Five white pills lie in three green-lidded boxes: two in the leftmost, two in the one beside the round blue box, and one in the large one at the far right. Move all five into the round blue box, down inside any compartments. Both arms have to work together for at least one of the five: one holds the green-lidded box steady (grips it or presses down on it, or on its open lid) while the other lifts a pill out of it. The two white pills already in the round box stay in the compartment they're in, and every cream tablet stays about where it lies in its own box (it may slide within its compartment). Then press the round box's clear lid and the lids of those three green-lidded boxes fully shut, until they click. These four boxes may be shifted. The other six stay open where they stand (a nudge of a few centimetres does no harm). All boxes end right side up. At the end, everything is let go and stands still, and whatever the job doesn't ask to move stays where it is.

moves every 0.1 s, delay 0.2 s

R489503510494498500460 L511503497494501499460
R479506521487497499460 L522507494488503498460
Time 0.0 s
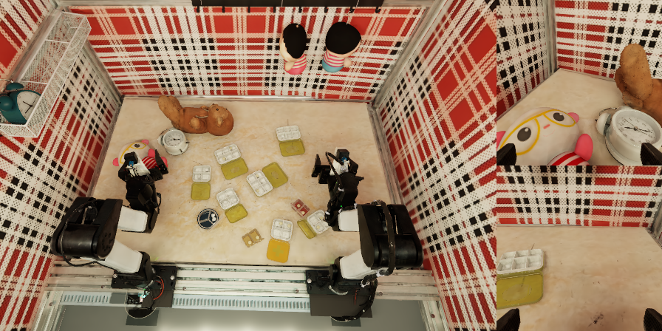C562 R569703367505521598600500495096 L405697365468510594595496532094

R477505524486497499460 L525506493487503498460
R475509524481496499463 L523509493483502497463
R478518519475497498473 L521517493478501497472
R475521520471496498490 L522519492474502497489
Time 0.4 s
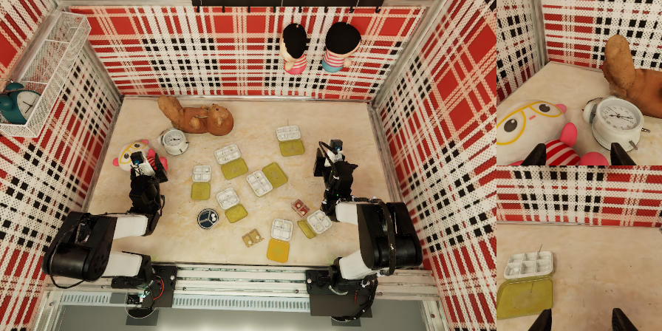C562 R562701375501529596600499499030 L413697363474519595596498527031

R473525520469495498500 L522520490472502497500
R473533517466495497500 L521523488470502497500
R473537513465495497500 L521524485470502497500
R472534511465495497500 L521523483470502497500
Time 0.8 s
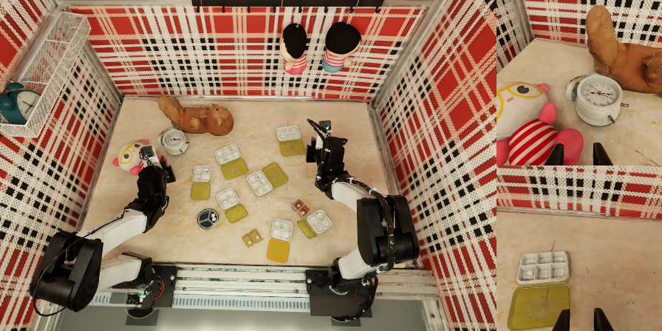C562 R554701386496549587600498505020 L422699363480540590598501521021

R472531510465495498500 L522520483471503497500
R471528511467495498500 L523518484472503497500
R469527510468494498500 L524520483471504497500
R477526500474496499500 L517518484477503497500
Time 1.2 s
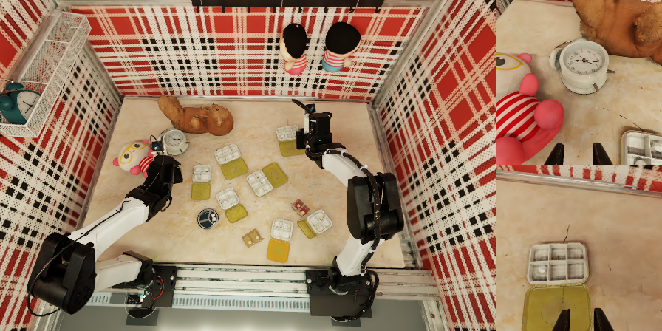C562 R546705397493570571599499510020 L430702360484561577599504517021

R487523489481497499500 L517516483478503497500
R496519481486499499500 L519515484477503497500
R499513486491500500500 L526513486475504496500
R497508492494500500500 L528511486474505496500
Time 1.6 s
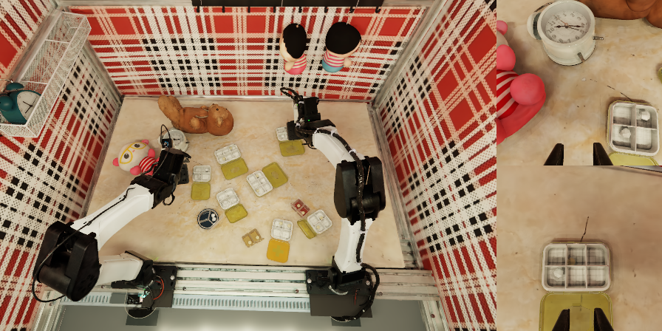C562 R541710399492581557599500514020 L435706357488577562599506512021

R497506495496500501500 L527512482473505496500
R496505497497500501500 L524512481474504496500
R496504498 L517510481479503497500
R497503499 L514508482483502498500
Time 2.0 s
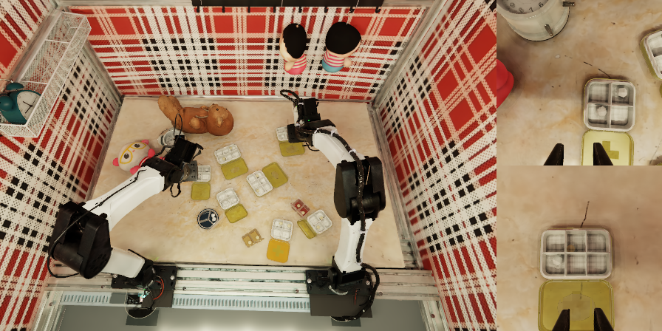C562 R541711397492583554599501514020 L444709356494590544600504505021

R498502500 L512505484486501499500
L513503488489501499500
L511502490490501499500
L509502490491500499500
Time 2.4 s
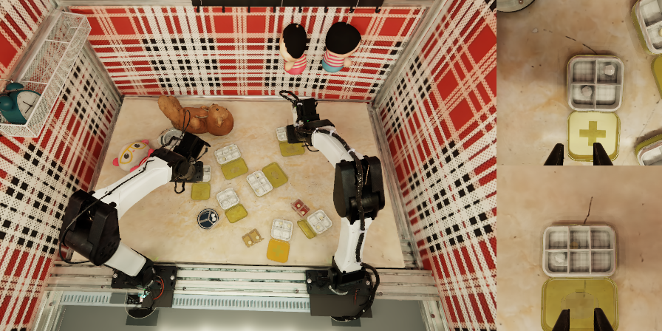C562 R540712397491584553599502514020 L449711353497595531600503502021

L509502491492500499500
L510502492492500499500
L509501493493500500500
L506500494495500500500
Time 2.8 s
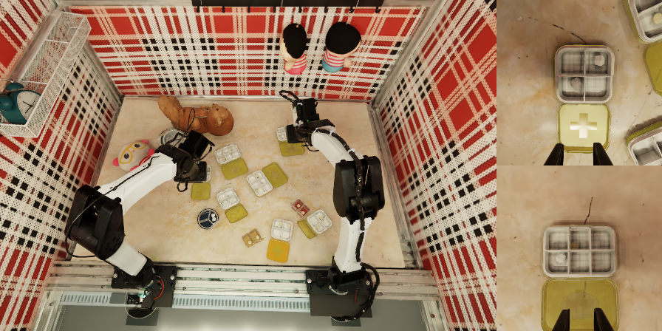C562 R540712397491584553599502514020 L451711351498597525600502501021

L502500494496500500500
L500500495497500501500
L500500496
L500499496
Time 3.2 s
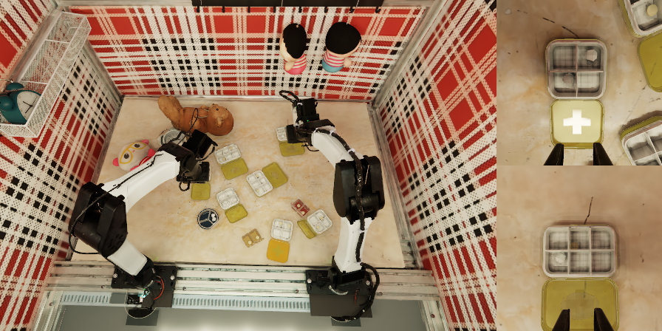C562 R540712397491584553599502514020 L453711351498597523600502500021

L500499497
hold
hold
hold
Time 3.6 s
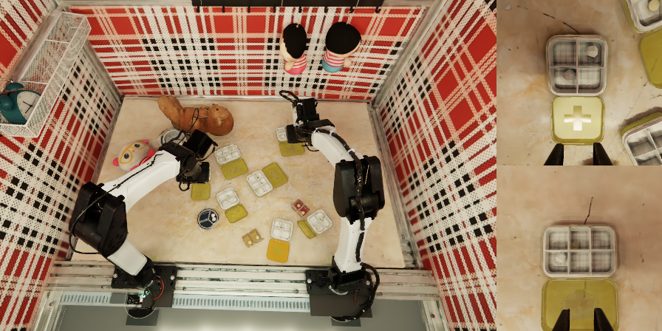C562 R540712397491584553599502514020 L453711350498598522600502500021

hold
hold
hold
R492508507496501495489 L497508510497500495487
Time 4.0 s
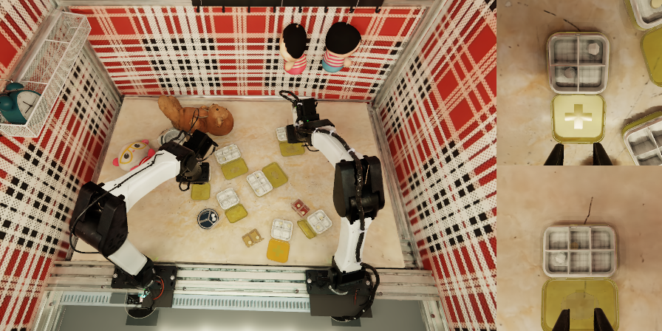C562 R540712397491584553599502514020 L453711350497598521600503500021

R485515513493503491489 L493515517494501492487
R485516511492503491494 L494515516494502492493
R490521502489505490500 L493514517494503491500
R498520498488507489500 L498510515495504490500
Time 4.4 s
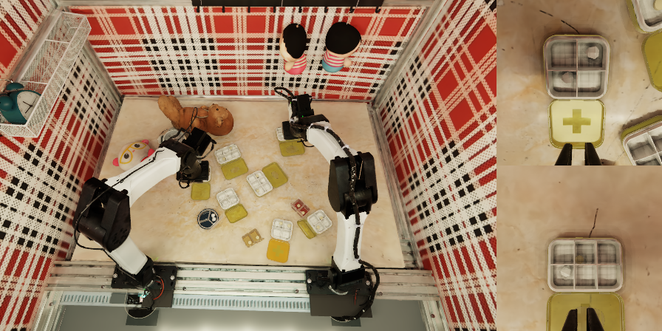C562 R534713403494585552599498514009 L451715353501599515600499502009

R500516501489507489500 L499509516495505490500
R502515497490506490500 L498507511496504492500
R503516492490505491500 L498507507497504494500
R505515491492504492500 L500506505498504495500
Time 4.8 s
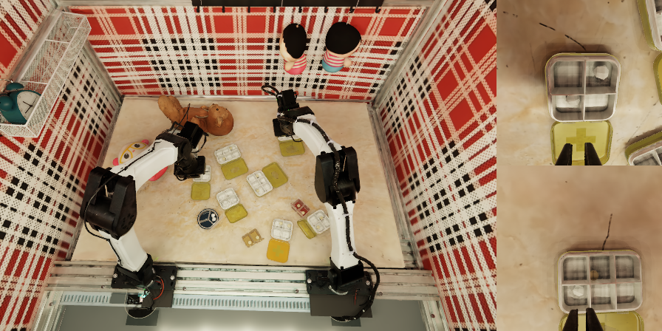C562 R531718407502589546599492511008 L449719358508599509600492501008

R505513493493504493500 L499507505498503495500
R504513494494503494500 L498508505499502496500
R503512496494503494500 L497507506499502496500
R502512496494503494500 L497507506499502496500
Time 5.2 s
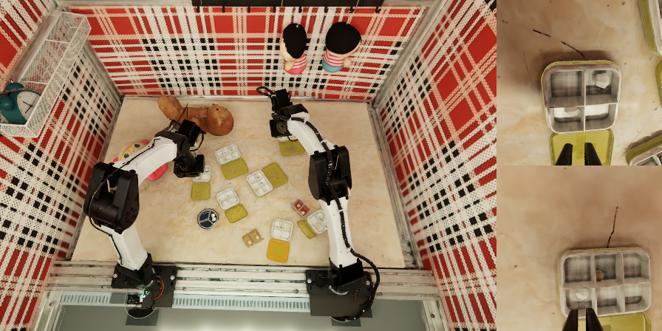C562 R530721407507591541599489509008 L450721358512599506599488500008

R502511495495503494500 L498506506499502496500
R504509492495503495500 L498504505500501497500
R506507491496502496500 L499501504
R507504493497502497500 L499500504
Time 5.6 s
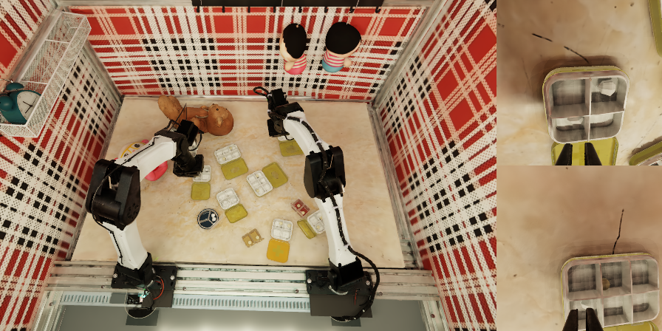C562 R529723408509592539599486508008 L449723359514599503599486500008

R506503495497502497500 L499500503
R506503495497502497500 L499500503
R506503496498501497500 L499500503
R504503496 L499500502
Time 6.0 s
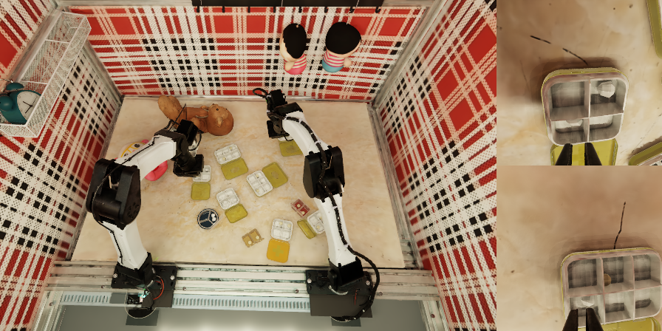C562 R529723407511592537599485508008 L449723360515599504599485499008

R503504497
R502503497
R501502498
hold
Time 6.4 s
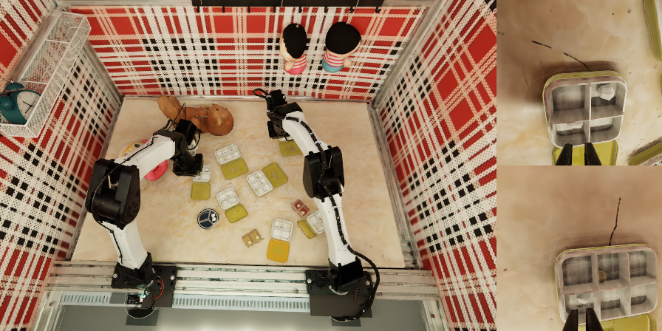C562 R530724406513592536598484507008 L449723360516599504599484499008

hold
hold
hold
R499498501
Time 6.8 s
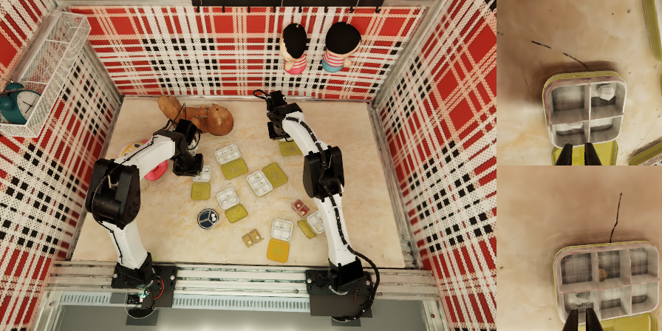C562 R531725406513593536598483507008 L449723360516599504599484499008

R499498501
R499498501
R500498501
R500498501
R499498501
R500498501
R500498501
R500498501
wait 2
R501502501500501500500 L499505499499500500500
R501505501 L498509499498500501500
R502507502500502500500 L497511498497499501500
R502507501 L498508499
R503510501 L499507500
R503513502 L500506501
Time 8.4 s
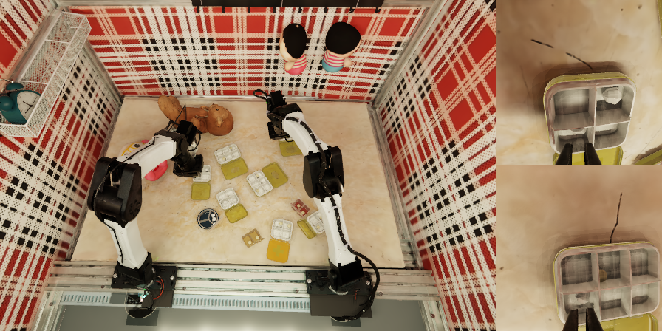C562 R531725406513592536598484507008 L448725360515599502599485499008

R503513502 L501507501499500500500
R503513504 L501507501
R504514505 L502506501500500500500
R503515504 L502502502
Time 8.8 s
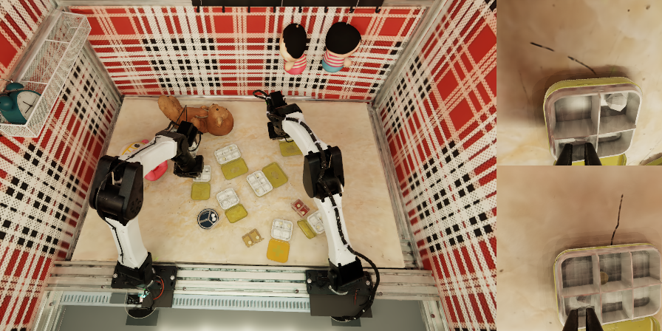C562 R530725407513592537598484507008 L448727360515599501599485500008

R502512503 L502500502
R502509502
R502506503
R502506503
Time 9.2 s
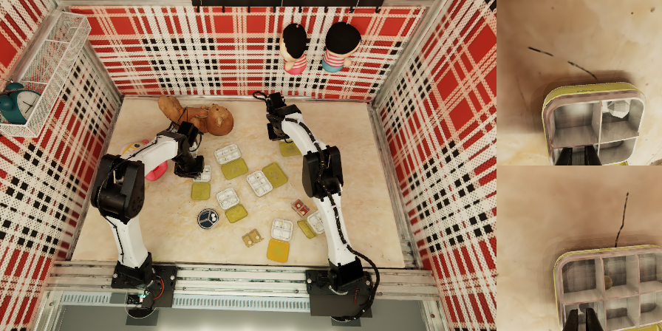C562 R530727407513593536598483507008 L449728361515599501599485500008

R502506503
R502506502
R503505501
R503503501
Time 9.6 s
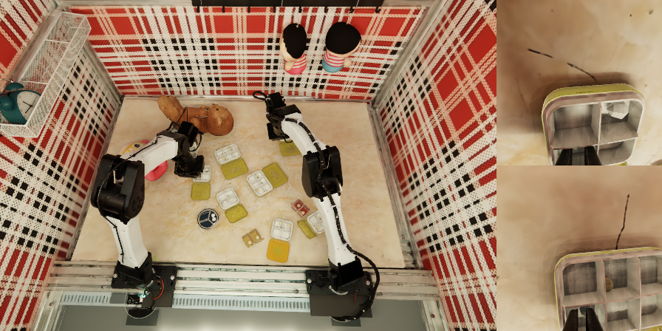C562 R530728407513592536598483507008 L449728361515599502599485499008

R502501501
hold
L500501498
hold
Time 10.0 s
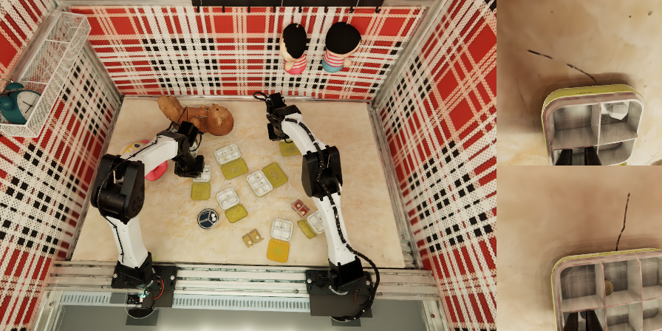C562 R531729407513593536598483507008 L449728361515599502599485499008

hold
L499501498
L499501498
L499501498
hold
L500500498
L500500498
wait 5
R502501500 L500501498500500500509
R504501500 L501501498500500500509
R504501500500500500509 L501501499500500500506
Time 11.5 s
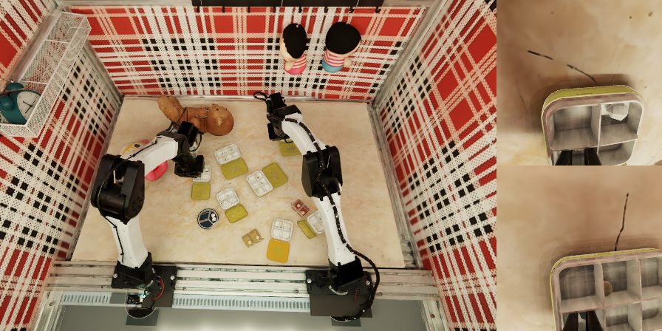C562 R531729407513593536598483506008 L449728361515599502599485500010

R504501500500500500509 L501501500
R503502499500500500506 L501503500499500500500
R502503498 L501505499
R501504497 L501507499
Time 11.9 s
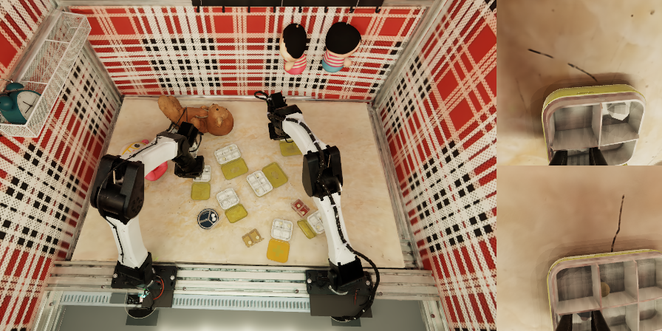C562 R532729408513592536598484506017 L449728361515599502599485500015

R501506496498499500500 L501509499498500501500
R501507495 L500509498497500502500
R501509495497499500500 L500509498497500504500
R501510495497499501500 L500510498497500507500
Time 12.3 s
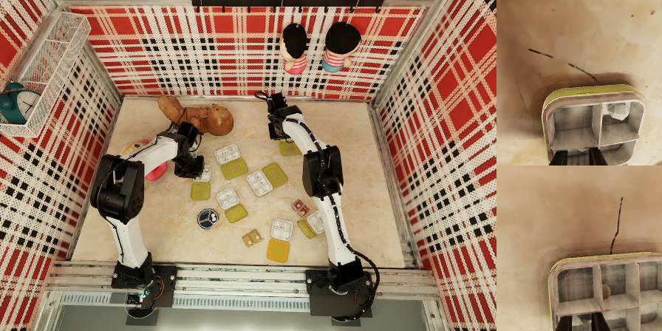C562 R532729408513592537599484505017 L449728361516599502599484500015

R501510495496498502500 L500510498497500510500
R501510494496497506500 L500510499497501510500
R500511494495496509500 L500510499497501507500
R500511494495496507500 L500510499497500504500
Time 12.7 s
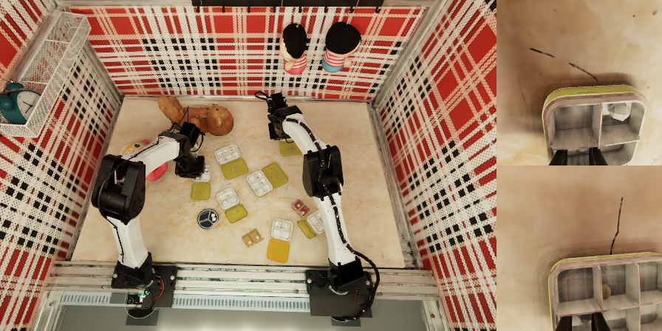C562 R532729408513592537599484506017 L449728361510599503599490500015

R500510494495497505500 L500510499497500503500
R500510493495498503500 L500510499497500503500
R501510493496498502500 L500510499497500503500
R501510493496498501495 L500510499497500502495
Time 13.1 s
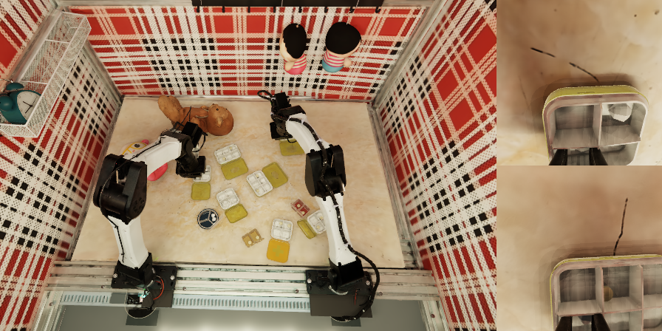C562 R532729409507593537599490507017 L449728361508600502600491501015

R501510493496498501495 L500510498498500502495
R501509493496498501494 L500510499498501502494
R500509493496498501495 L498510499498500502495
R499509493496498501495 L498510499498500502495
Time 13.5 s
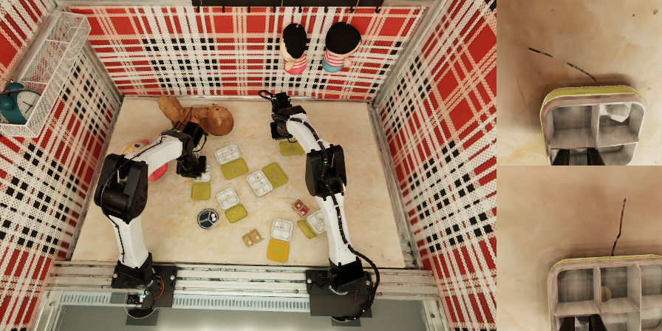C562 R532729409507593537599490507011 L449728361508600502600492500011

R500500500500500500495 L500500500500500500495
R500500500500500500495 L500500500500500500495
R500500500500500500495 L500500500
R499500500500500500506
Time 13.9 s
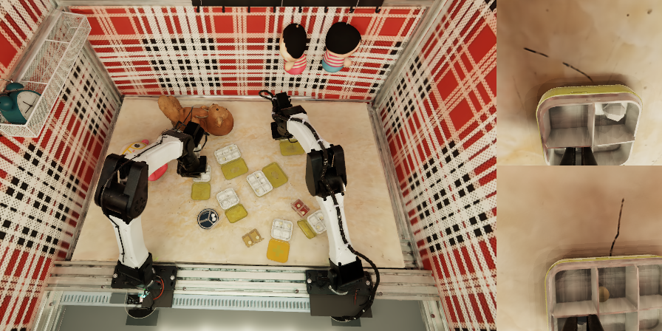C562 R532729409507593537599490507009 L450728361508600502600492500000

hold
R499503499499499501514
R498506497498499501510
R497509496497498502505
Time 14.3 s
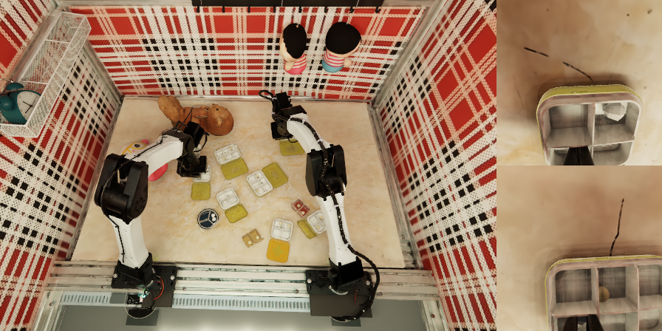C562 R532729409507593537599490507013 L450728361508600502600492500000

R497512495496498502500
R497512495496498502500
R497512495496498501500
R497512495496498501500
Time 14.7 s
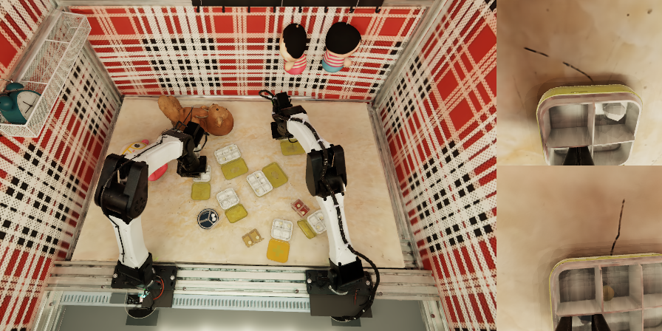C562 R532729409506593537599490507017 L450728361508600502600492500000

R497512495496498501500
R497512495496498501500
R497512495496498501495
R497512495496498501495
R497512495496498501494
R495511495497498501495
R495511494497499501495
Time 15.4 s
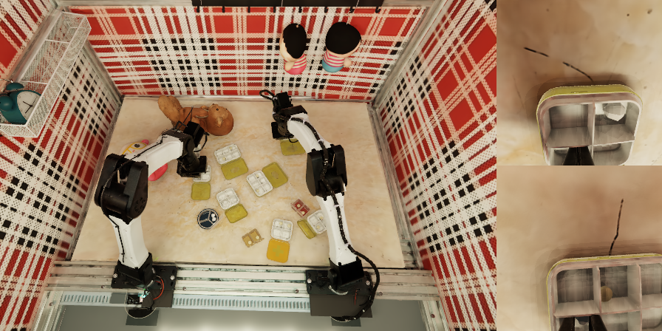C562 R533729409506593537599490507011 L450728361508600502600492500000

R500500500500500500495
R500500500500500500495
R500500500500500500495
R499500500500500500506
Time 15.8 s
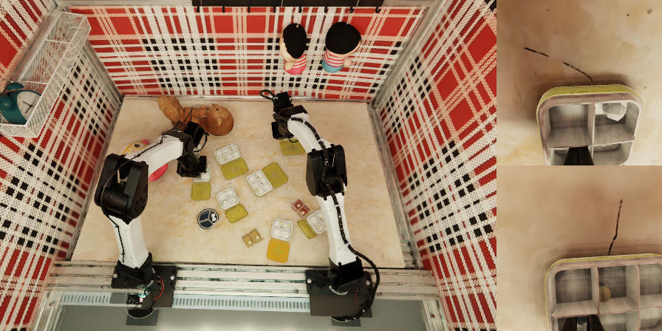C562 R533729409506593537599490507010 L450728361508600502600492500000

R498503498499500500514
R496505497499499500509
R496507496498499500505
R497510494
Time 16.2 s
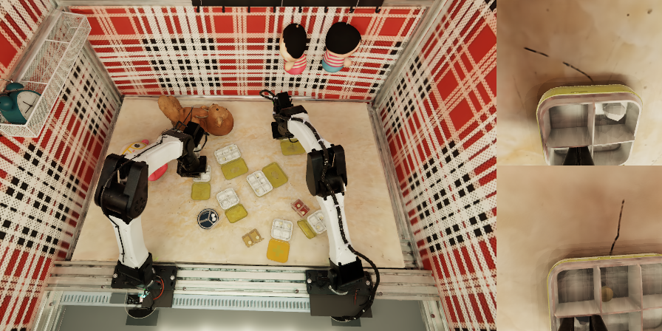C562 R532729409505593537599491508016 L450728361508600502600492500000

R498511494497500500500
R499511495497500500500
R500510495497500500500
R499510495497500500500
R499510494497500499500
R498510494497500499495
R499510495497500500495
R500510495497500500494
R499508495497500500495
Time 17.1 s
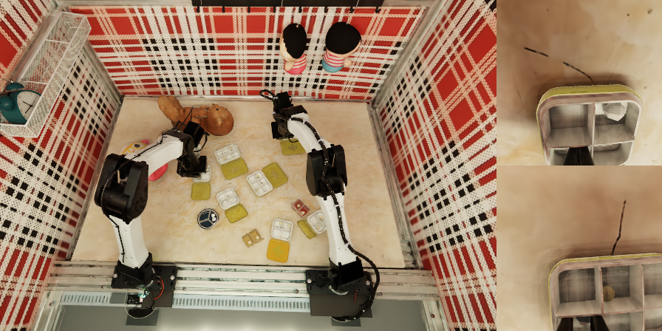C562 R533730409505593536599491508012 L450728361508600502600492500000

R499508495497500499495
R499508495497500499495
R499507495497500499495
R499507495498500500506
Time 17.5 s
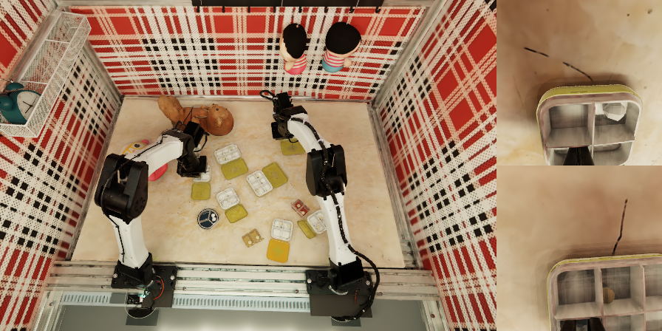C562 R532730409505593536599491508011 L450728361508600502600492500000

R499507495
R499508495
R499508495
R499508495
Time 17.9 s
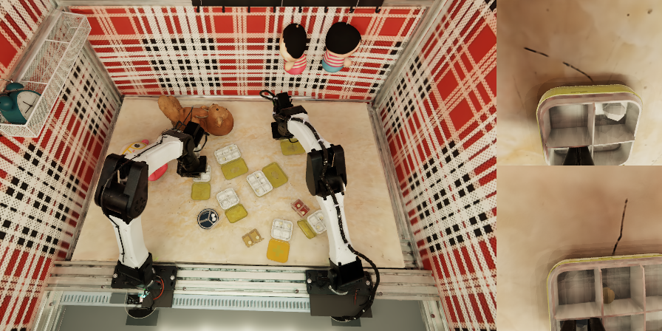C562 R532730409505593536599491508011 L450728361508600502600492500000

R499507495
R499508495
R499508495
R499508495
R499507495
R499508495 L500492501502500499500
R499508495 L500484502504500499500
R499507495 L500478502505500498500
R499508495 L500472501506500498500
R499508495 L500470501506500498500
R499508495 L500469501507500498500
R499508495 L502458498510500501520
R499508495 L503447495512499505520
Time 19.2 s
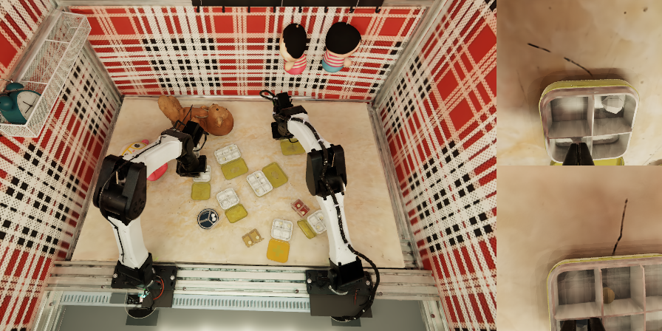C562 R532730409505593536599491508011 L450725360509600503600491500000

R499507495 L504451490513499506514
R499508495 L503463489512498505500
R499507495 L499477490509497504500
R499507495 L497486491507497504500
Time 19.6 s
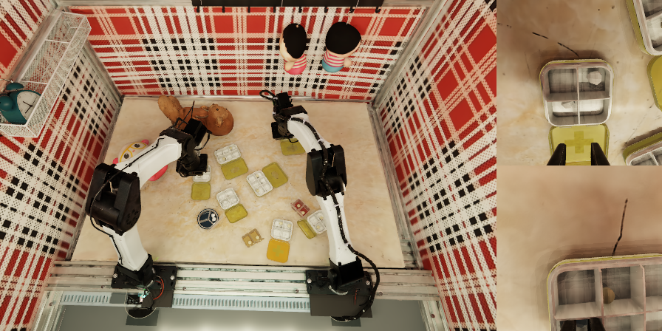C562 R532730409505593536599491508011 L452715358504599512600496497018

R499507495 L498487493507497503500
R499507495 L500484495508497502500
R499507495 L500482496509498501500
R500507495 L500482498509498500500
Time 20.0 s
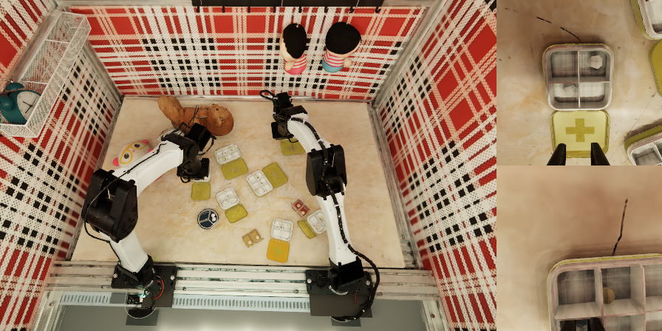C562 R532730409505593536599491508011 L452715353498599513600502498018

R499508495 L499484500508498500500
R499508495 L499485502507498499500
R499507495 L499485503507498498500
R499507495 L499485503507499498500
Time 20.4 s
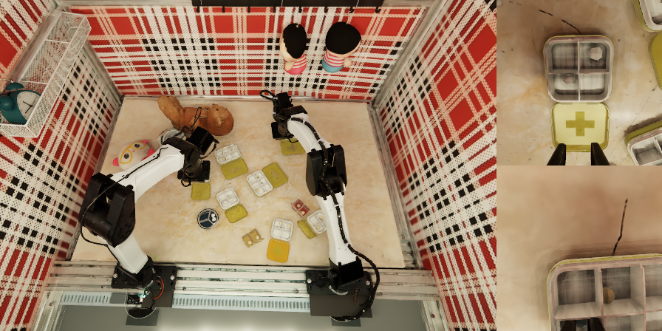C562 R532730409505593536599491508011 L452714352496599515600504499018

R499507495 L499485503506499498500
R499507495 L500484504506499498500
R499507495 L500486503505499498500
R499507495 L500492502504499499500
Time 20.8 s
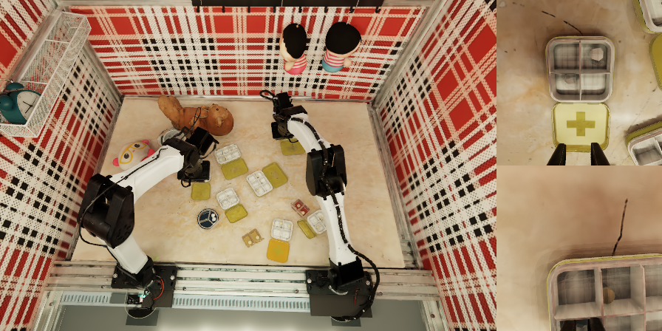C562 R532730409505593536599491508011 L452713352496598518600504500018

R499508495 L500498501
R499507495
R499507495
R499507495
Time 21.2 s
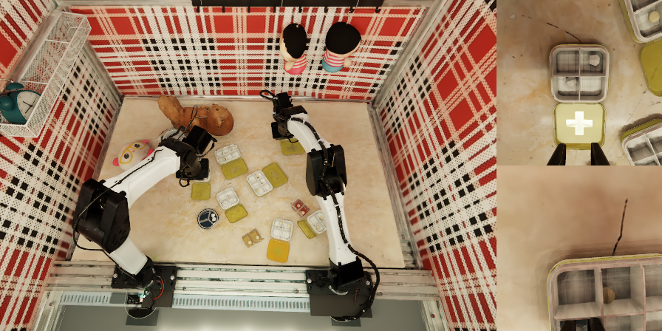C562 R532730409505593536599491508011 L452710353497598521600502501018

R499507495
R499507495 L496510506498501495495
R499507495 L493517512497502492495
R499507495 L493522514496503489493
R499507495 L496522514495504490494
R499507495 L502522510495505491495
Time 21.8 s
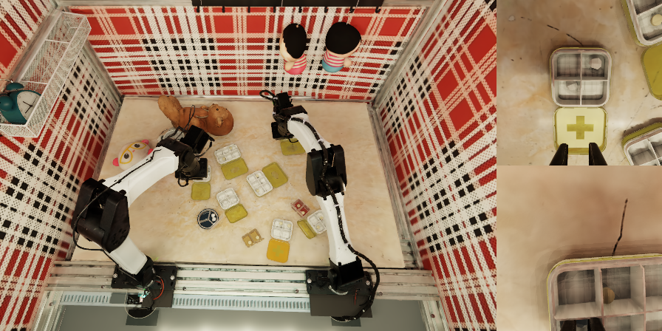C562 R532730409505593536599491508011 L450713355501598521600498502014

R499508495 L504519507496505491500
R500507495 L504516506497505492500
R499507495 L502515505497504493500
R499507495 L502515505497504494500
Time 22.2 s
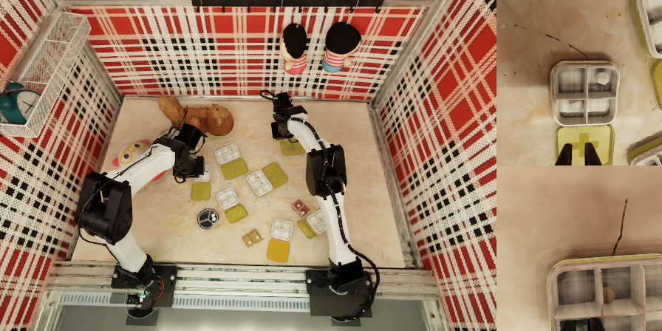C562 R532730409505593536599491508011 L449717358508598518600492500009

R499507495 L501516504497503494500
R499507495 L501516503497503494500
R499507495 L501515502497503495500
R499508495 L502512502497503495500
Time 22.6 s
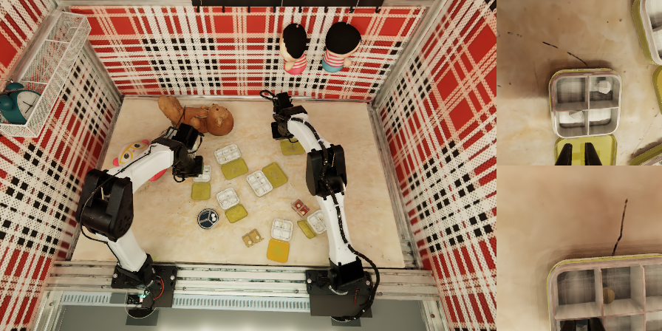C562 R532730409505593536599491508011 L449720359511598517599488499009

R499508495 L502509501497502496500
R499507495 L501508500497502497500
R499507495 L501507500497502497500
R499507495 L501507500497502497500
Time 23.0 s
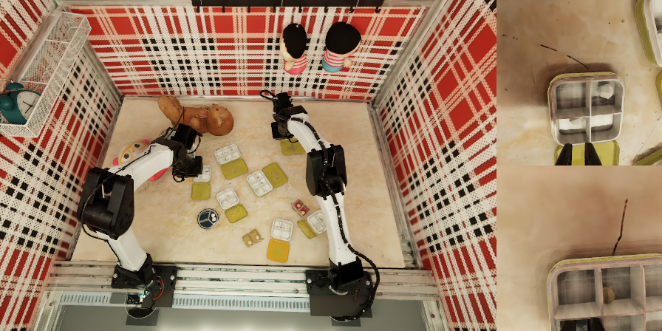C562 R532730409505593536599491508011 L449721360513598517599487499009

R499507495 L502507500497502497500
R499507495 L501505500498501498500
R499507495 L502501501
R499507495 L502499501
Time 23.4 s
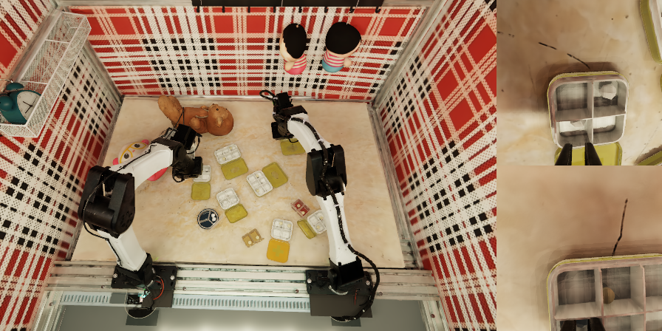C562 R532730409505593536599491508011 L448723359515598514599485498009

R499507495 L501499502
R499507495 L500499502
R499507495
R499507495
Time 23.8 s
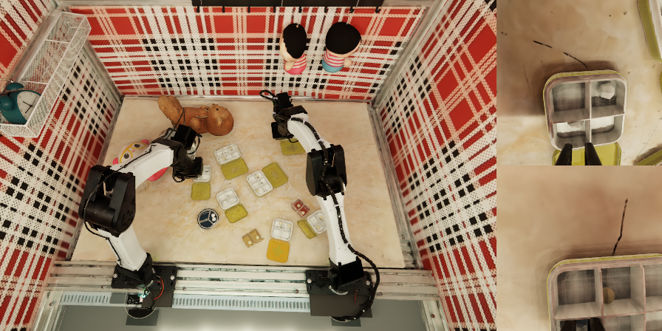C562 R532730409505593536599491508011 L449723360516598514599484498009

R499508495
R499508495
R499507495
R499507495
R499508495 L499503502
R499508495 L498506502499500501500
R499507495 L498508502
R499507495 L499509502
R499508495 L500508502
R499507495 L500506502500500500500
R499507495 L501505502
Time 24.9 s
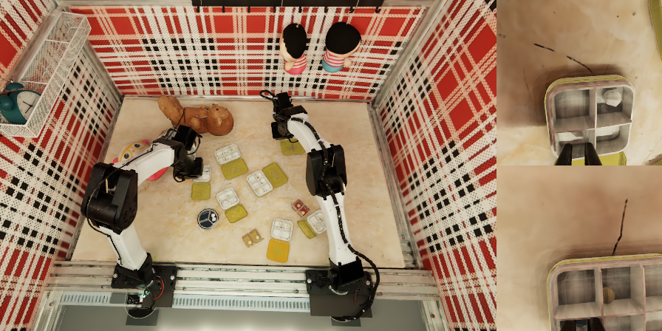C562 R532730409505593536599491508011 L449726360515598513599485498009

R499508495 L502505502
R499507495 L502503502
R499507495 L502501501
R499507495
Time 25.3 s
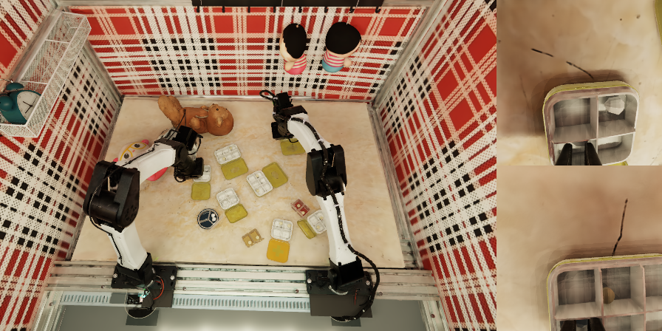C562 R532730409505593536599491508011 L449728361515598512599485498009

R499507495
R499507495
R499508495
R500507495
R499507495
R499508495 L501500500501500500509
R499507495 L502500500501500500509
R499508495 L501501500500500500506
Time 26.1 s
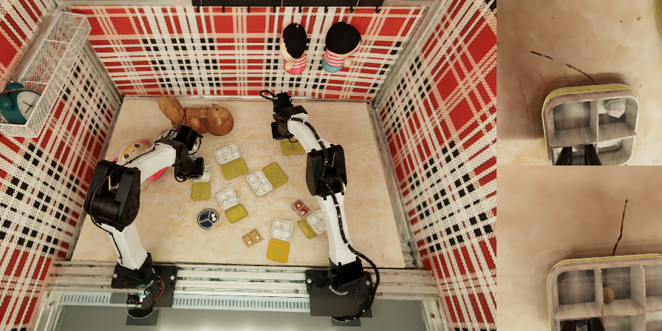C562 R532730409505593536599491508011 L449728361515598513599485498011

R499508495 L501502499
R499507495 L500504498
R499507495 L500506498
R500508495 L500508498498500501500
R499507495 L500510497
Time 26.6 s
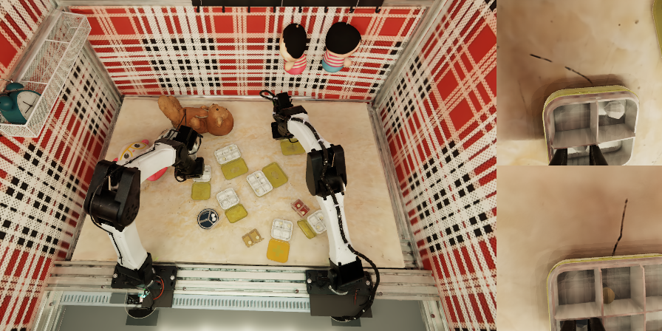C562 R532730409505593536599491508011 L449727362516598514599484498016

R499507495 L499510496497499503500
R499507495 L500506497498499504500
R499508495 L500505497498499507500
R499507495 L498505496498498510500
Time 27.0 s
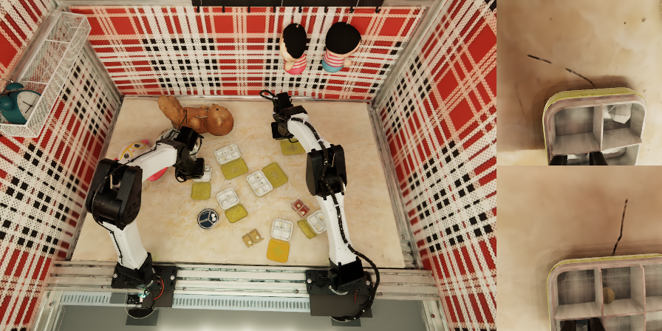C562 R532730409505593536599491508011 L449729362515598512599485498016

R499507495 L497505496498498509500
R499508495 L495505495498498507500
R499508495 L494504495497499505500
R499507495 L495504495497499504500
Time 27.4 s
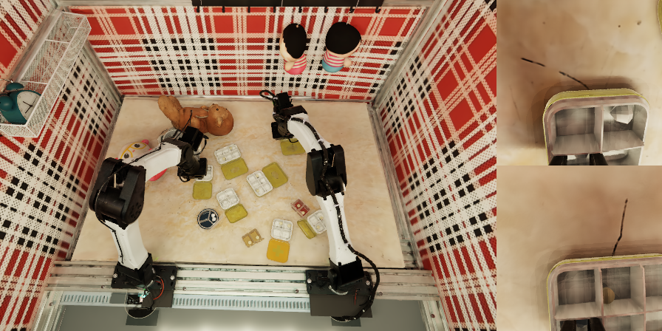C562 R532730409505593536599491508011 L450729362510599513600491499016

R499507495 L495504495497499503500
R499507495 L495504495498499503500
R499507495 L496504495498499503500
R499508495 L496504495498499503500
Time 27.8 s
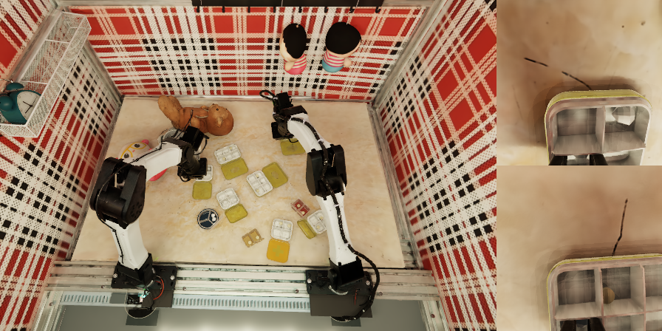C562 R532730409505593536599491508011 L450729362509599513600491499016

R499508495 L497504495
R499508495 L497503496
R500507495 L497503496
R499507495 L498503496
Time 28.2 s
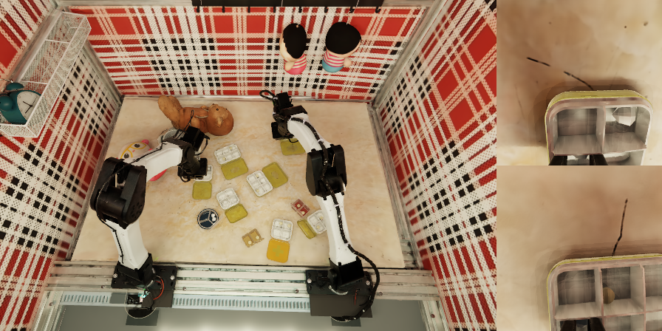C562 R532730409505593536599491508011 L450729362507599513600493500016

R499507495 L498503496
R499508495 L498503497
R499508495 L498503497
R499507495 L499503497
R499507495 L499503497
R499507495 L499503497
R499507495 L499503497
R499507495 L499502497499501500495
R500508495 L499503497499501500495
R499508495 L499503497499501500494
R499507495 L501502497499501499495
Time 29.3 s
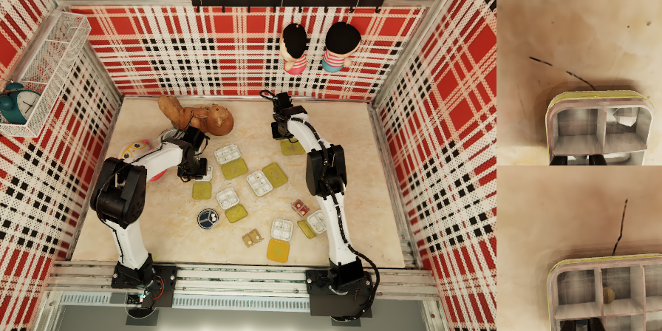C562 R532730409505593536599491508011 L449730362506599513600494500013

R499507495 L501502497499501499495
R499508495 L501502497499501499495
R499508495 L501502497499501499506
R499507495 L501502497
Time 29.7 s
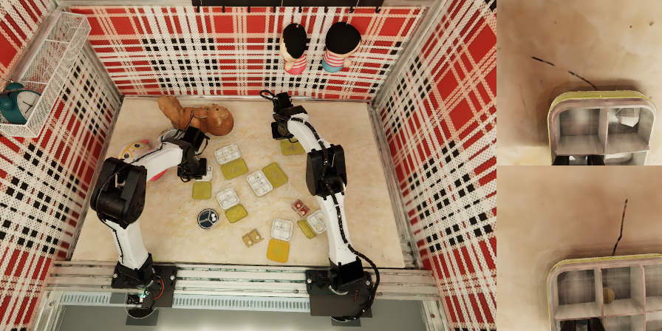C562 R532730409505593536599491508011 L449730362506599513600494500012

R499508495 L501502497
R499507495 L502502497
R499507495 L502502497
R499507495 L501502497
R499507495 L501502497
R499507495 L501502497
R499508495 L501502497
R499507495 L501502497
R499499496 L501493498501501498500
R499490497500500500500 L502484499503501498500
R499482497 L502478499504501497500
R498475498502500501500 L502471498505501497500
R499473497 L502469501506501497500
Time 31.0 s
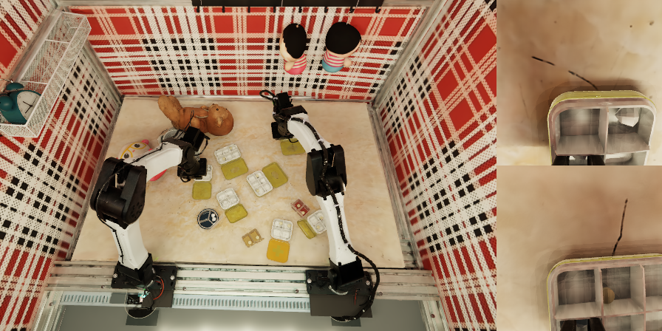C562 R532730409505593536599491508011 L449729361505599512600495500012

R499471498 L505466507508501496500
R499470498 L506468511510501495500
R499469498 L506471513510501495500
R499470497 L507473514510501495500
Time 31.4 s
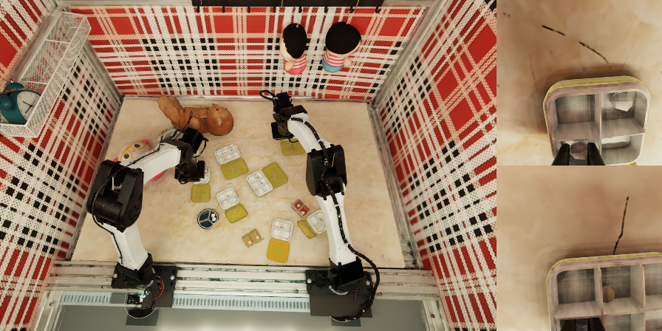C562 R532730409505593535599492508011 L447727357504600509600496500012

R499470498 L508474514510501495500
R499470498 L508475514510501495500
R499470498 L508475515510501495500
R499470498 L507475515510501495500
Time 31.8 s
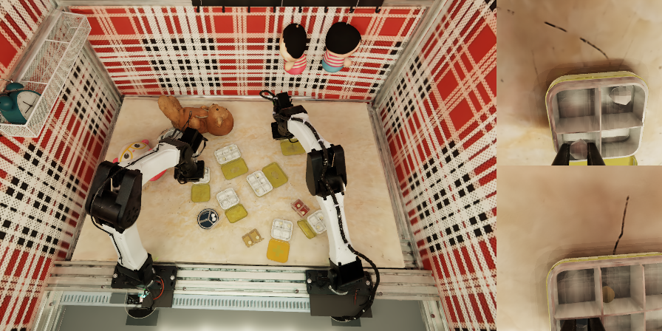C562 R532730409505593535599492508011 L447727357504600509600496500012

R499470500504500501500 L507478514509501496500
R498472505506500501500 L507484512507500496500
R498477508506500501500 L505492510505500497500
R498487507505500500500 L504496507503500498500
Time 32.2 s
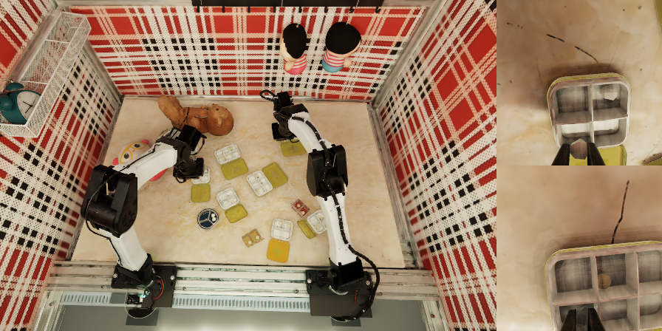C562 R533726406504594533599492509011 L448722359506599515600494499012

R498496506 L503497506
R499500504 L502497504
R499500504 L501498503
R500500504
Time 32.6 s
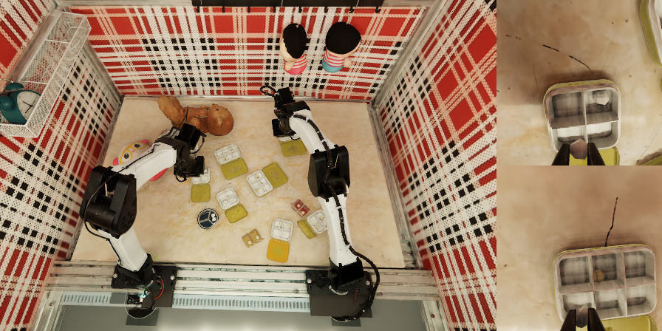C562 R532723407504593535599493509011 L449721361508598517600492499012

R501501503
R501501502
R501502501
R501502500
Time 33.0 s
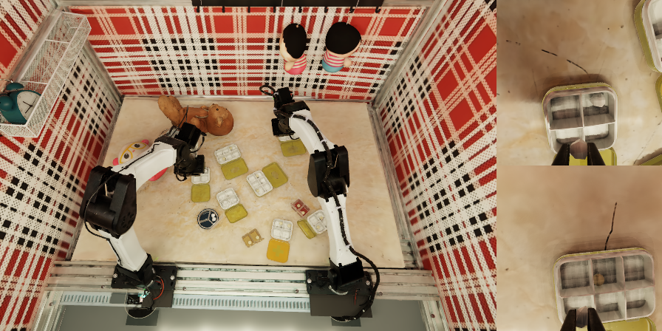C562 R532722408504593537599492508011 L449720361508598518600492499012

R501502500
R501503499
R501502499
R500502499
R501502499
R501502499
R500502499
R500502499
R491500488498500500500 L504497485498504502500
R481497477497500501500 L508494472497507503500
R473494466496500501500 L510492459496510503500
R475486473 L507494462496509503500
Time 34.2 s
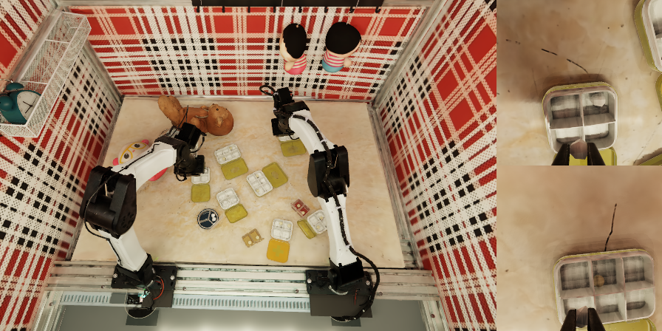C562 R531724405505593535599492509011 L450720360509598517600492497012

R475481475500501502500 L504500460494510505500
R478483473499502502500 L504505459493512506500
R477489466497503501500 L505508452492514507500
R481492471497502500500 L502506461493512506500
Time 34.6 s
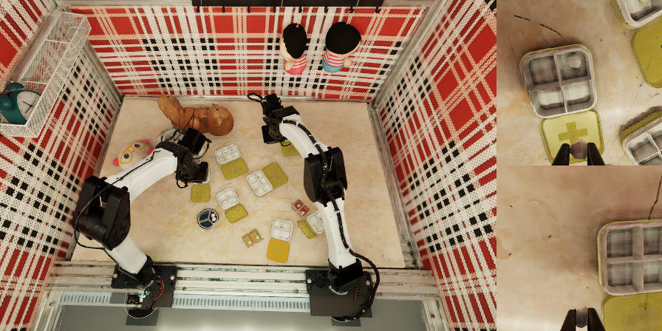C562 R521721397503594533599493511011 L454717350509599514599493487012

R479493470496502500500 L501504463494512506500
R479494468495502500500 L502505461494512507500
R478495463494503500500 L503506453493514508500
R483494468495502500500 L501505461494512507500
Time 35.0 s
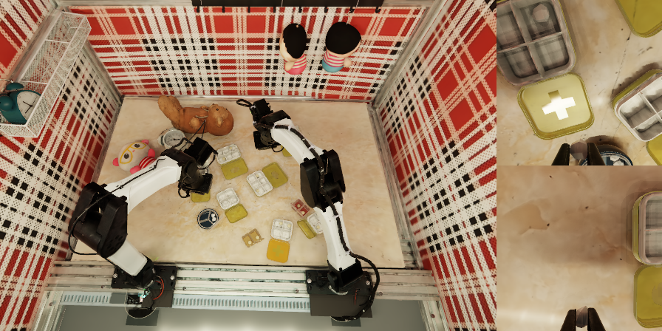C562 R513721389502595530599494511011 L457717339507599509597495475012

R482494467495502501500 L498505463494511507500
R484494469495503501500 L497506465495510507500
R484494469495503501500 L497507464494510507500
R483494471495502501500 L497506466495510507500
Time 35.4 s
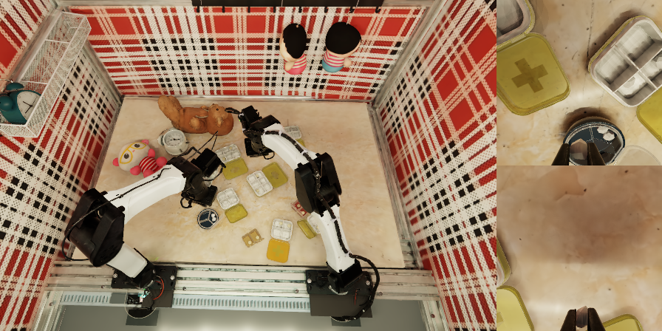C562 R505721380502596526599495512011 L461717329505600504593497463012

R487495475495502501500 L495505473496508506500
R495495482496502500500 L493509477496506506500
R500495488497502500500 L492511481497504505500
R502495492 L492513484497503505500
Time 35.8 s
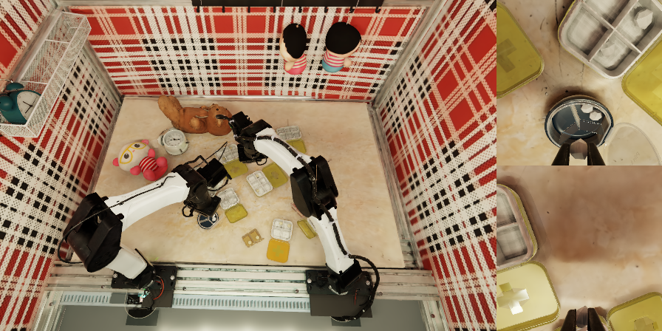C562 R500721374502597523599495512011 L463717321502600501589498455012

R501494494 L493513486498502505500
R501494494 L494512488499502504500
R501494494 L494512488499502504500
R500494495 L494513489499501504500
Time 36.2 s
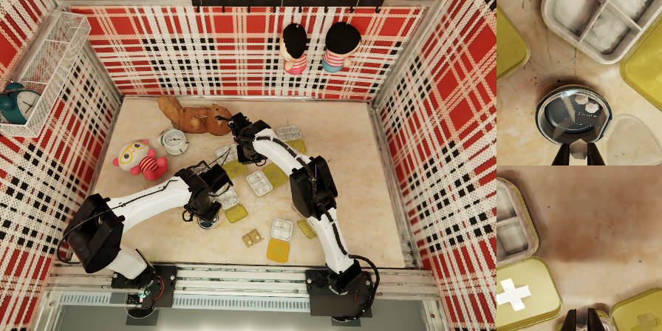C562 R500721374502597523599495511011 L463720318500600499588499452012

R500495496 L494510491499500503500
R499498497 L493508493499500503500
R499501498 L493507494499500503500
R500503499 L493506495499500503500
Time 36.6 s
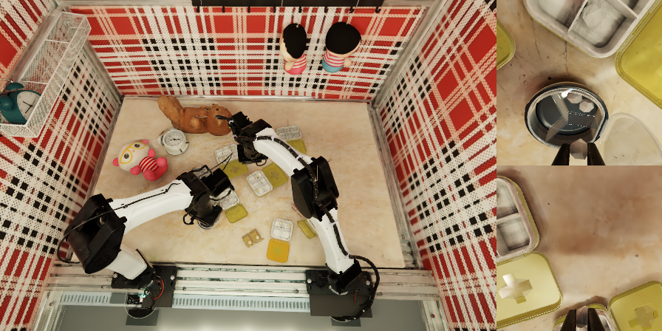C562 R500718373501597523599496510011 L463721316500600498587499451012

R501503499 L492506494499500504500
R501503500 L492506494499500504500
R501503500 L493505495499500503500
R500502501 L495503497
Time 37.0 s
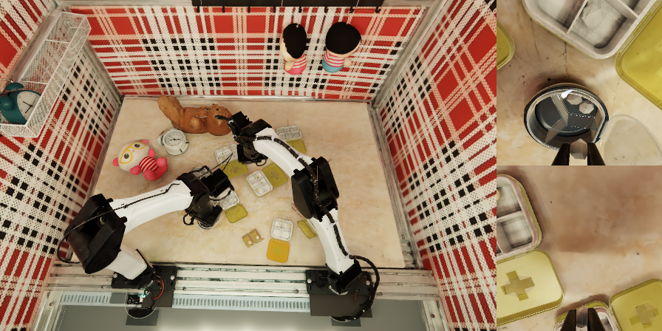C562 R500719372501598522599496510011 L462722316499600498587500450012

L497502499
hold
R500502501
hold
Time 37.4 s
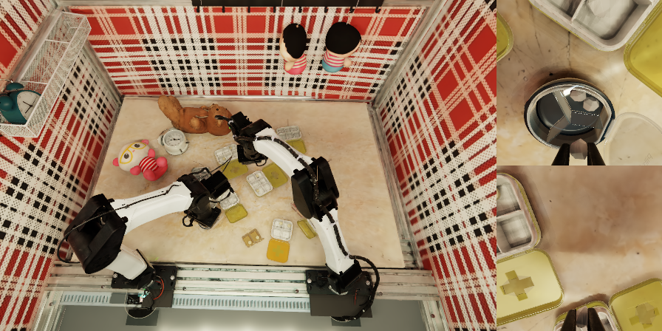C562 R500719372501598522599496510011 L461723315498600498587501450012

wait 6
L500502499499499501500
L501505497498499502500
L501508495498500503500
L501511494497500504500
L500509495497500503500
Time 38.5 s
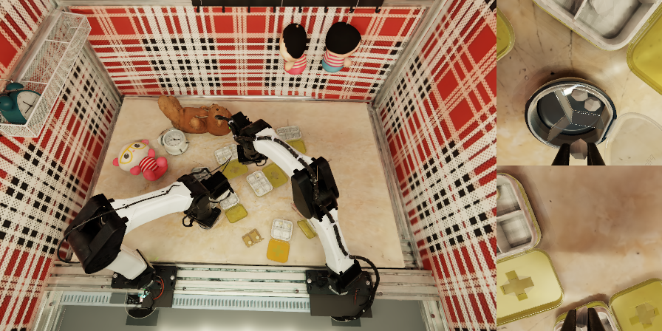C562 R500719373501597522599496510011 L461723315497600498587501451012

R501502500 L500507498498500502500
R501502500 L500504499
L500504499
L500504499499500502514
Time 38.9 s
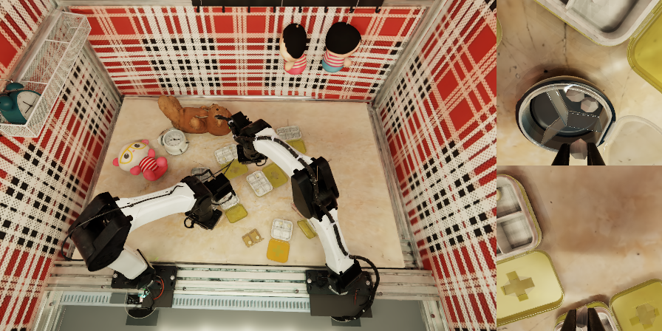C562 R500719373501597522599496510011 L461725314495600496587502451012

L500504499499500502508
L500503499
hold
hold
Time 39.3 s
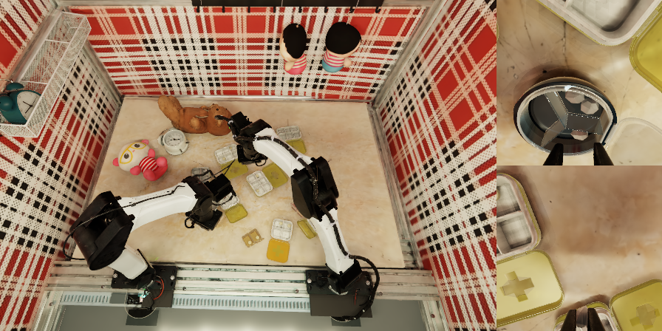C562 R500719373501598522599496510011 L461726314494600495587503451022

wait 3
L496486507500497499495
L492473513500494499495
L489461517501492499493
L490465515501493499493
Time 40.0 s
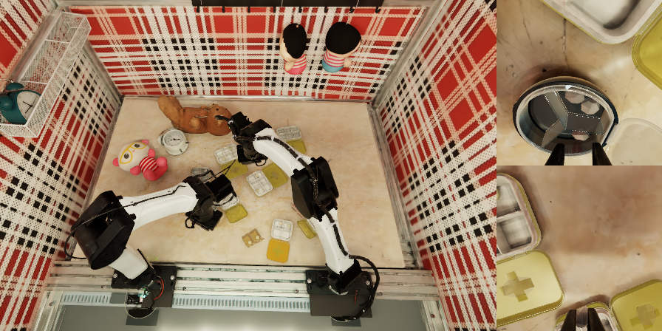C562 R500719373501598522599496510011 L461724314493600495588504452018

L485465514501492499493
L480466516500491500495
L477463521500489500500
L483468517501492499500
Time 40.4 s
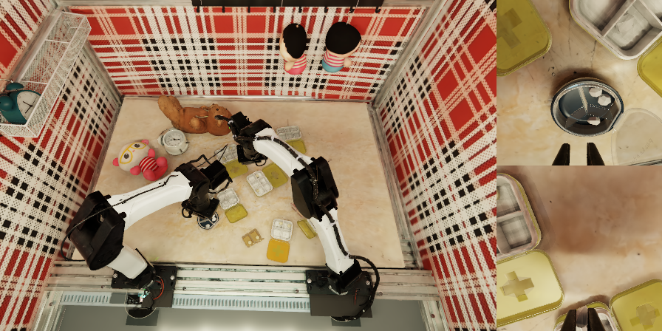C562 R500719373501598522599496510011 L458715321494600495592503461010

L481477518501491499500
L476485521500490500500
L471486530501487499500
L479489525501490499500
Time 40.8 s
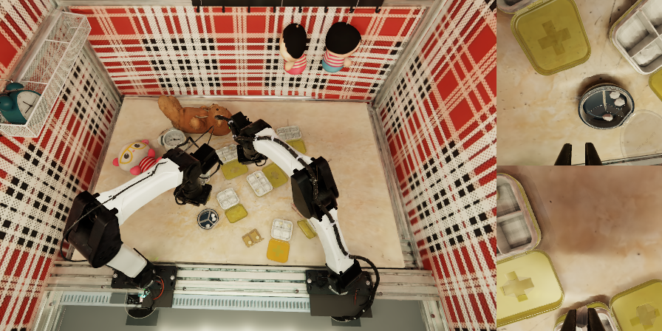C562 R500719373501598522599496510011 L452708328496600496596503473009

R491500488499500500500 L480494525500491499500
R481500476497500500500 L478496527500490500500
R473500466496500500500 L475497534501488499500
R477500469497500500500 L479497528501490499500
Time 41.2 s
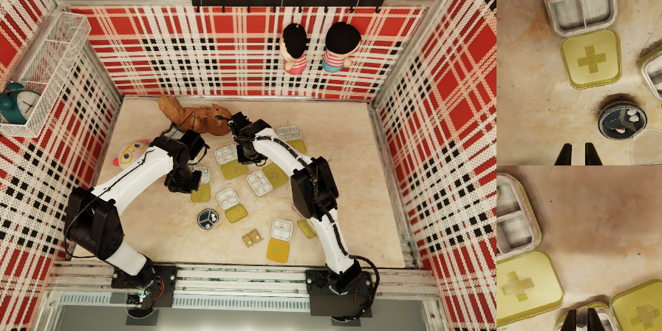C562 R498719371501598522599496510011 L446706338496600496599503487009

R478500469496501500500 L479497527501491499500
R479499468495503501500 L479496530501490499500
R477499464494503500500 L475496536502487499500
R479498470495502501500 L479497528502489499500
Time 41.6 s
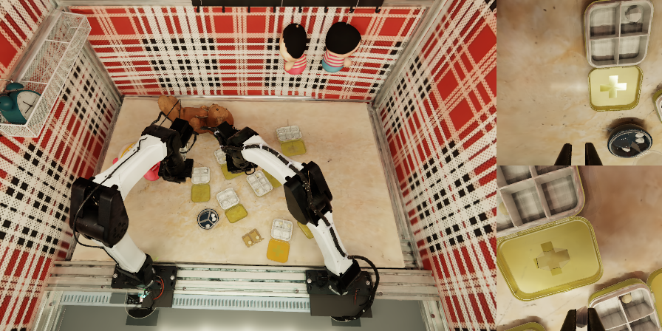C562 R490719362501598519599496512011 L439706348497600497600503500009

R477498469494502501500 L479497526501489499500
R477500468494503500500 L478497528501488499500
R474501464493503500500 L474497536502485499500
R479502468494502500500 L477498527501487499500
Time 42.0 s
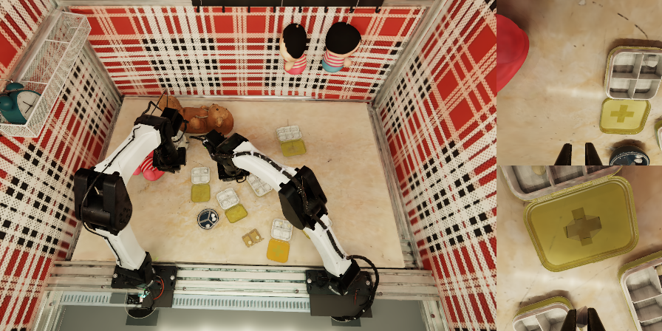C562 R482719354501599515599498512011 L433706358498600498599503512009

R479501467493502500500 L479499524501488499500
R480500467493503499500 L480500523500489499500
R475500464493503499500 L477501529501487498500
R481501467493502499500 L480502522500489498500
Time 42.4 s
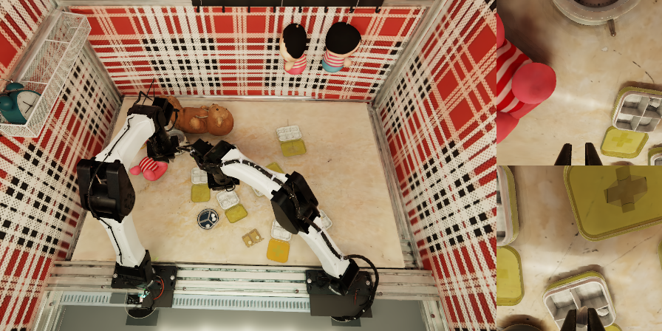C562 R474719345500600510599499512011 L427706367498600499597502524009

R483503466493502499500 L484505515500492498500
R486503469493503498500 L490507510499496498500
R484502472494503499500 L492508510500497498500
R484503473494502499500 L492507511500497498500
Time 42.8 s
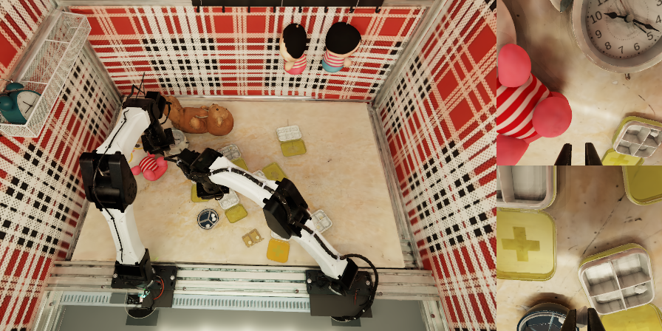C562 R466719336500600505599500512011 L421708374498600499594502533009

R490502476495501498500 L493505509501497498500
R494505481496502498500 L495501509502498498500
R497507485497502498500 L497499506
R497508487497502499500 L498498506
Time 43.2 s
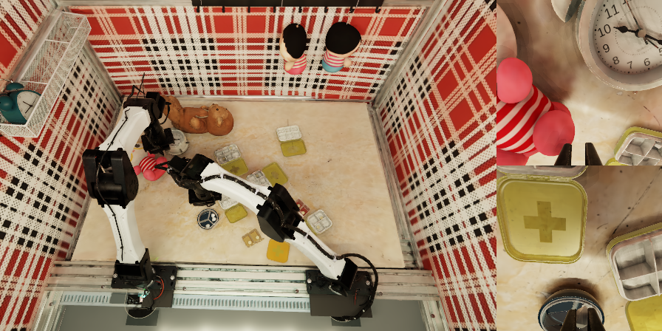C562 R461720330499600502599500512011 L420711376498600498594503535009

R497509488497501499500 L498498506
R497511488497501499500 L498498505
R496513489 L498499505
R496513488 L498499504
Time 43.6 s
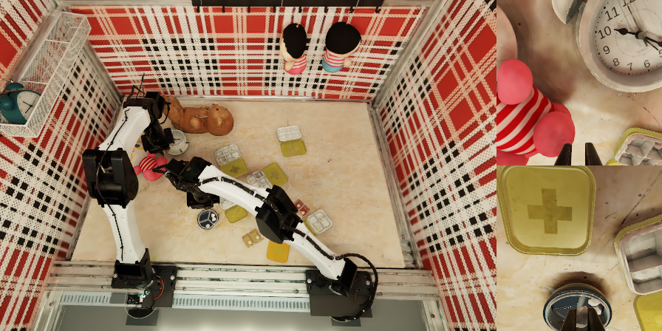C562 R459721328499600501599501511011 L419711376498600498594502535009

R497511490 L499499503
R498508492
R499507494
R500506495
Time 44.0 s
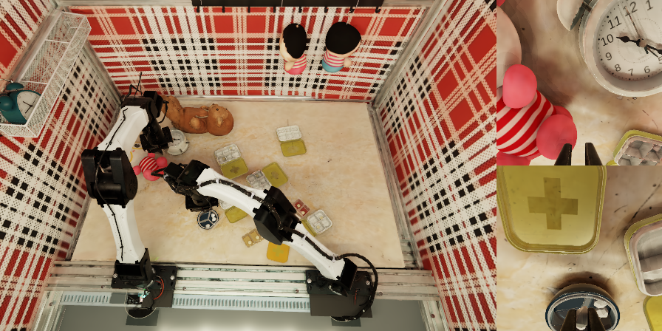C562 R458722327499600500599501511011 L419711377499600499593501536009

R500506494
R500506494
R500505495
R500503496
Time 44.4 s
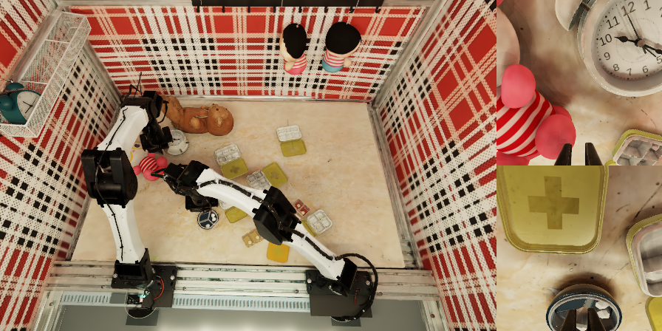C562 R458723326500600499599500511011 L419711377500600499593501536009

R500502498
hold
hold
hold
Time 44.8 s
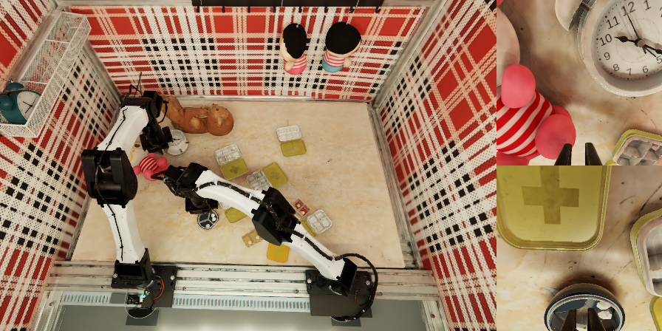C562 R458724325500600498599500510011 L419711377500600499593501536009

R499501499
R498502498500500499500
R499502498
R499502498
hold
R500496501
R500496501500500500514
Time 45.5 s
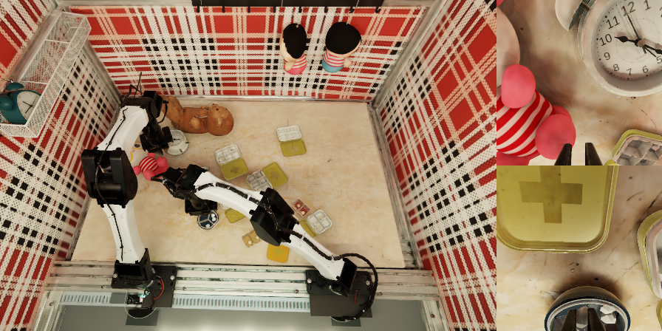C562 R458726324501600498599499510011 L419711377500600499593501536009

R500496501500500500510
R501497501500500500505
R502498500
R502499500
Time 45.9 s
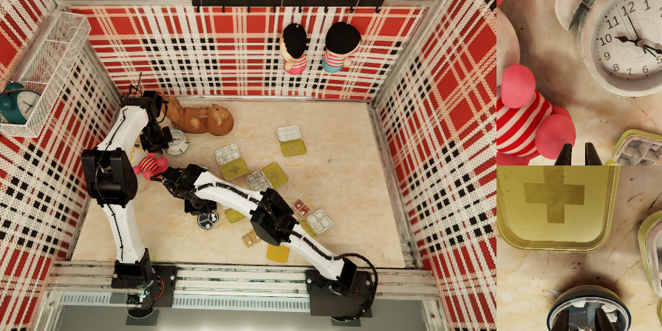C562 R457725325501600498599500510021 L419711377500600499593501536009

hold
hold
hold
hold
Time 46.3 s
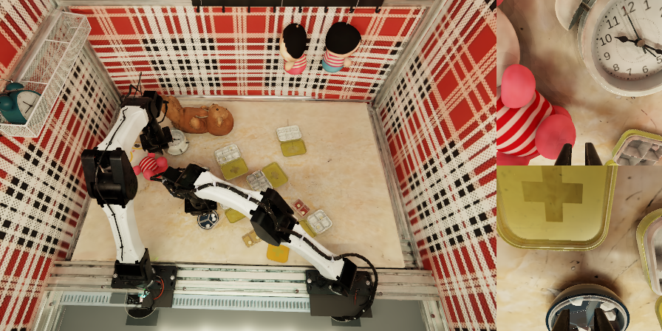C562 R458725324501600498599499510021 L419711377500600499593501536009

R498493505503506504495
R497486509504512508495
R495482514507518512493
R489473518509521517493
R485474522511522519494
R483476526512523520495
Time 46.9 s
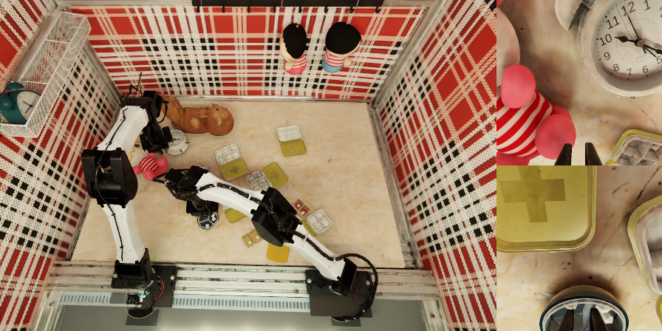C562 R459726324498600500600502499011 L419711377500600499593501536009

R484480528512524520495
R484482528512525520500
R484482529512525521500
R483480530513525521500
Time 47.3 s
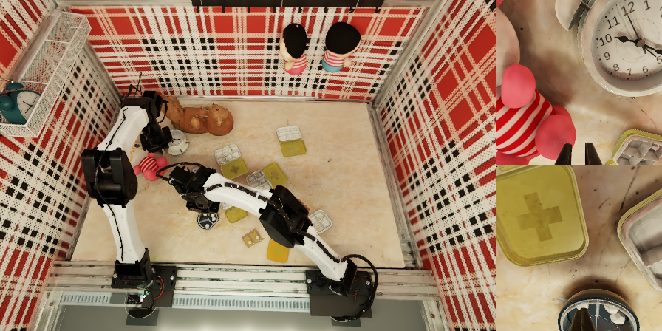C562 R458724328487599509597515479000 L419711377500600499593501536009

R483479531513525521500
R482477531514525522500
R483477531513525522500
R484476531513525521500
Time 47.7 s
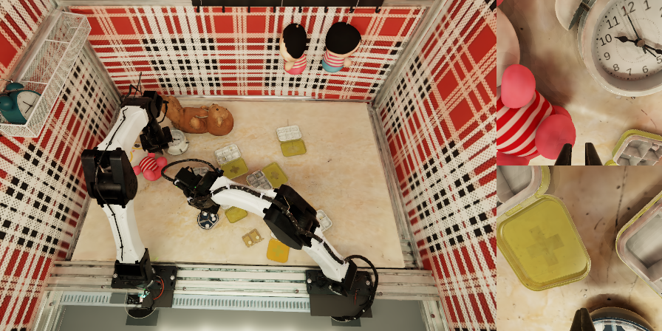C562 R456725333478595520587528460000 L419711377500600499593501536009

R484475530513523520500 L514505497500503500500
R486475527513521519500 L528509495500507500500
R488475524512519518500 L538513492500509500500
R489475524511518517500 L545514489499512500500
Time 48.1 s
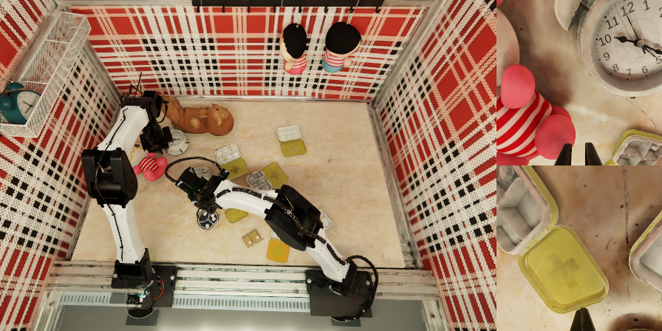C562 R455725339473590533573542446000 L421712377500600500594500534009

R489475524511518517500 L543512489500512500500
R489476523511518517500 L540510491501511500500
R491483521511517516500 L539510491502511500500
R491487519510515515500 L536509492502511500500
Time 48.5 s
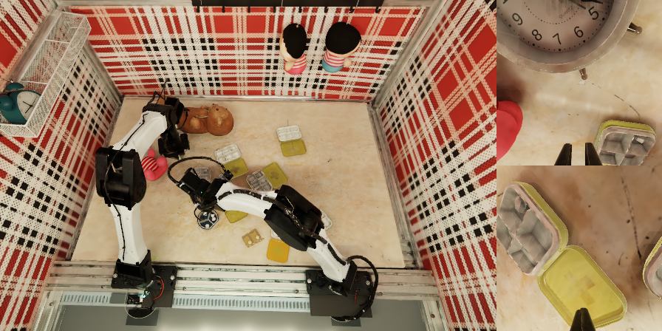C562 R454725344471585543559552438000 L436717374500600498598501520009

R491490517509513513500 L532509492501510500500
R490491515509511512500 L525507493501509500500
R491492511507508509500 L520508493500507501500
R494494507506505506500 L515509493499505501500
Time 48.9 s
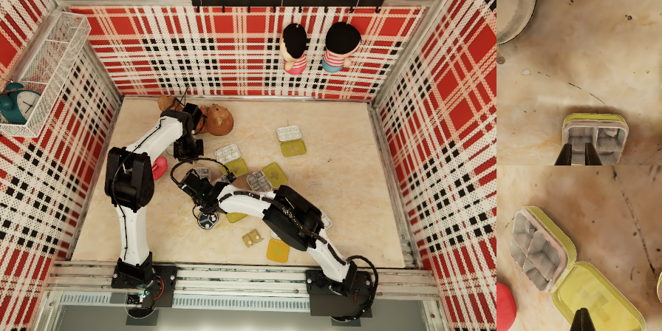C562 R453724348469580552546560435000 L447719371500600500600500509009

R495496505505503504500 L513510493499504501500
R496497504504502503500 L509510493499503501500
R497498503504502502500 L508509493499502501500
R497498503503501502500 L507509493498502501500
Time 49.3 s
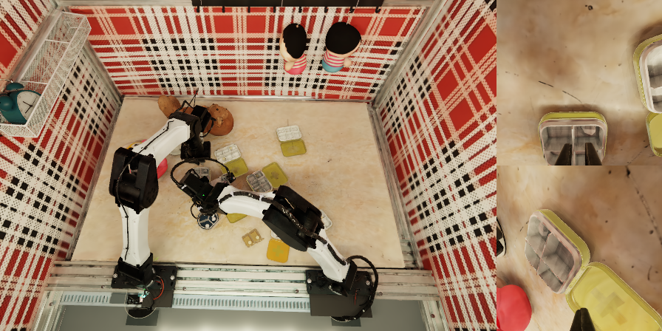C562 R453723349468577555542563435000 L453720370500600501600500504009

R498499503503501502500 L507509493498502501500
R499499502 L507509493498502501500
L506508494
L503506494
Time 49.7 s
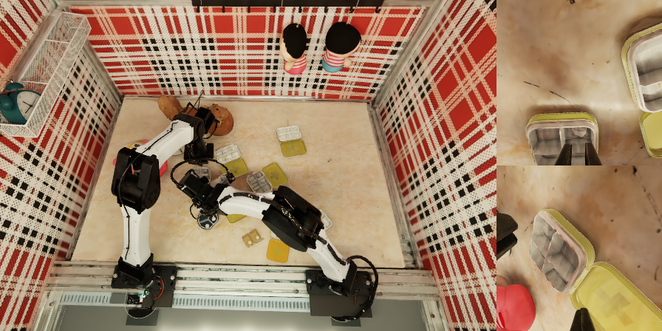C562 R452723349467575557540566436000 L455722370500600500600500502009

L501506495
L500505495
L499505494
L499505494
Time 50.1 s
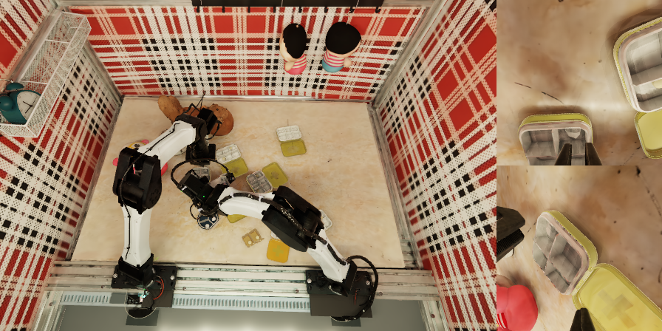C562 R452723350467575558539566436000 L456722370500600501600500501009

L499505494
L499504495
L500502497
hold
hold
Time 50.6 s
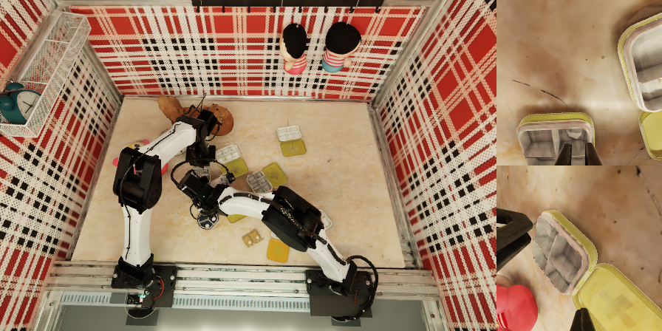C562 R452723350467575558539566436000 L456723369500600499600500501009

hold
hold
L497493495500497501500
L495486491500495501500
L496489492500495500500
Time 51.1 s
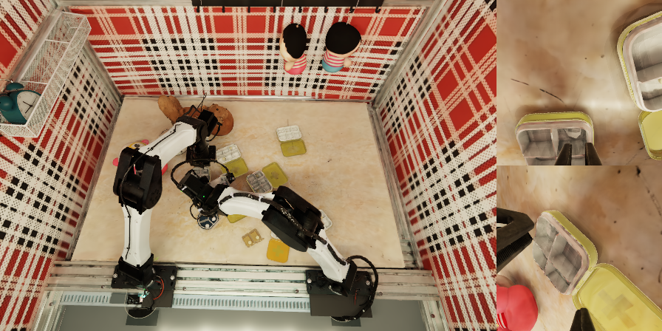C562 R452723350467575558539566436000 L456723368500600499600500502009

L497490495502496500500
L498491499503498499500
L499493501504498499500
L500493504505499499500
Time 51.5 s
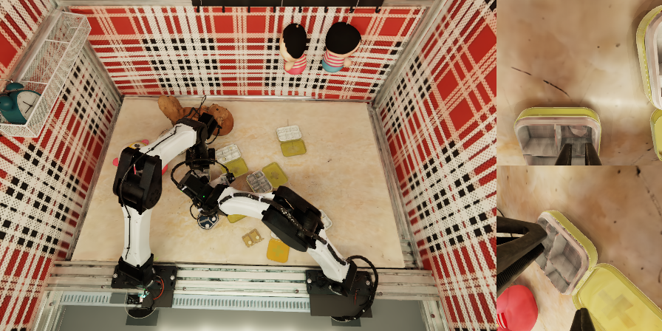C562 R452723350467575558539566436000 L455726365498600495600502506009

L500491505505499499500
L501488506505499499500
L501486506505500499500
L500486505504500499500
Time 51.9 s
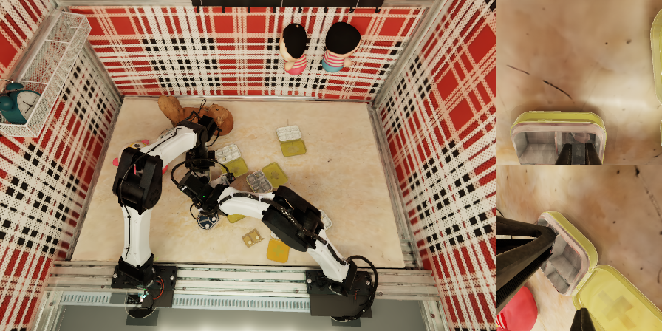C562 R452723350467575558540566436000 L455727365499600496600502507009

L500486505504500499500
L500486504504500499500
L500487504504500499500
L500489504503500499500
L499494502
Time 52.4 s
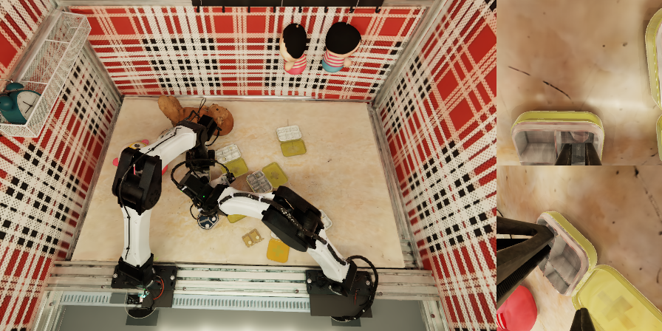C562 R452723350467575558540566436000 L455725366499600498600501507009

hold
hold
hold
R499505494500497500500 L499505500499501501500
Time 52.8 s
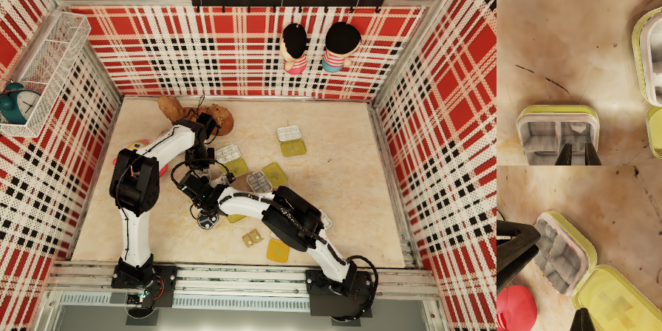C562 R452723350467575558540566436000 L455724366500600499600500507009

R499509490500494500500 L498508500
R498508490500494500500 L498509499498501501500
R494504495501495502500 L498512499497501502500
R492499501502497504500 L499515499497501502500
R493499503502498504500 L499515500497501502500
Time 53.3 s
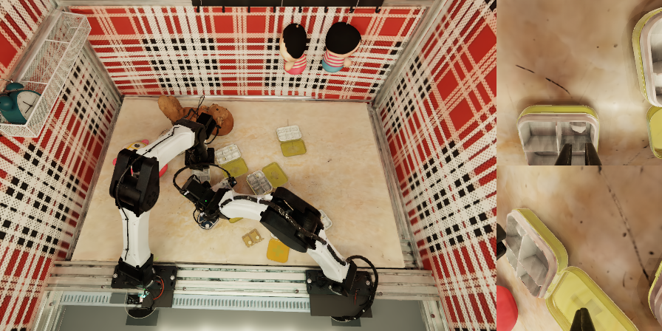C562 R454728346467577554544563437000 L455724366500600499600500507009

R494502503502499503500 L499516500497501501500
R495504503 L499517501497501501500
R496505503 L500516501497501501500
R497509502 L500515500497501501500
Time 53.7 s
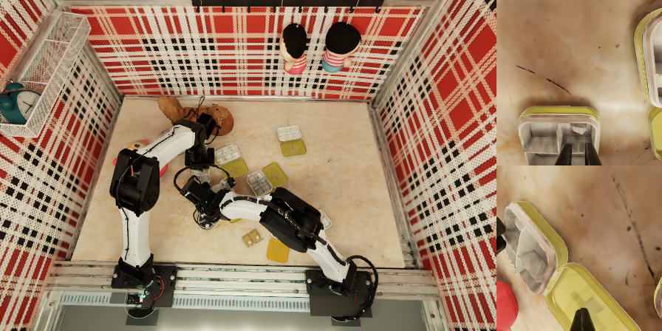C562 R453728346465576555543565438000 L455724366499600499600501507009

R497511502 L500514500
R497511502 L500513500
R498511502 L500513500
R498510502 L500511500
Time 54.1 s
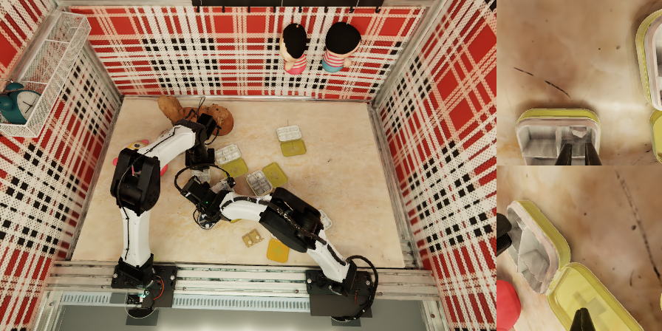C562 R452729346464575555542566438000 L455725366499600499600501507009

R498508502 L501506500
R498508502
R498508502
R499507501
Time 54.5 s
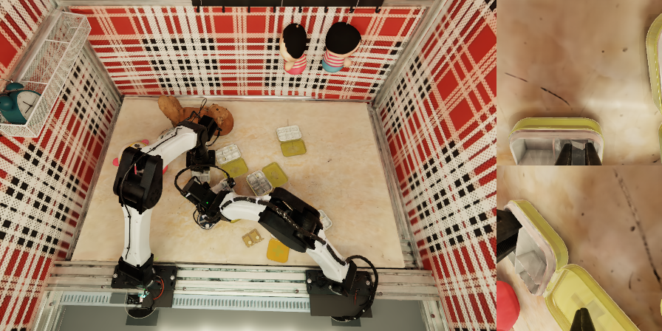C562 R452729346464575555542566438000 L455728366499600497600502506009

R501507501
R502507500
R503507499
R503507499499500497500
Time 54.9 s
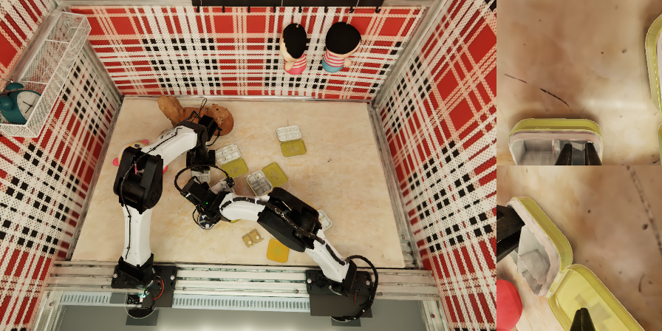C562 R451729347462573556542568439000 L455728366499600497600502506009

R504507499499500497500
R504507498498500497500
R505507498498500497500
R505506498498500497500
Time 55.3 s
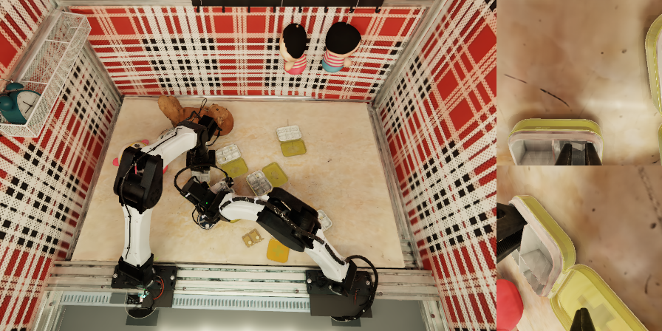C562 R450729347462573557542568440000 L455728366499600497600502506009

R504506498 L500501500500500500510
R504506498 L500501500500500500510
R504506498 L500502500500500500507
R504506498 L500502499
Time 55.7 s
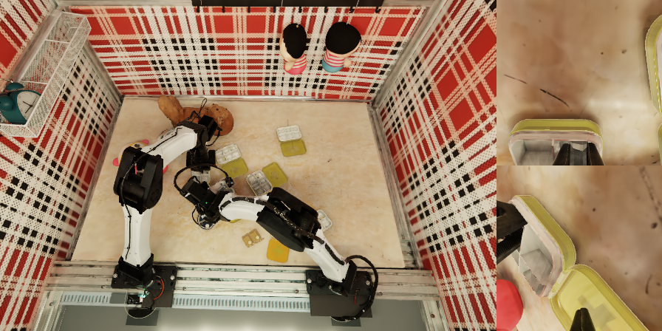C562 R450729347462573557542568440000 L455728366498600497600502506017

R504506498 L500503499
R504506498 L499505498499500500500
R504506498 L499507498
R504506498 L500509498498500501500
R504506498 L500509498
R504506498 L500507498
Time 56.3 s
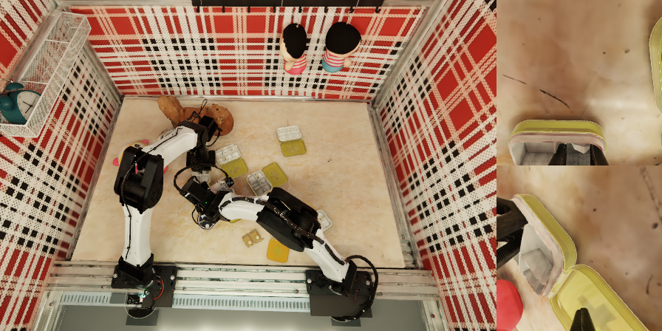C562 R450729347462573557542568440000 L455729366498600496600502506017

R504505498 L499507499
R504506498 L499507499
R504506498 L499507499
R504505498 L499507499
R504506498 L499507499499500501495
R504506498 L499507499499500501495
R504505498 L499506499499500500493
R504506497 L499504499499500500494
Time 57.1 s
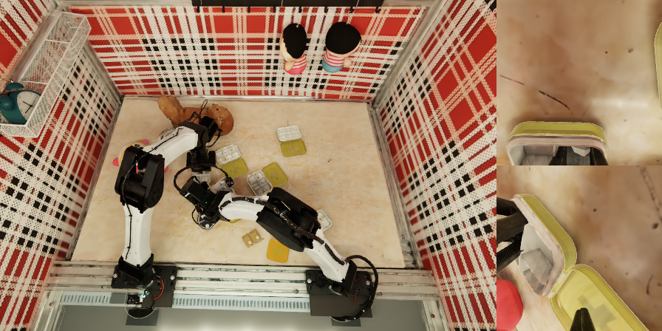C562 R450729347462573557542568440000 L454730366497600495600503506014

R505506498 L499504498499500500495
R504506498 L500504498499500500495
R504505497 L500504498499500500495
R504505497 L500504498499500500506
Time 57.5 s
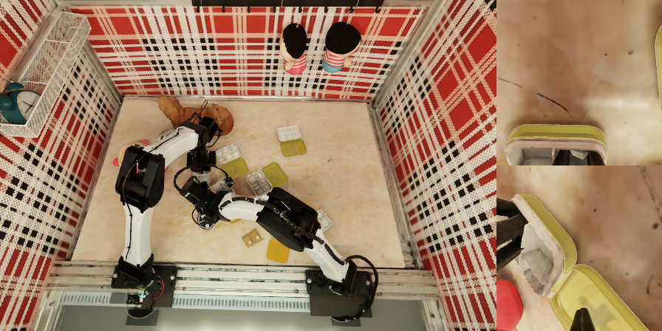C562 R450729347462573557542568440000 L455730366498600495600502506012

R504505497 L500504498
R504505498 L500504498
R504505497 L500504498
R504505498 L500504498
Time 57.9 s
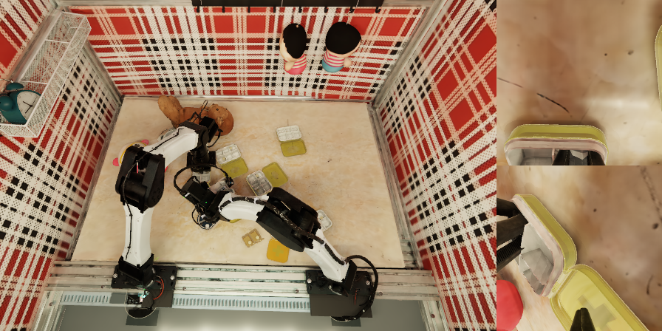C562 R450729347462573557542568440000 L455730366498600496600502506012

R504505498 L500504498
R504505498 L500504498
R504505497 L499504498
R504505497 L500504498
R504505498 L500504498
R504505498 L500494499501500500500
R504505498 L501484500503500499500
R504505497 L500476500504500498500
R504505497 L500469500505500498500
R504505498 L499467499505500498500
R504505498 L500464499506500498500
R504505498 L500468499505500498500
R504505497 L499473498504500498500
R504505497 L499477497
R504505497 L499478496
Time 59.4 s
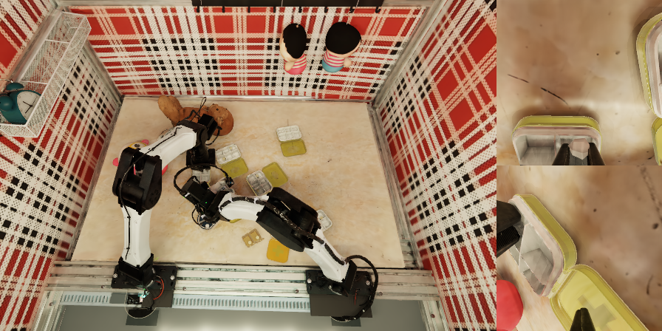C562 R450729347462573557542568440000 L455726367499600499600501506012

R503495498500500500500 L499478496
R502485499500500501500 L499478496
R502478499501500502500 L499479497
R503470499 L500486497
R503468499 L500495497
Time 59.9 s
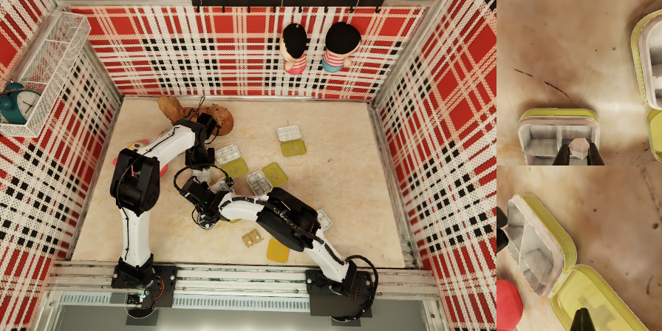C562 R450729347463573557542568440000 L455722367500600501600500506012

R502465500502500504500 L500501498
R506453504502500504500 L500502499
R511440507502500504500 L500502500
R514429510502499505500 L501502501
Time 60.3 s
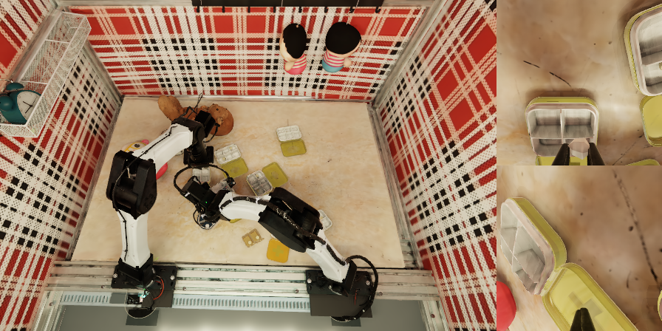C562 R453729345466577553546563437000 L455720366500600501600500506012

R517422516504499506500 L501502501
R509430517506500508500 L501502501
R511434516506499508500 L501502501
R512437514505498507500 L501502501
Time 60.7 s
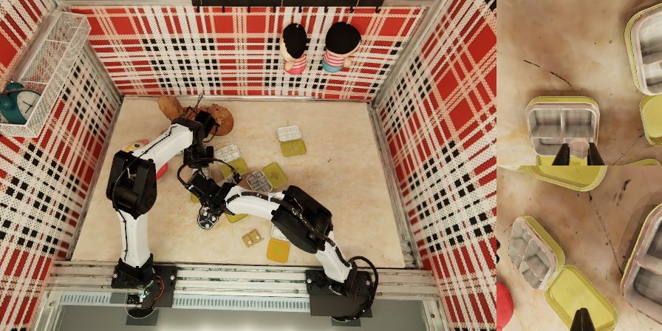C562 R462720346471582549550557435000 L455720366500600501600500506012

R521439516504498506500 L501502501
R528440521504498505500 L501502501
R531445521504498505500
R533454519504497504500 L500501501
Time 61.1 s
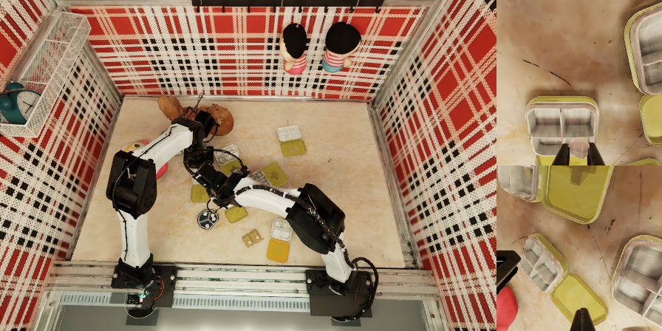C562 R471714347473586544554551433000 L455720366501600501600499506012

R534460517504496503500 L500500500
R533462517505496503500
R531461519505495503500 L501497485
R530461519506495503500 L503494471499500501500
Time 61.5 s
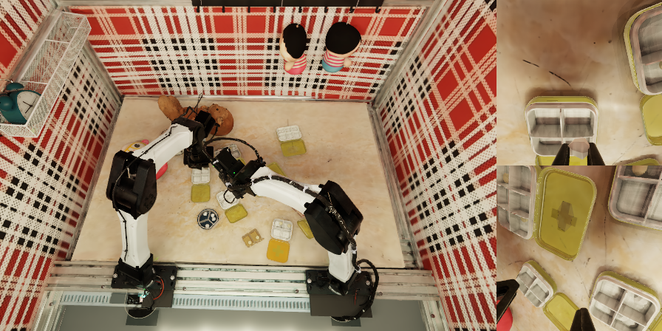C562 R485713350479590538558543431000 L455720366501600501600499506012

R530462520506495503500 L503490458
R520463516508496504500 L505484468
R520464517508496504500 L505484470503498499500
R523464518508496504500 L504490468503497499500
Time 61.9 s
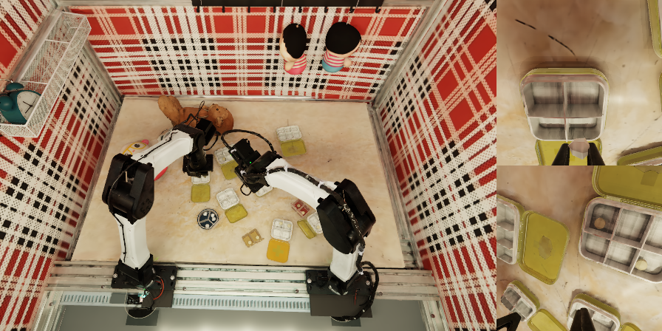C562 R498712353483593532562536430000 L455720355499600497600501503012

R528465520508496503500 L503497458501497500500
R523464520509497504500 L504496467
R522465520509497503500 L505495470502497500500
R523466519509496502500 L504495468503496499500
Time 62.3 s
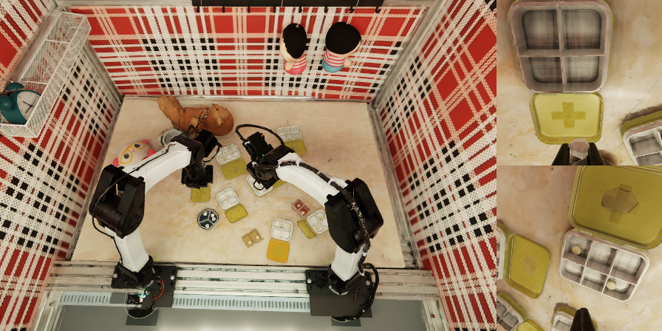C562 R509712355486595528565530430000 L455720342498600496600502503012

R529466521508496501500 L504497459502497500500
R523465522510497503500 L503496467502497500500
R523464523511497503500 L504497470502496500500
R520462524512496504500 L502499472502496500500
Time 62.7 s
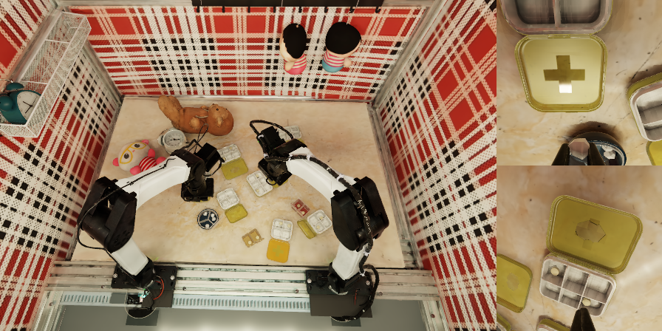C562 R519713356490597522568523430000 L457720331498600496600502502012

R521462524513496504500 L501500468501496500500
R519462525514497504500 L501499472501497500500
R512462524514497504500 L501498481502496500500
R503463521515498505500 L501502486502496500500
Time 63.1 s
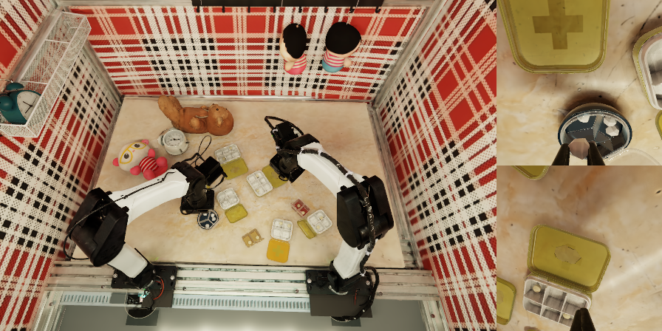C562 R528712357491598518570519431000 L457720321498600496600502503012

R497464521515499505500 L500504489502496500500
R494464521516500505500 L499505491502497500500
R494464521516500505500 L499505493502497500500
R494464522516500506500 L500504494502498499500
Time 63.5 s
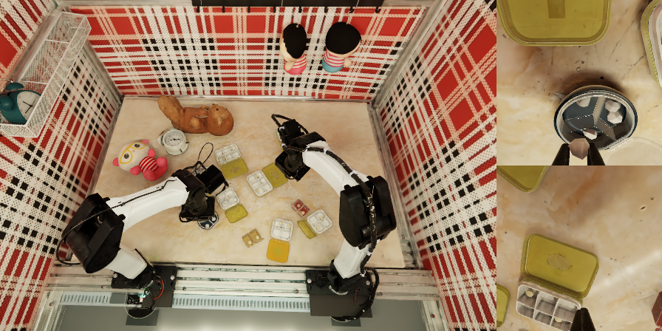C562 R530712357491598517571518432000 L458722317497600496600503504012

R494464522516500506500 L500504494502498499500
R495466520515501505500 L500503493502498499500
R496474517512501504500 L500502494502498499500
R498486511507501502500 L500500496
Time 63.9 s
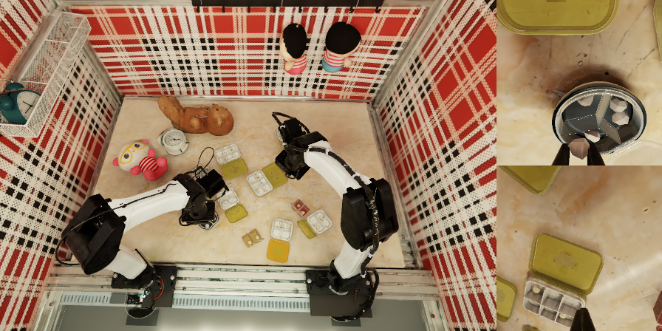C562 R529707359488596524571525435000 L457724315497600496600503504012

R500498506 L499498498
R502503502 L499497499
R502503501 L499497499
R501503500 L499498499
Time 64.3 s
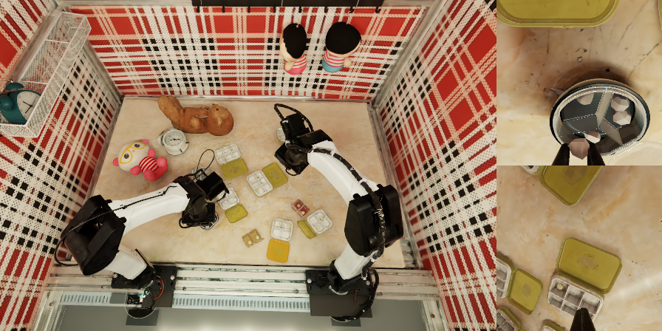C562 R529702362486594531570531436000 L458725314498600496600502505012

R501503499
R500503499
R500503499
R500503499
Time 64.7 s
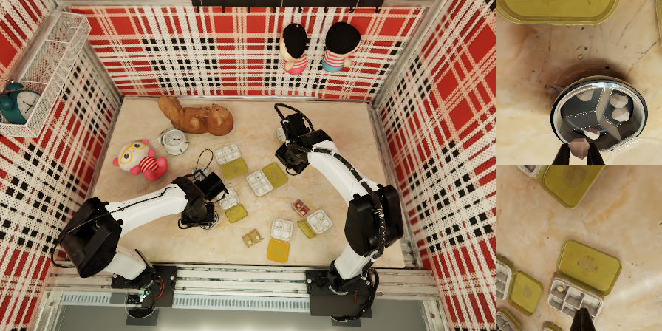C562 R529702362487594531570531436000 L458724314499600497600502506012

R500503499
R500503499
R500503499
R500502499
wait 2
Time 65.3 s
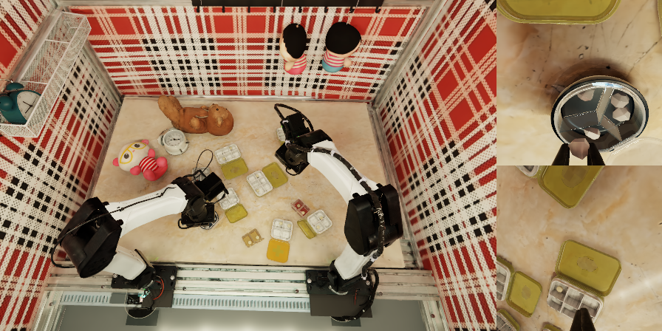C562 R529703362487594531570530436000 L458724314499600497600502506012

hold
L500503500
L500506500499500502500
L500506500
L500505501
L500505501
L500505501
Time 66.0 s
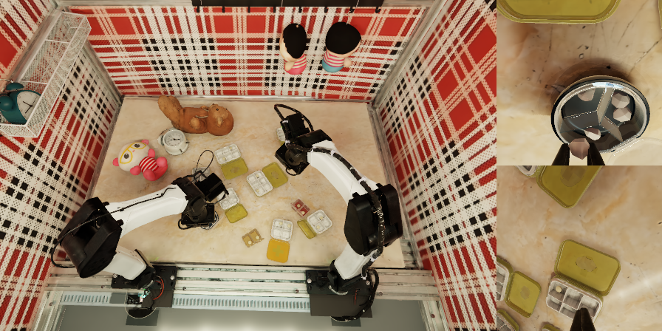C562 R529703362487594530571530436000 L458724314498600497600502506012

L500505500499500501514
L500505500499500501508
L500504500
L500502500
hold
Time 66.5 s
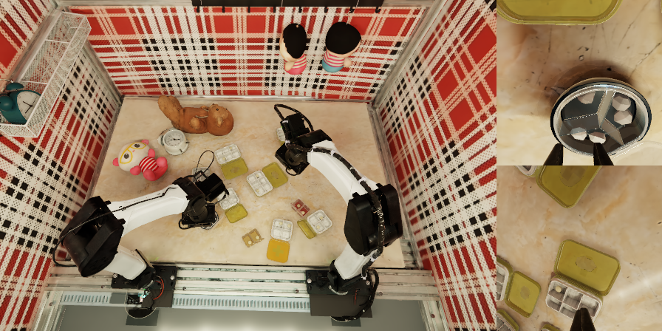C562 R529703362487594530571530436000 L458725314497600497600503506022

hold
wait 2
L506478504503494501500
L513457508506489502500
L525450516510483502500
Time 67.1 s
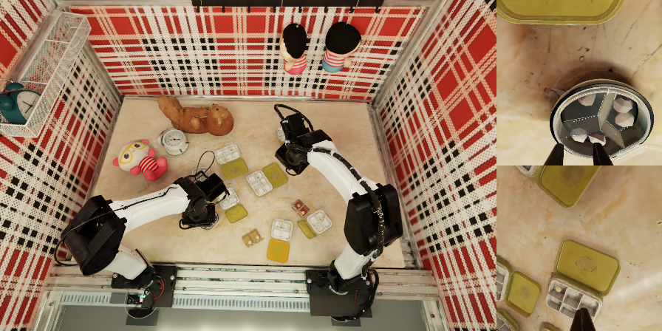C562 R529703362487594530570530436000 L458725314497600497600504507022

L530454521512479503500
L528474520510477505500
L524490518508478507500
L519498517507480506500
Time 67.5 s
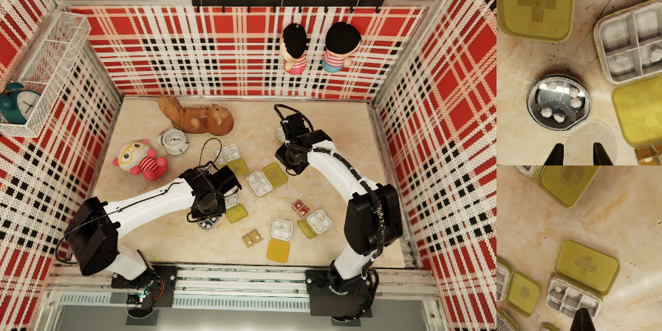C562 R529703362487594530570530436000 L470711320497600509598501521022

L510497512505485504500
L509494512505488502500
L509494511505490502500
L511495510504492502500
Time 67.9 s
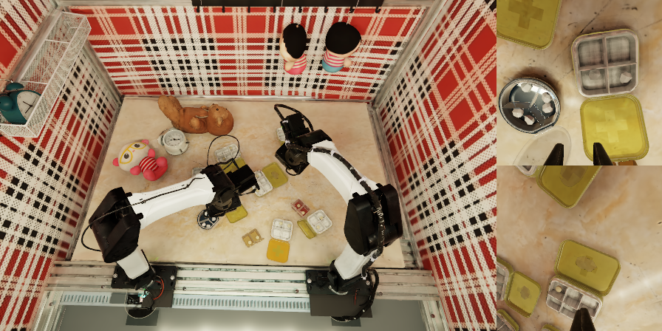C562 R529703362487594530570530436000 L476712324491599513593503537022

L510496509504493502500
L507496507503494502500
L506496507503495502500
L506496506502496502500
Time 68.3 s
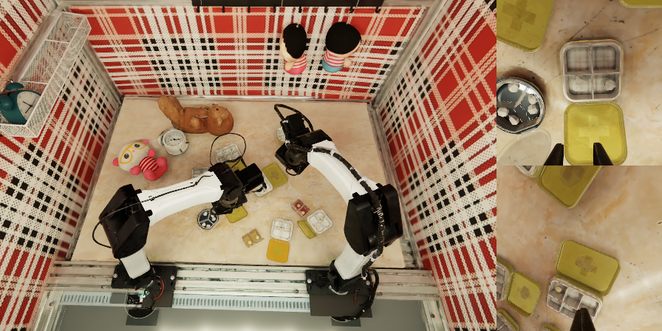C562 R529703362487594530570530436000 L480712327490598516590503543022

L506496506502496502500
L505496506502496502500
L503496504502497502500
L500497502
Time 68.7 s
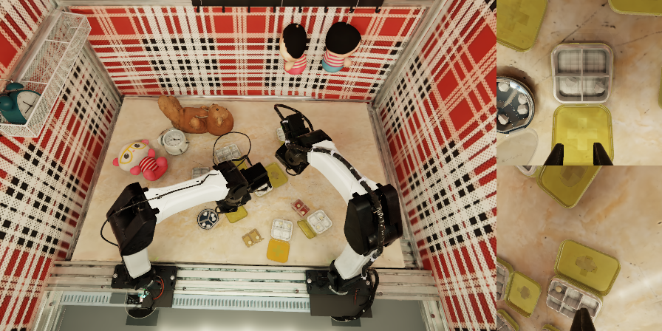C562 R529703362487594530570530436000 L483712328488598517589502546022

L498497501
L498497501
L498497501
L498497501
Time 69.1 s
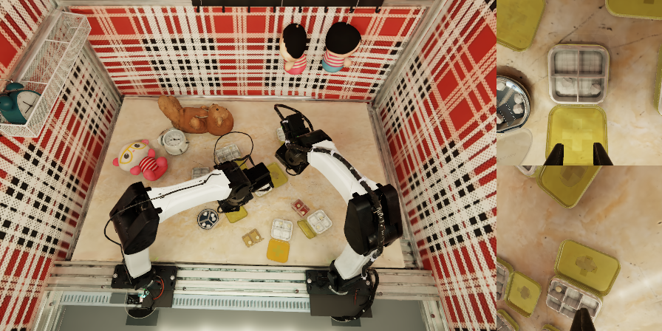C562 R529703362487594530570530436000 L484711328488598518588502548022

L499497501
L499498501
hold
hold
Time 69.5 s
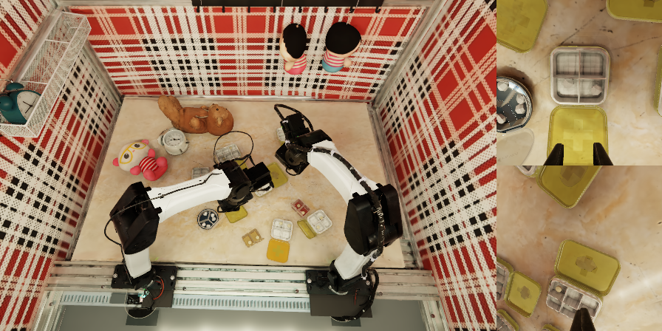C562 R529703362487594530570530436000 L483711329487597519588503548022

hold
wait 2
L495509504500501495495
L490516507501502491495
L487521507501503489493
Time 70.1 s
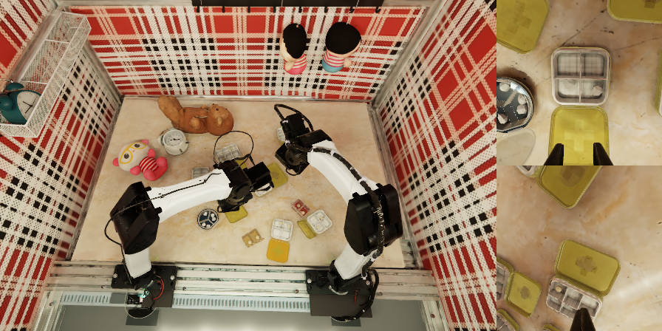C562 R529703362487594530570530436000 L483711329487597519588503548020

L492513508501503487493
L502505509503504485493
L507504507503505486495
L505505505502504488500
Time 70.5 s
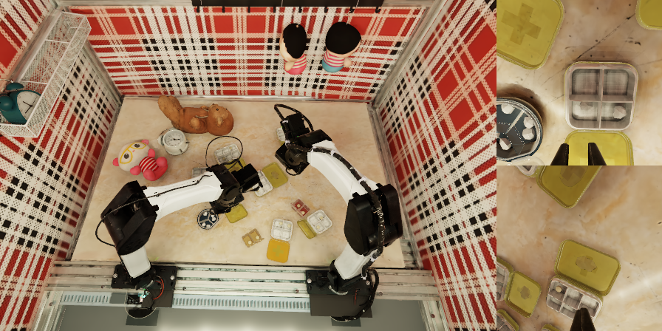C562 R529703362487594530570530436000 L477719330491598518588500548012

L504504504501503489500
L504503504501503490500
L503502503501503490500
L503501503501503490500
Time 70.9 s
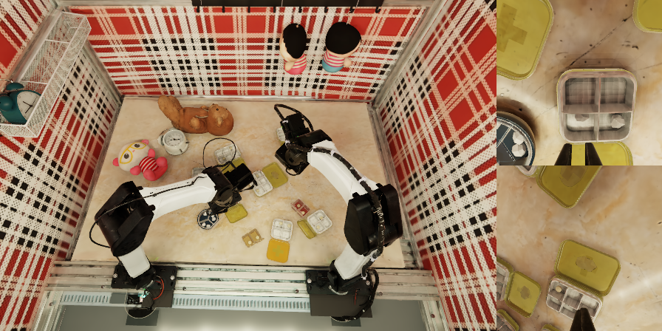C562 R529703362487594530570530436000 L476722332496598519589494546009

L503500502501503491500
L504498502501502492500
L505496501501502493500
L505495500501502494500
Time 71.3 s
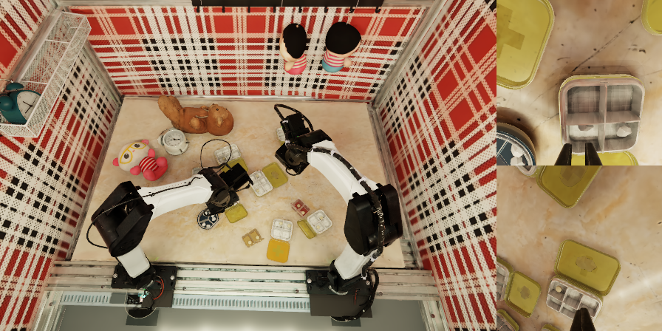C562 R529703362487594530570530436000 L475724332500598518589492545009

L504495500501502494500
L503495499501502495500
L503495499500501495500
L502495500500501496500
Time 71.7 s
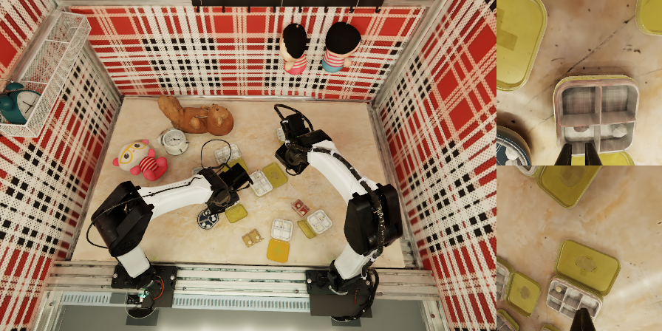C562 R529703362487594530570530436000 L476724332501598519589490544009

L502497501500501497500
hold
hold
hold
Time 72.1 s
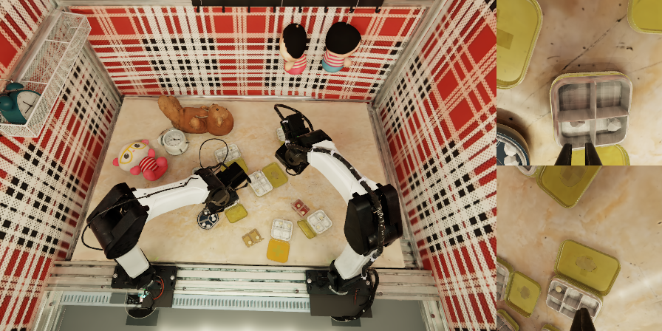C562 R529703362487594530570530436000 L476723332505598519589487544009

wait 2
L499504501500499501500
L499507502
L499508502499498501500
L498511503
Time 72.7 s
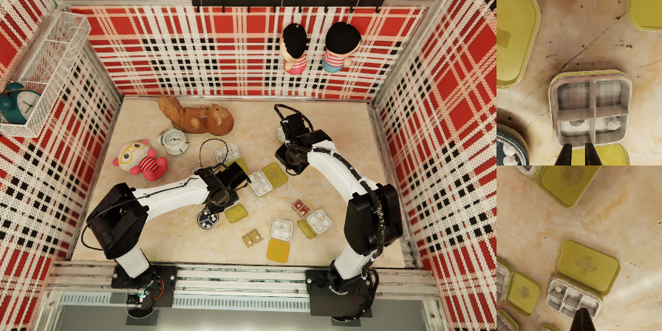C562 R529703362487594530570530436000 L477723332506598519589486543009

L499513502498498502500
L499514502498498503500
L499515501498499503500
L499513503
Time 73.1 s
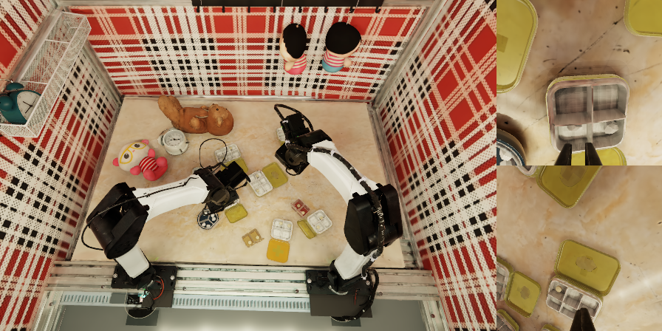C562 R529703362487594530570530436000 L476724333506598519589486544009

L500510503
L499510502
L499509501
L499509501
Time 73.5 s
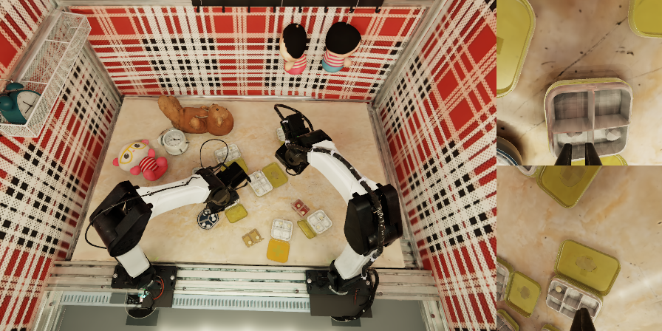C562 R529703362487594530570530436000 L477725334506598519589486544009

L499509501
L499509501
L499506501
L500502502
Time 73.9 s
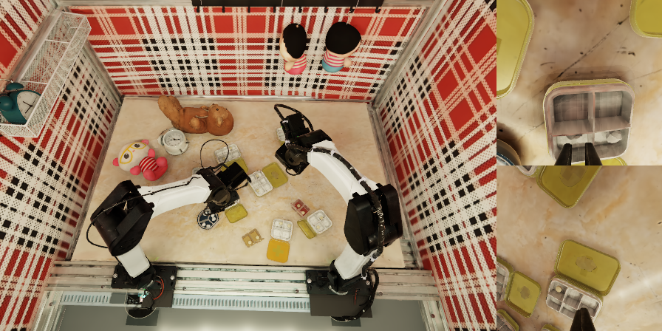C562 R529703362487594530570530436000 L476727333504598518589488544009

L500499502
L500498502
L501498502
L501498502
L500499502
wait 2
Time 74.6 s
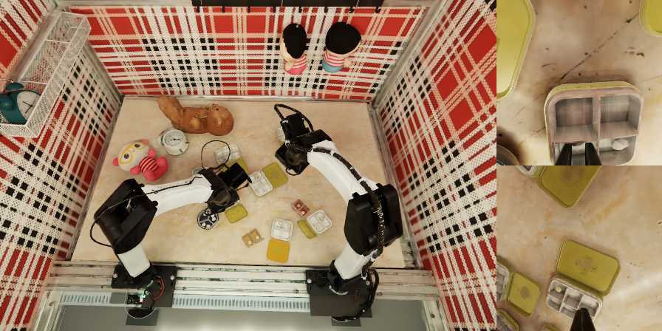C562 R529703362487594530570530436000 L477727334504598518589488545009

hold
L500500501500500500508
L500501502500500500508
L500501501500500500506
L501502501
L501503500
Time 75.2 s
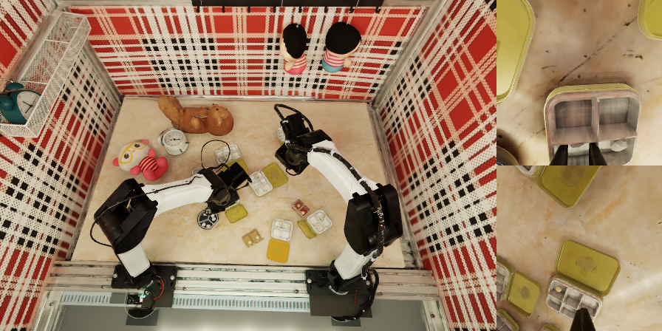C562 R529703362487594530570530436000 L476728334503598518589489545015

L501504500
L500506500499500501500
L500507499
L499507498498500502500
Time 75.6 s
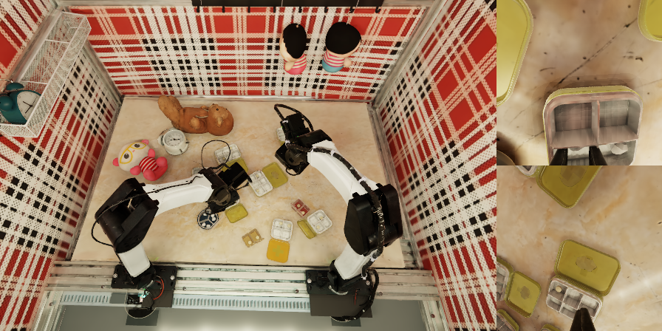C562 R529703362487594530570530436000 L476728334504598518589489545015

L500503499498500502500
L499503499497499505500
L498504497495499507500
L497504496496499506500
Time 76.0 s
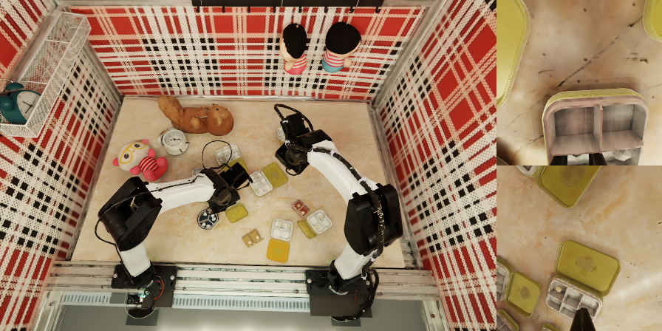C562 R529703362487594530570530436000 L477729335502599517589491545015

L496503494497500504500
L495503493497500503500
L495503493497500503500
L496503493498500503495
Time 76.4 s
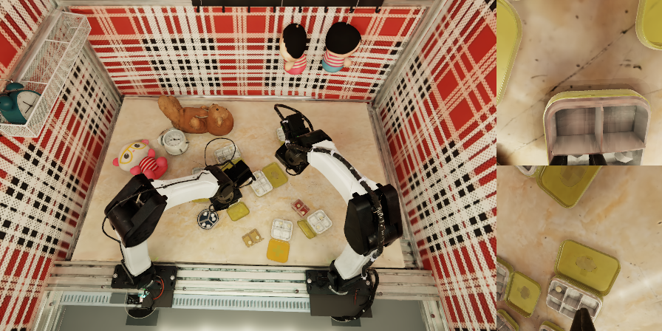C562 R529703362487594530570530436000 L477729336499599516588493546015

L496503493498500503495
L496503495498500502494
L498503496498500501495
L498503496498500501495
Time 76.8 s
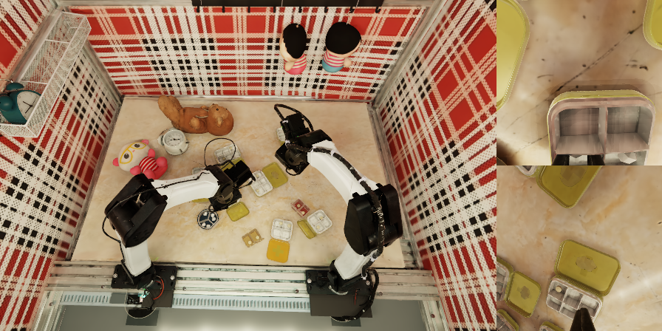C562 R529703362487594530570530436000 L476729336498599515588495547012

L498503496498500501495
L498503496499500501506
L498502496
L498502496
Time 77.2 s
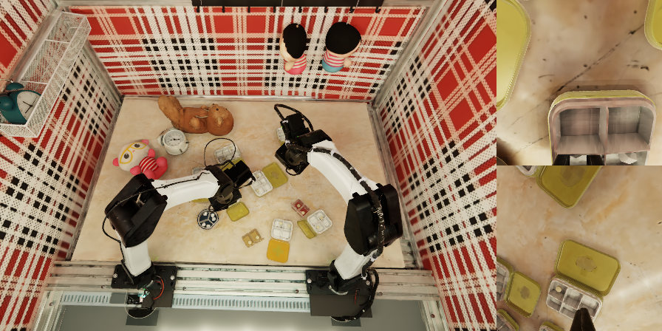C562 R529703362487594530570530436000 L476729336498599515588495547012

L498503497
L499502497
L499502497
L499502497
L499502497
L499502497
L499502497
L499502497
L500494499500501499500
L500485499502501497500
L500479499502501496500
L500472499503501495500
L504470503505500494500
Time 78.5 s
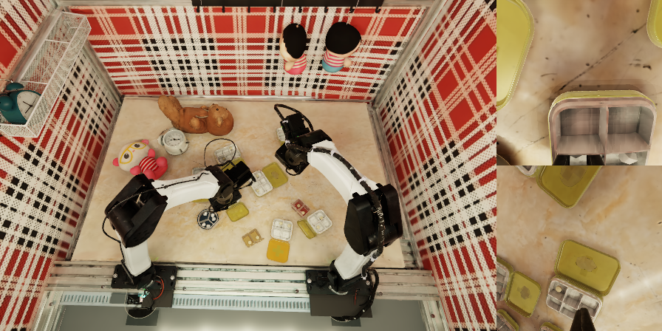C562 R529703362487594530570530436000 L475729334496599514588497547012

L509469508507500492500
L510473510507500492500
L510476510507500492500
L500475501503500493500
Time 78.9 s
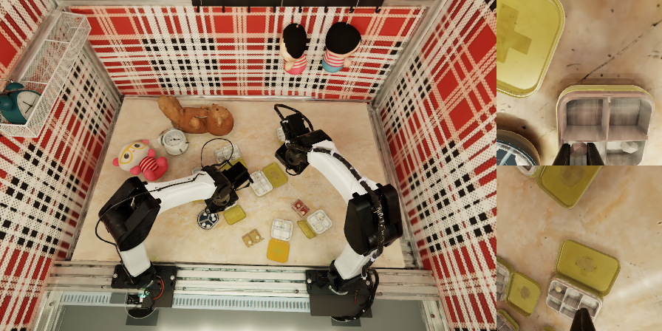C562 R529703362487594530570530436000 L473726332495599513588499547012

L489472492500500493500
L481470486498500493500
L478475484496500493500
L479481486496500493500
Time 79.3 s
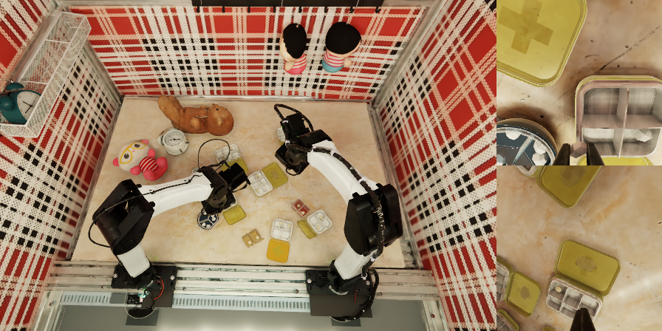C562 R529703362487594530570530436000 L468724327494599508588501547012

L483486488496501494500
L488487492497502494500
L495486497499502493500
L499489502502501493500
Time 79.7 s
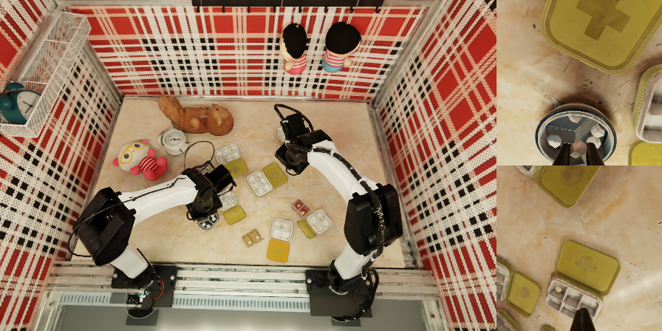C562 R529703362487594530570530436000 L459723320493600498587507548012

L502492504503501493500
L503494506504501493500
L505494509505501492500
L506494511506500492500
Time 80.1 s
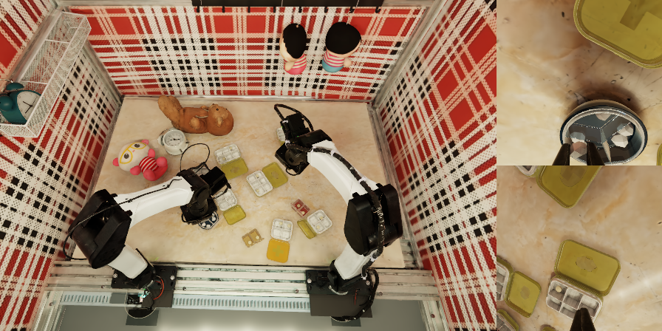C562 R529703362487594530570530436000 L456724317492599493588511547012

L508494513507500491500
L508494514507500491500
L509493515507500491500
L510493515507500492500
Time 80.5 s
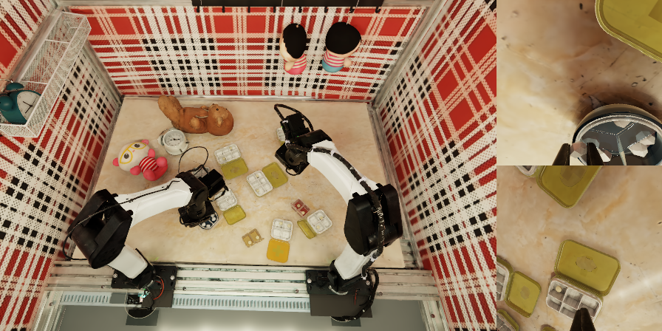C562 R529703362487594530570530436000 L454726315492599491588511547012

L511492515507500493500
L511492515507500493500
L511492515507500493500
L511492515507500493500
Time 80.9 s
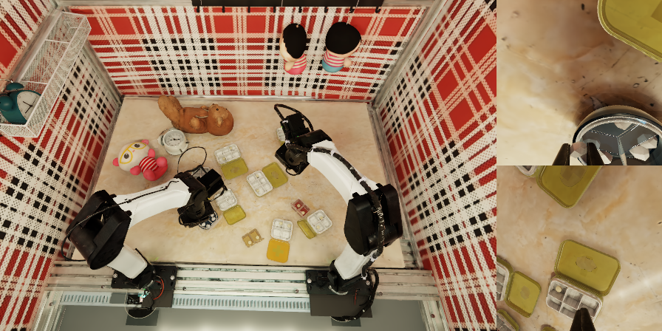C562 R529703362487594530570530436000 L454726315492599491588511547012

L510492515507500493500
L508493512506501494500
L505494507503501497500
L502496503
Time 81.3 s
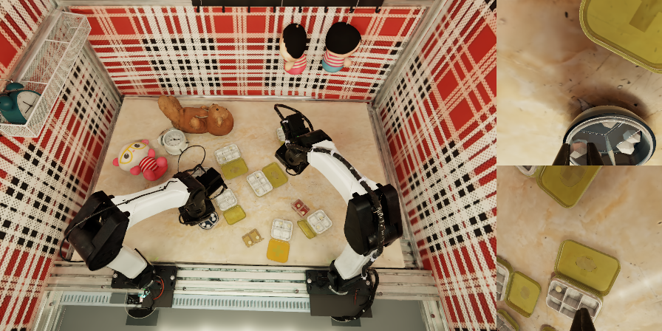C562 R529703362487594530570530436000 L456725318497600496588504547012

L501498500
hold
hold
hold
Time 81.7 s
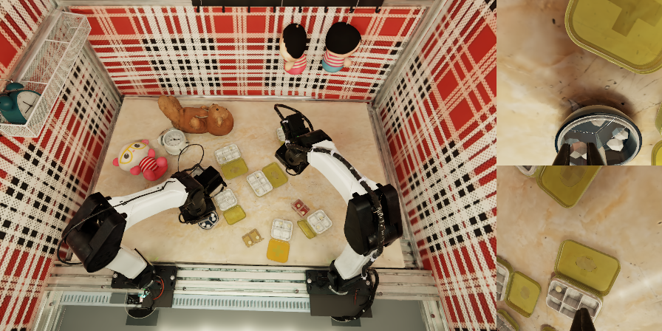C562 R529703362487594530570530436000 L456724319499600497588502547012

hold
hold
hold
hold
hold
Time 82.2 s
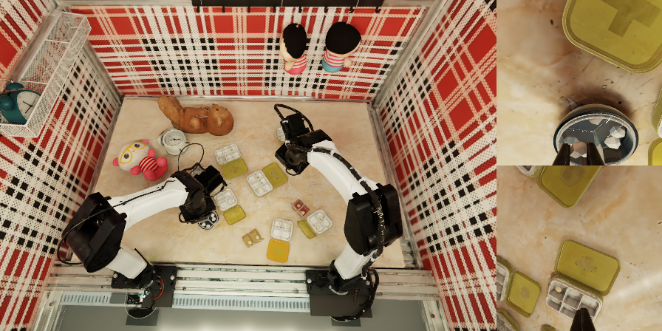C562 R529703362487594530570530436000 L457724319499600497588503547012

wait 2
L500504501
L500508501499499501500
L500508501
L500507501
L501505501
L501504502
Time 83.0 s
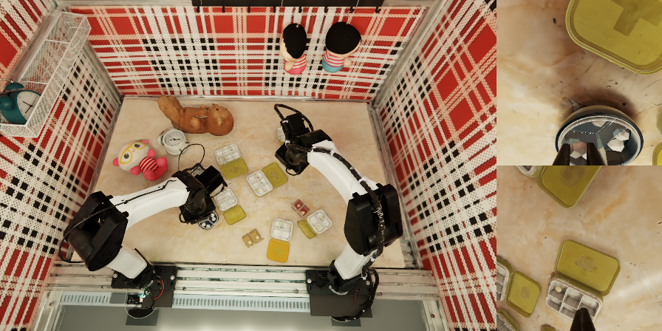C562 R529703362487594530570530436000 L456725319498600496588504547012

L501504502500500500514
L500504501500500500508
L500503501500500500505
L500502501
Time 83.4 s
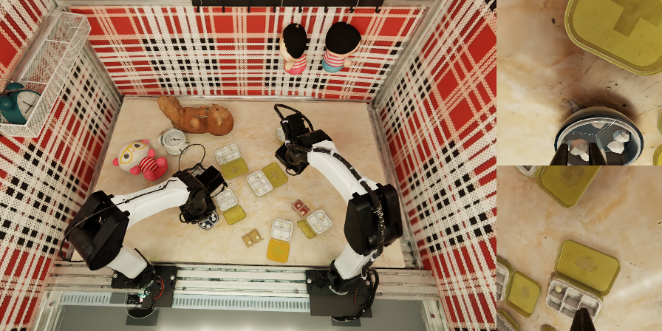C562 R529703362487594530570530436000 L456725319498600496588504547021

L499502500
L499502499
hold
L498501499
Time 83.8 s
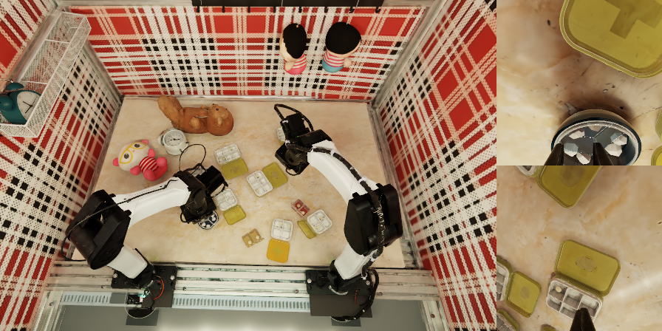C562 R529703362487594530570530436000 L457725319498600496588504547021

L502493501501507500500
L505486504502515500500
L509481506503522500495
L511477509504525499495
L512480509504527499493
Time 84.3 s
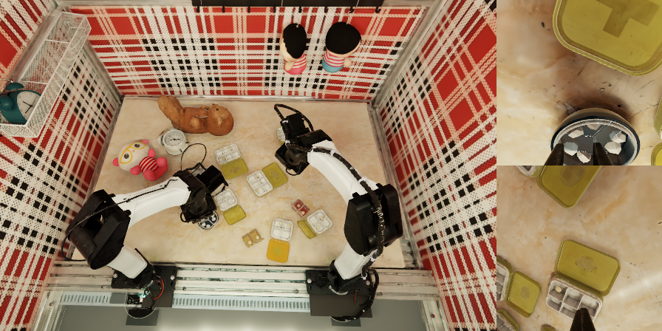C562 R529703362487594530570530436000 L458724320498600497592503539020

L511484507504529500493
L511488507504529501493
L512492508504530501495
L512495510504529501500
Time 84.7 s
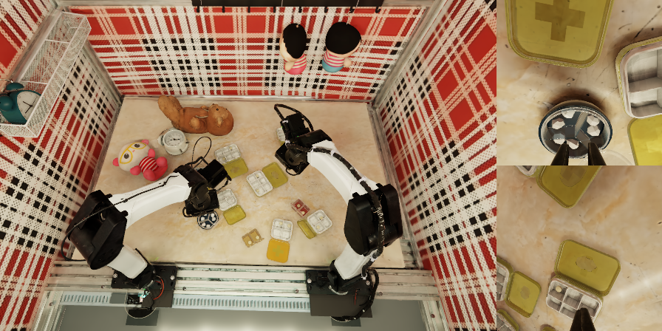C562 R529703362487594530570530436000 L462719323501600500599499515011

L513496511505529501500
L514496512506529500500
L516495513506530499500
L517496515507530499500
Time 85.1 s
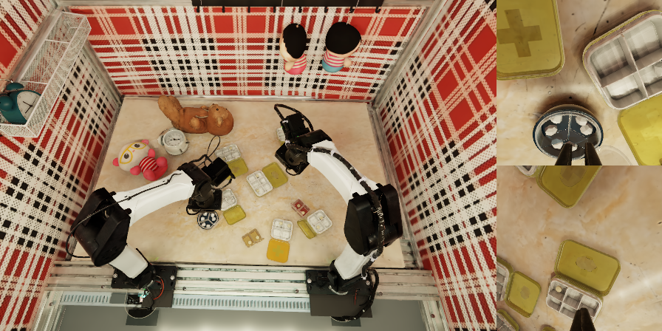C562 R529703362487594530570530436000 L465719325501600501599499489009

L519496516507530499500
L519496515507530498500
L519495515507530498500
L519495515507529498500
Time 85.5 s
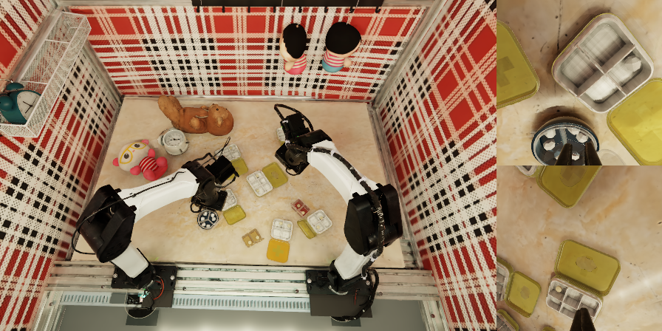C562 R529703362487594530570530436000 L468719328503600503593499463009

L521495515507529497500
L522495514506530497500
L522495513506530497500
L523496513506530497500
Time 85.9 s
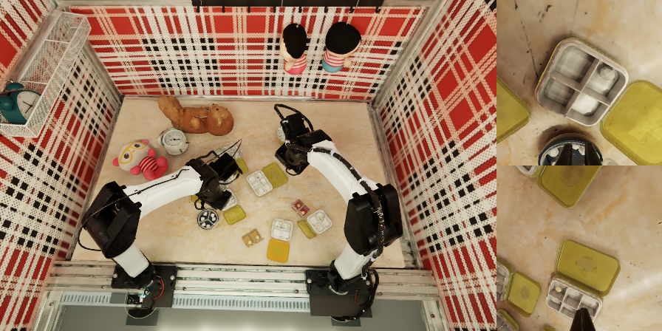C562 R529703362487594530570530436000 L472719331505600506580500440009

L523498512506530496500
L520497509504523496500
L518500508504517496500
L516501507503513496500
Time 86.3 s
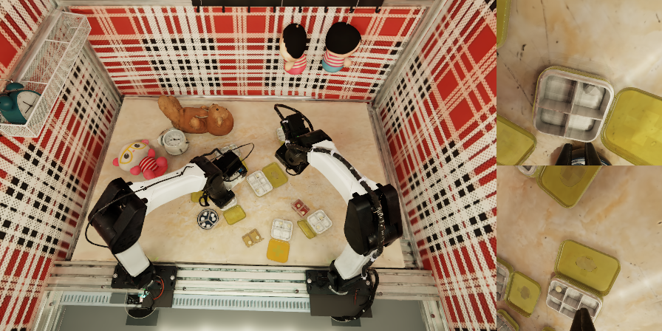C562 R529703362487594530570530436000 L475720334507600507562501422009

L516503506503511496500
L515503506503510496500
L515503506503509496500
L515504506503509496500
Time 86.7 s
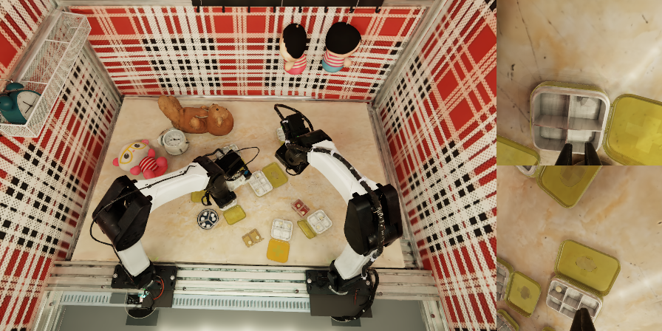C562 R529703362487594530570530436000 L477722335508599507555502416009

L514503504502508496500
L512501503502506497500
L511498502502504497500
L510498501501503497500
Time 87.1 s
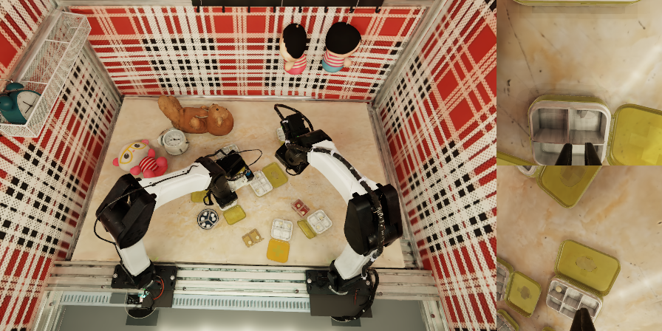C562 R529703362487594530570530436000 L478724336509599508550502413009

L510497501501503497500
L509498501501503497500
L509497501501502497500
L507497502
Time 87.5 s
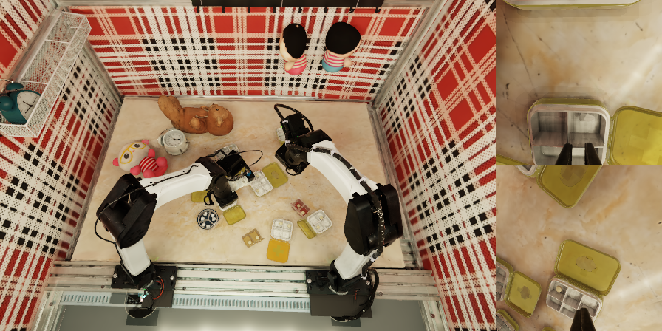C562 R529703362487594530570530436000 L479724336510599508548502412009

L504498502
L502499502
hold
hold
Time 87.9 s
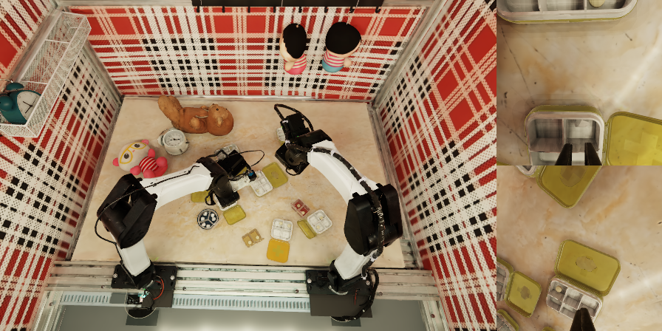C562 R529703362487594530570530436000 L481723336512599509547502412009

hold
L500503499499500501500
L500507498
L501509497498500502500
L501510497
L500510497
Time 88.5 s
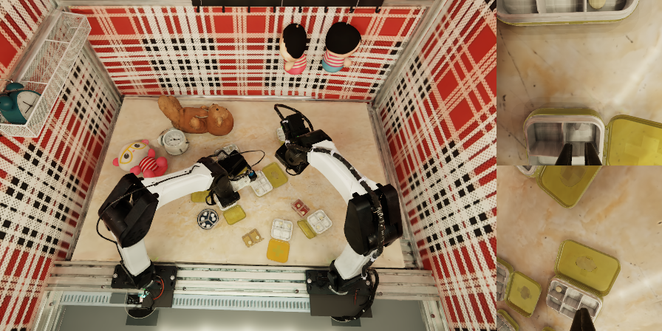C562 R529703362487594530570530436000 L481725336512599508547501412009

L500507499499500501500
L500506500
L500506499
L500504500
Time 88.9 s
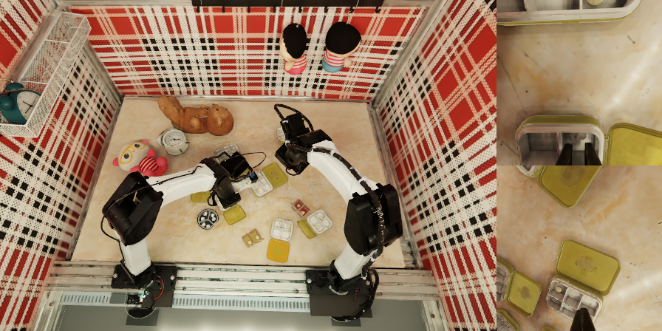C562 R529703362487594530570530436000 L482727336511599507547501412009

hold
hold
hold
L500500499500499500510
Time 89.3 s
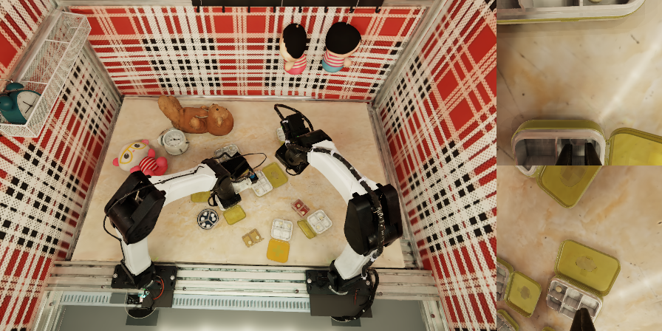C562 R529703362487594530570530436000 L482728336510599506547501412009

L501501499500499500510
L501501498500500500507
L500502498
L499504498499499501500
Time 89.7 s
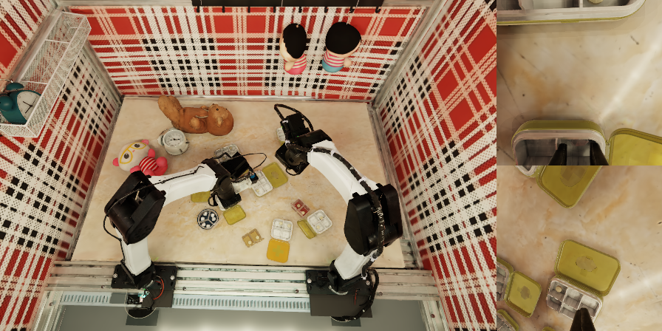C562 R529703362487594530570530436000 L482728336511599507546501411017

L498506498
L498508498
L498508498499499502500
L498507498
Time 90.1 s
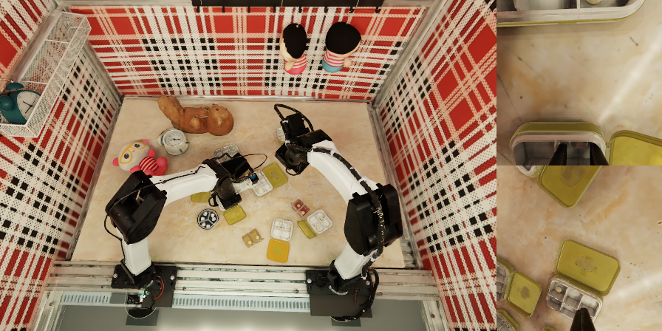C562 R529703362487594530570530436000 L482729336510599506546501411017

L498507497
L498505497
L497505497
L497506497
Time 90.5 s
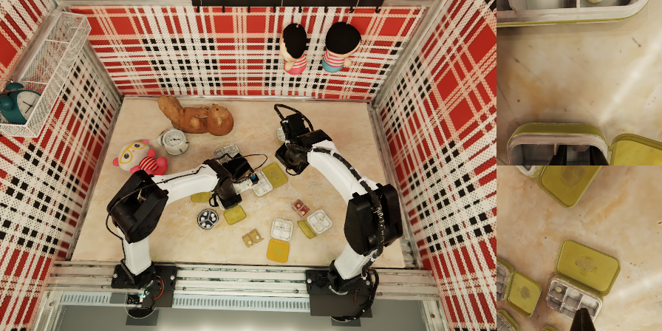C562 R529703362487594530570530436000 L482729336510599506546501411017

L497506497
L497505497498499502495
L497505497498499502495
L497505497498500502493
L497504497498500502494
L497504496498500502495
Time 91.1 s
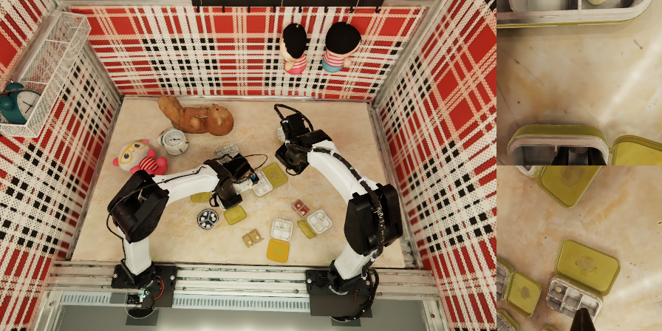C562 R529703362487594530570530436000 L482730336510599506547501412013

L497504496498500501495
L497504496498500501495
L497504496498500501506
L497504496
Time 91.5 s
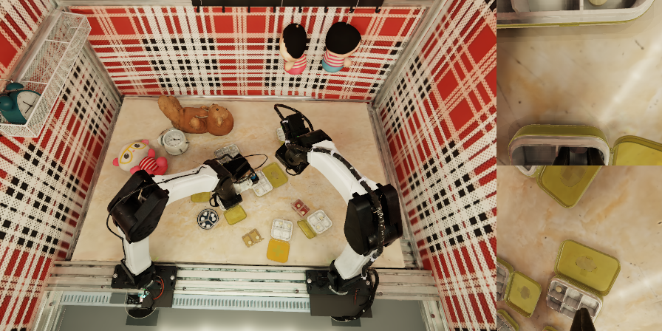C562 R529703362487594530570530436000 L482730336510599507547501412012

L497504496
L497504496
L497504496
L497504496
L497504496
L497504496
L497504496
L497504496
L498496497500500500500
L499487498501500499500
L498481498502500498500
L498474498503500497500
L498472497503500497500
L498472498503500496500
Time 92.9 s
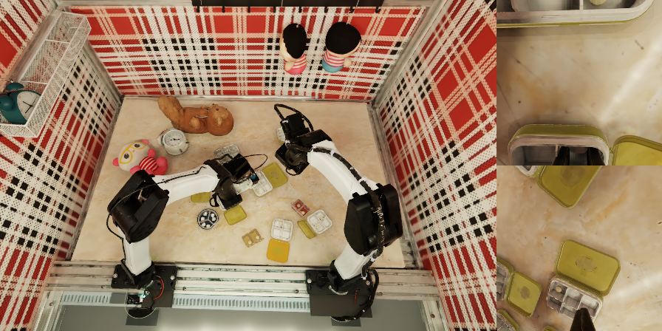C562 R529703362487594530570530436000 L482729336510599507547501412012

L497477498503500497500
L497481498
L486480487500500501500
L477477478498500503500
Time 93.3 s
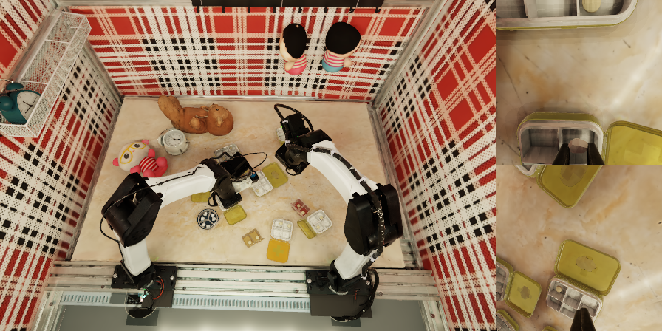C562 R529703362487594530570530436000 L482725336512599508547502412012

L474476476498500503500
L471479473498500504500
L468485470497500506500
L469489471497500507500
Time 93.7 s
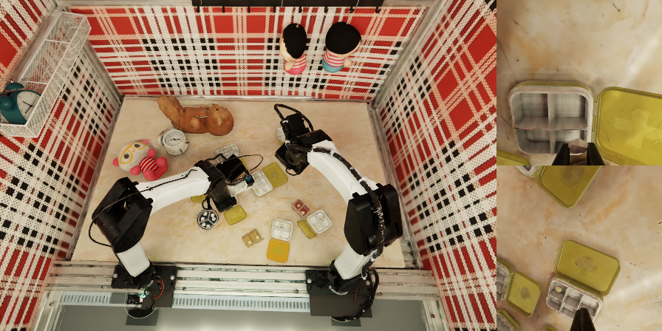C562 R529703362487594530570530436000 L476722330509599506547501412012

L471490474497500506500
L474491478498500505500
L475491481499500505500
L478491484499500504500
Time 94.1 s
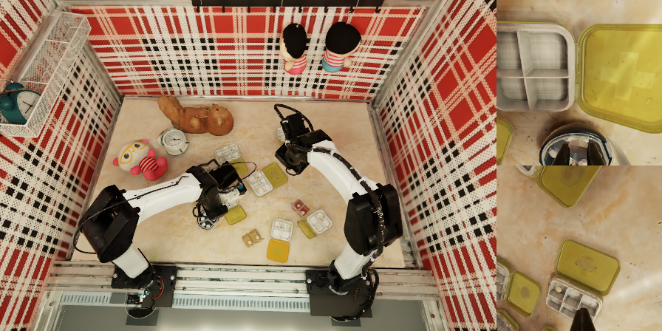C562 R529703362487594530570530436000 L469722321503600501546499411012

L483491488500500503500
L487494491
L489496494
L491498495501500501500
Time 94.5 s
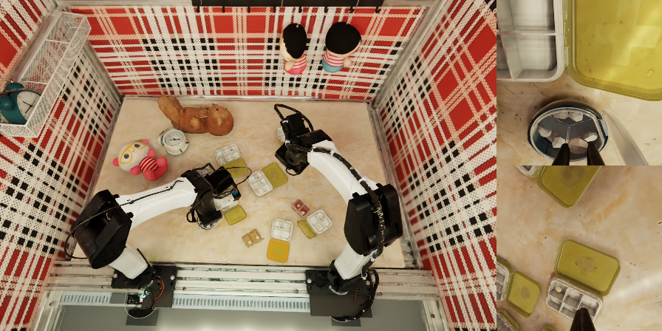C562 R529703362487594530570530436000 L464722317499600498546499411012

L493498497
L494498499
L494499499503500500500
L495497500503500500500
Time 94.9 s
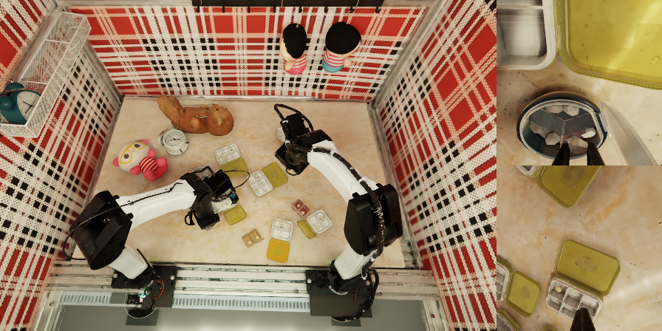C562 R529703362487594530570530436000 L462724315497600496546498411012

L497494502503499499500
L498492503503499499500
L498492502503500499500
L497492502
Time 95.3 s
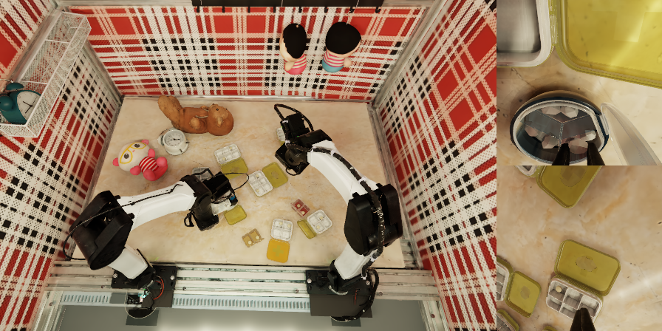C562 R529703362487594530570530436000 L461726315497600497547499412012

L497492502
L497493501
L497495500
L497498499
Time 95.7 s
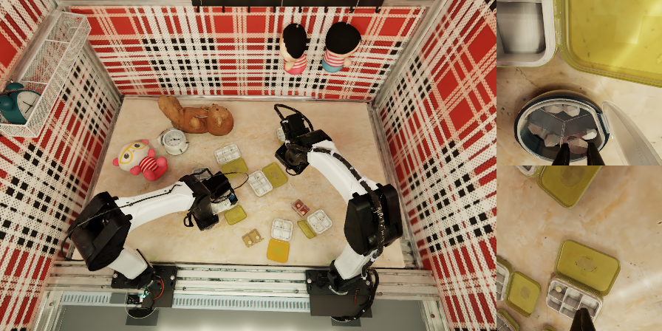C562 R529703362487594530570530436000 L462724316498600499547500412012

L497500499
L498500499
hold
hold
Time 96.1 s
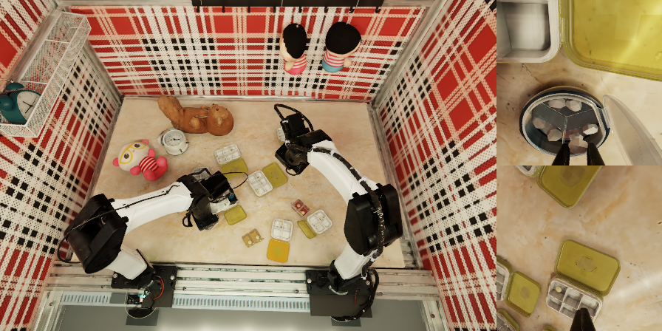C562 R529703362487594530570530436000 L461723315498600499547500412012

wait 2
L500503500
L499505500499500501500
L499507501498500502500
L499508502
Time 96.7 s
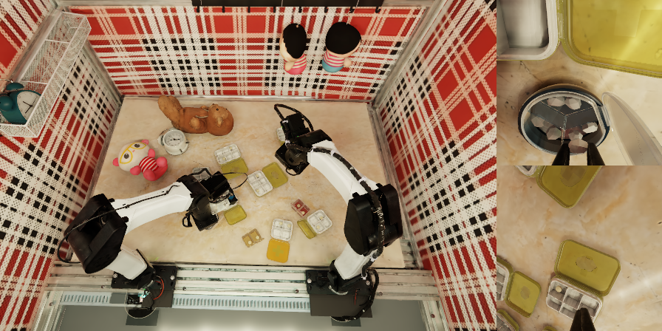C562 R529703362487594530570530436000 L461724315497600499546500411012

L500508502
L500506502
L501505503
L500505503
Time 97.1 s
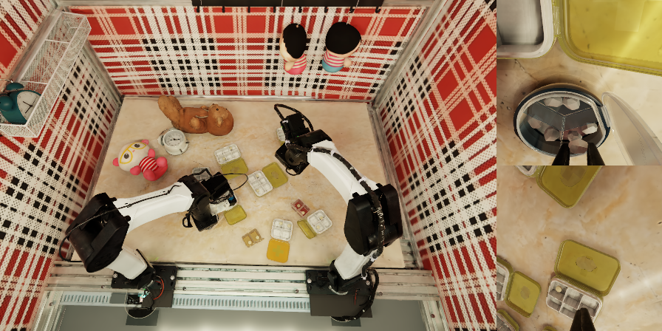C562 R529703362487594530570530436000 L460725315496600498546500411012

L500505503499499501514
L500505503499499501508
L501504502
L502501503
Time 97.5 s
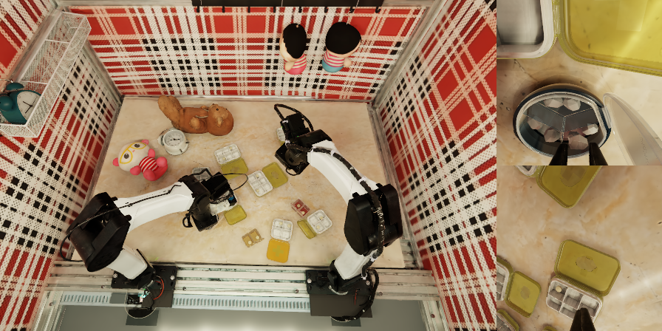C562 R529703362487594530570530436000 L460726315495600497546499411022

L502499503
L502499502
L502499502
L502499502
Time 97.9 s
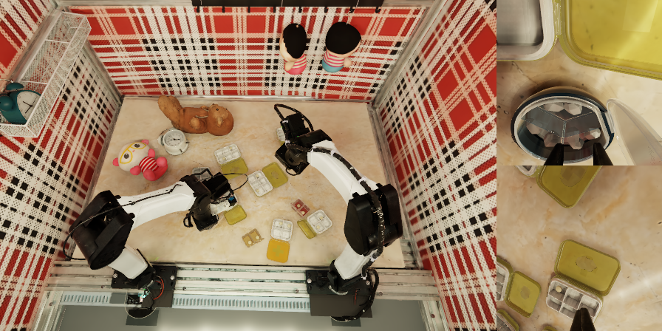C562 R529703362487594530570530436000 L460726315495600497546499411021

L502476502502498500500
L501453501503496501500
L500434500503494501500
L496425496503493502500
L499432486503490505518
L502442477502487508518
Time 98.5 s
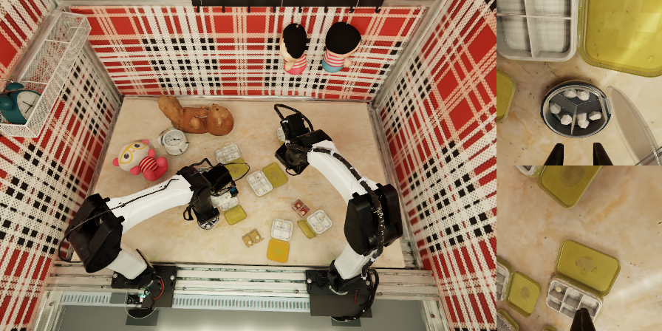C562 R529703362487594530570530436000 L463710320498600502550503414021

L509467471503484509512
L510487473504482509500
L508502478504481509500
L504505487503484508500
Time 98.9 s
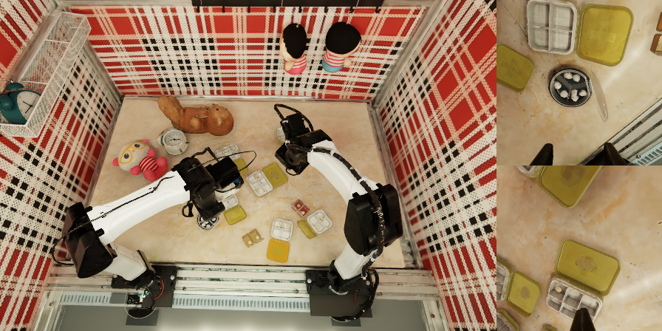C562 R529703362487594530570530436000 L469695314494600508558510419038

L501506495503487505500
L498507498503491503500
L498509498503494502500
L498511497503496502500
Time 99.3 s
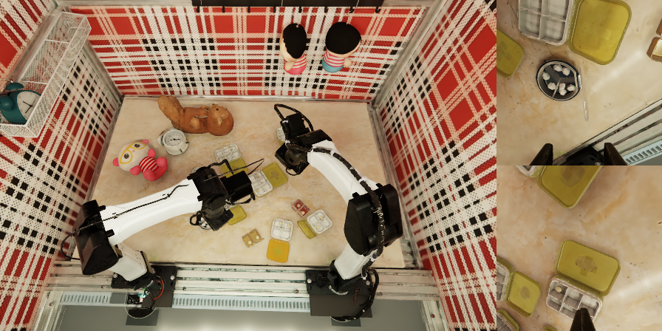C562 R529703362487594530570530436000 L471698311487599508567515427038

L498513497502497502500
L498513497502497502500
L498513497501498502500
L498513497501498502500
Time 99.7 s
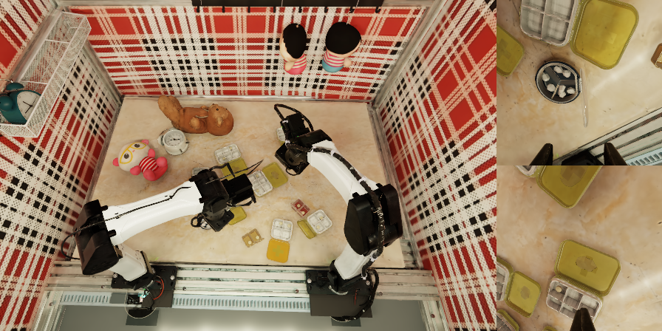C562 R529703362487594530570530436000 L471700311487599510569516430038

L498510497501499502500
L497507497
L497504497
L496504496
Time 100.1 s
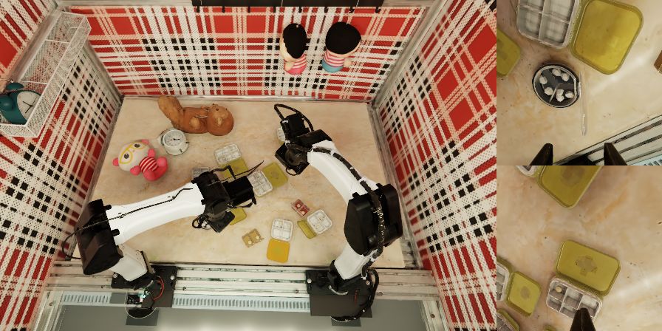C562 R529703362487594530570530436000 L471703311487599510570517431038

L496504496
L496504496
L496503497
L497501498
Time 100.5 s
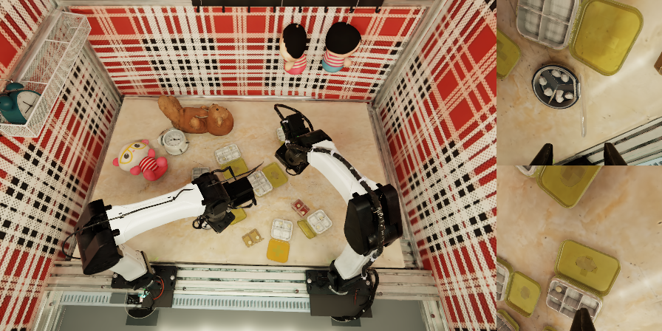C562 R529703362487594530570530436000 L471703310486598510570517431038

hold
hold
hold
hold
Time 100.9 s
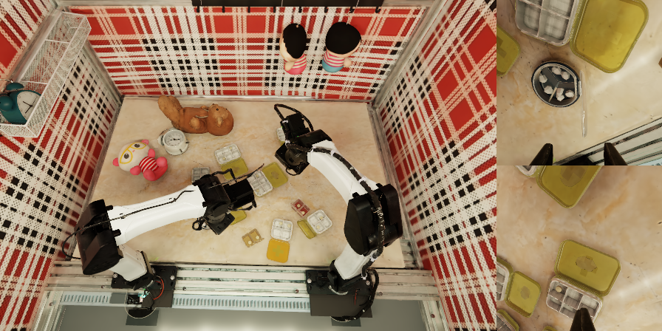C562 R529703362487594530570530436000 L470704310485598511570518431038

L497509499
L495520499
L494525502
L497522507
L499510512502500496500
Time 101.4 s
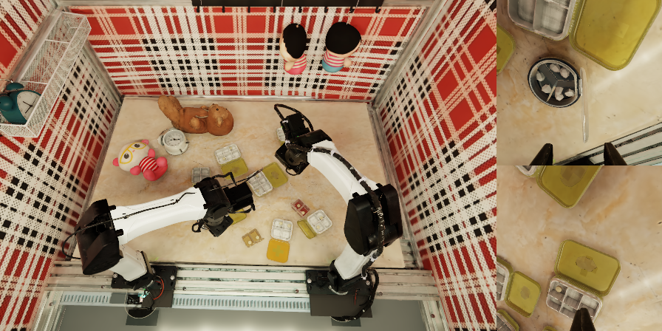C562 R529703362487594530570530436000 L467710308481598509569520431038

L497502515502500496500
L495497516502501497500
L492495514502501498500
L490495514
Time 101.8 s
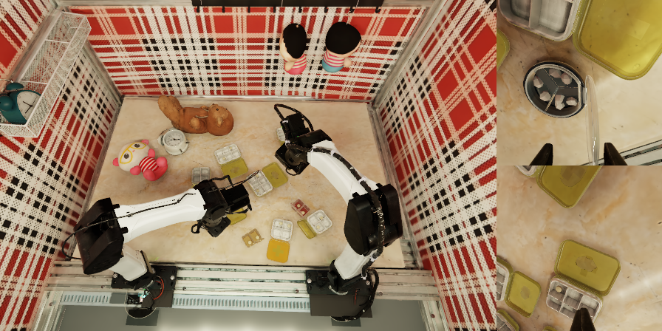C562 R529703362487594530570530436000 L466713311483598509571519432038

L488495514
L486497515
L486499516501503499500
L486502516501503499500
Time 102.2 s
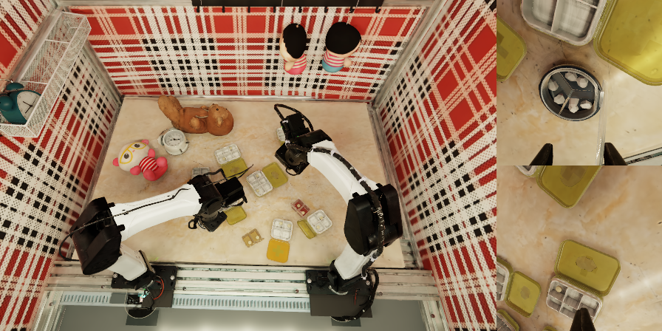C562 R529703362487594530570530436000 L463713315483598510571519433038

L486504516501503498500
L487507516501503498500
L489508516501503498500
L492510515502503498500
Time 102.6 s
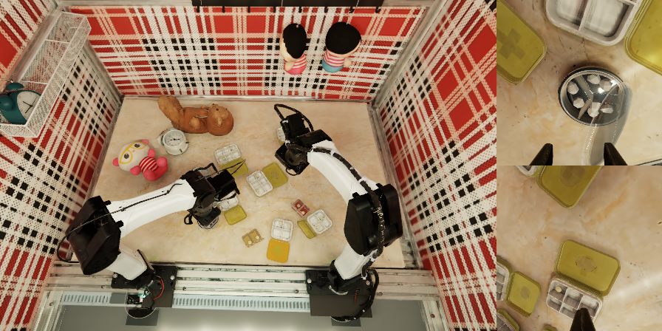C562 R529703362487594530570530436000 L457715319482598509571519433038

L493513514502503498500
L494516512502503498500
L495516512501502498500
L499512510501502498500
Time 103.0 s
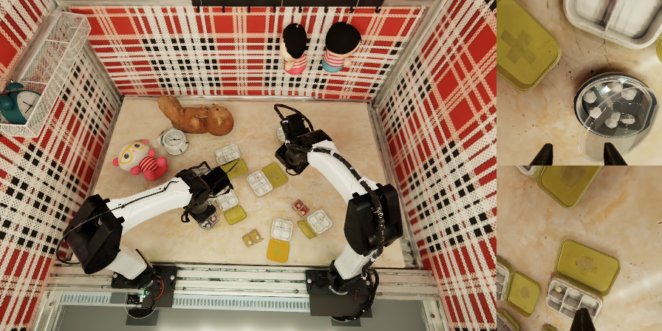C562 R529703362487594530570530436000 L454719322483598509571519432038

L500512509
L500513507
L500515506
L500512505
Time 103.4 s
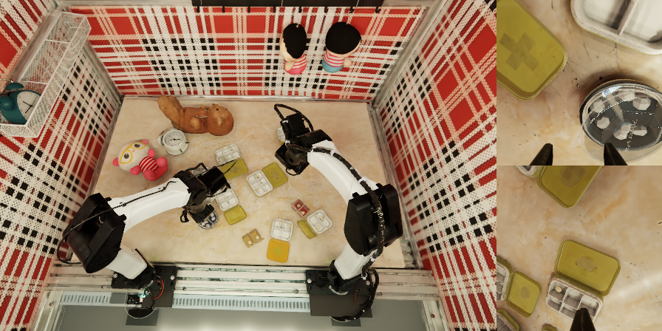C562 R529703362487594530570530436000 L453722323484598510570519431038

L500511505
L500510505
L500511504
L499512503
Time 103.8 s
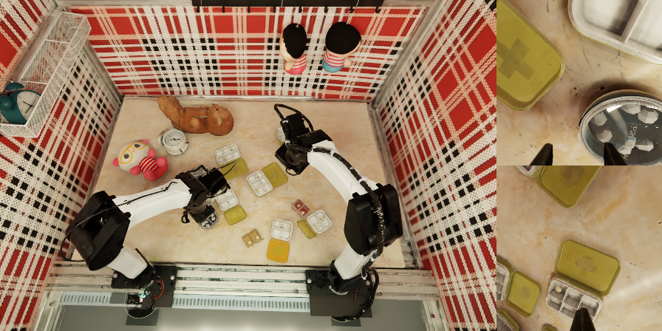C562 R529703362487594530570530436000 L453724324484598511570519431038

L499512503
L499512503
L499512503
L499512503
L499512503
L499512503
L499512503
L499512503
L499512503
L499512503
R507507511504495497526 L500503504502500498500
R515514523509490493526 L501495505504500496500
R515514522508491493516 L501495505504500496500
R516517524510488490500 L500488504504500496500
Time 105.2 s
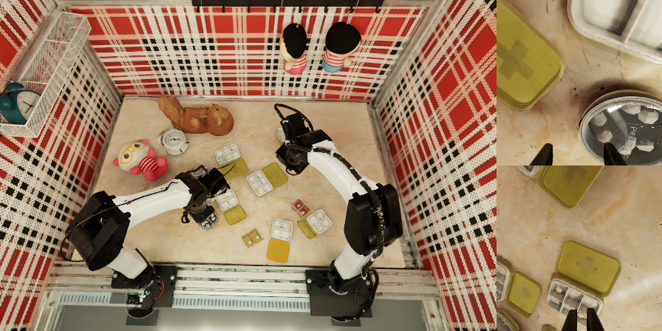C562 R530703364487594533572531439025 L453724324485598511570519431038

R514516526513485489500 L500482505505500495500
R516517529515482487500 L500481504505500495500
R519517532517482486500 L500484503503500497500
R518516534518481486500 L495491508506496496495
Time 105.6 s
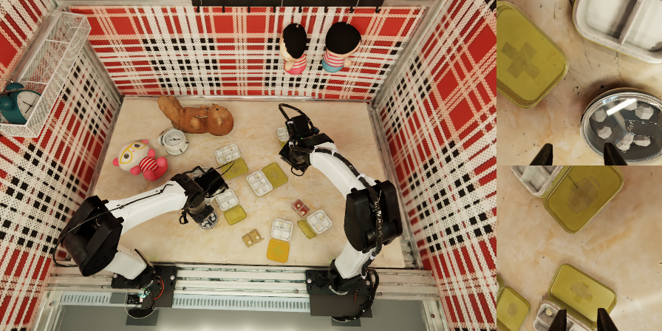C562 R535709369491591539582529450025 L454721324490598516571519432038

R517514534519481486500 L492495514510491494495
R516513536519480486500 L491496519515486491493
R516512536520480486500 L494495522518483489493
R515511537520480486500 L497495524520483488493
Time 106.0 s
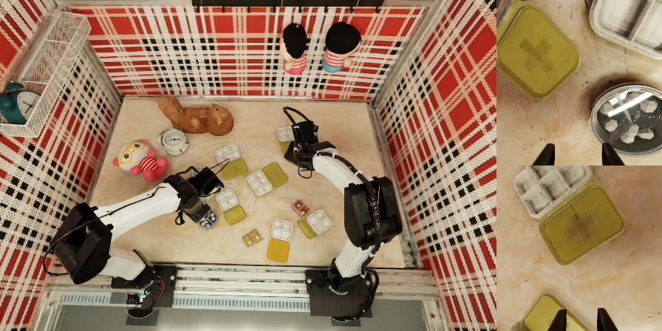C562 R540715376494586550592524469025 L450720325491597521576520438034

R515510536520480486500 L498494526521482488495
R513508536520480487500 L498493527522482487500
R512508535520479487500 L499492528522481487500
R513506537520480488500 L498491528522481487500
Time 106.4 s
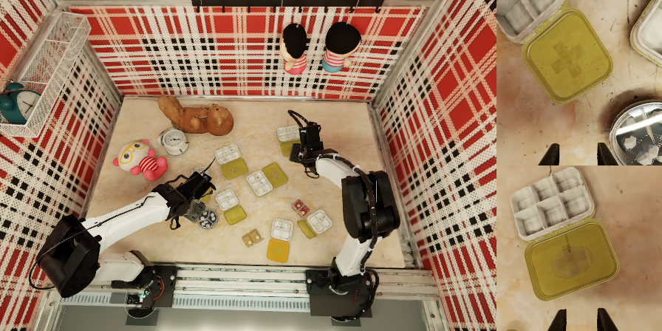C562 R547721384496579561598514488025 L448721328495594535586522454027

R513504538519481489500 L499490528521482487500
R509499532516484492500 L500489525518485489500
R503495522512489495500 L500489525519485489500
R497491514509492497500 L498489526521484488500
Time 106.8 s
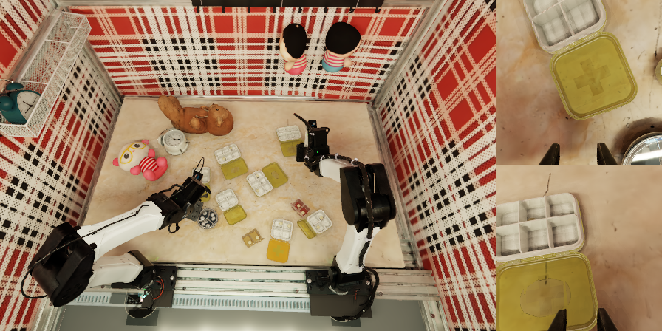C562 R553726392494571570600503505025 L446722332496588548594520471027

R495491510507494499500 L496489526522482487500
R496495507505496500500 L496488527523482487500
R497496506504497500500 L500485525519486489500
R497497505503498500500 L501487523517489490500
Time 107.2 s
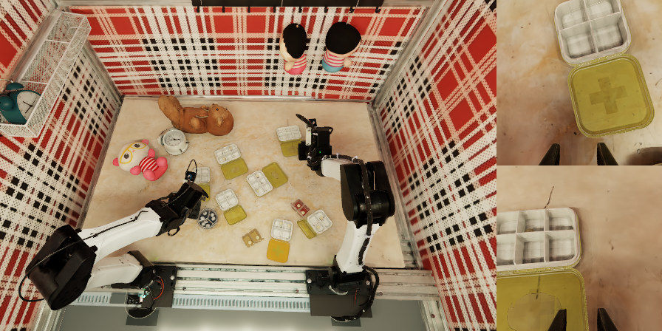C562 R553725394493568573600500510025 L444723336495580559598515488027

R498499504 L502490521514491492500
R499500503 L500496518513492493500
L499499516511492494500
L499499515511492494500
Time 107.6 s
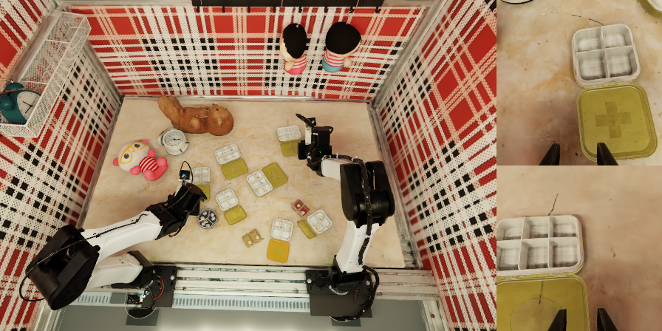C562 R552724395491566574599500512025 L444722339494574567600510498027

L500497516511492494500
L501494514510494494500
L502492512508496495500
L502491511507498496500
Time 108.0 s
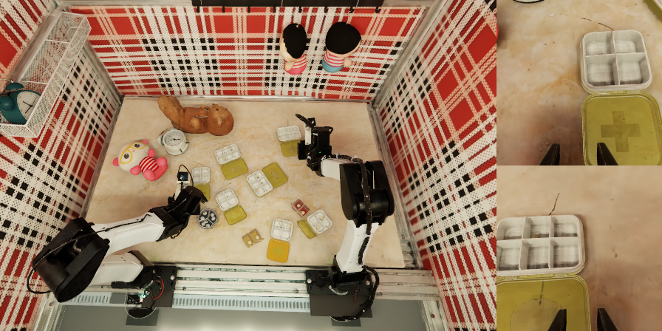C562 R552724395491566574599500512025 L443725341492570571600507504027

L502492510505498497500
L501493508504499498500
L501494507504499499500
L501495507503499499500
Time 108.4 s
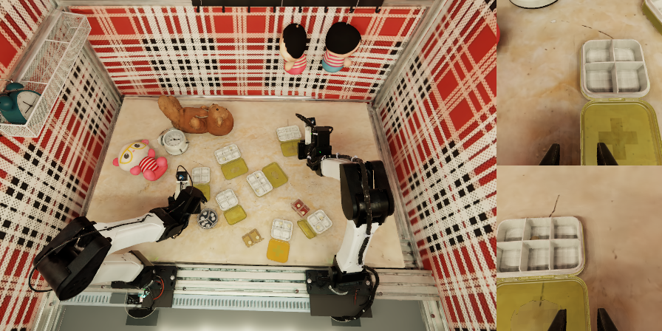C562 R552724395491566575599500512025 L443724342493569572600504505027

L500496505
L500498503
L501498502
L501499501
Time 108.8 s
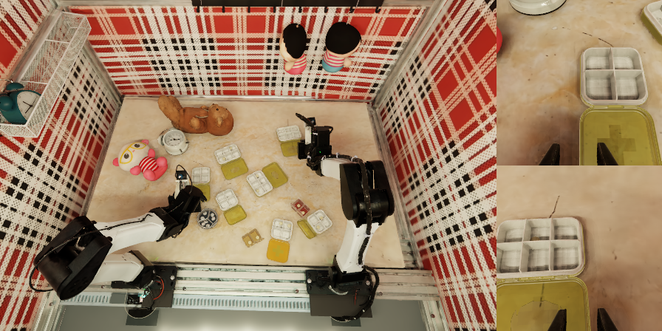C562 R552724395491566575599500512025 L443723343493567574600503507027

hold
L501499501
hold
L501499501
L501499501
L501499501
L501499501
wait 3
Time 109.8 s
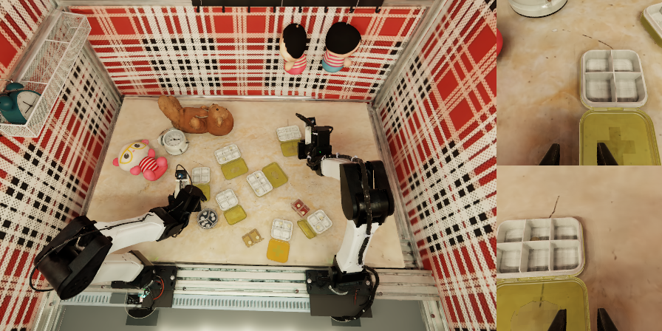C562 R552724395491566575599500512025 L443723343493567574600503507027

hold
R502501501500497500500 L500506500
R505502503500495500500 L500512500
R504507501500495500500 L500516500
R500511498500496500500 L499516499
R495510497500496500500 L498512497
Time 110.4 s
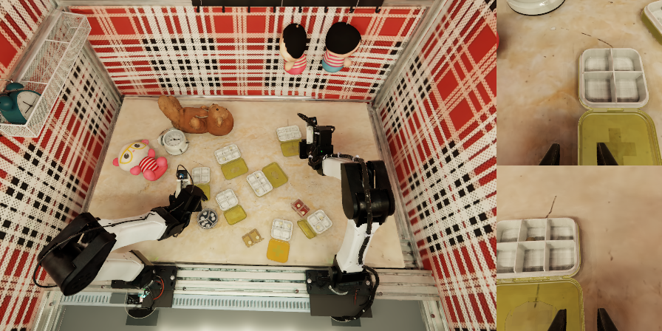C562 R554724396490566574599500513025 L444725344493567574600504507027

R494509497501497500500 L498509497
R495510497501497500500 L498508498
R496511496 L498510497
R495513496 L497509496
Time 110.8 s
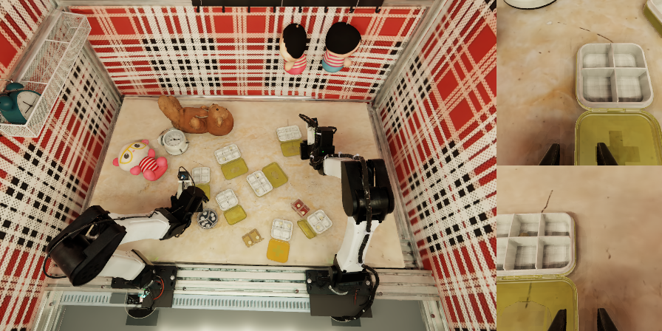C562 R554726396490566574599500514025 L444727345493566575600503507027

R496513497 L497507496
R496509498 L497505496
R495506498 L497506496499500500495
R495503498 L496506495499500500495
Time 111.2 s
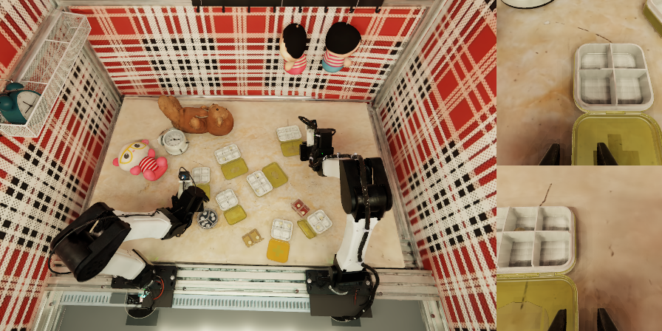C562 R554730396489567574599500514025 L445728345493566575600502507027

R496503498501498501495 L496506495499500501494
R496503498501498501495 L497506495499500501494
R496503498500498501494 L496506494499500501494
R496503498500498500494 L497505494499500501494
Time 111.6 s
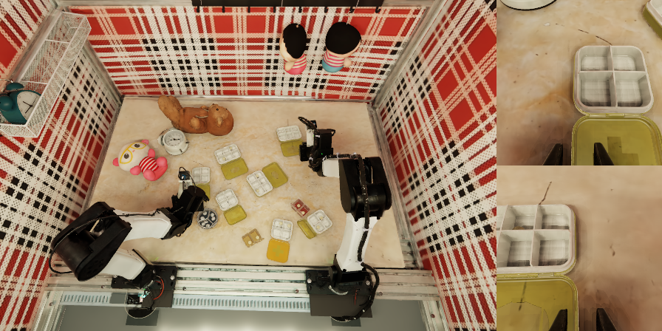C562 R554730396489566574599500515021 L444728345493566575600502507021

R497503497500498500494 L498503496499500500494
R497503497500499500495 L499502498499500500495
R498502497 L499502498
R499502498 L499502498
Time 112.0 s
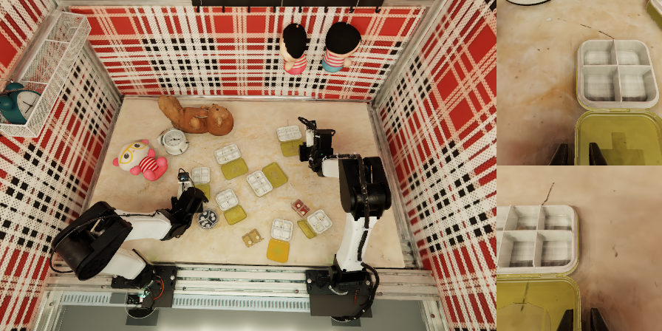C562 R554730396488565575599500516014 L444729345493566575600502507014

R501502498 L499502498
R501502498 L499502498
R500502498 L499501498
R500502498499500500495 L499501498499500501495
R501502498499500500495 L499501498499501501495
R501502498499500500495 L499501498499501501495
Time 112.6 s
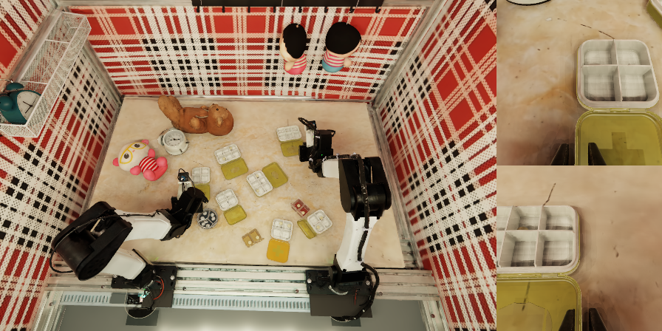C562 R553730396488565575599500516010 L444729345493566575600502507012

R501502498499500499495 L499501498499500500495
R500502498 L499501498499500500495
R501502499 L500501499
R501502499
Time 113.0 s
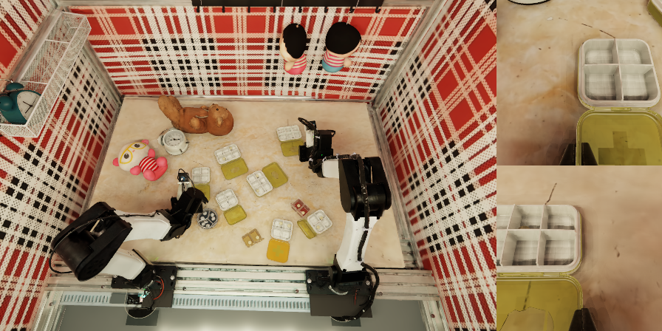C562 R553730396487565575599500516001 L443729344493566575600503507002

R501502499
R500502499499500500507
R500502499
R500502499
R500502499
R500502499
R500502499
R500502499
R500502499
R500502499
hold
R500502499
R501501499
R500501499
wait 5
R500497497498502500490 L500496499498500500500
R499492495496503499499 L500492499496500500500
R498490489491509498500 L500488496489500499500
R496487484486513498500 L501484496484500498500
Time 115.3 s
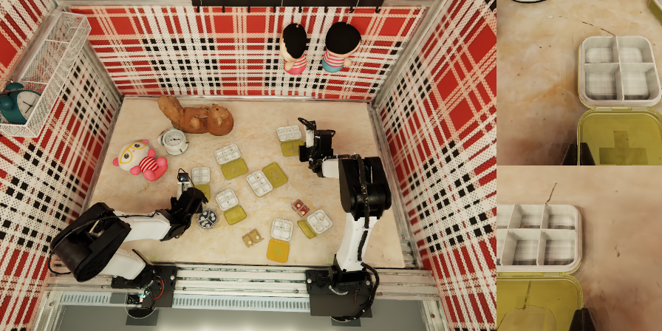C562 R553730396488566574599501516001 L443729343493568573600503506001

R494486481483517498500 L502484496480499497500
R494486480482518499500 L503486496478499497500
R495485480482520500500 L502490494477500497500
R495485479482520500500 L501492492477500497500
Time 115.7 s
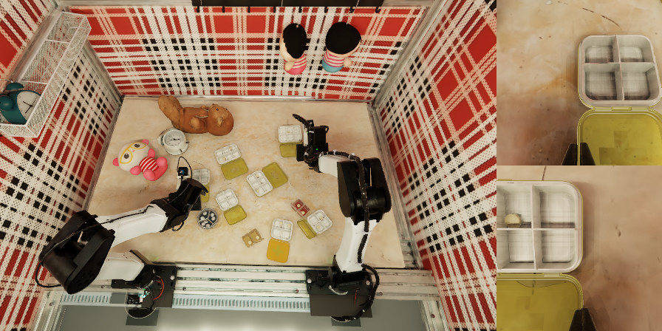C562 R551729392498579562600500503001 L444725342494581558600503506001

R495485480482521501500 L501495492476500497500
R495485482483521502500 L502495492476500498500
R495487486484521503500 L503494494476501497500
R494489487484521504500 L503493495477501497500
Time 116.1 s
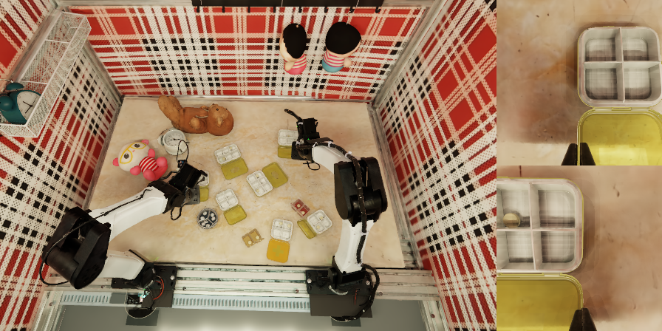C562 R549726385507590543599499486001 L443723340495594534600503507001

R493490487485521505500 L502493496477502497500
R492489488485521505500 L502493496477502497500
R491488489486521507500 L502494496477502497500
R489489490485521508500 L502494495477502497500
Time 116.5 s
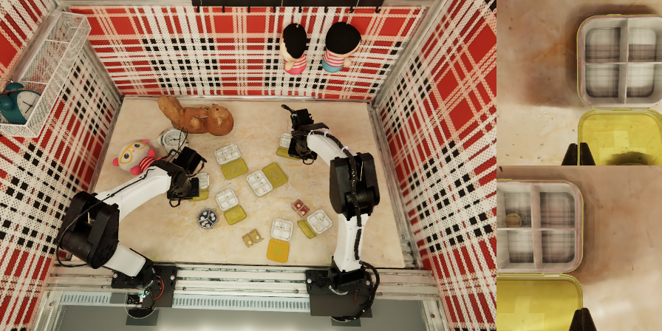C562 R548725381510597523595498468001 L444721339497600509600502508001

R489490490485520509500 L502494495477503497500
R489490490485520510500 L502494495477503497500
R490491489486520511500 L501495495477503497500
R491490489486521512500 L501495495476503497500
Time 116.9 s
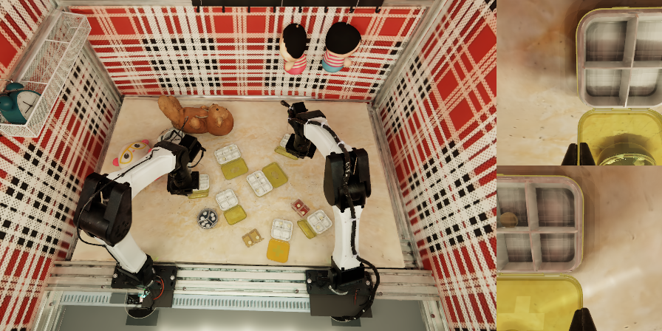C562 R544724379506600504587497452001 L444720339499599485600502508001

R493490491486521513500 L500496494475503497500
R493491493487521514500 L500497494475503497500
R493492493487521514500 L499498492475502497500
R492492493487521515500 L499498491474502497500
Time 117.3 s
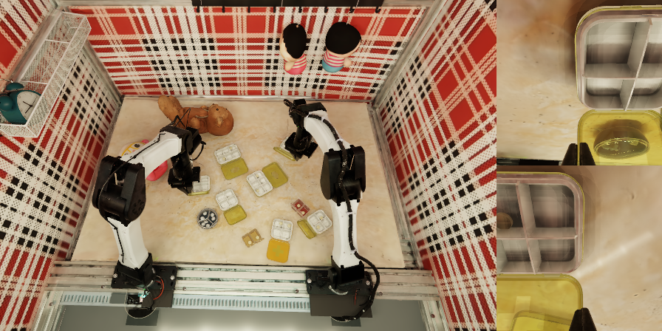C562 R543722375494599488577497437001 L445720339501592462600501507001

R491491494488521516500 L499497491481502498500
R492491495489520516500 L499496492488502499500
R492492495490520517500 L498495492494502499500
R492493497490520518500 L499496497497502500500
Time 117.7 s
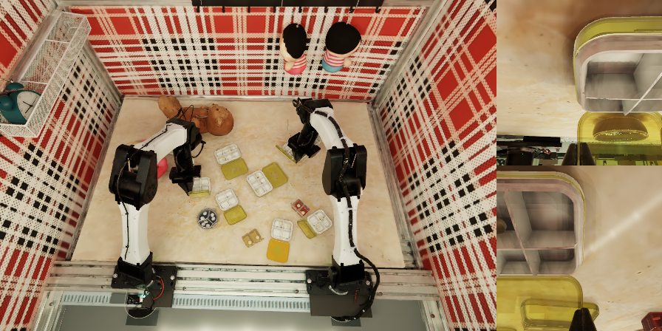C562 R542722372477595477564497423001 L445720338503583444600501507001

R491495497491520519500 L499498500
R492497496491520519500 L499498501
R492497498494515514500
R494494503499509508500
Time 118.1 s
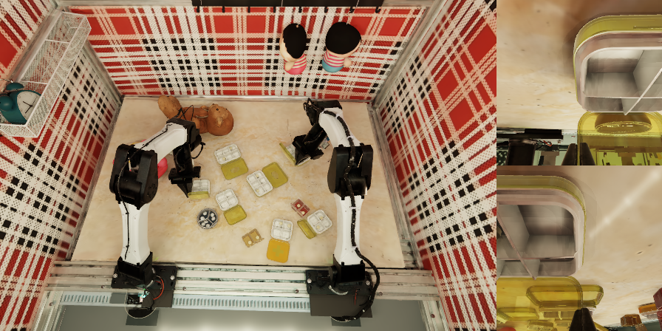C562 R541721369457586473549497413001 L445719337503582443600501506001

R496493506502505503500 L499502500
R498494507503503502500 L499502500
R498494507504503502526 L499501500500501500525
R499494507504503501526 L499500500500500500525
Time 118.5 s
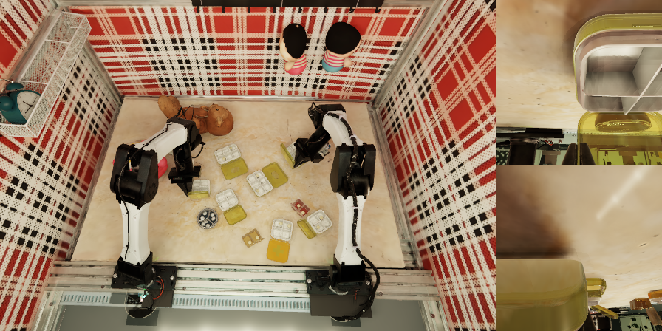C562 R540722368451582472544496410001 L445719337503581442600501506001

R499494507504502501518 L499500500500500500517
R499492508505501501500
R499491507505501501500
R500491505504500501500
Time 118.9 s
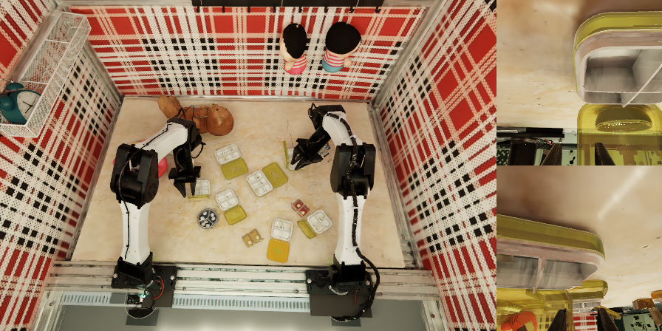C562 R540723369450582473542496409026 L445719337502581442600501505024

R500492503503500501500
R500496501
R504495503503499494500 L499496505507500501500
R509492505506499488500 L499491510514500502500
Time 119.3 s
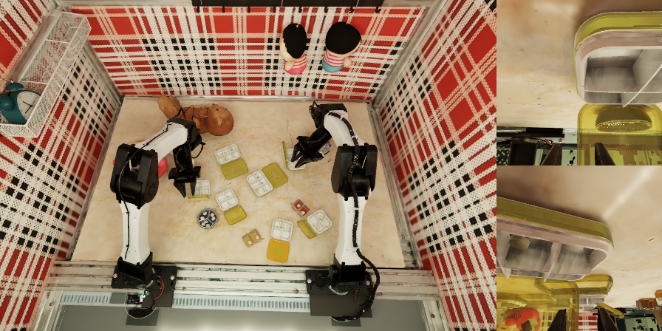C562 R540720370449582476541499409026 L444719337503581442600501505024

R512485506509499482500 L499484514521500502500
R514479508511500479500 L499476516526500503500
R507474510511499477500 L503469515528500503500
R501473512510499476500 L508468512527500503500
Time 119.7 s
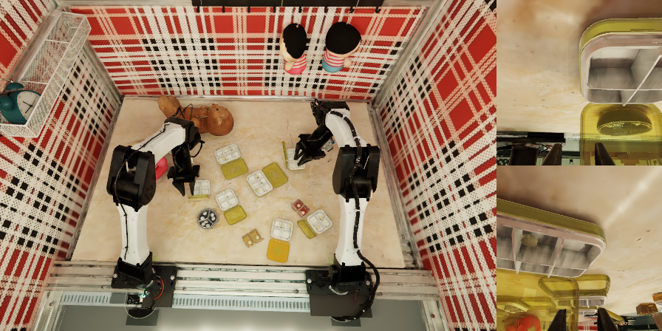C562 R543716372458589482540500408026 L443716339502588452600501505024

R492478511509500475500 L514473503527500503500
R486484505507501475500 L517478496526499503500
R479494500506501474492 L518486486527498503493
R476500499506502475492 L518492485527497502493
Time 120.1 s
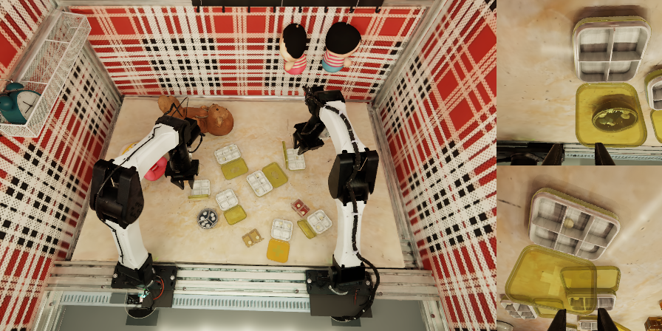C562 R540706377477597494542504409026 L446707338499596473600502503024

R484505499504502480495 L514496493523496501495
R489513500504503481500 L513499499522496500500
R493519502503504482500 L512502503521496500500
R493521503503503482500 L510504499520496500500
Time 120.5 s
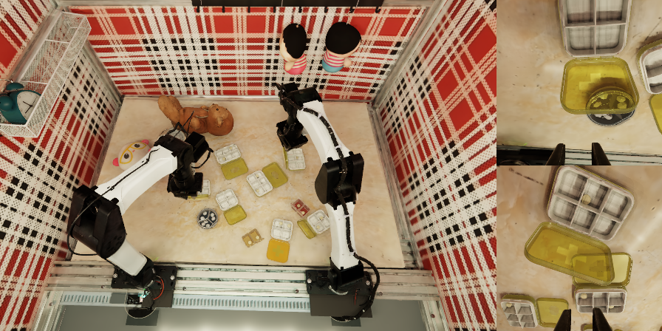C562 R529702376493600501544504410018 L450705330497600491600503503019

R492522504503502484500 L511501502519497499500
R493523504503501485500 L510501507518497498500
R498523505503501486500 L508502510517497498500
R500524506503501487500 L507504509516497498500
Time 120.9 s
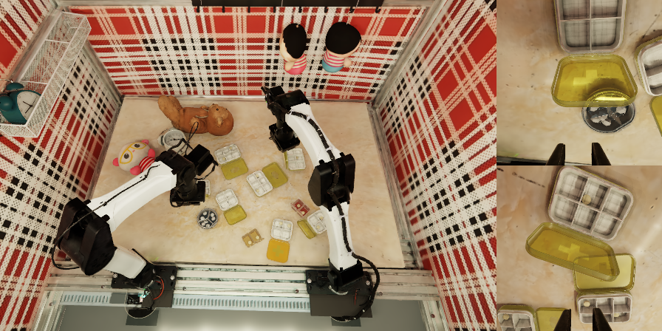C562 R526704376505600505542502409018 L451707326495600502600505503019

R500526505502501487500 L507503509516498498500
R499529504502501487500 L508502509516498497500
R499529503502500487500 L509501509516498497500
R500527503501500488500 L508499510514498497500
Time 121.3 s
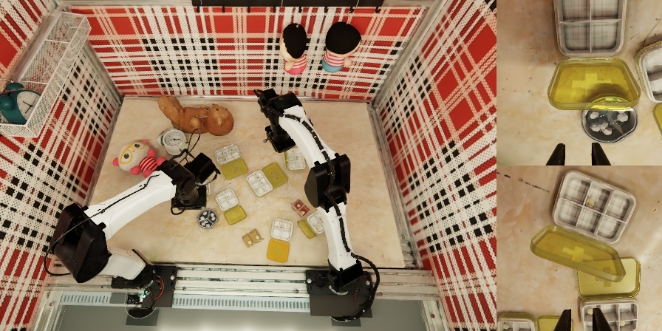C562 R526705377511599509541503409018 L451710324493599509600507504019

R501522504500500490500 L507497511512498496500
R502520504500500492500 L506495512510498496500
R502518503499500493500 L506495510509498497500
R502516503499499494500 L505495509508499497500
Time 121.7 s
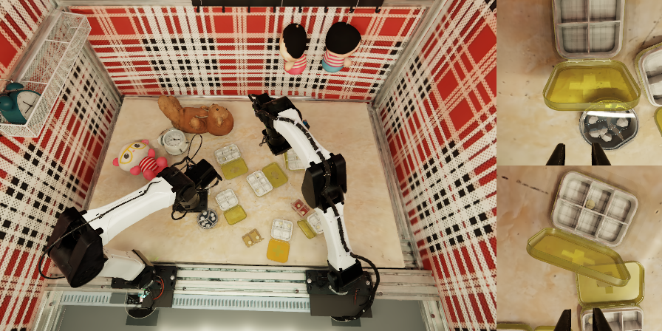C562 R525708377516598509540502409018 L452712324493599514600506505019

R502516502499499494500 L505495509508499497500
R501514502499499495500 L505496507506499497500
R500508501500499497500 L504497505504499498500
R500503501 L502499503
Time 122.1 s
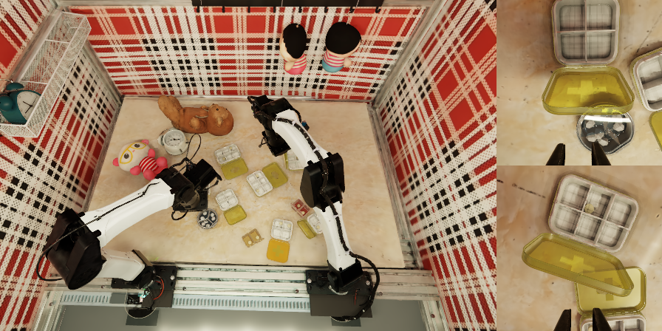C562 R526711377520598508541500409018 L453710326495598519600504506019

hold
hold
hold
hold
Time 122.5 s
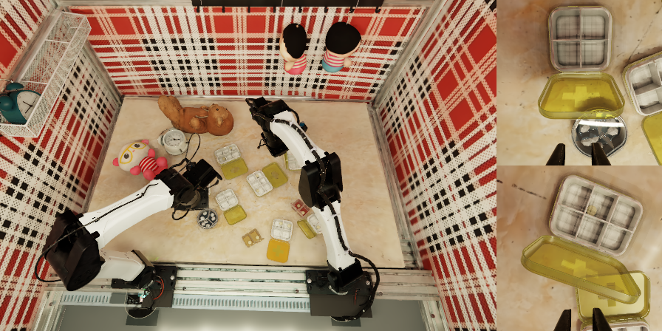C562 R525712378521597509541500409018 L454710327496598521600503507019

hold
hold
hold
hold
hold
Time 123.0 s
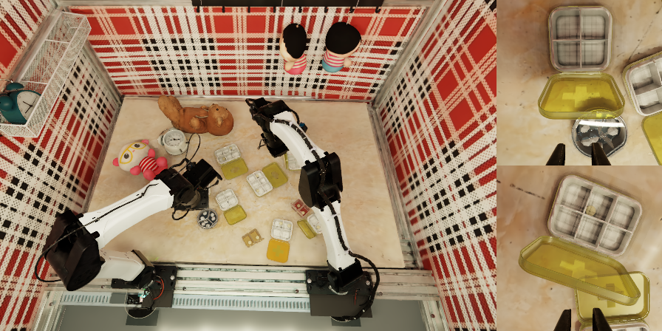C562 R526712377522597509541499409018 L454710327496598521600503507019

R499500501499507504500 L502507498500499500500
R497502503498514507500 L504514497500498500500
R496503505497520511500 L504513504
R495508504495523512500 L503509513
R498511501493525512500 L502505522
R498512500493526513500 L501504525
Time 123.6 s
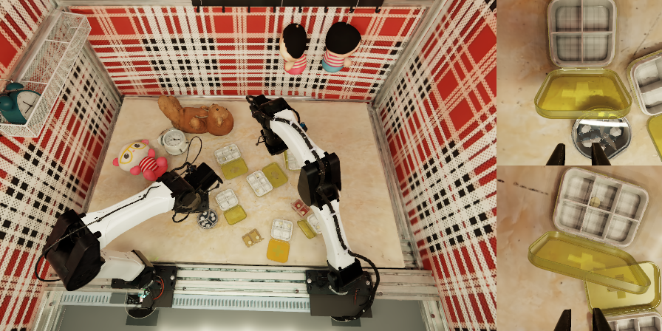C562 R524711380515599508529504404018 L454713326496598521600503507019

R504509498494519510500 L501500528
R511507498495512506500 L503498529
R518506499496506504500 L503498529
R521501501498503503500 L504499528
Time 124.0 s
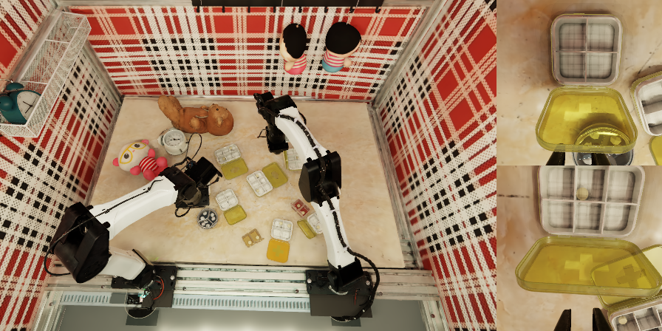C562 R526715380507600501509500400018 L452714332494598520599504510019

R522495503500502503500 L504499528
R522487506503500503500 L504499528
R522483507504499504500 L504503528
R522484506504499504500 L504508527
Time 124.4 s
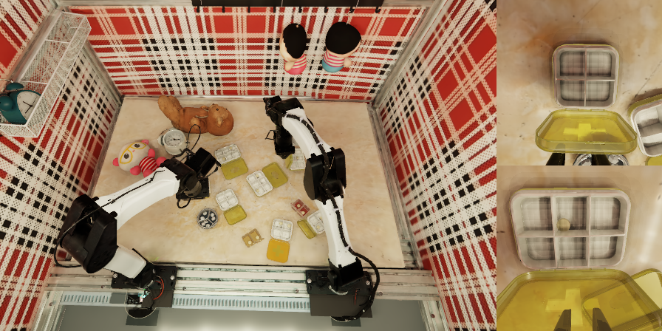C562 R533719379508600496505495400018 L452714339494598521599504510019

R522490506504499503500 L504513526500502498500
R521496505503499503500 L504516525500502498500
R519501505503498503500 L506517523500502497500
R518503507503498503500 L507517521501502497500
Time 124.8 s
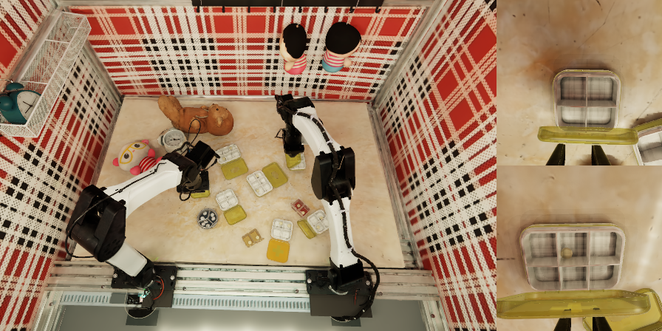C562 R541719379507600496504496400018 L451718345492598520599506510019

R514505507504498503500 L507518517501502496500
R511505508505498503500 L507519514501502496500
R506500507504498503500 L506515510500502497500
R504503507503499502500 L505519505
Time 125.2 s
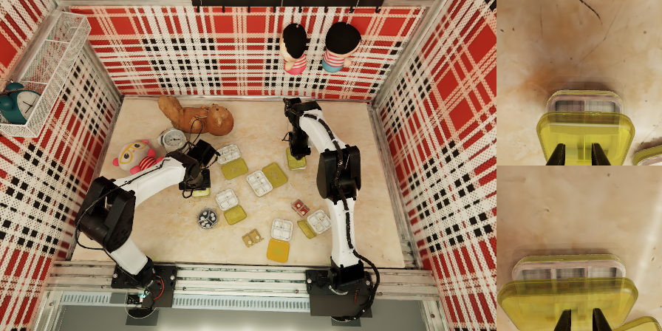C562 R546723379506600497505496400018 L451722349494597522599504510019

R504505506503500502500 L504521502
R503508504 L503523500
R503505504 L503520499498501499500
R502503505 L503514500
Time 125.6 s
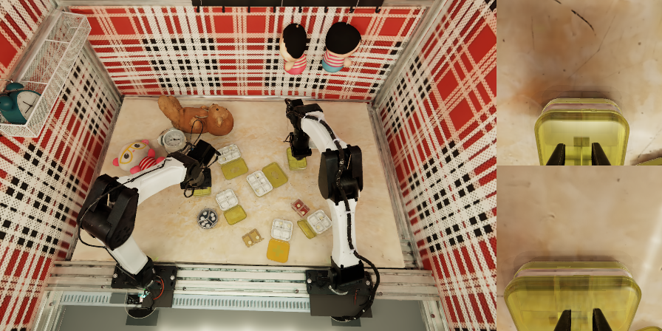C562 R546726380506600498505497400018 L452725350494597523599504510019

R502506505 L503514500
R501509505 L503514500
R501512505 L503514500
R501512505 L503514500
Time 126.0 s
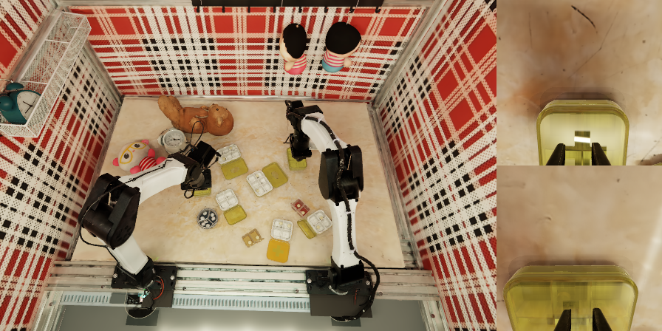C562 R546726380506600499506498400018 L452725350494597523599504510019

R501512504 L503514500
R501512503 L503514500
R502512503 L503514500
R502512503 L503514500
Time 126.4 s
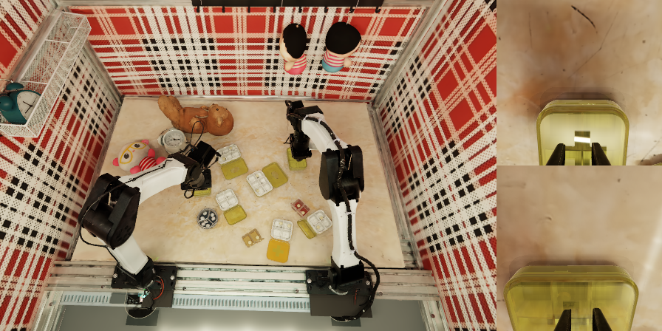C562 R546726380506600499505499400018 L452725350494597523599504510019

R502512503 L503514500
R501512503 L503514500
R502512503 L503514500
R502512503 L503514500
R501512503 L503514500
R501512503 L503514500
R501503504501499502500 L503505501500501497500
R501495506503499502500 L504497502502501496500
R501488506504499502500 L504490502503501496500
R501481506505500503500 L504484501504501495500
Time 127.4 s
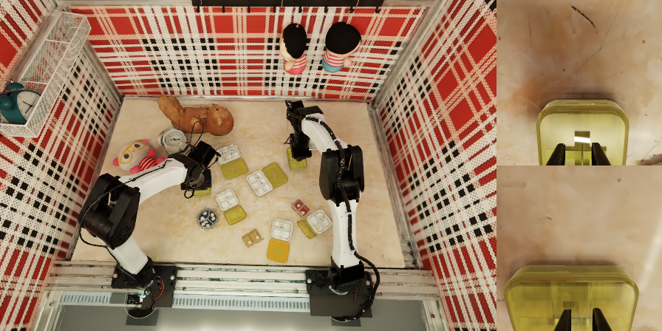C562 R546726380506600500506499400018 L452725350495597523599503510019

R501479504505500503500 L504483501504501496500
R502477503505500503500 L503486500502501496500
R502465500503500502500 L512494490502499499540
R503455498 L521499482503496500540
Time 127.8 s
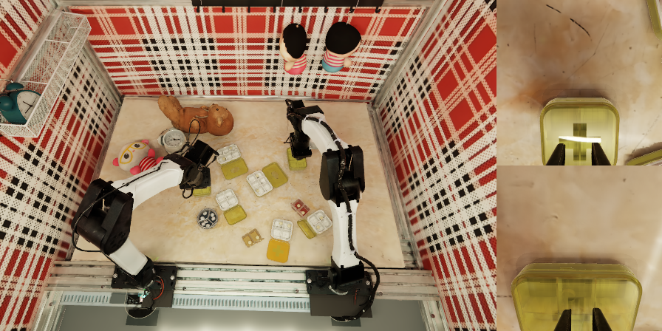C562 R546724381505600502506502400018 L452720351498596528600500510019

R503445495 L529499476505493501540
R503453495 L521499483505493501533
R506455484499500501540 L517498487507489502525
R508457475497500501540 L516498486509486503509
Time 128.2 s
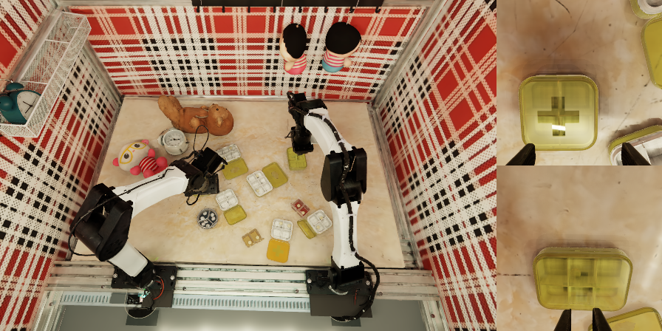C562 R546713382505600505506504400018 L461720343497595530600500510081

R509455471497500500531 L518498484510485504500
R510462464498500501510 L522499480510485504500
R512473457498500501505 L518501482510484505500
R513484451 L518502483510483506500
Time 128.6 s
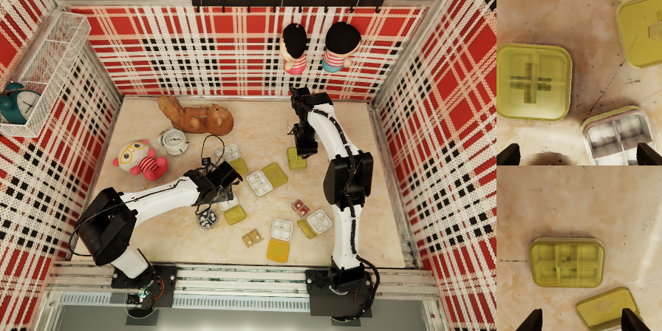C562 R547704375505600502506502400066 L467719337492592538598501519088

R508489469 L522502483511482506500
R503491490 L523499484512482506500
R500494504503500502500 L519499485511483506500
R500496504 L507499491508486505500
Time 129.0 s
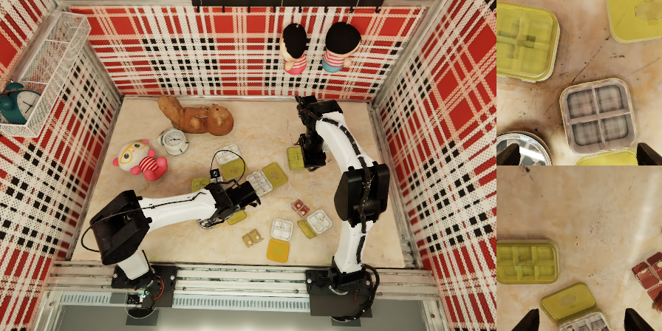C562 R550701362506600498506498400066 L477720329484588545595502530088

R500496502 L502499493507488505500
R500496502 L502499494506491505500
R500496502 L505500494505492505500
R500496502 L507501492504495505500
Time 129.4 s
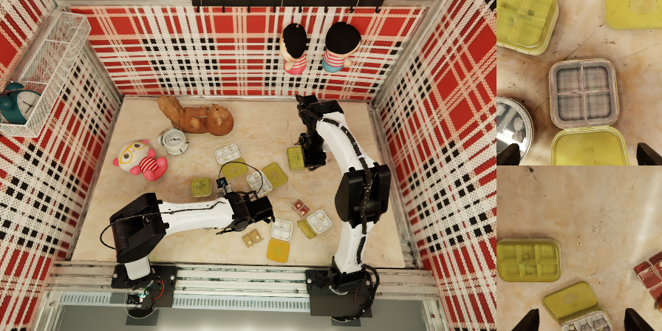C562 R550701362506600499506498400066 L481719326477584549591501541088

R500496502 L504502494503495505500
R499496502 L502501495503496506500
R499497501 L502502496503496506500
L502502495502497506500
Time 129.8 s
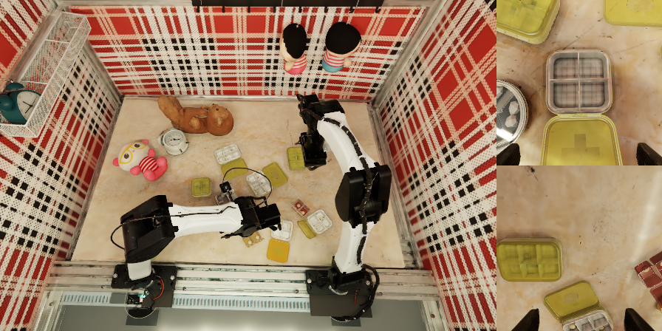C562 R550700363504600499506499400066 L484719323475582551589500545088

L502502495502497505500
L499501497501498505500
L498501499501499505500
L497502500501499505500
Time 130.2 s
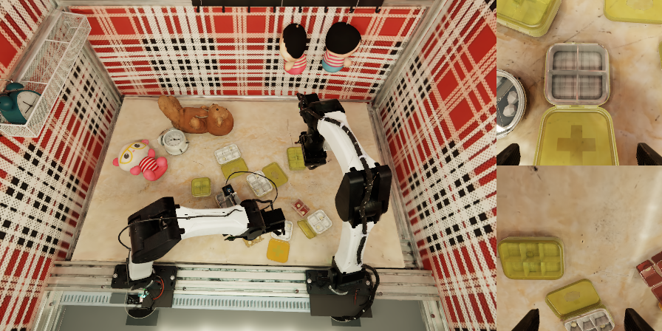C562 R550700363504600500506500400066 L486719321473582551588499547088

L497502501501500505500
L498502501501500505500
L498502501501500505500
L498502500500500504500
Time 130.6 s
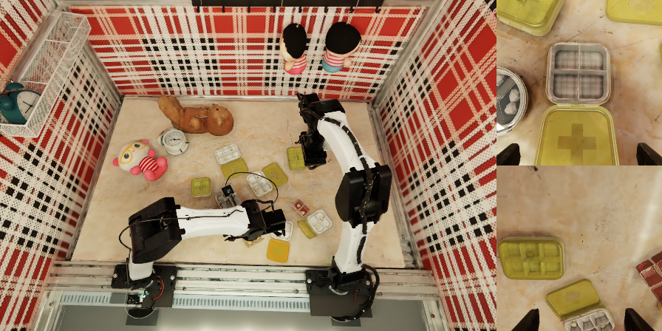C562 R550700363504600500506500400066 L485719322472581552588500548088

L498501499500500503500
L498500500
hold
hold
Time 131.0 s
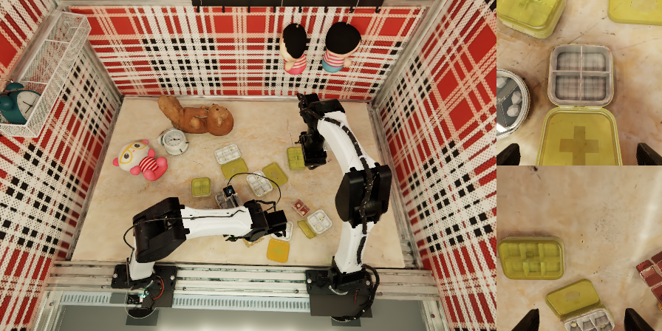C562 R550700363504600500506500400066 L485720322469580552588503548088

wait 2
L502507498500501500500
L502512496
L503513495
L503514495
L501513495
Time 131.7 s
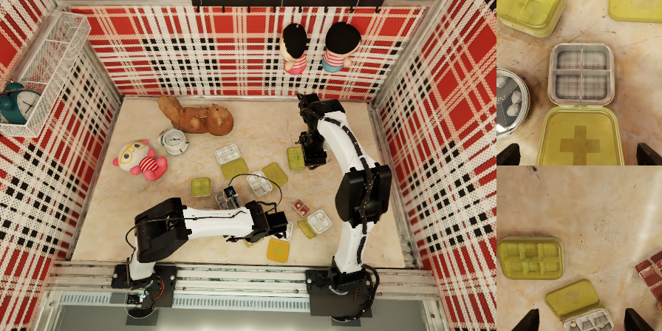C562 R550700363504600500506499400066 L486721321469579552588504547088

L500512495
L500512495
L501512496
L500511497
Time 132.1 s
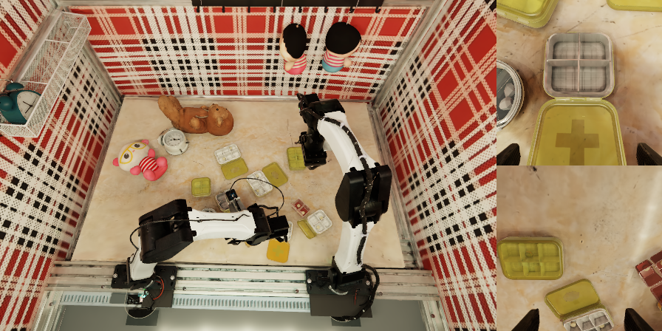C562 R550700363504600500506499400066 L486724320469579553588503547088

L499509498
L499506499
L499505499
L499505499
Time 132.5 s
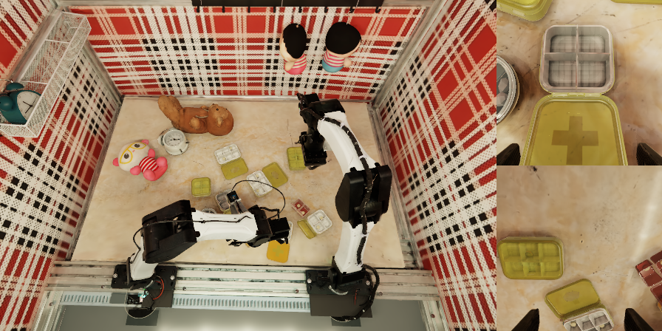C562 R550700363504600500506499400066 L487725319469579553588503547088

L498504499499501500473
L498502499499501500473
L500499499499501500484
L501498499499500499491
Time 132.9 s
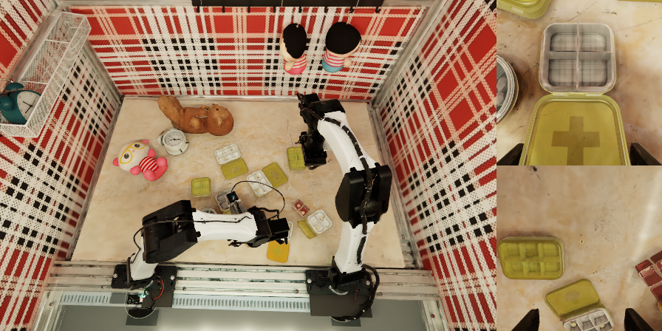C562 R550700363504600500506499400066 L487726319469579553588503547072

L501498499499500499491
L501498499499500499491
L501498499
L501498499
L501498499
L501498499
L501498499
L501498499
L501498499
L501498499
L501498499
L501498499
L501498499
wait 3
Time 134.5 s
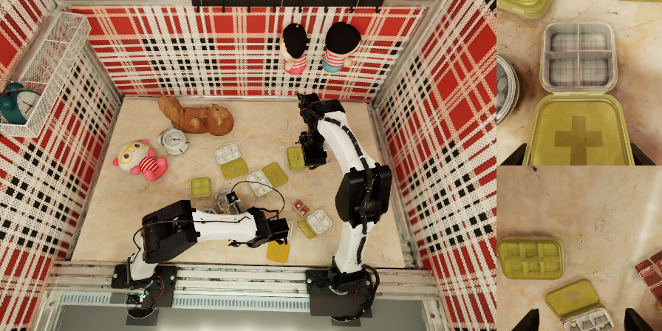C562 R550700363504600500506499400066 L487726319470579553588503547072

hold
hold
L500496501498500499490
L500493501496500498490
L499488503490500494490
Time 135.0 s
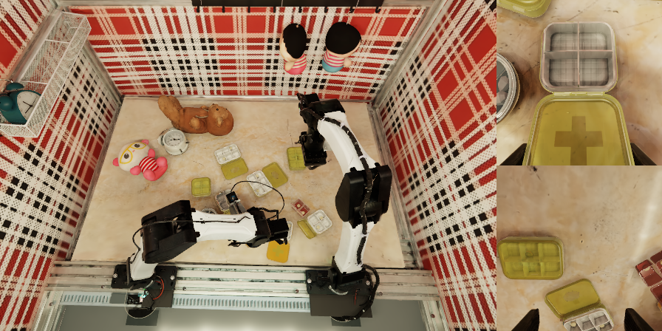C562 R550700363504600500506499400066 L487726319470580552588503547072

L499485505485500491490
L497486507481500489490
L498489506479501489490
L499493503478502489490
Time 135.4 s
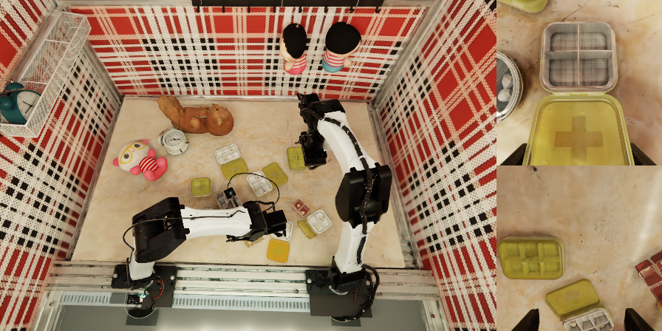C562 R550700363504600500506499400066 L486722320476588541588502547072

L500495502477503488490
L500496503477503487490
L500495503477502486490
L501494503477502486490
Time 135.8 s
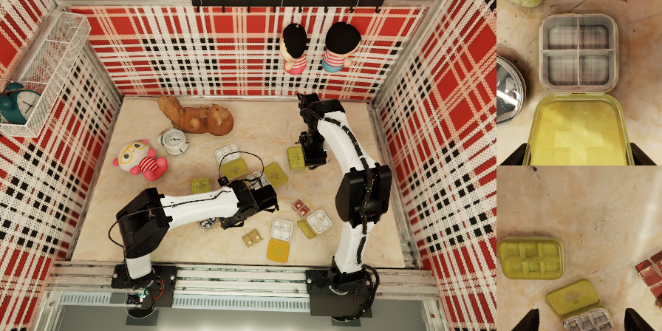C562 R550700363504600500506499400066 L484719322486597519588503547072

L502494503477503486490
L501495503477503486490
L501497503477503486490
L500502502476503486490
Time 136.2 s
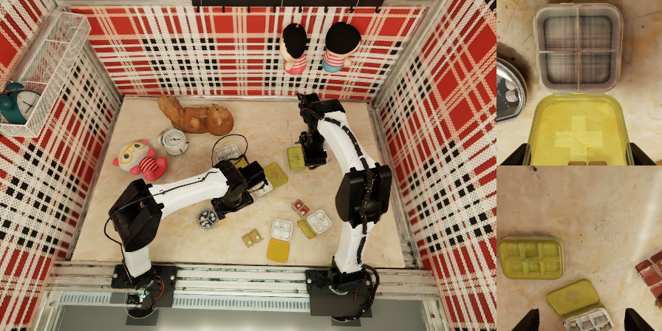C562 R550700363504600500506499400066 L484716325500600497588502548072

L499508502475503487490
L499510502474503487490
L499510502474503487490
L500508499481502490490
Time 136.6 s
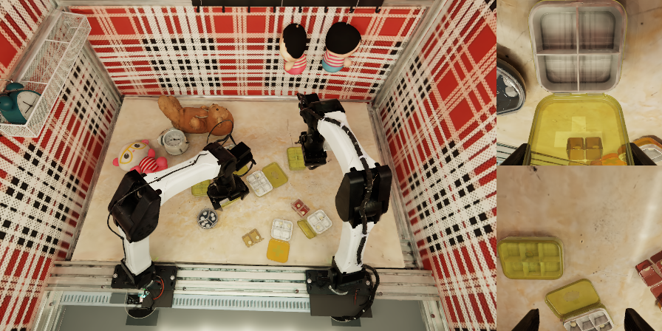C562 R550700363504600500506499400066 L482715328512596475588501547072

L501507495488502494490
L502506493493502497490
L503506495495501499490
L502507497496500500519
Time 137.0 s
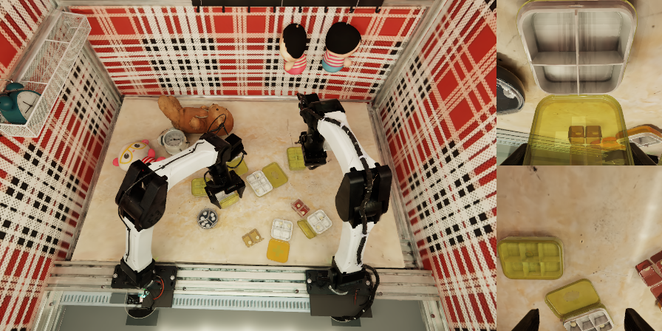C562 R550700363504600500506499400066 L481715329519591462589500546072

L502508498497500500519
L501508499497500501514
L501506500
L501503501
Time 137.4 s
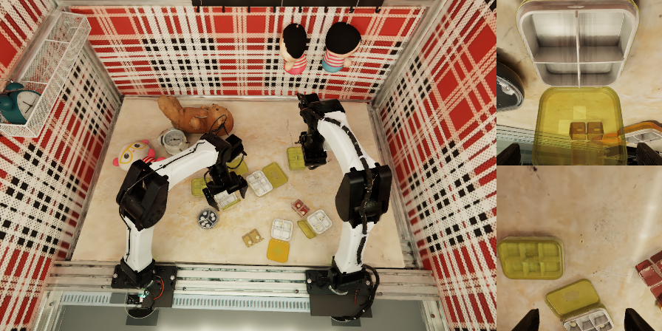C562 R550700363504600500506499400066 L482716328519589459589501545088

hold
hold
hold
L497496504505500503500
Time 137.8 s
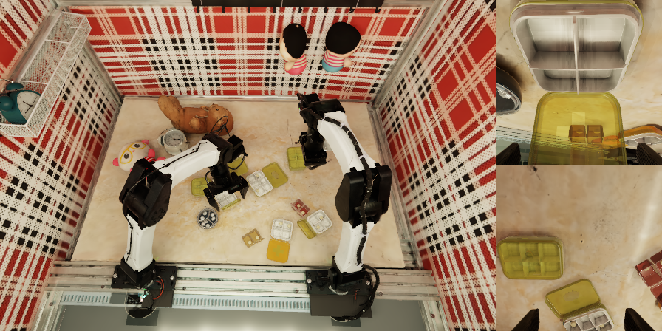C562 R550700363504600500506499400066 L482717329519589459589502545088

L495491508510500506500
L490486516515500508500
L486480524519499510500
L487475522521499510500
L489473517522499510500
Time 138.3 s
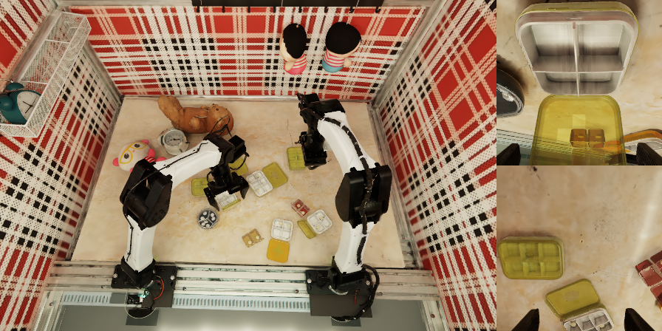C562 R550700363504600500506499400066 L481716331514593465590504544088

L495473504522499511500
L500474496521498511500
L504481487521497511460
L505488483521496511460
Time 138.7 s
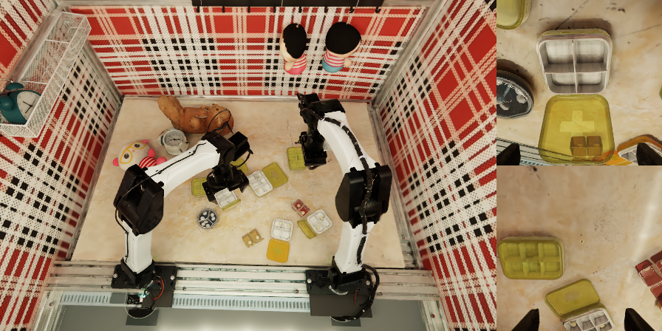C562 R550700363504600500506499400066 L482709332506598482591502542088

L500494489517495509460
L501498495517495507467
L501500499517494506476
L501501499517495505491
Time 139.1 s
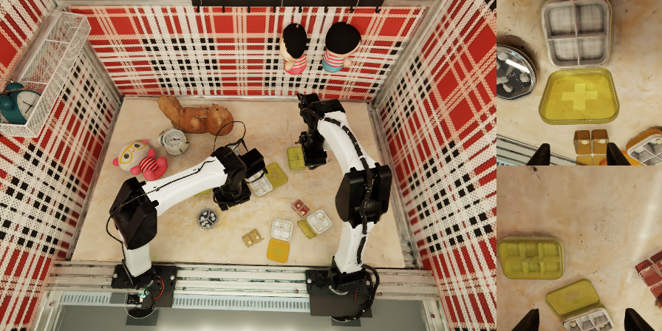C562 R550700363504600500506499400066 L485707323497600495591505541027

L502498500515496503500
L500498504514496502500
L498499508513496502500
L498501508513496502500
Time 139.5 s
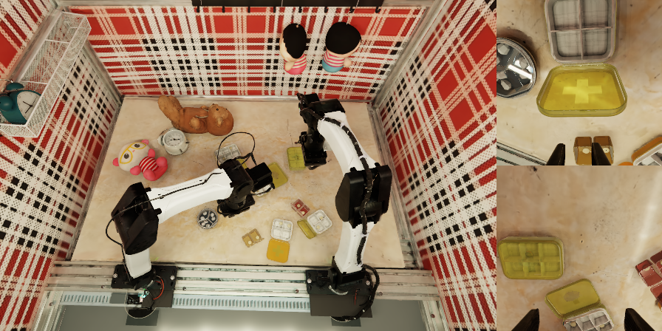C562 R550700363504600500506499400066 L486710320491600503590507543019

L499502506513497502500
L499503505513498502500
L499502506512498502500
L498500508511498501500
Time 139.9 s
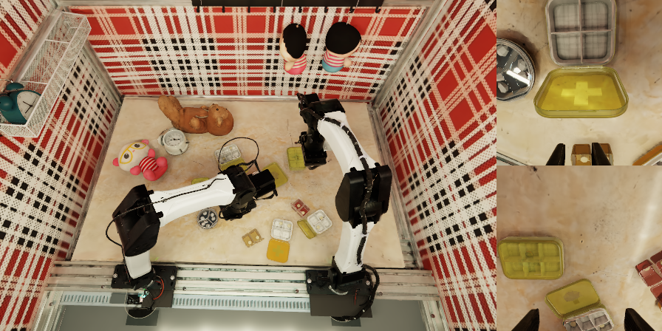C562 R550700363504600500506499400066 L486712319488599510590507544019

L498497509509497500500
L496497509508498500500
L497497508507498500500
L497497508506498500500
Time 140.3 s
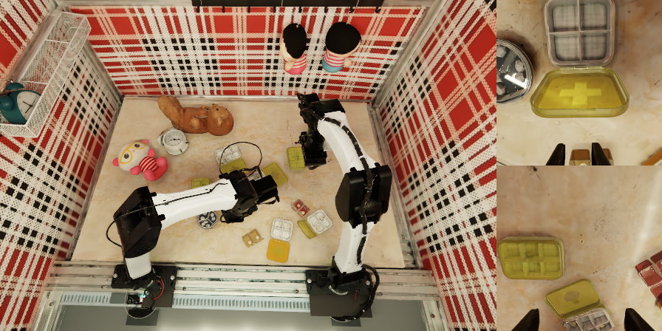C562 R550700363504600500506499400066 L487712319487598513589506544019

L497497507506498500500
L497496506505499500500
L498496504504499499500
L499495503503500499500
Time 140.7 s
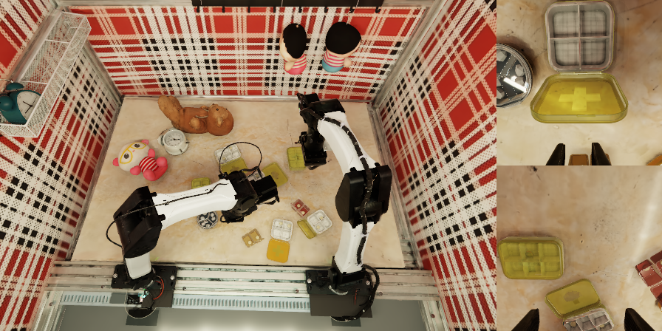C562 R550700363504600500506499400066 L486713320486598516589505546019

L500497501
hold
hold
hold
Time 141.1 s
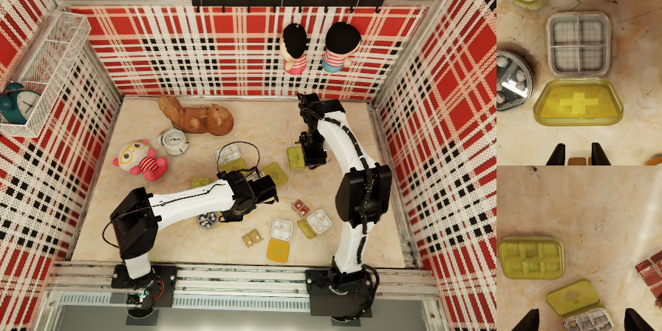C562 R550700363504600500506499400066 L486711321487597519589502546019

L503506496499498500500
L506510493499496500500
L502511500499496500500
L497511507
L491511514
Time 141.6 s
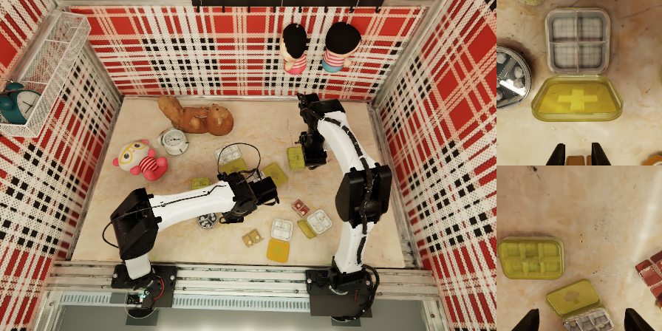C562 R550700363504600500506499400066 L487712320488597520588501547019

L488510518
L487509519
L488508519498502502500
L489507518498502502500
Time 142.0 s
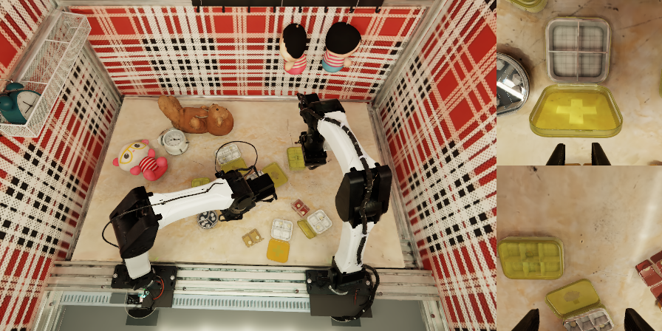C562 R550700363504600500506499400066 L484713325488597520586500550019

L488507519498502502500
L488507519498502502500
L488507519498502502500
L488511519498503502500
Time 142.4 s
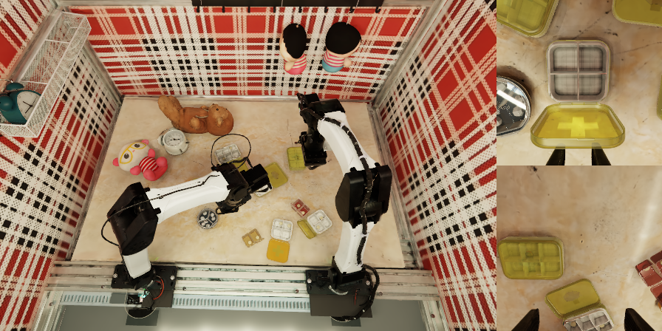C562 R550700363504600500506500400066 L481713330488597520586501551019

L489515520498503501500
L489520520498502501500
L489525518497502502500
L492528515497502502500
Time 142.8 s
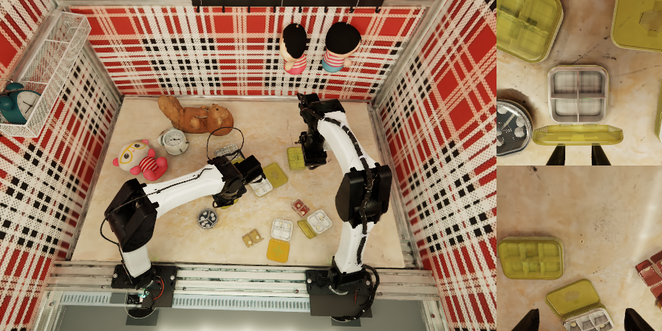C562 R550700363504600500506500400066 L478714336488597520586500550019

L495529512497503501500
L497523508498503501500
L499521505498502501500
L500521504
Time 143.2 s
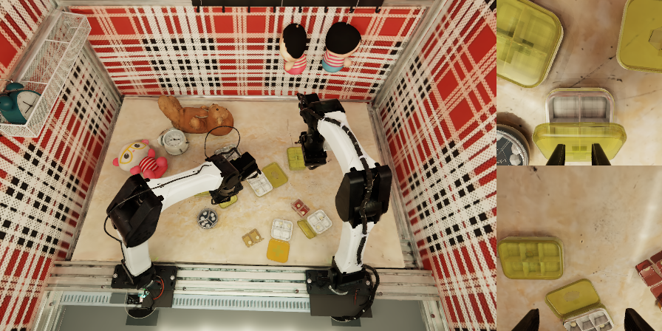C562 R550700363504600500506500400066 L475719340487597520587502550019

L499522503
L498520502497501501500
L498519502
L499519502
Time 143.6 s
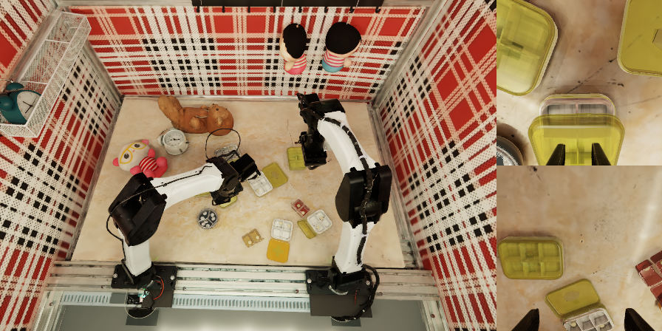C562 R550700363504600500506500400066 L476722340488597520587501549019

L498521501497501501500
L498523500497501502500
L498523500497501502500
L498520500497500502500
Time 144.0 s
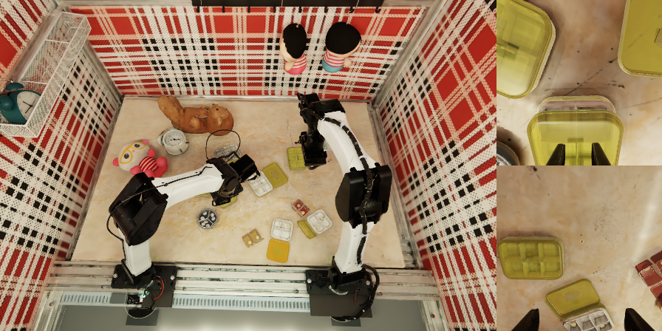C562 R550700363504600500506500400066 L476724340488597521587500549019

L498515501497500501500
L497515500497500502500
L497515500497501502500
L497515499497501502500
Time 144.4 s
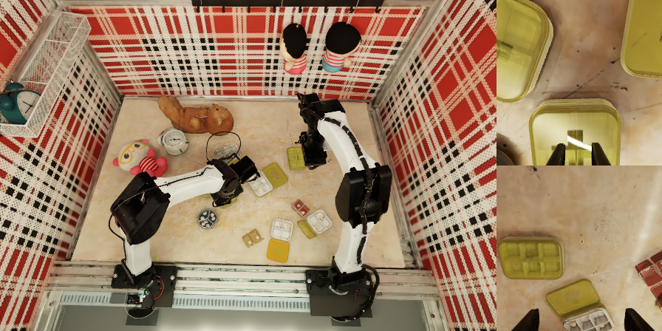C562 R550700363504600500506500400066 L476725340488597521587500549019

L497514500497500502500
L497515500497500502500
L497514499497500502500
L497514500497500502500
L497515499497500502500
L498506500498500500500
L499497501500500498500
L499490501501500498500
L498484501502500497500
L499482501502500496500
L499481501502500496500
L497469500500500498500
L496458498498500501500
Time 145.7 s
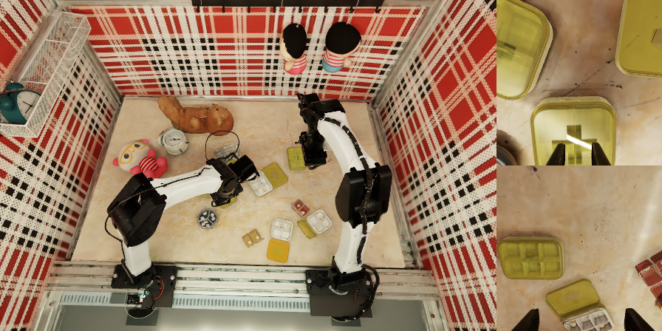C562 R550700363504600500506500400066 L476722341491597523587497549019

L497445498497500501500
L498437499498501501500
L491451491497501502540
L486469485495501503540
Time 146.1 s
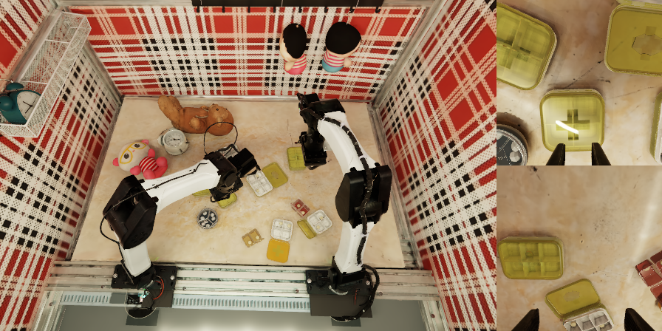C562 R550700363504600500506500400066 L477709342490597523587497549019

L484484482495501503531
L488489485496501502510
L491489488497501501506
L492490489
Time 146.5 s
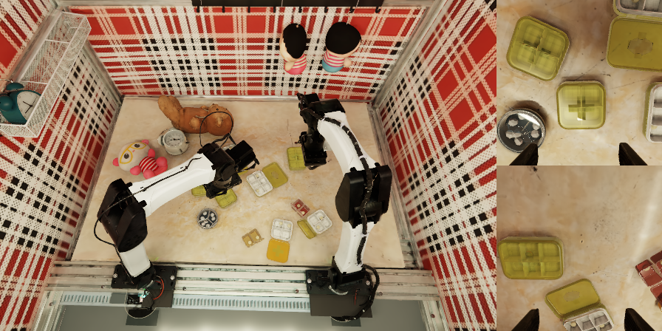C562 R550700363504600500506500400066 L474703339487597521587501549065

L492491489
L492491489
L493492491
L496493494
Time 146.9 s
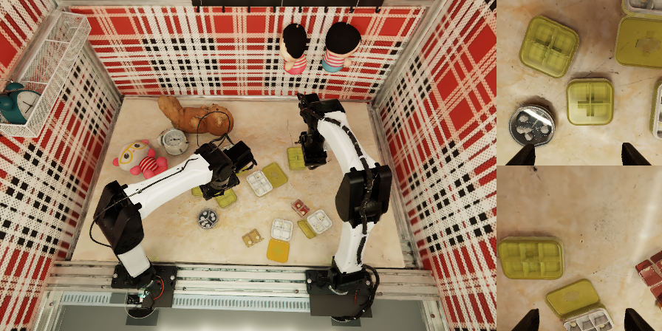C562 R550700363504600500506500400066 L471701337486597520587502549065

L498495495
L498495496
L498495496
L498495496
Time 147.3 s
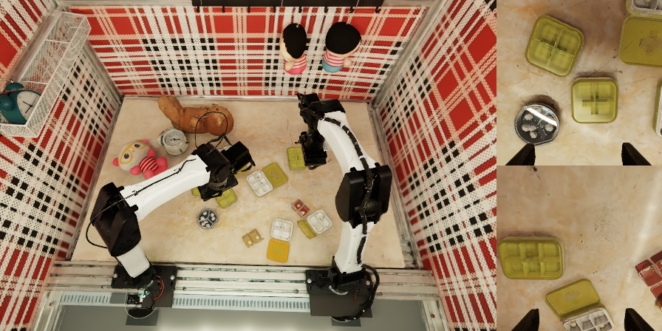C562 R550700363504600500506500400066 L471701336486597520587502549065

L499496496
L500497497
L501499498
hold
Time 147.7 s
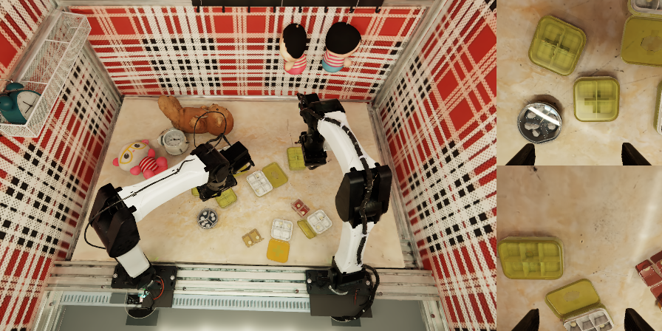C562 R550700363504600500506500400066 L470700336487597519587502549065

hold
hold
hold
hold
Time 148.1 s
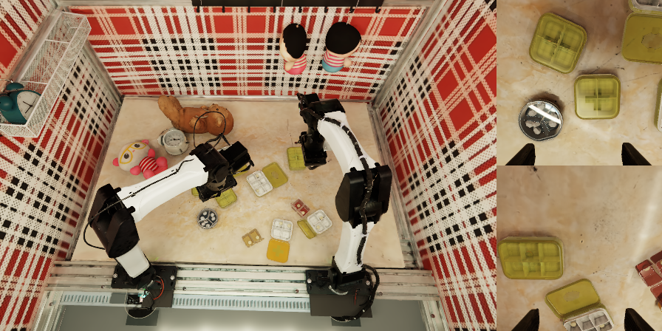C562 R550700363504600500506500400066 L470700335487597519587502549065

hold
hold
hold
hold
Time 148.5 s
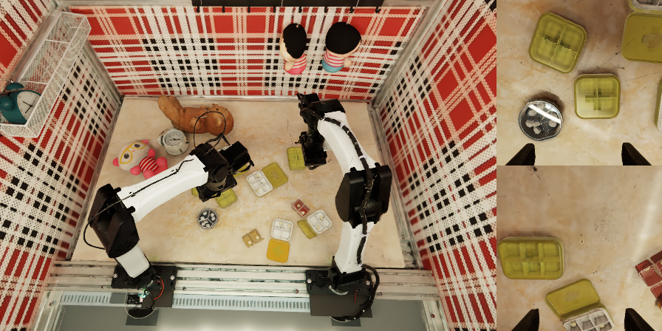C562 R550700363504600500506500400066 L470700335487597519587502549065

hold
hold
hold
hold
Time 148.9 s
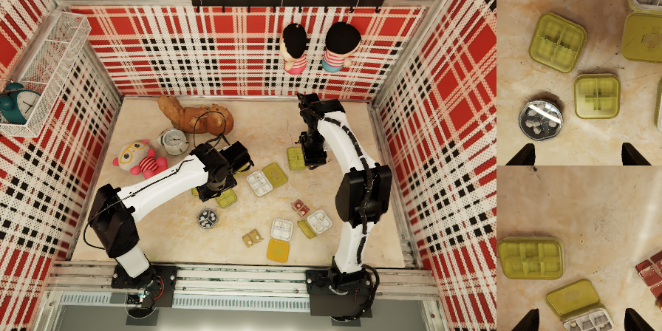C562 R550700363504600500506500400066 L470700335487597519587502549065

hold
hold
hold
hold
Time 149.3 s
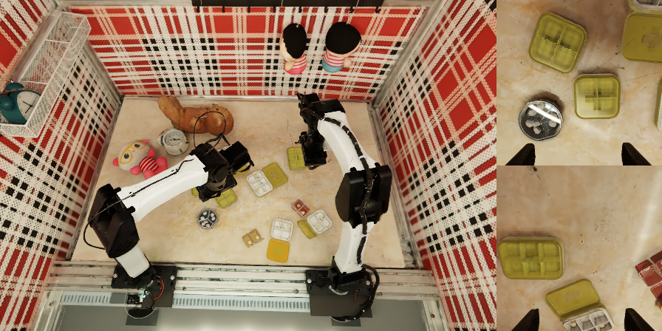C562 R550700363504600500506500400066 L470700335487597519587502549065

done
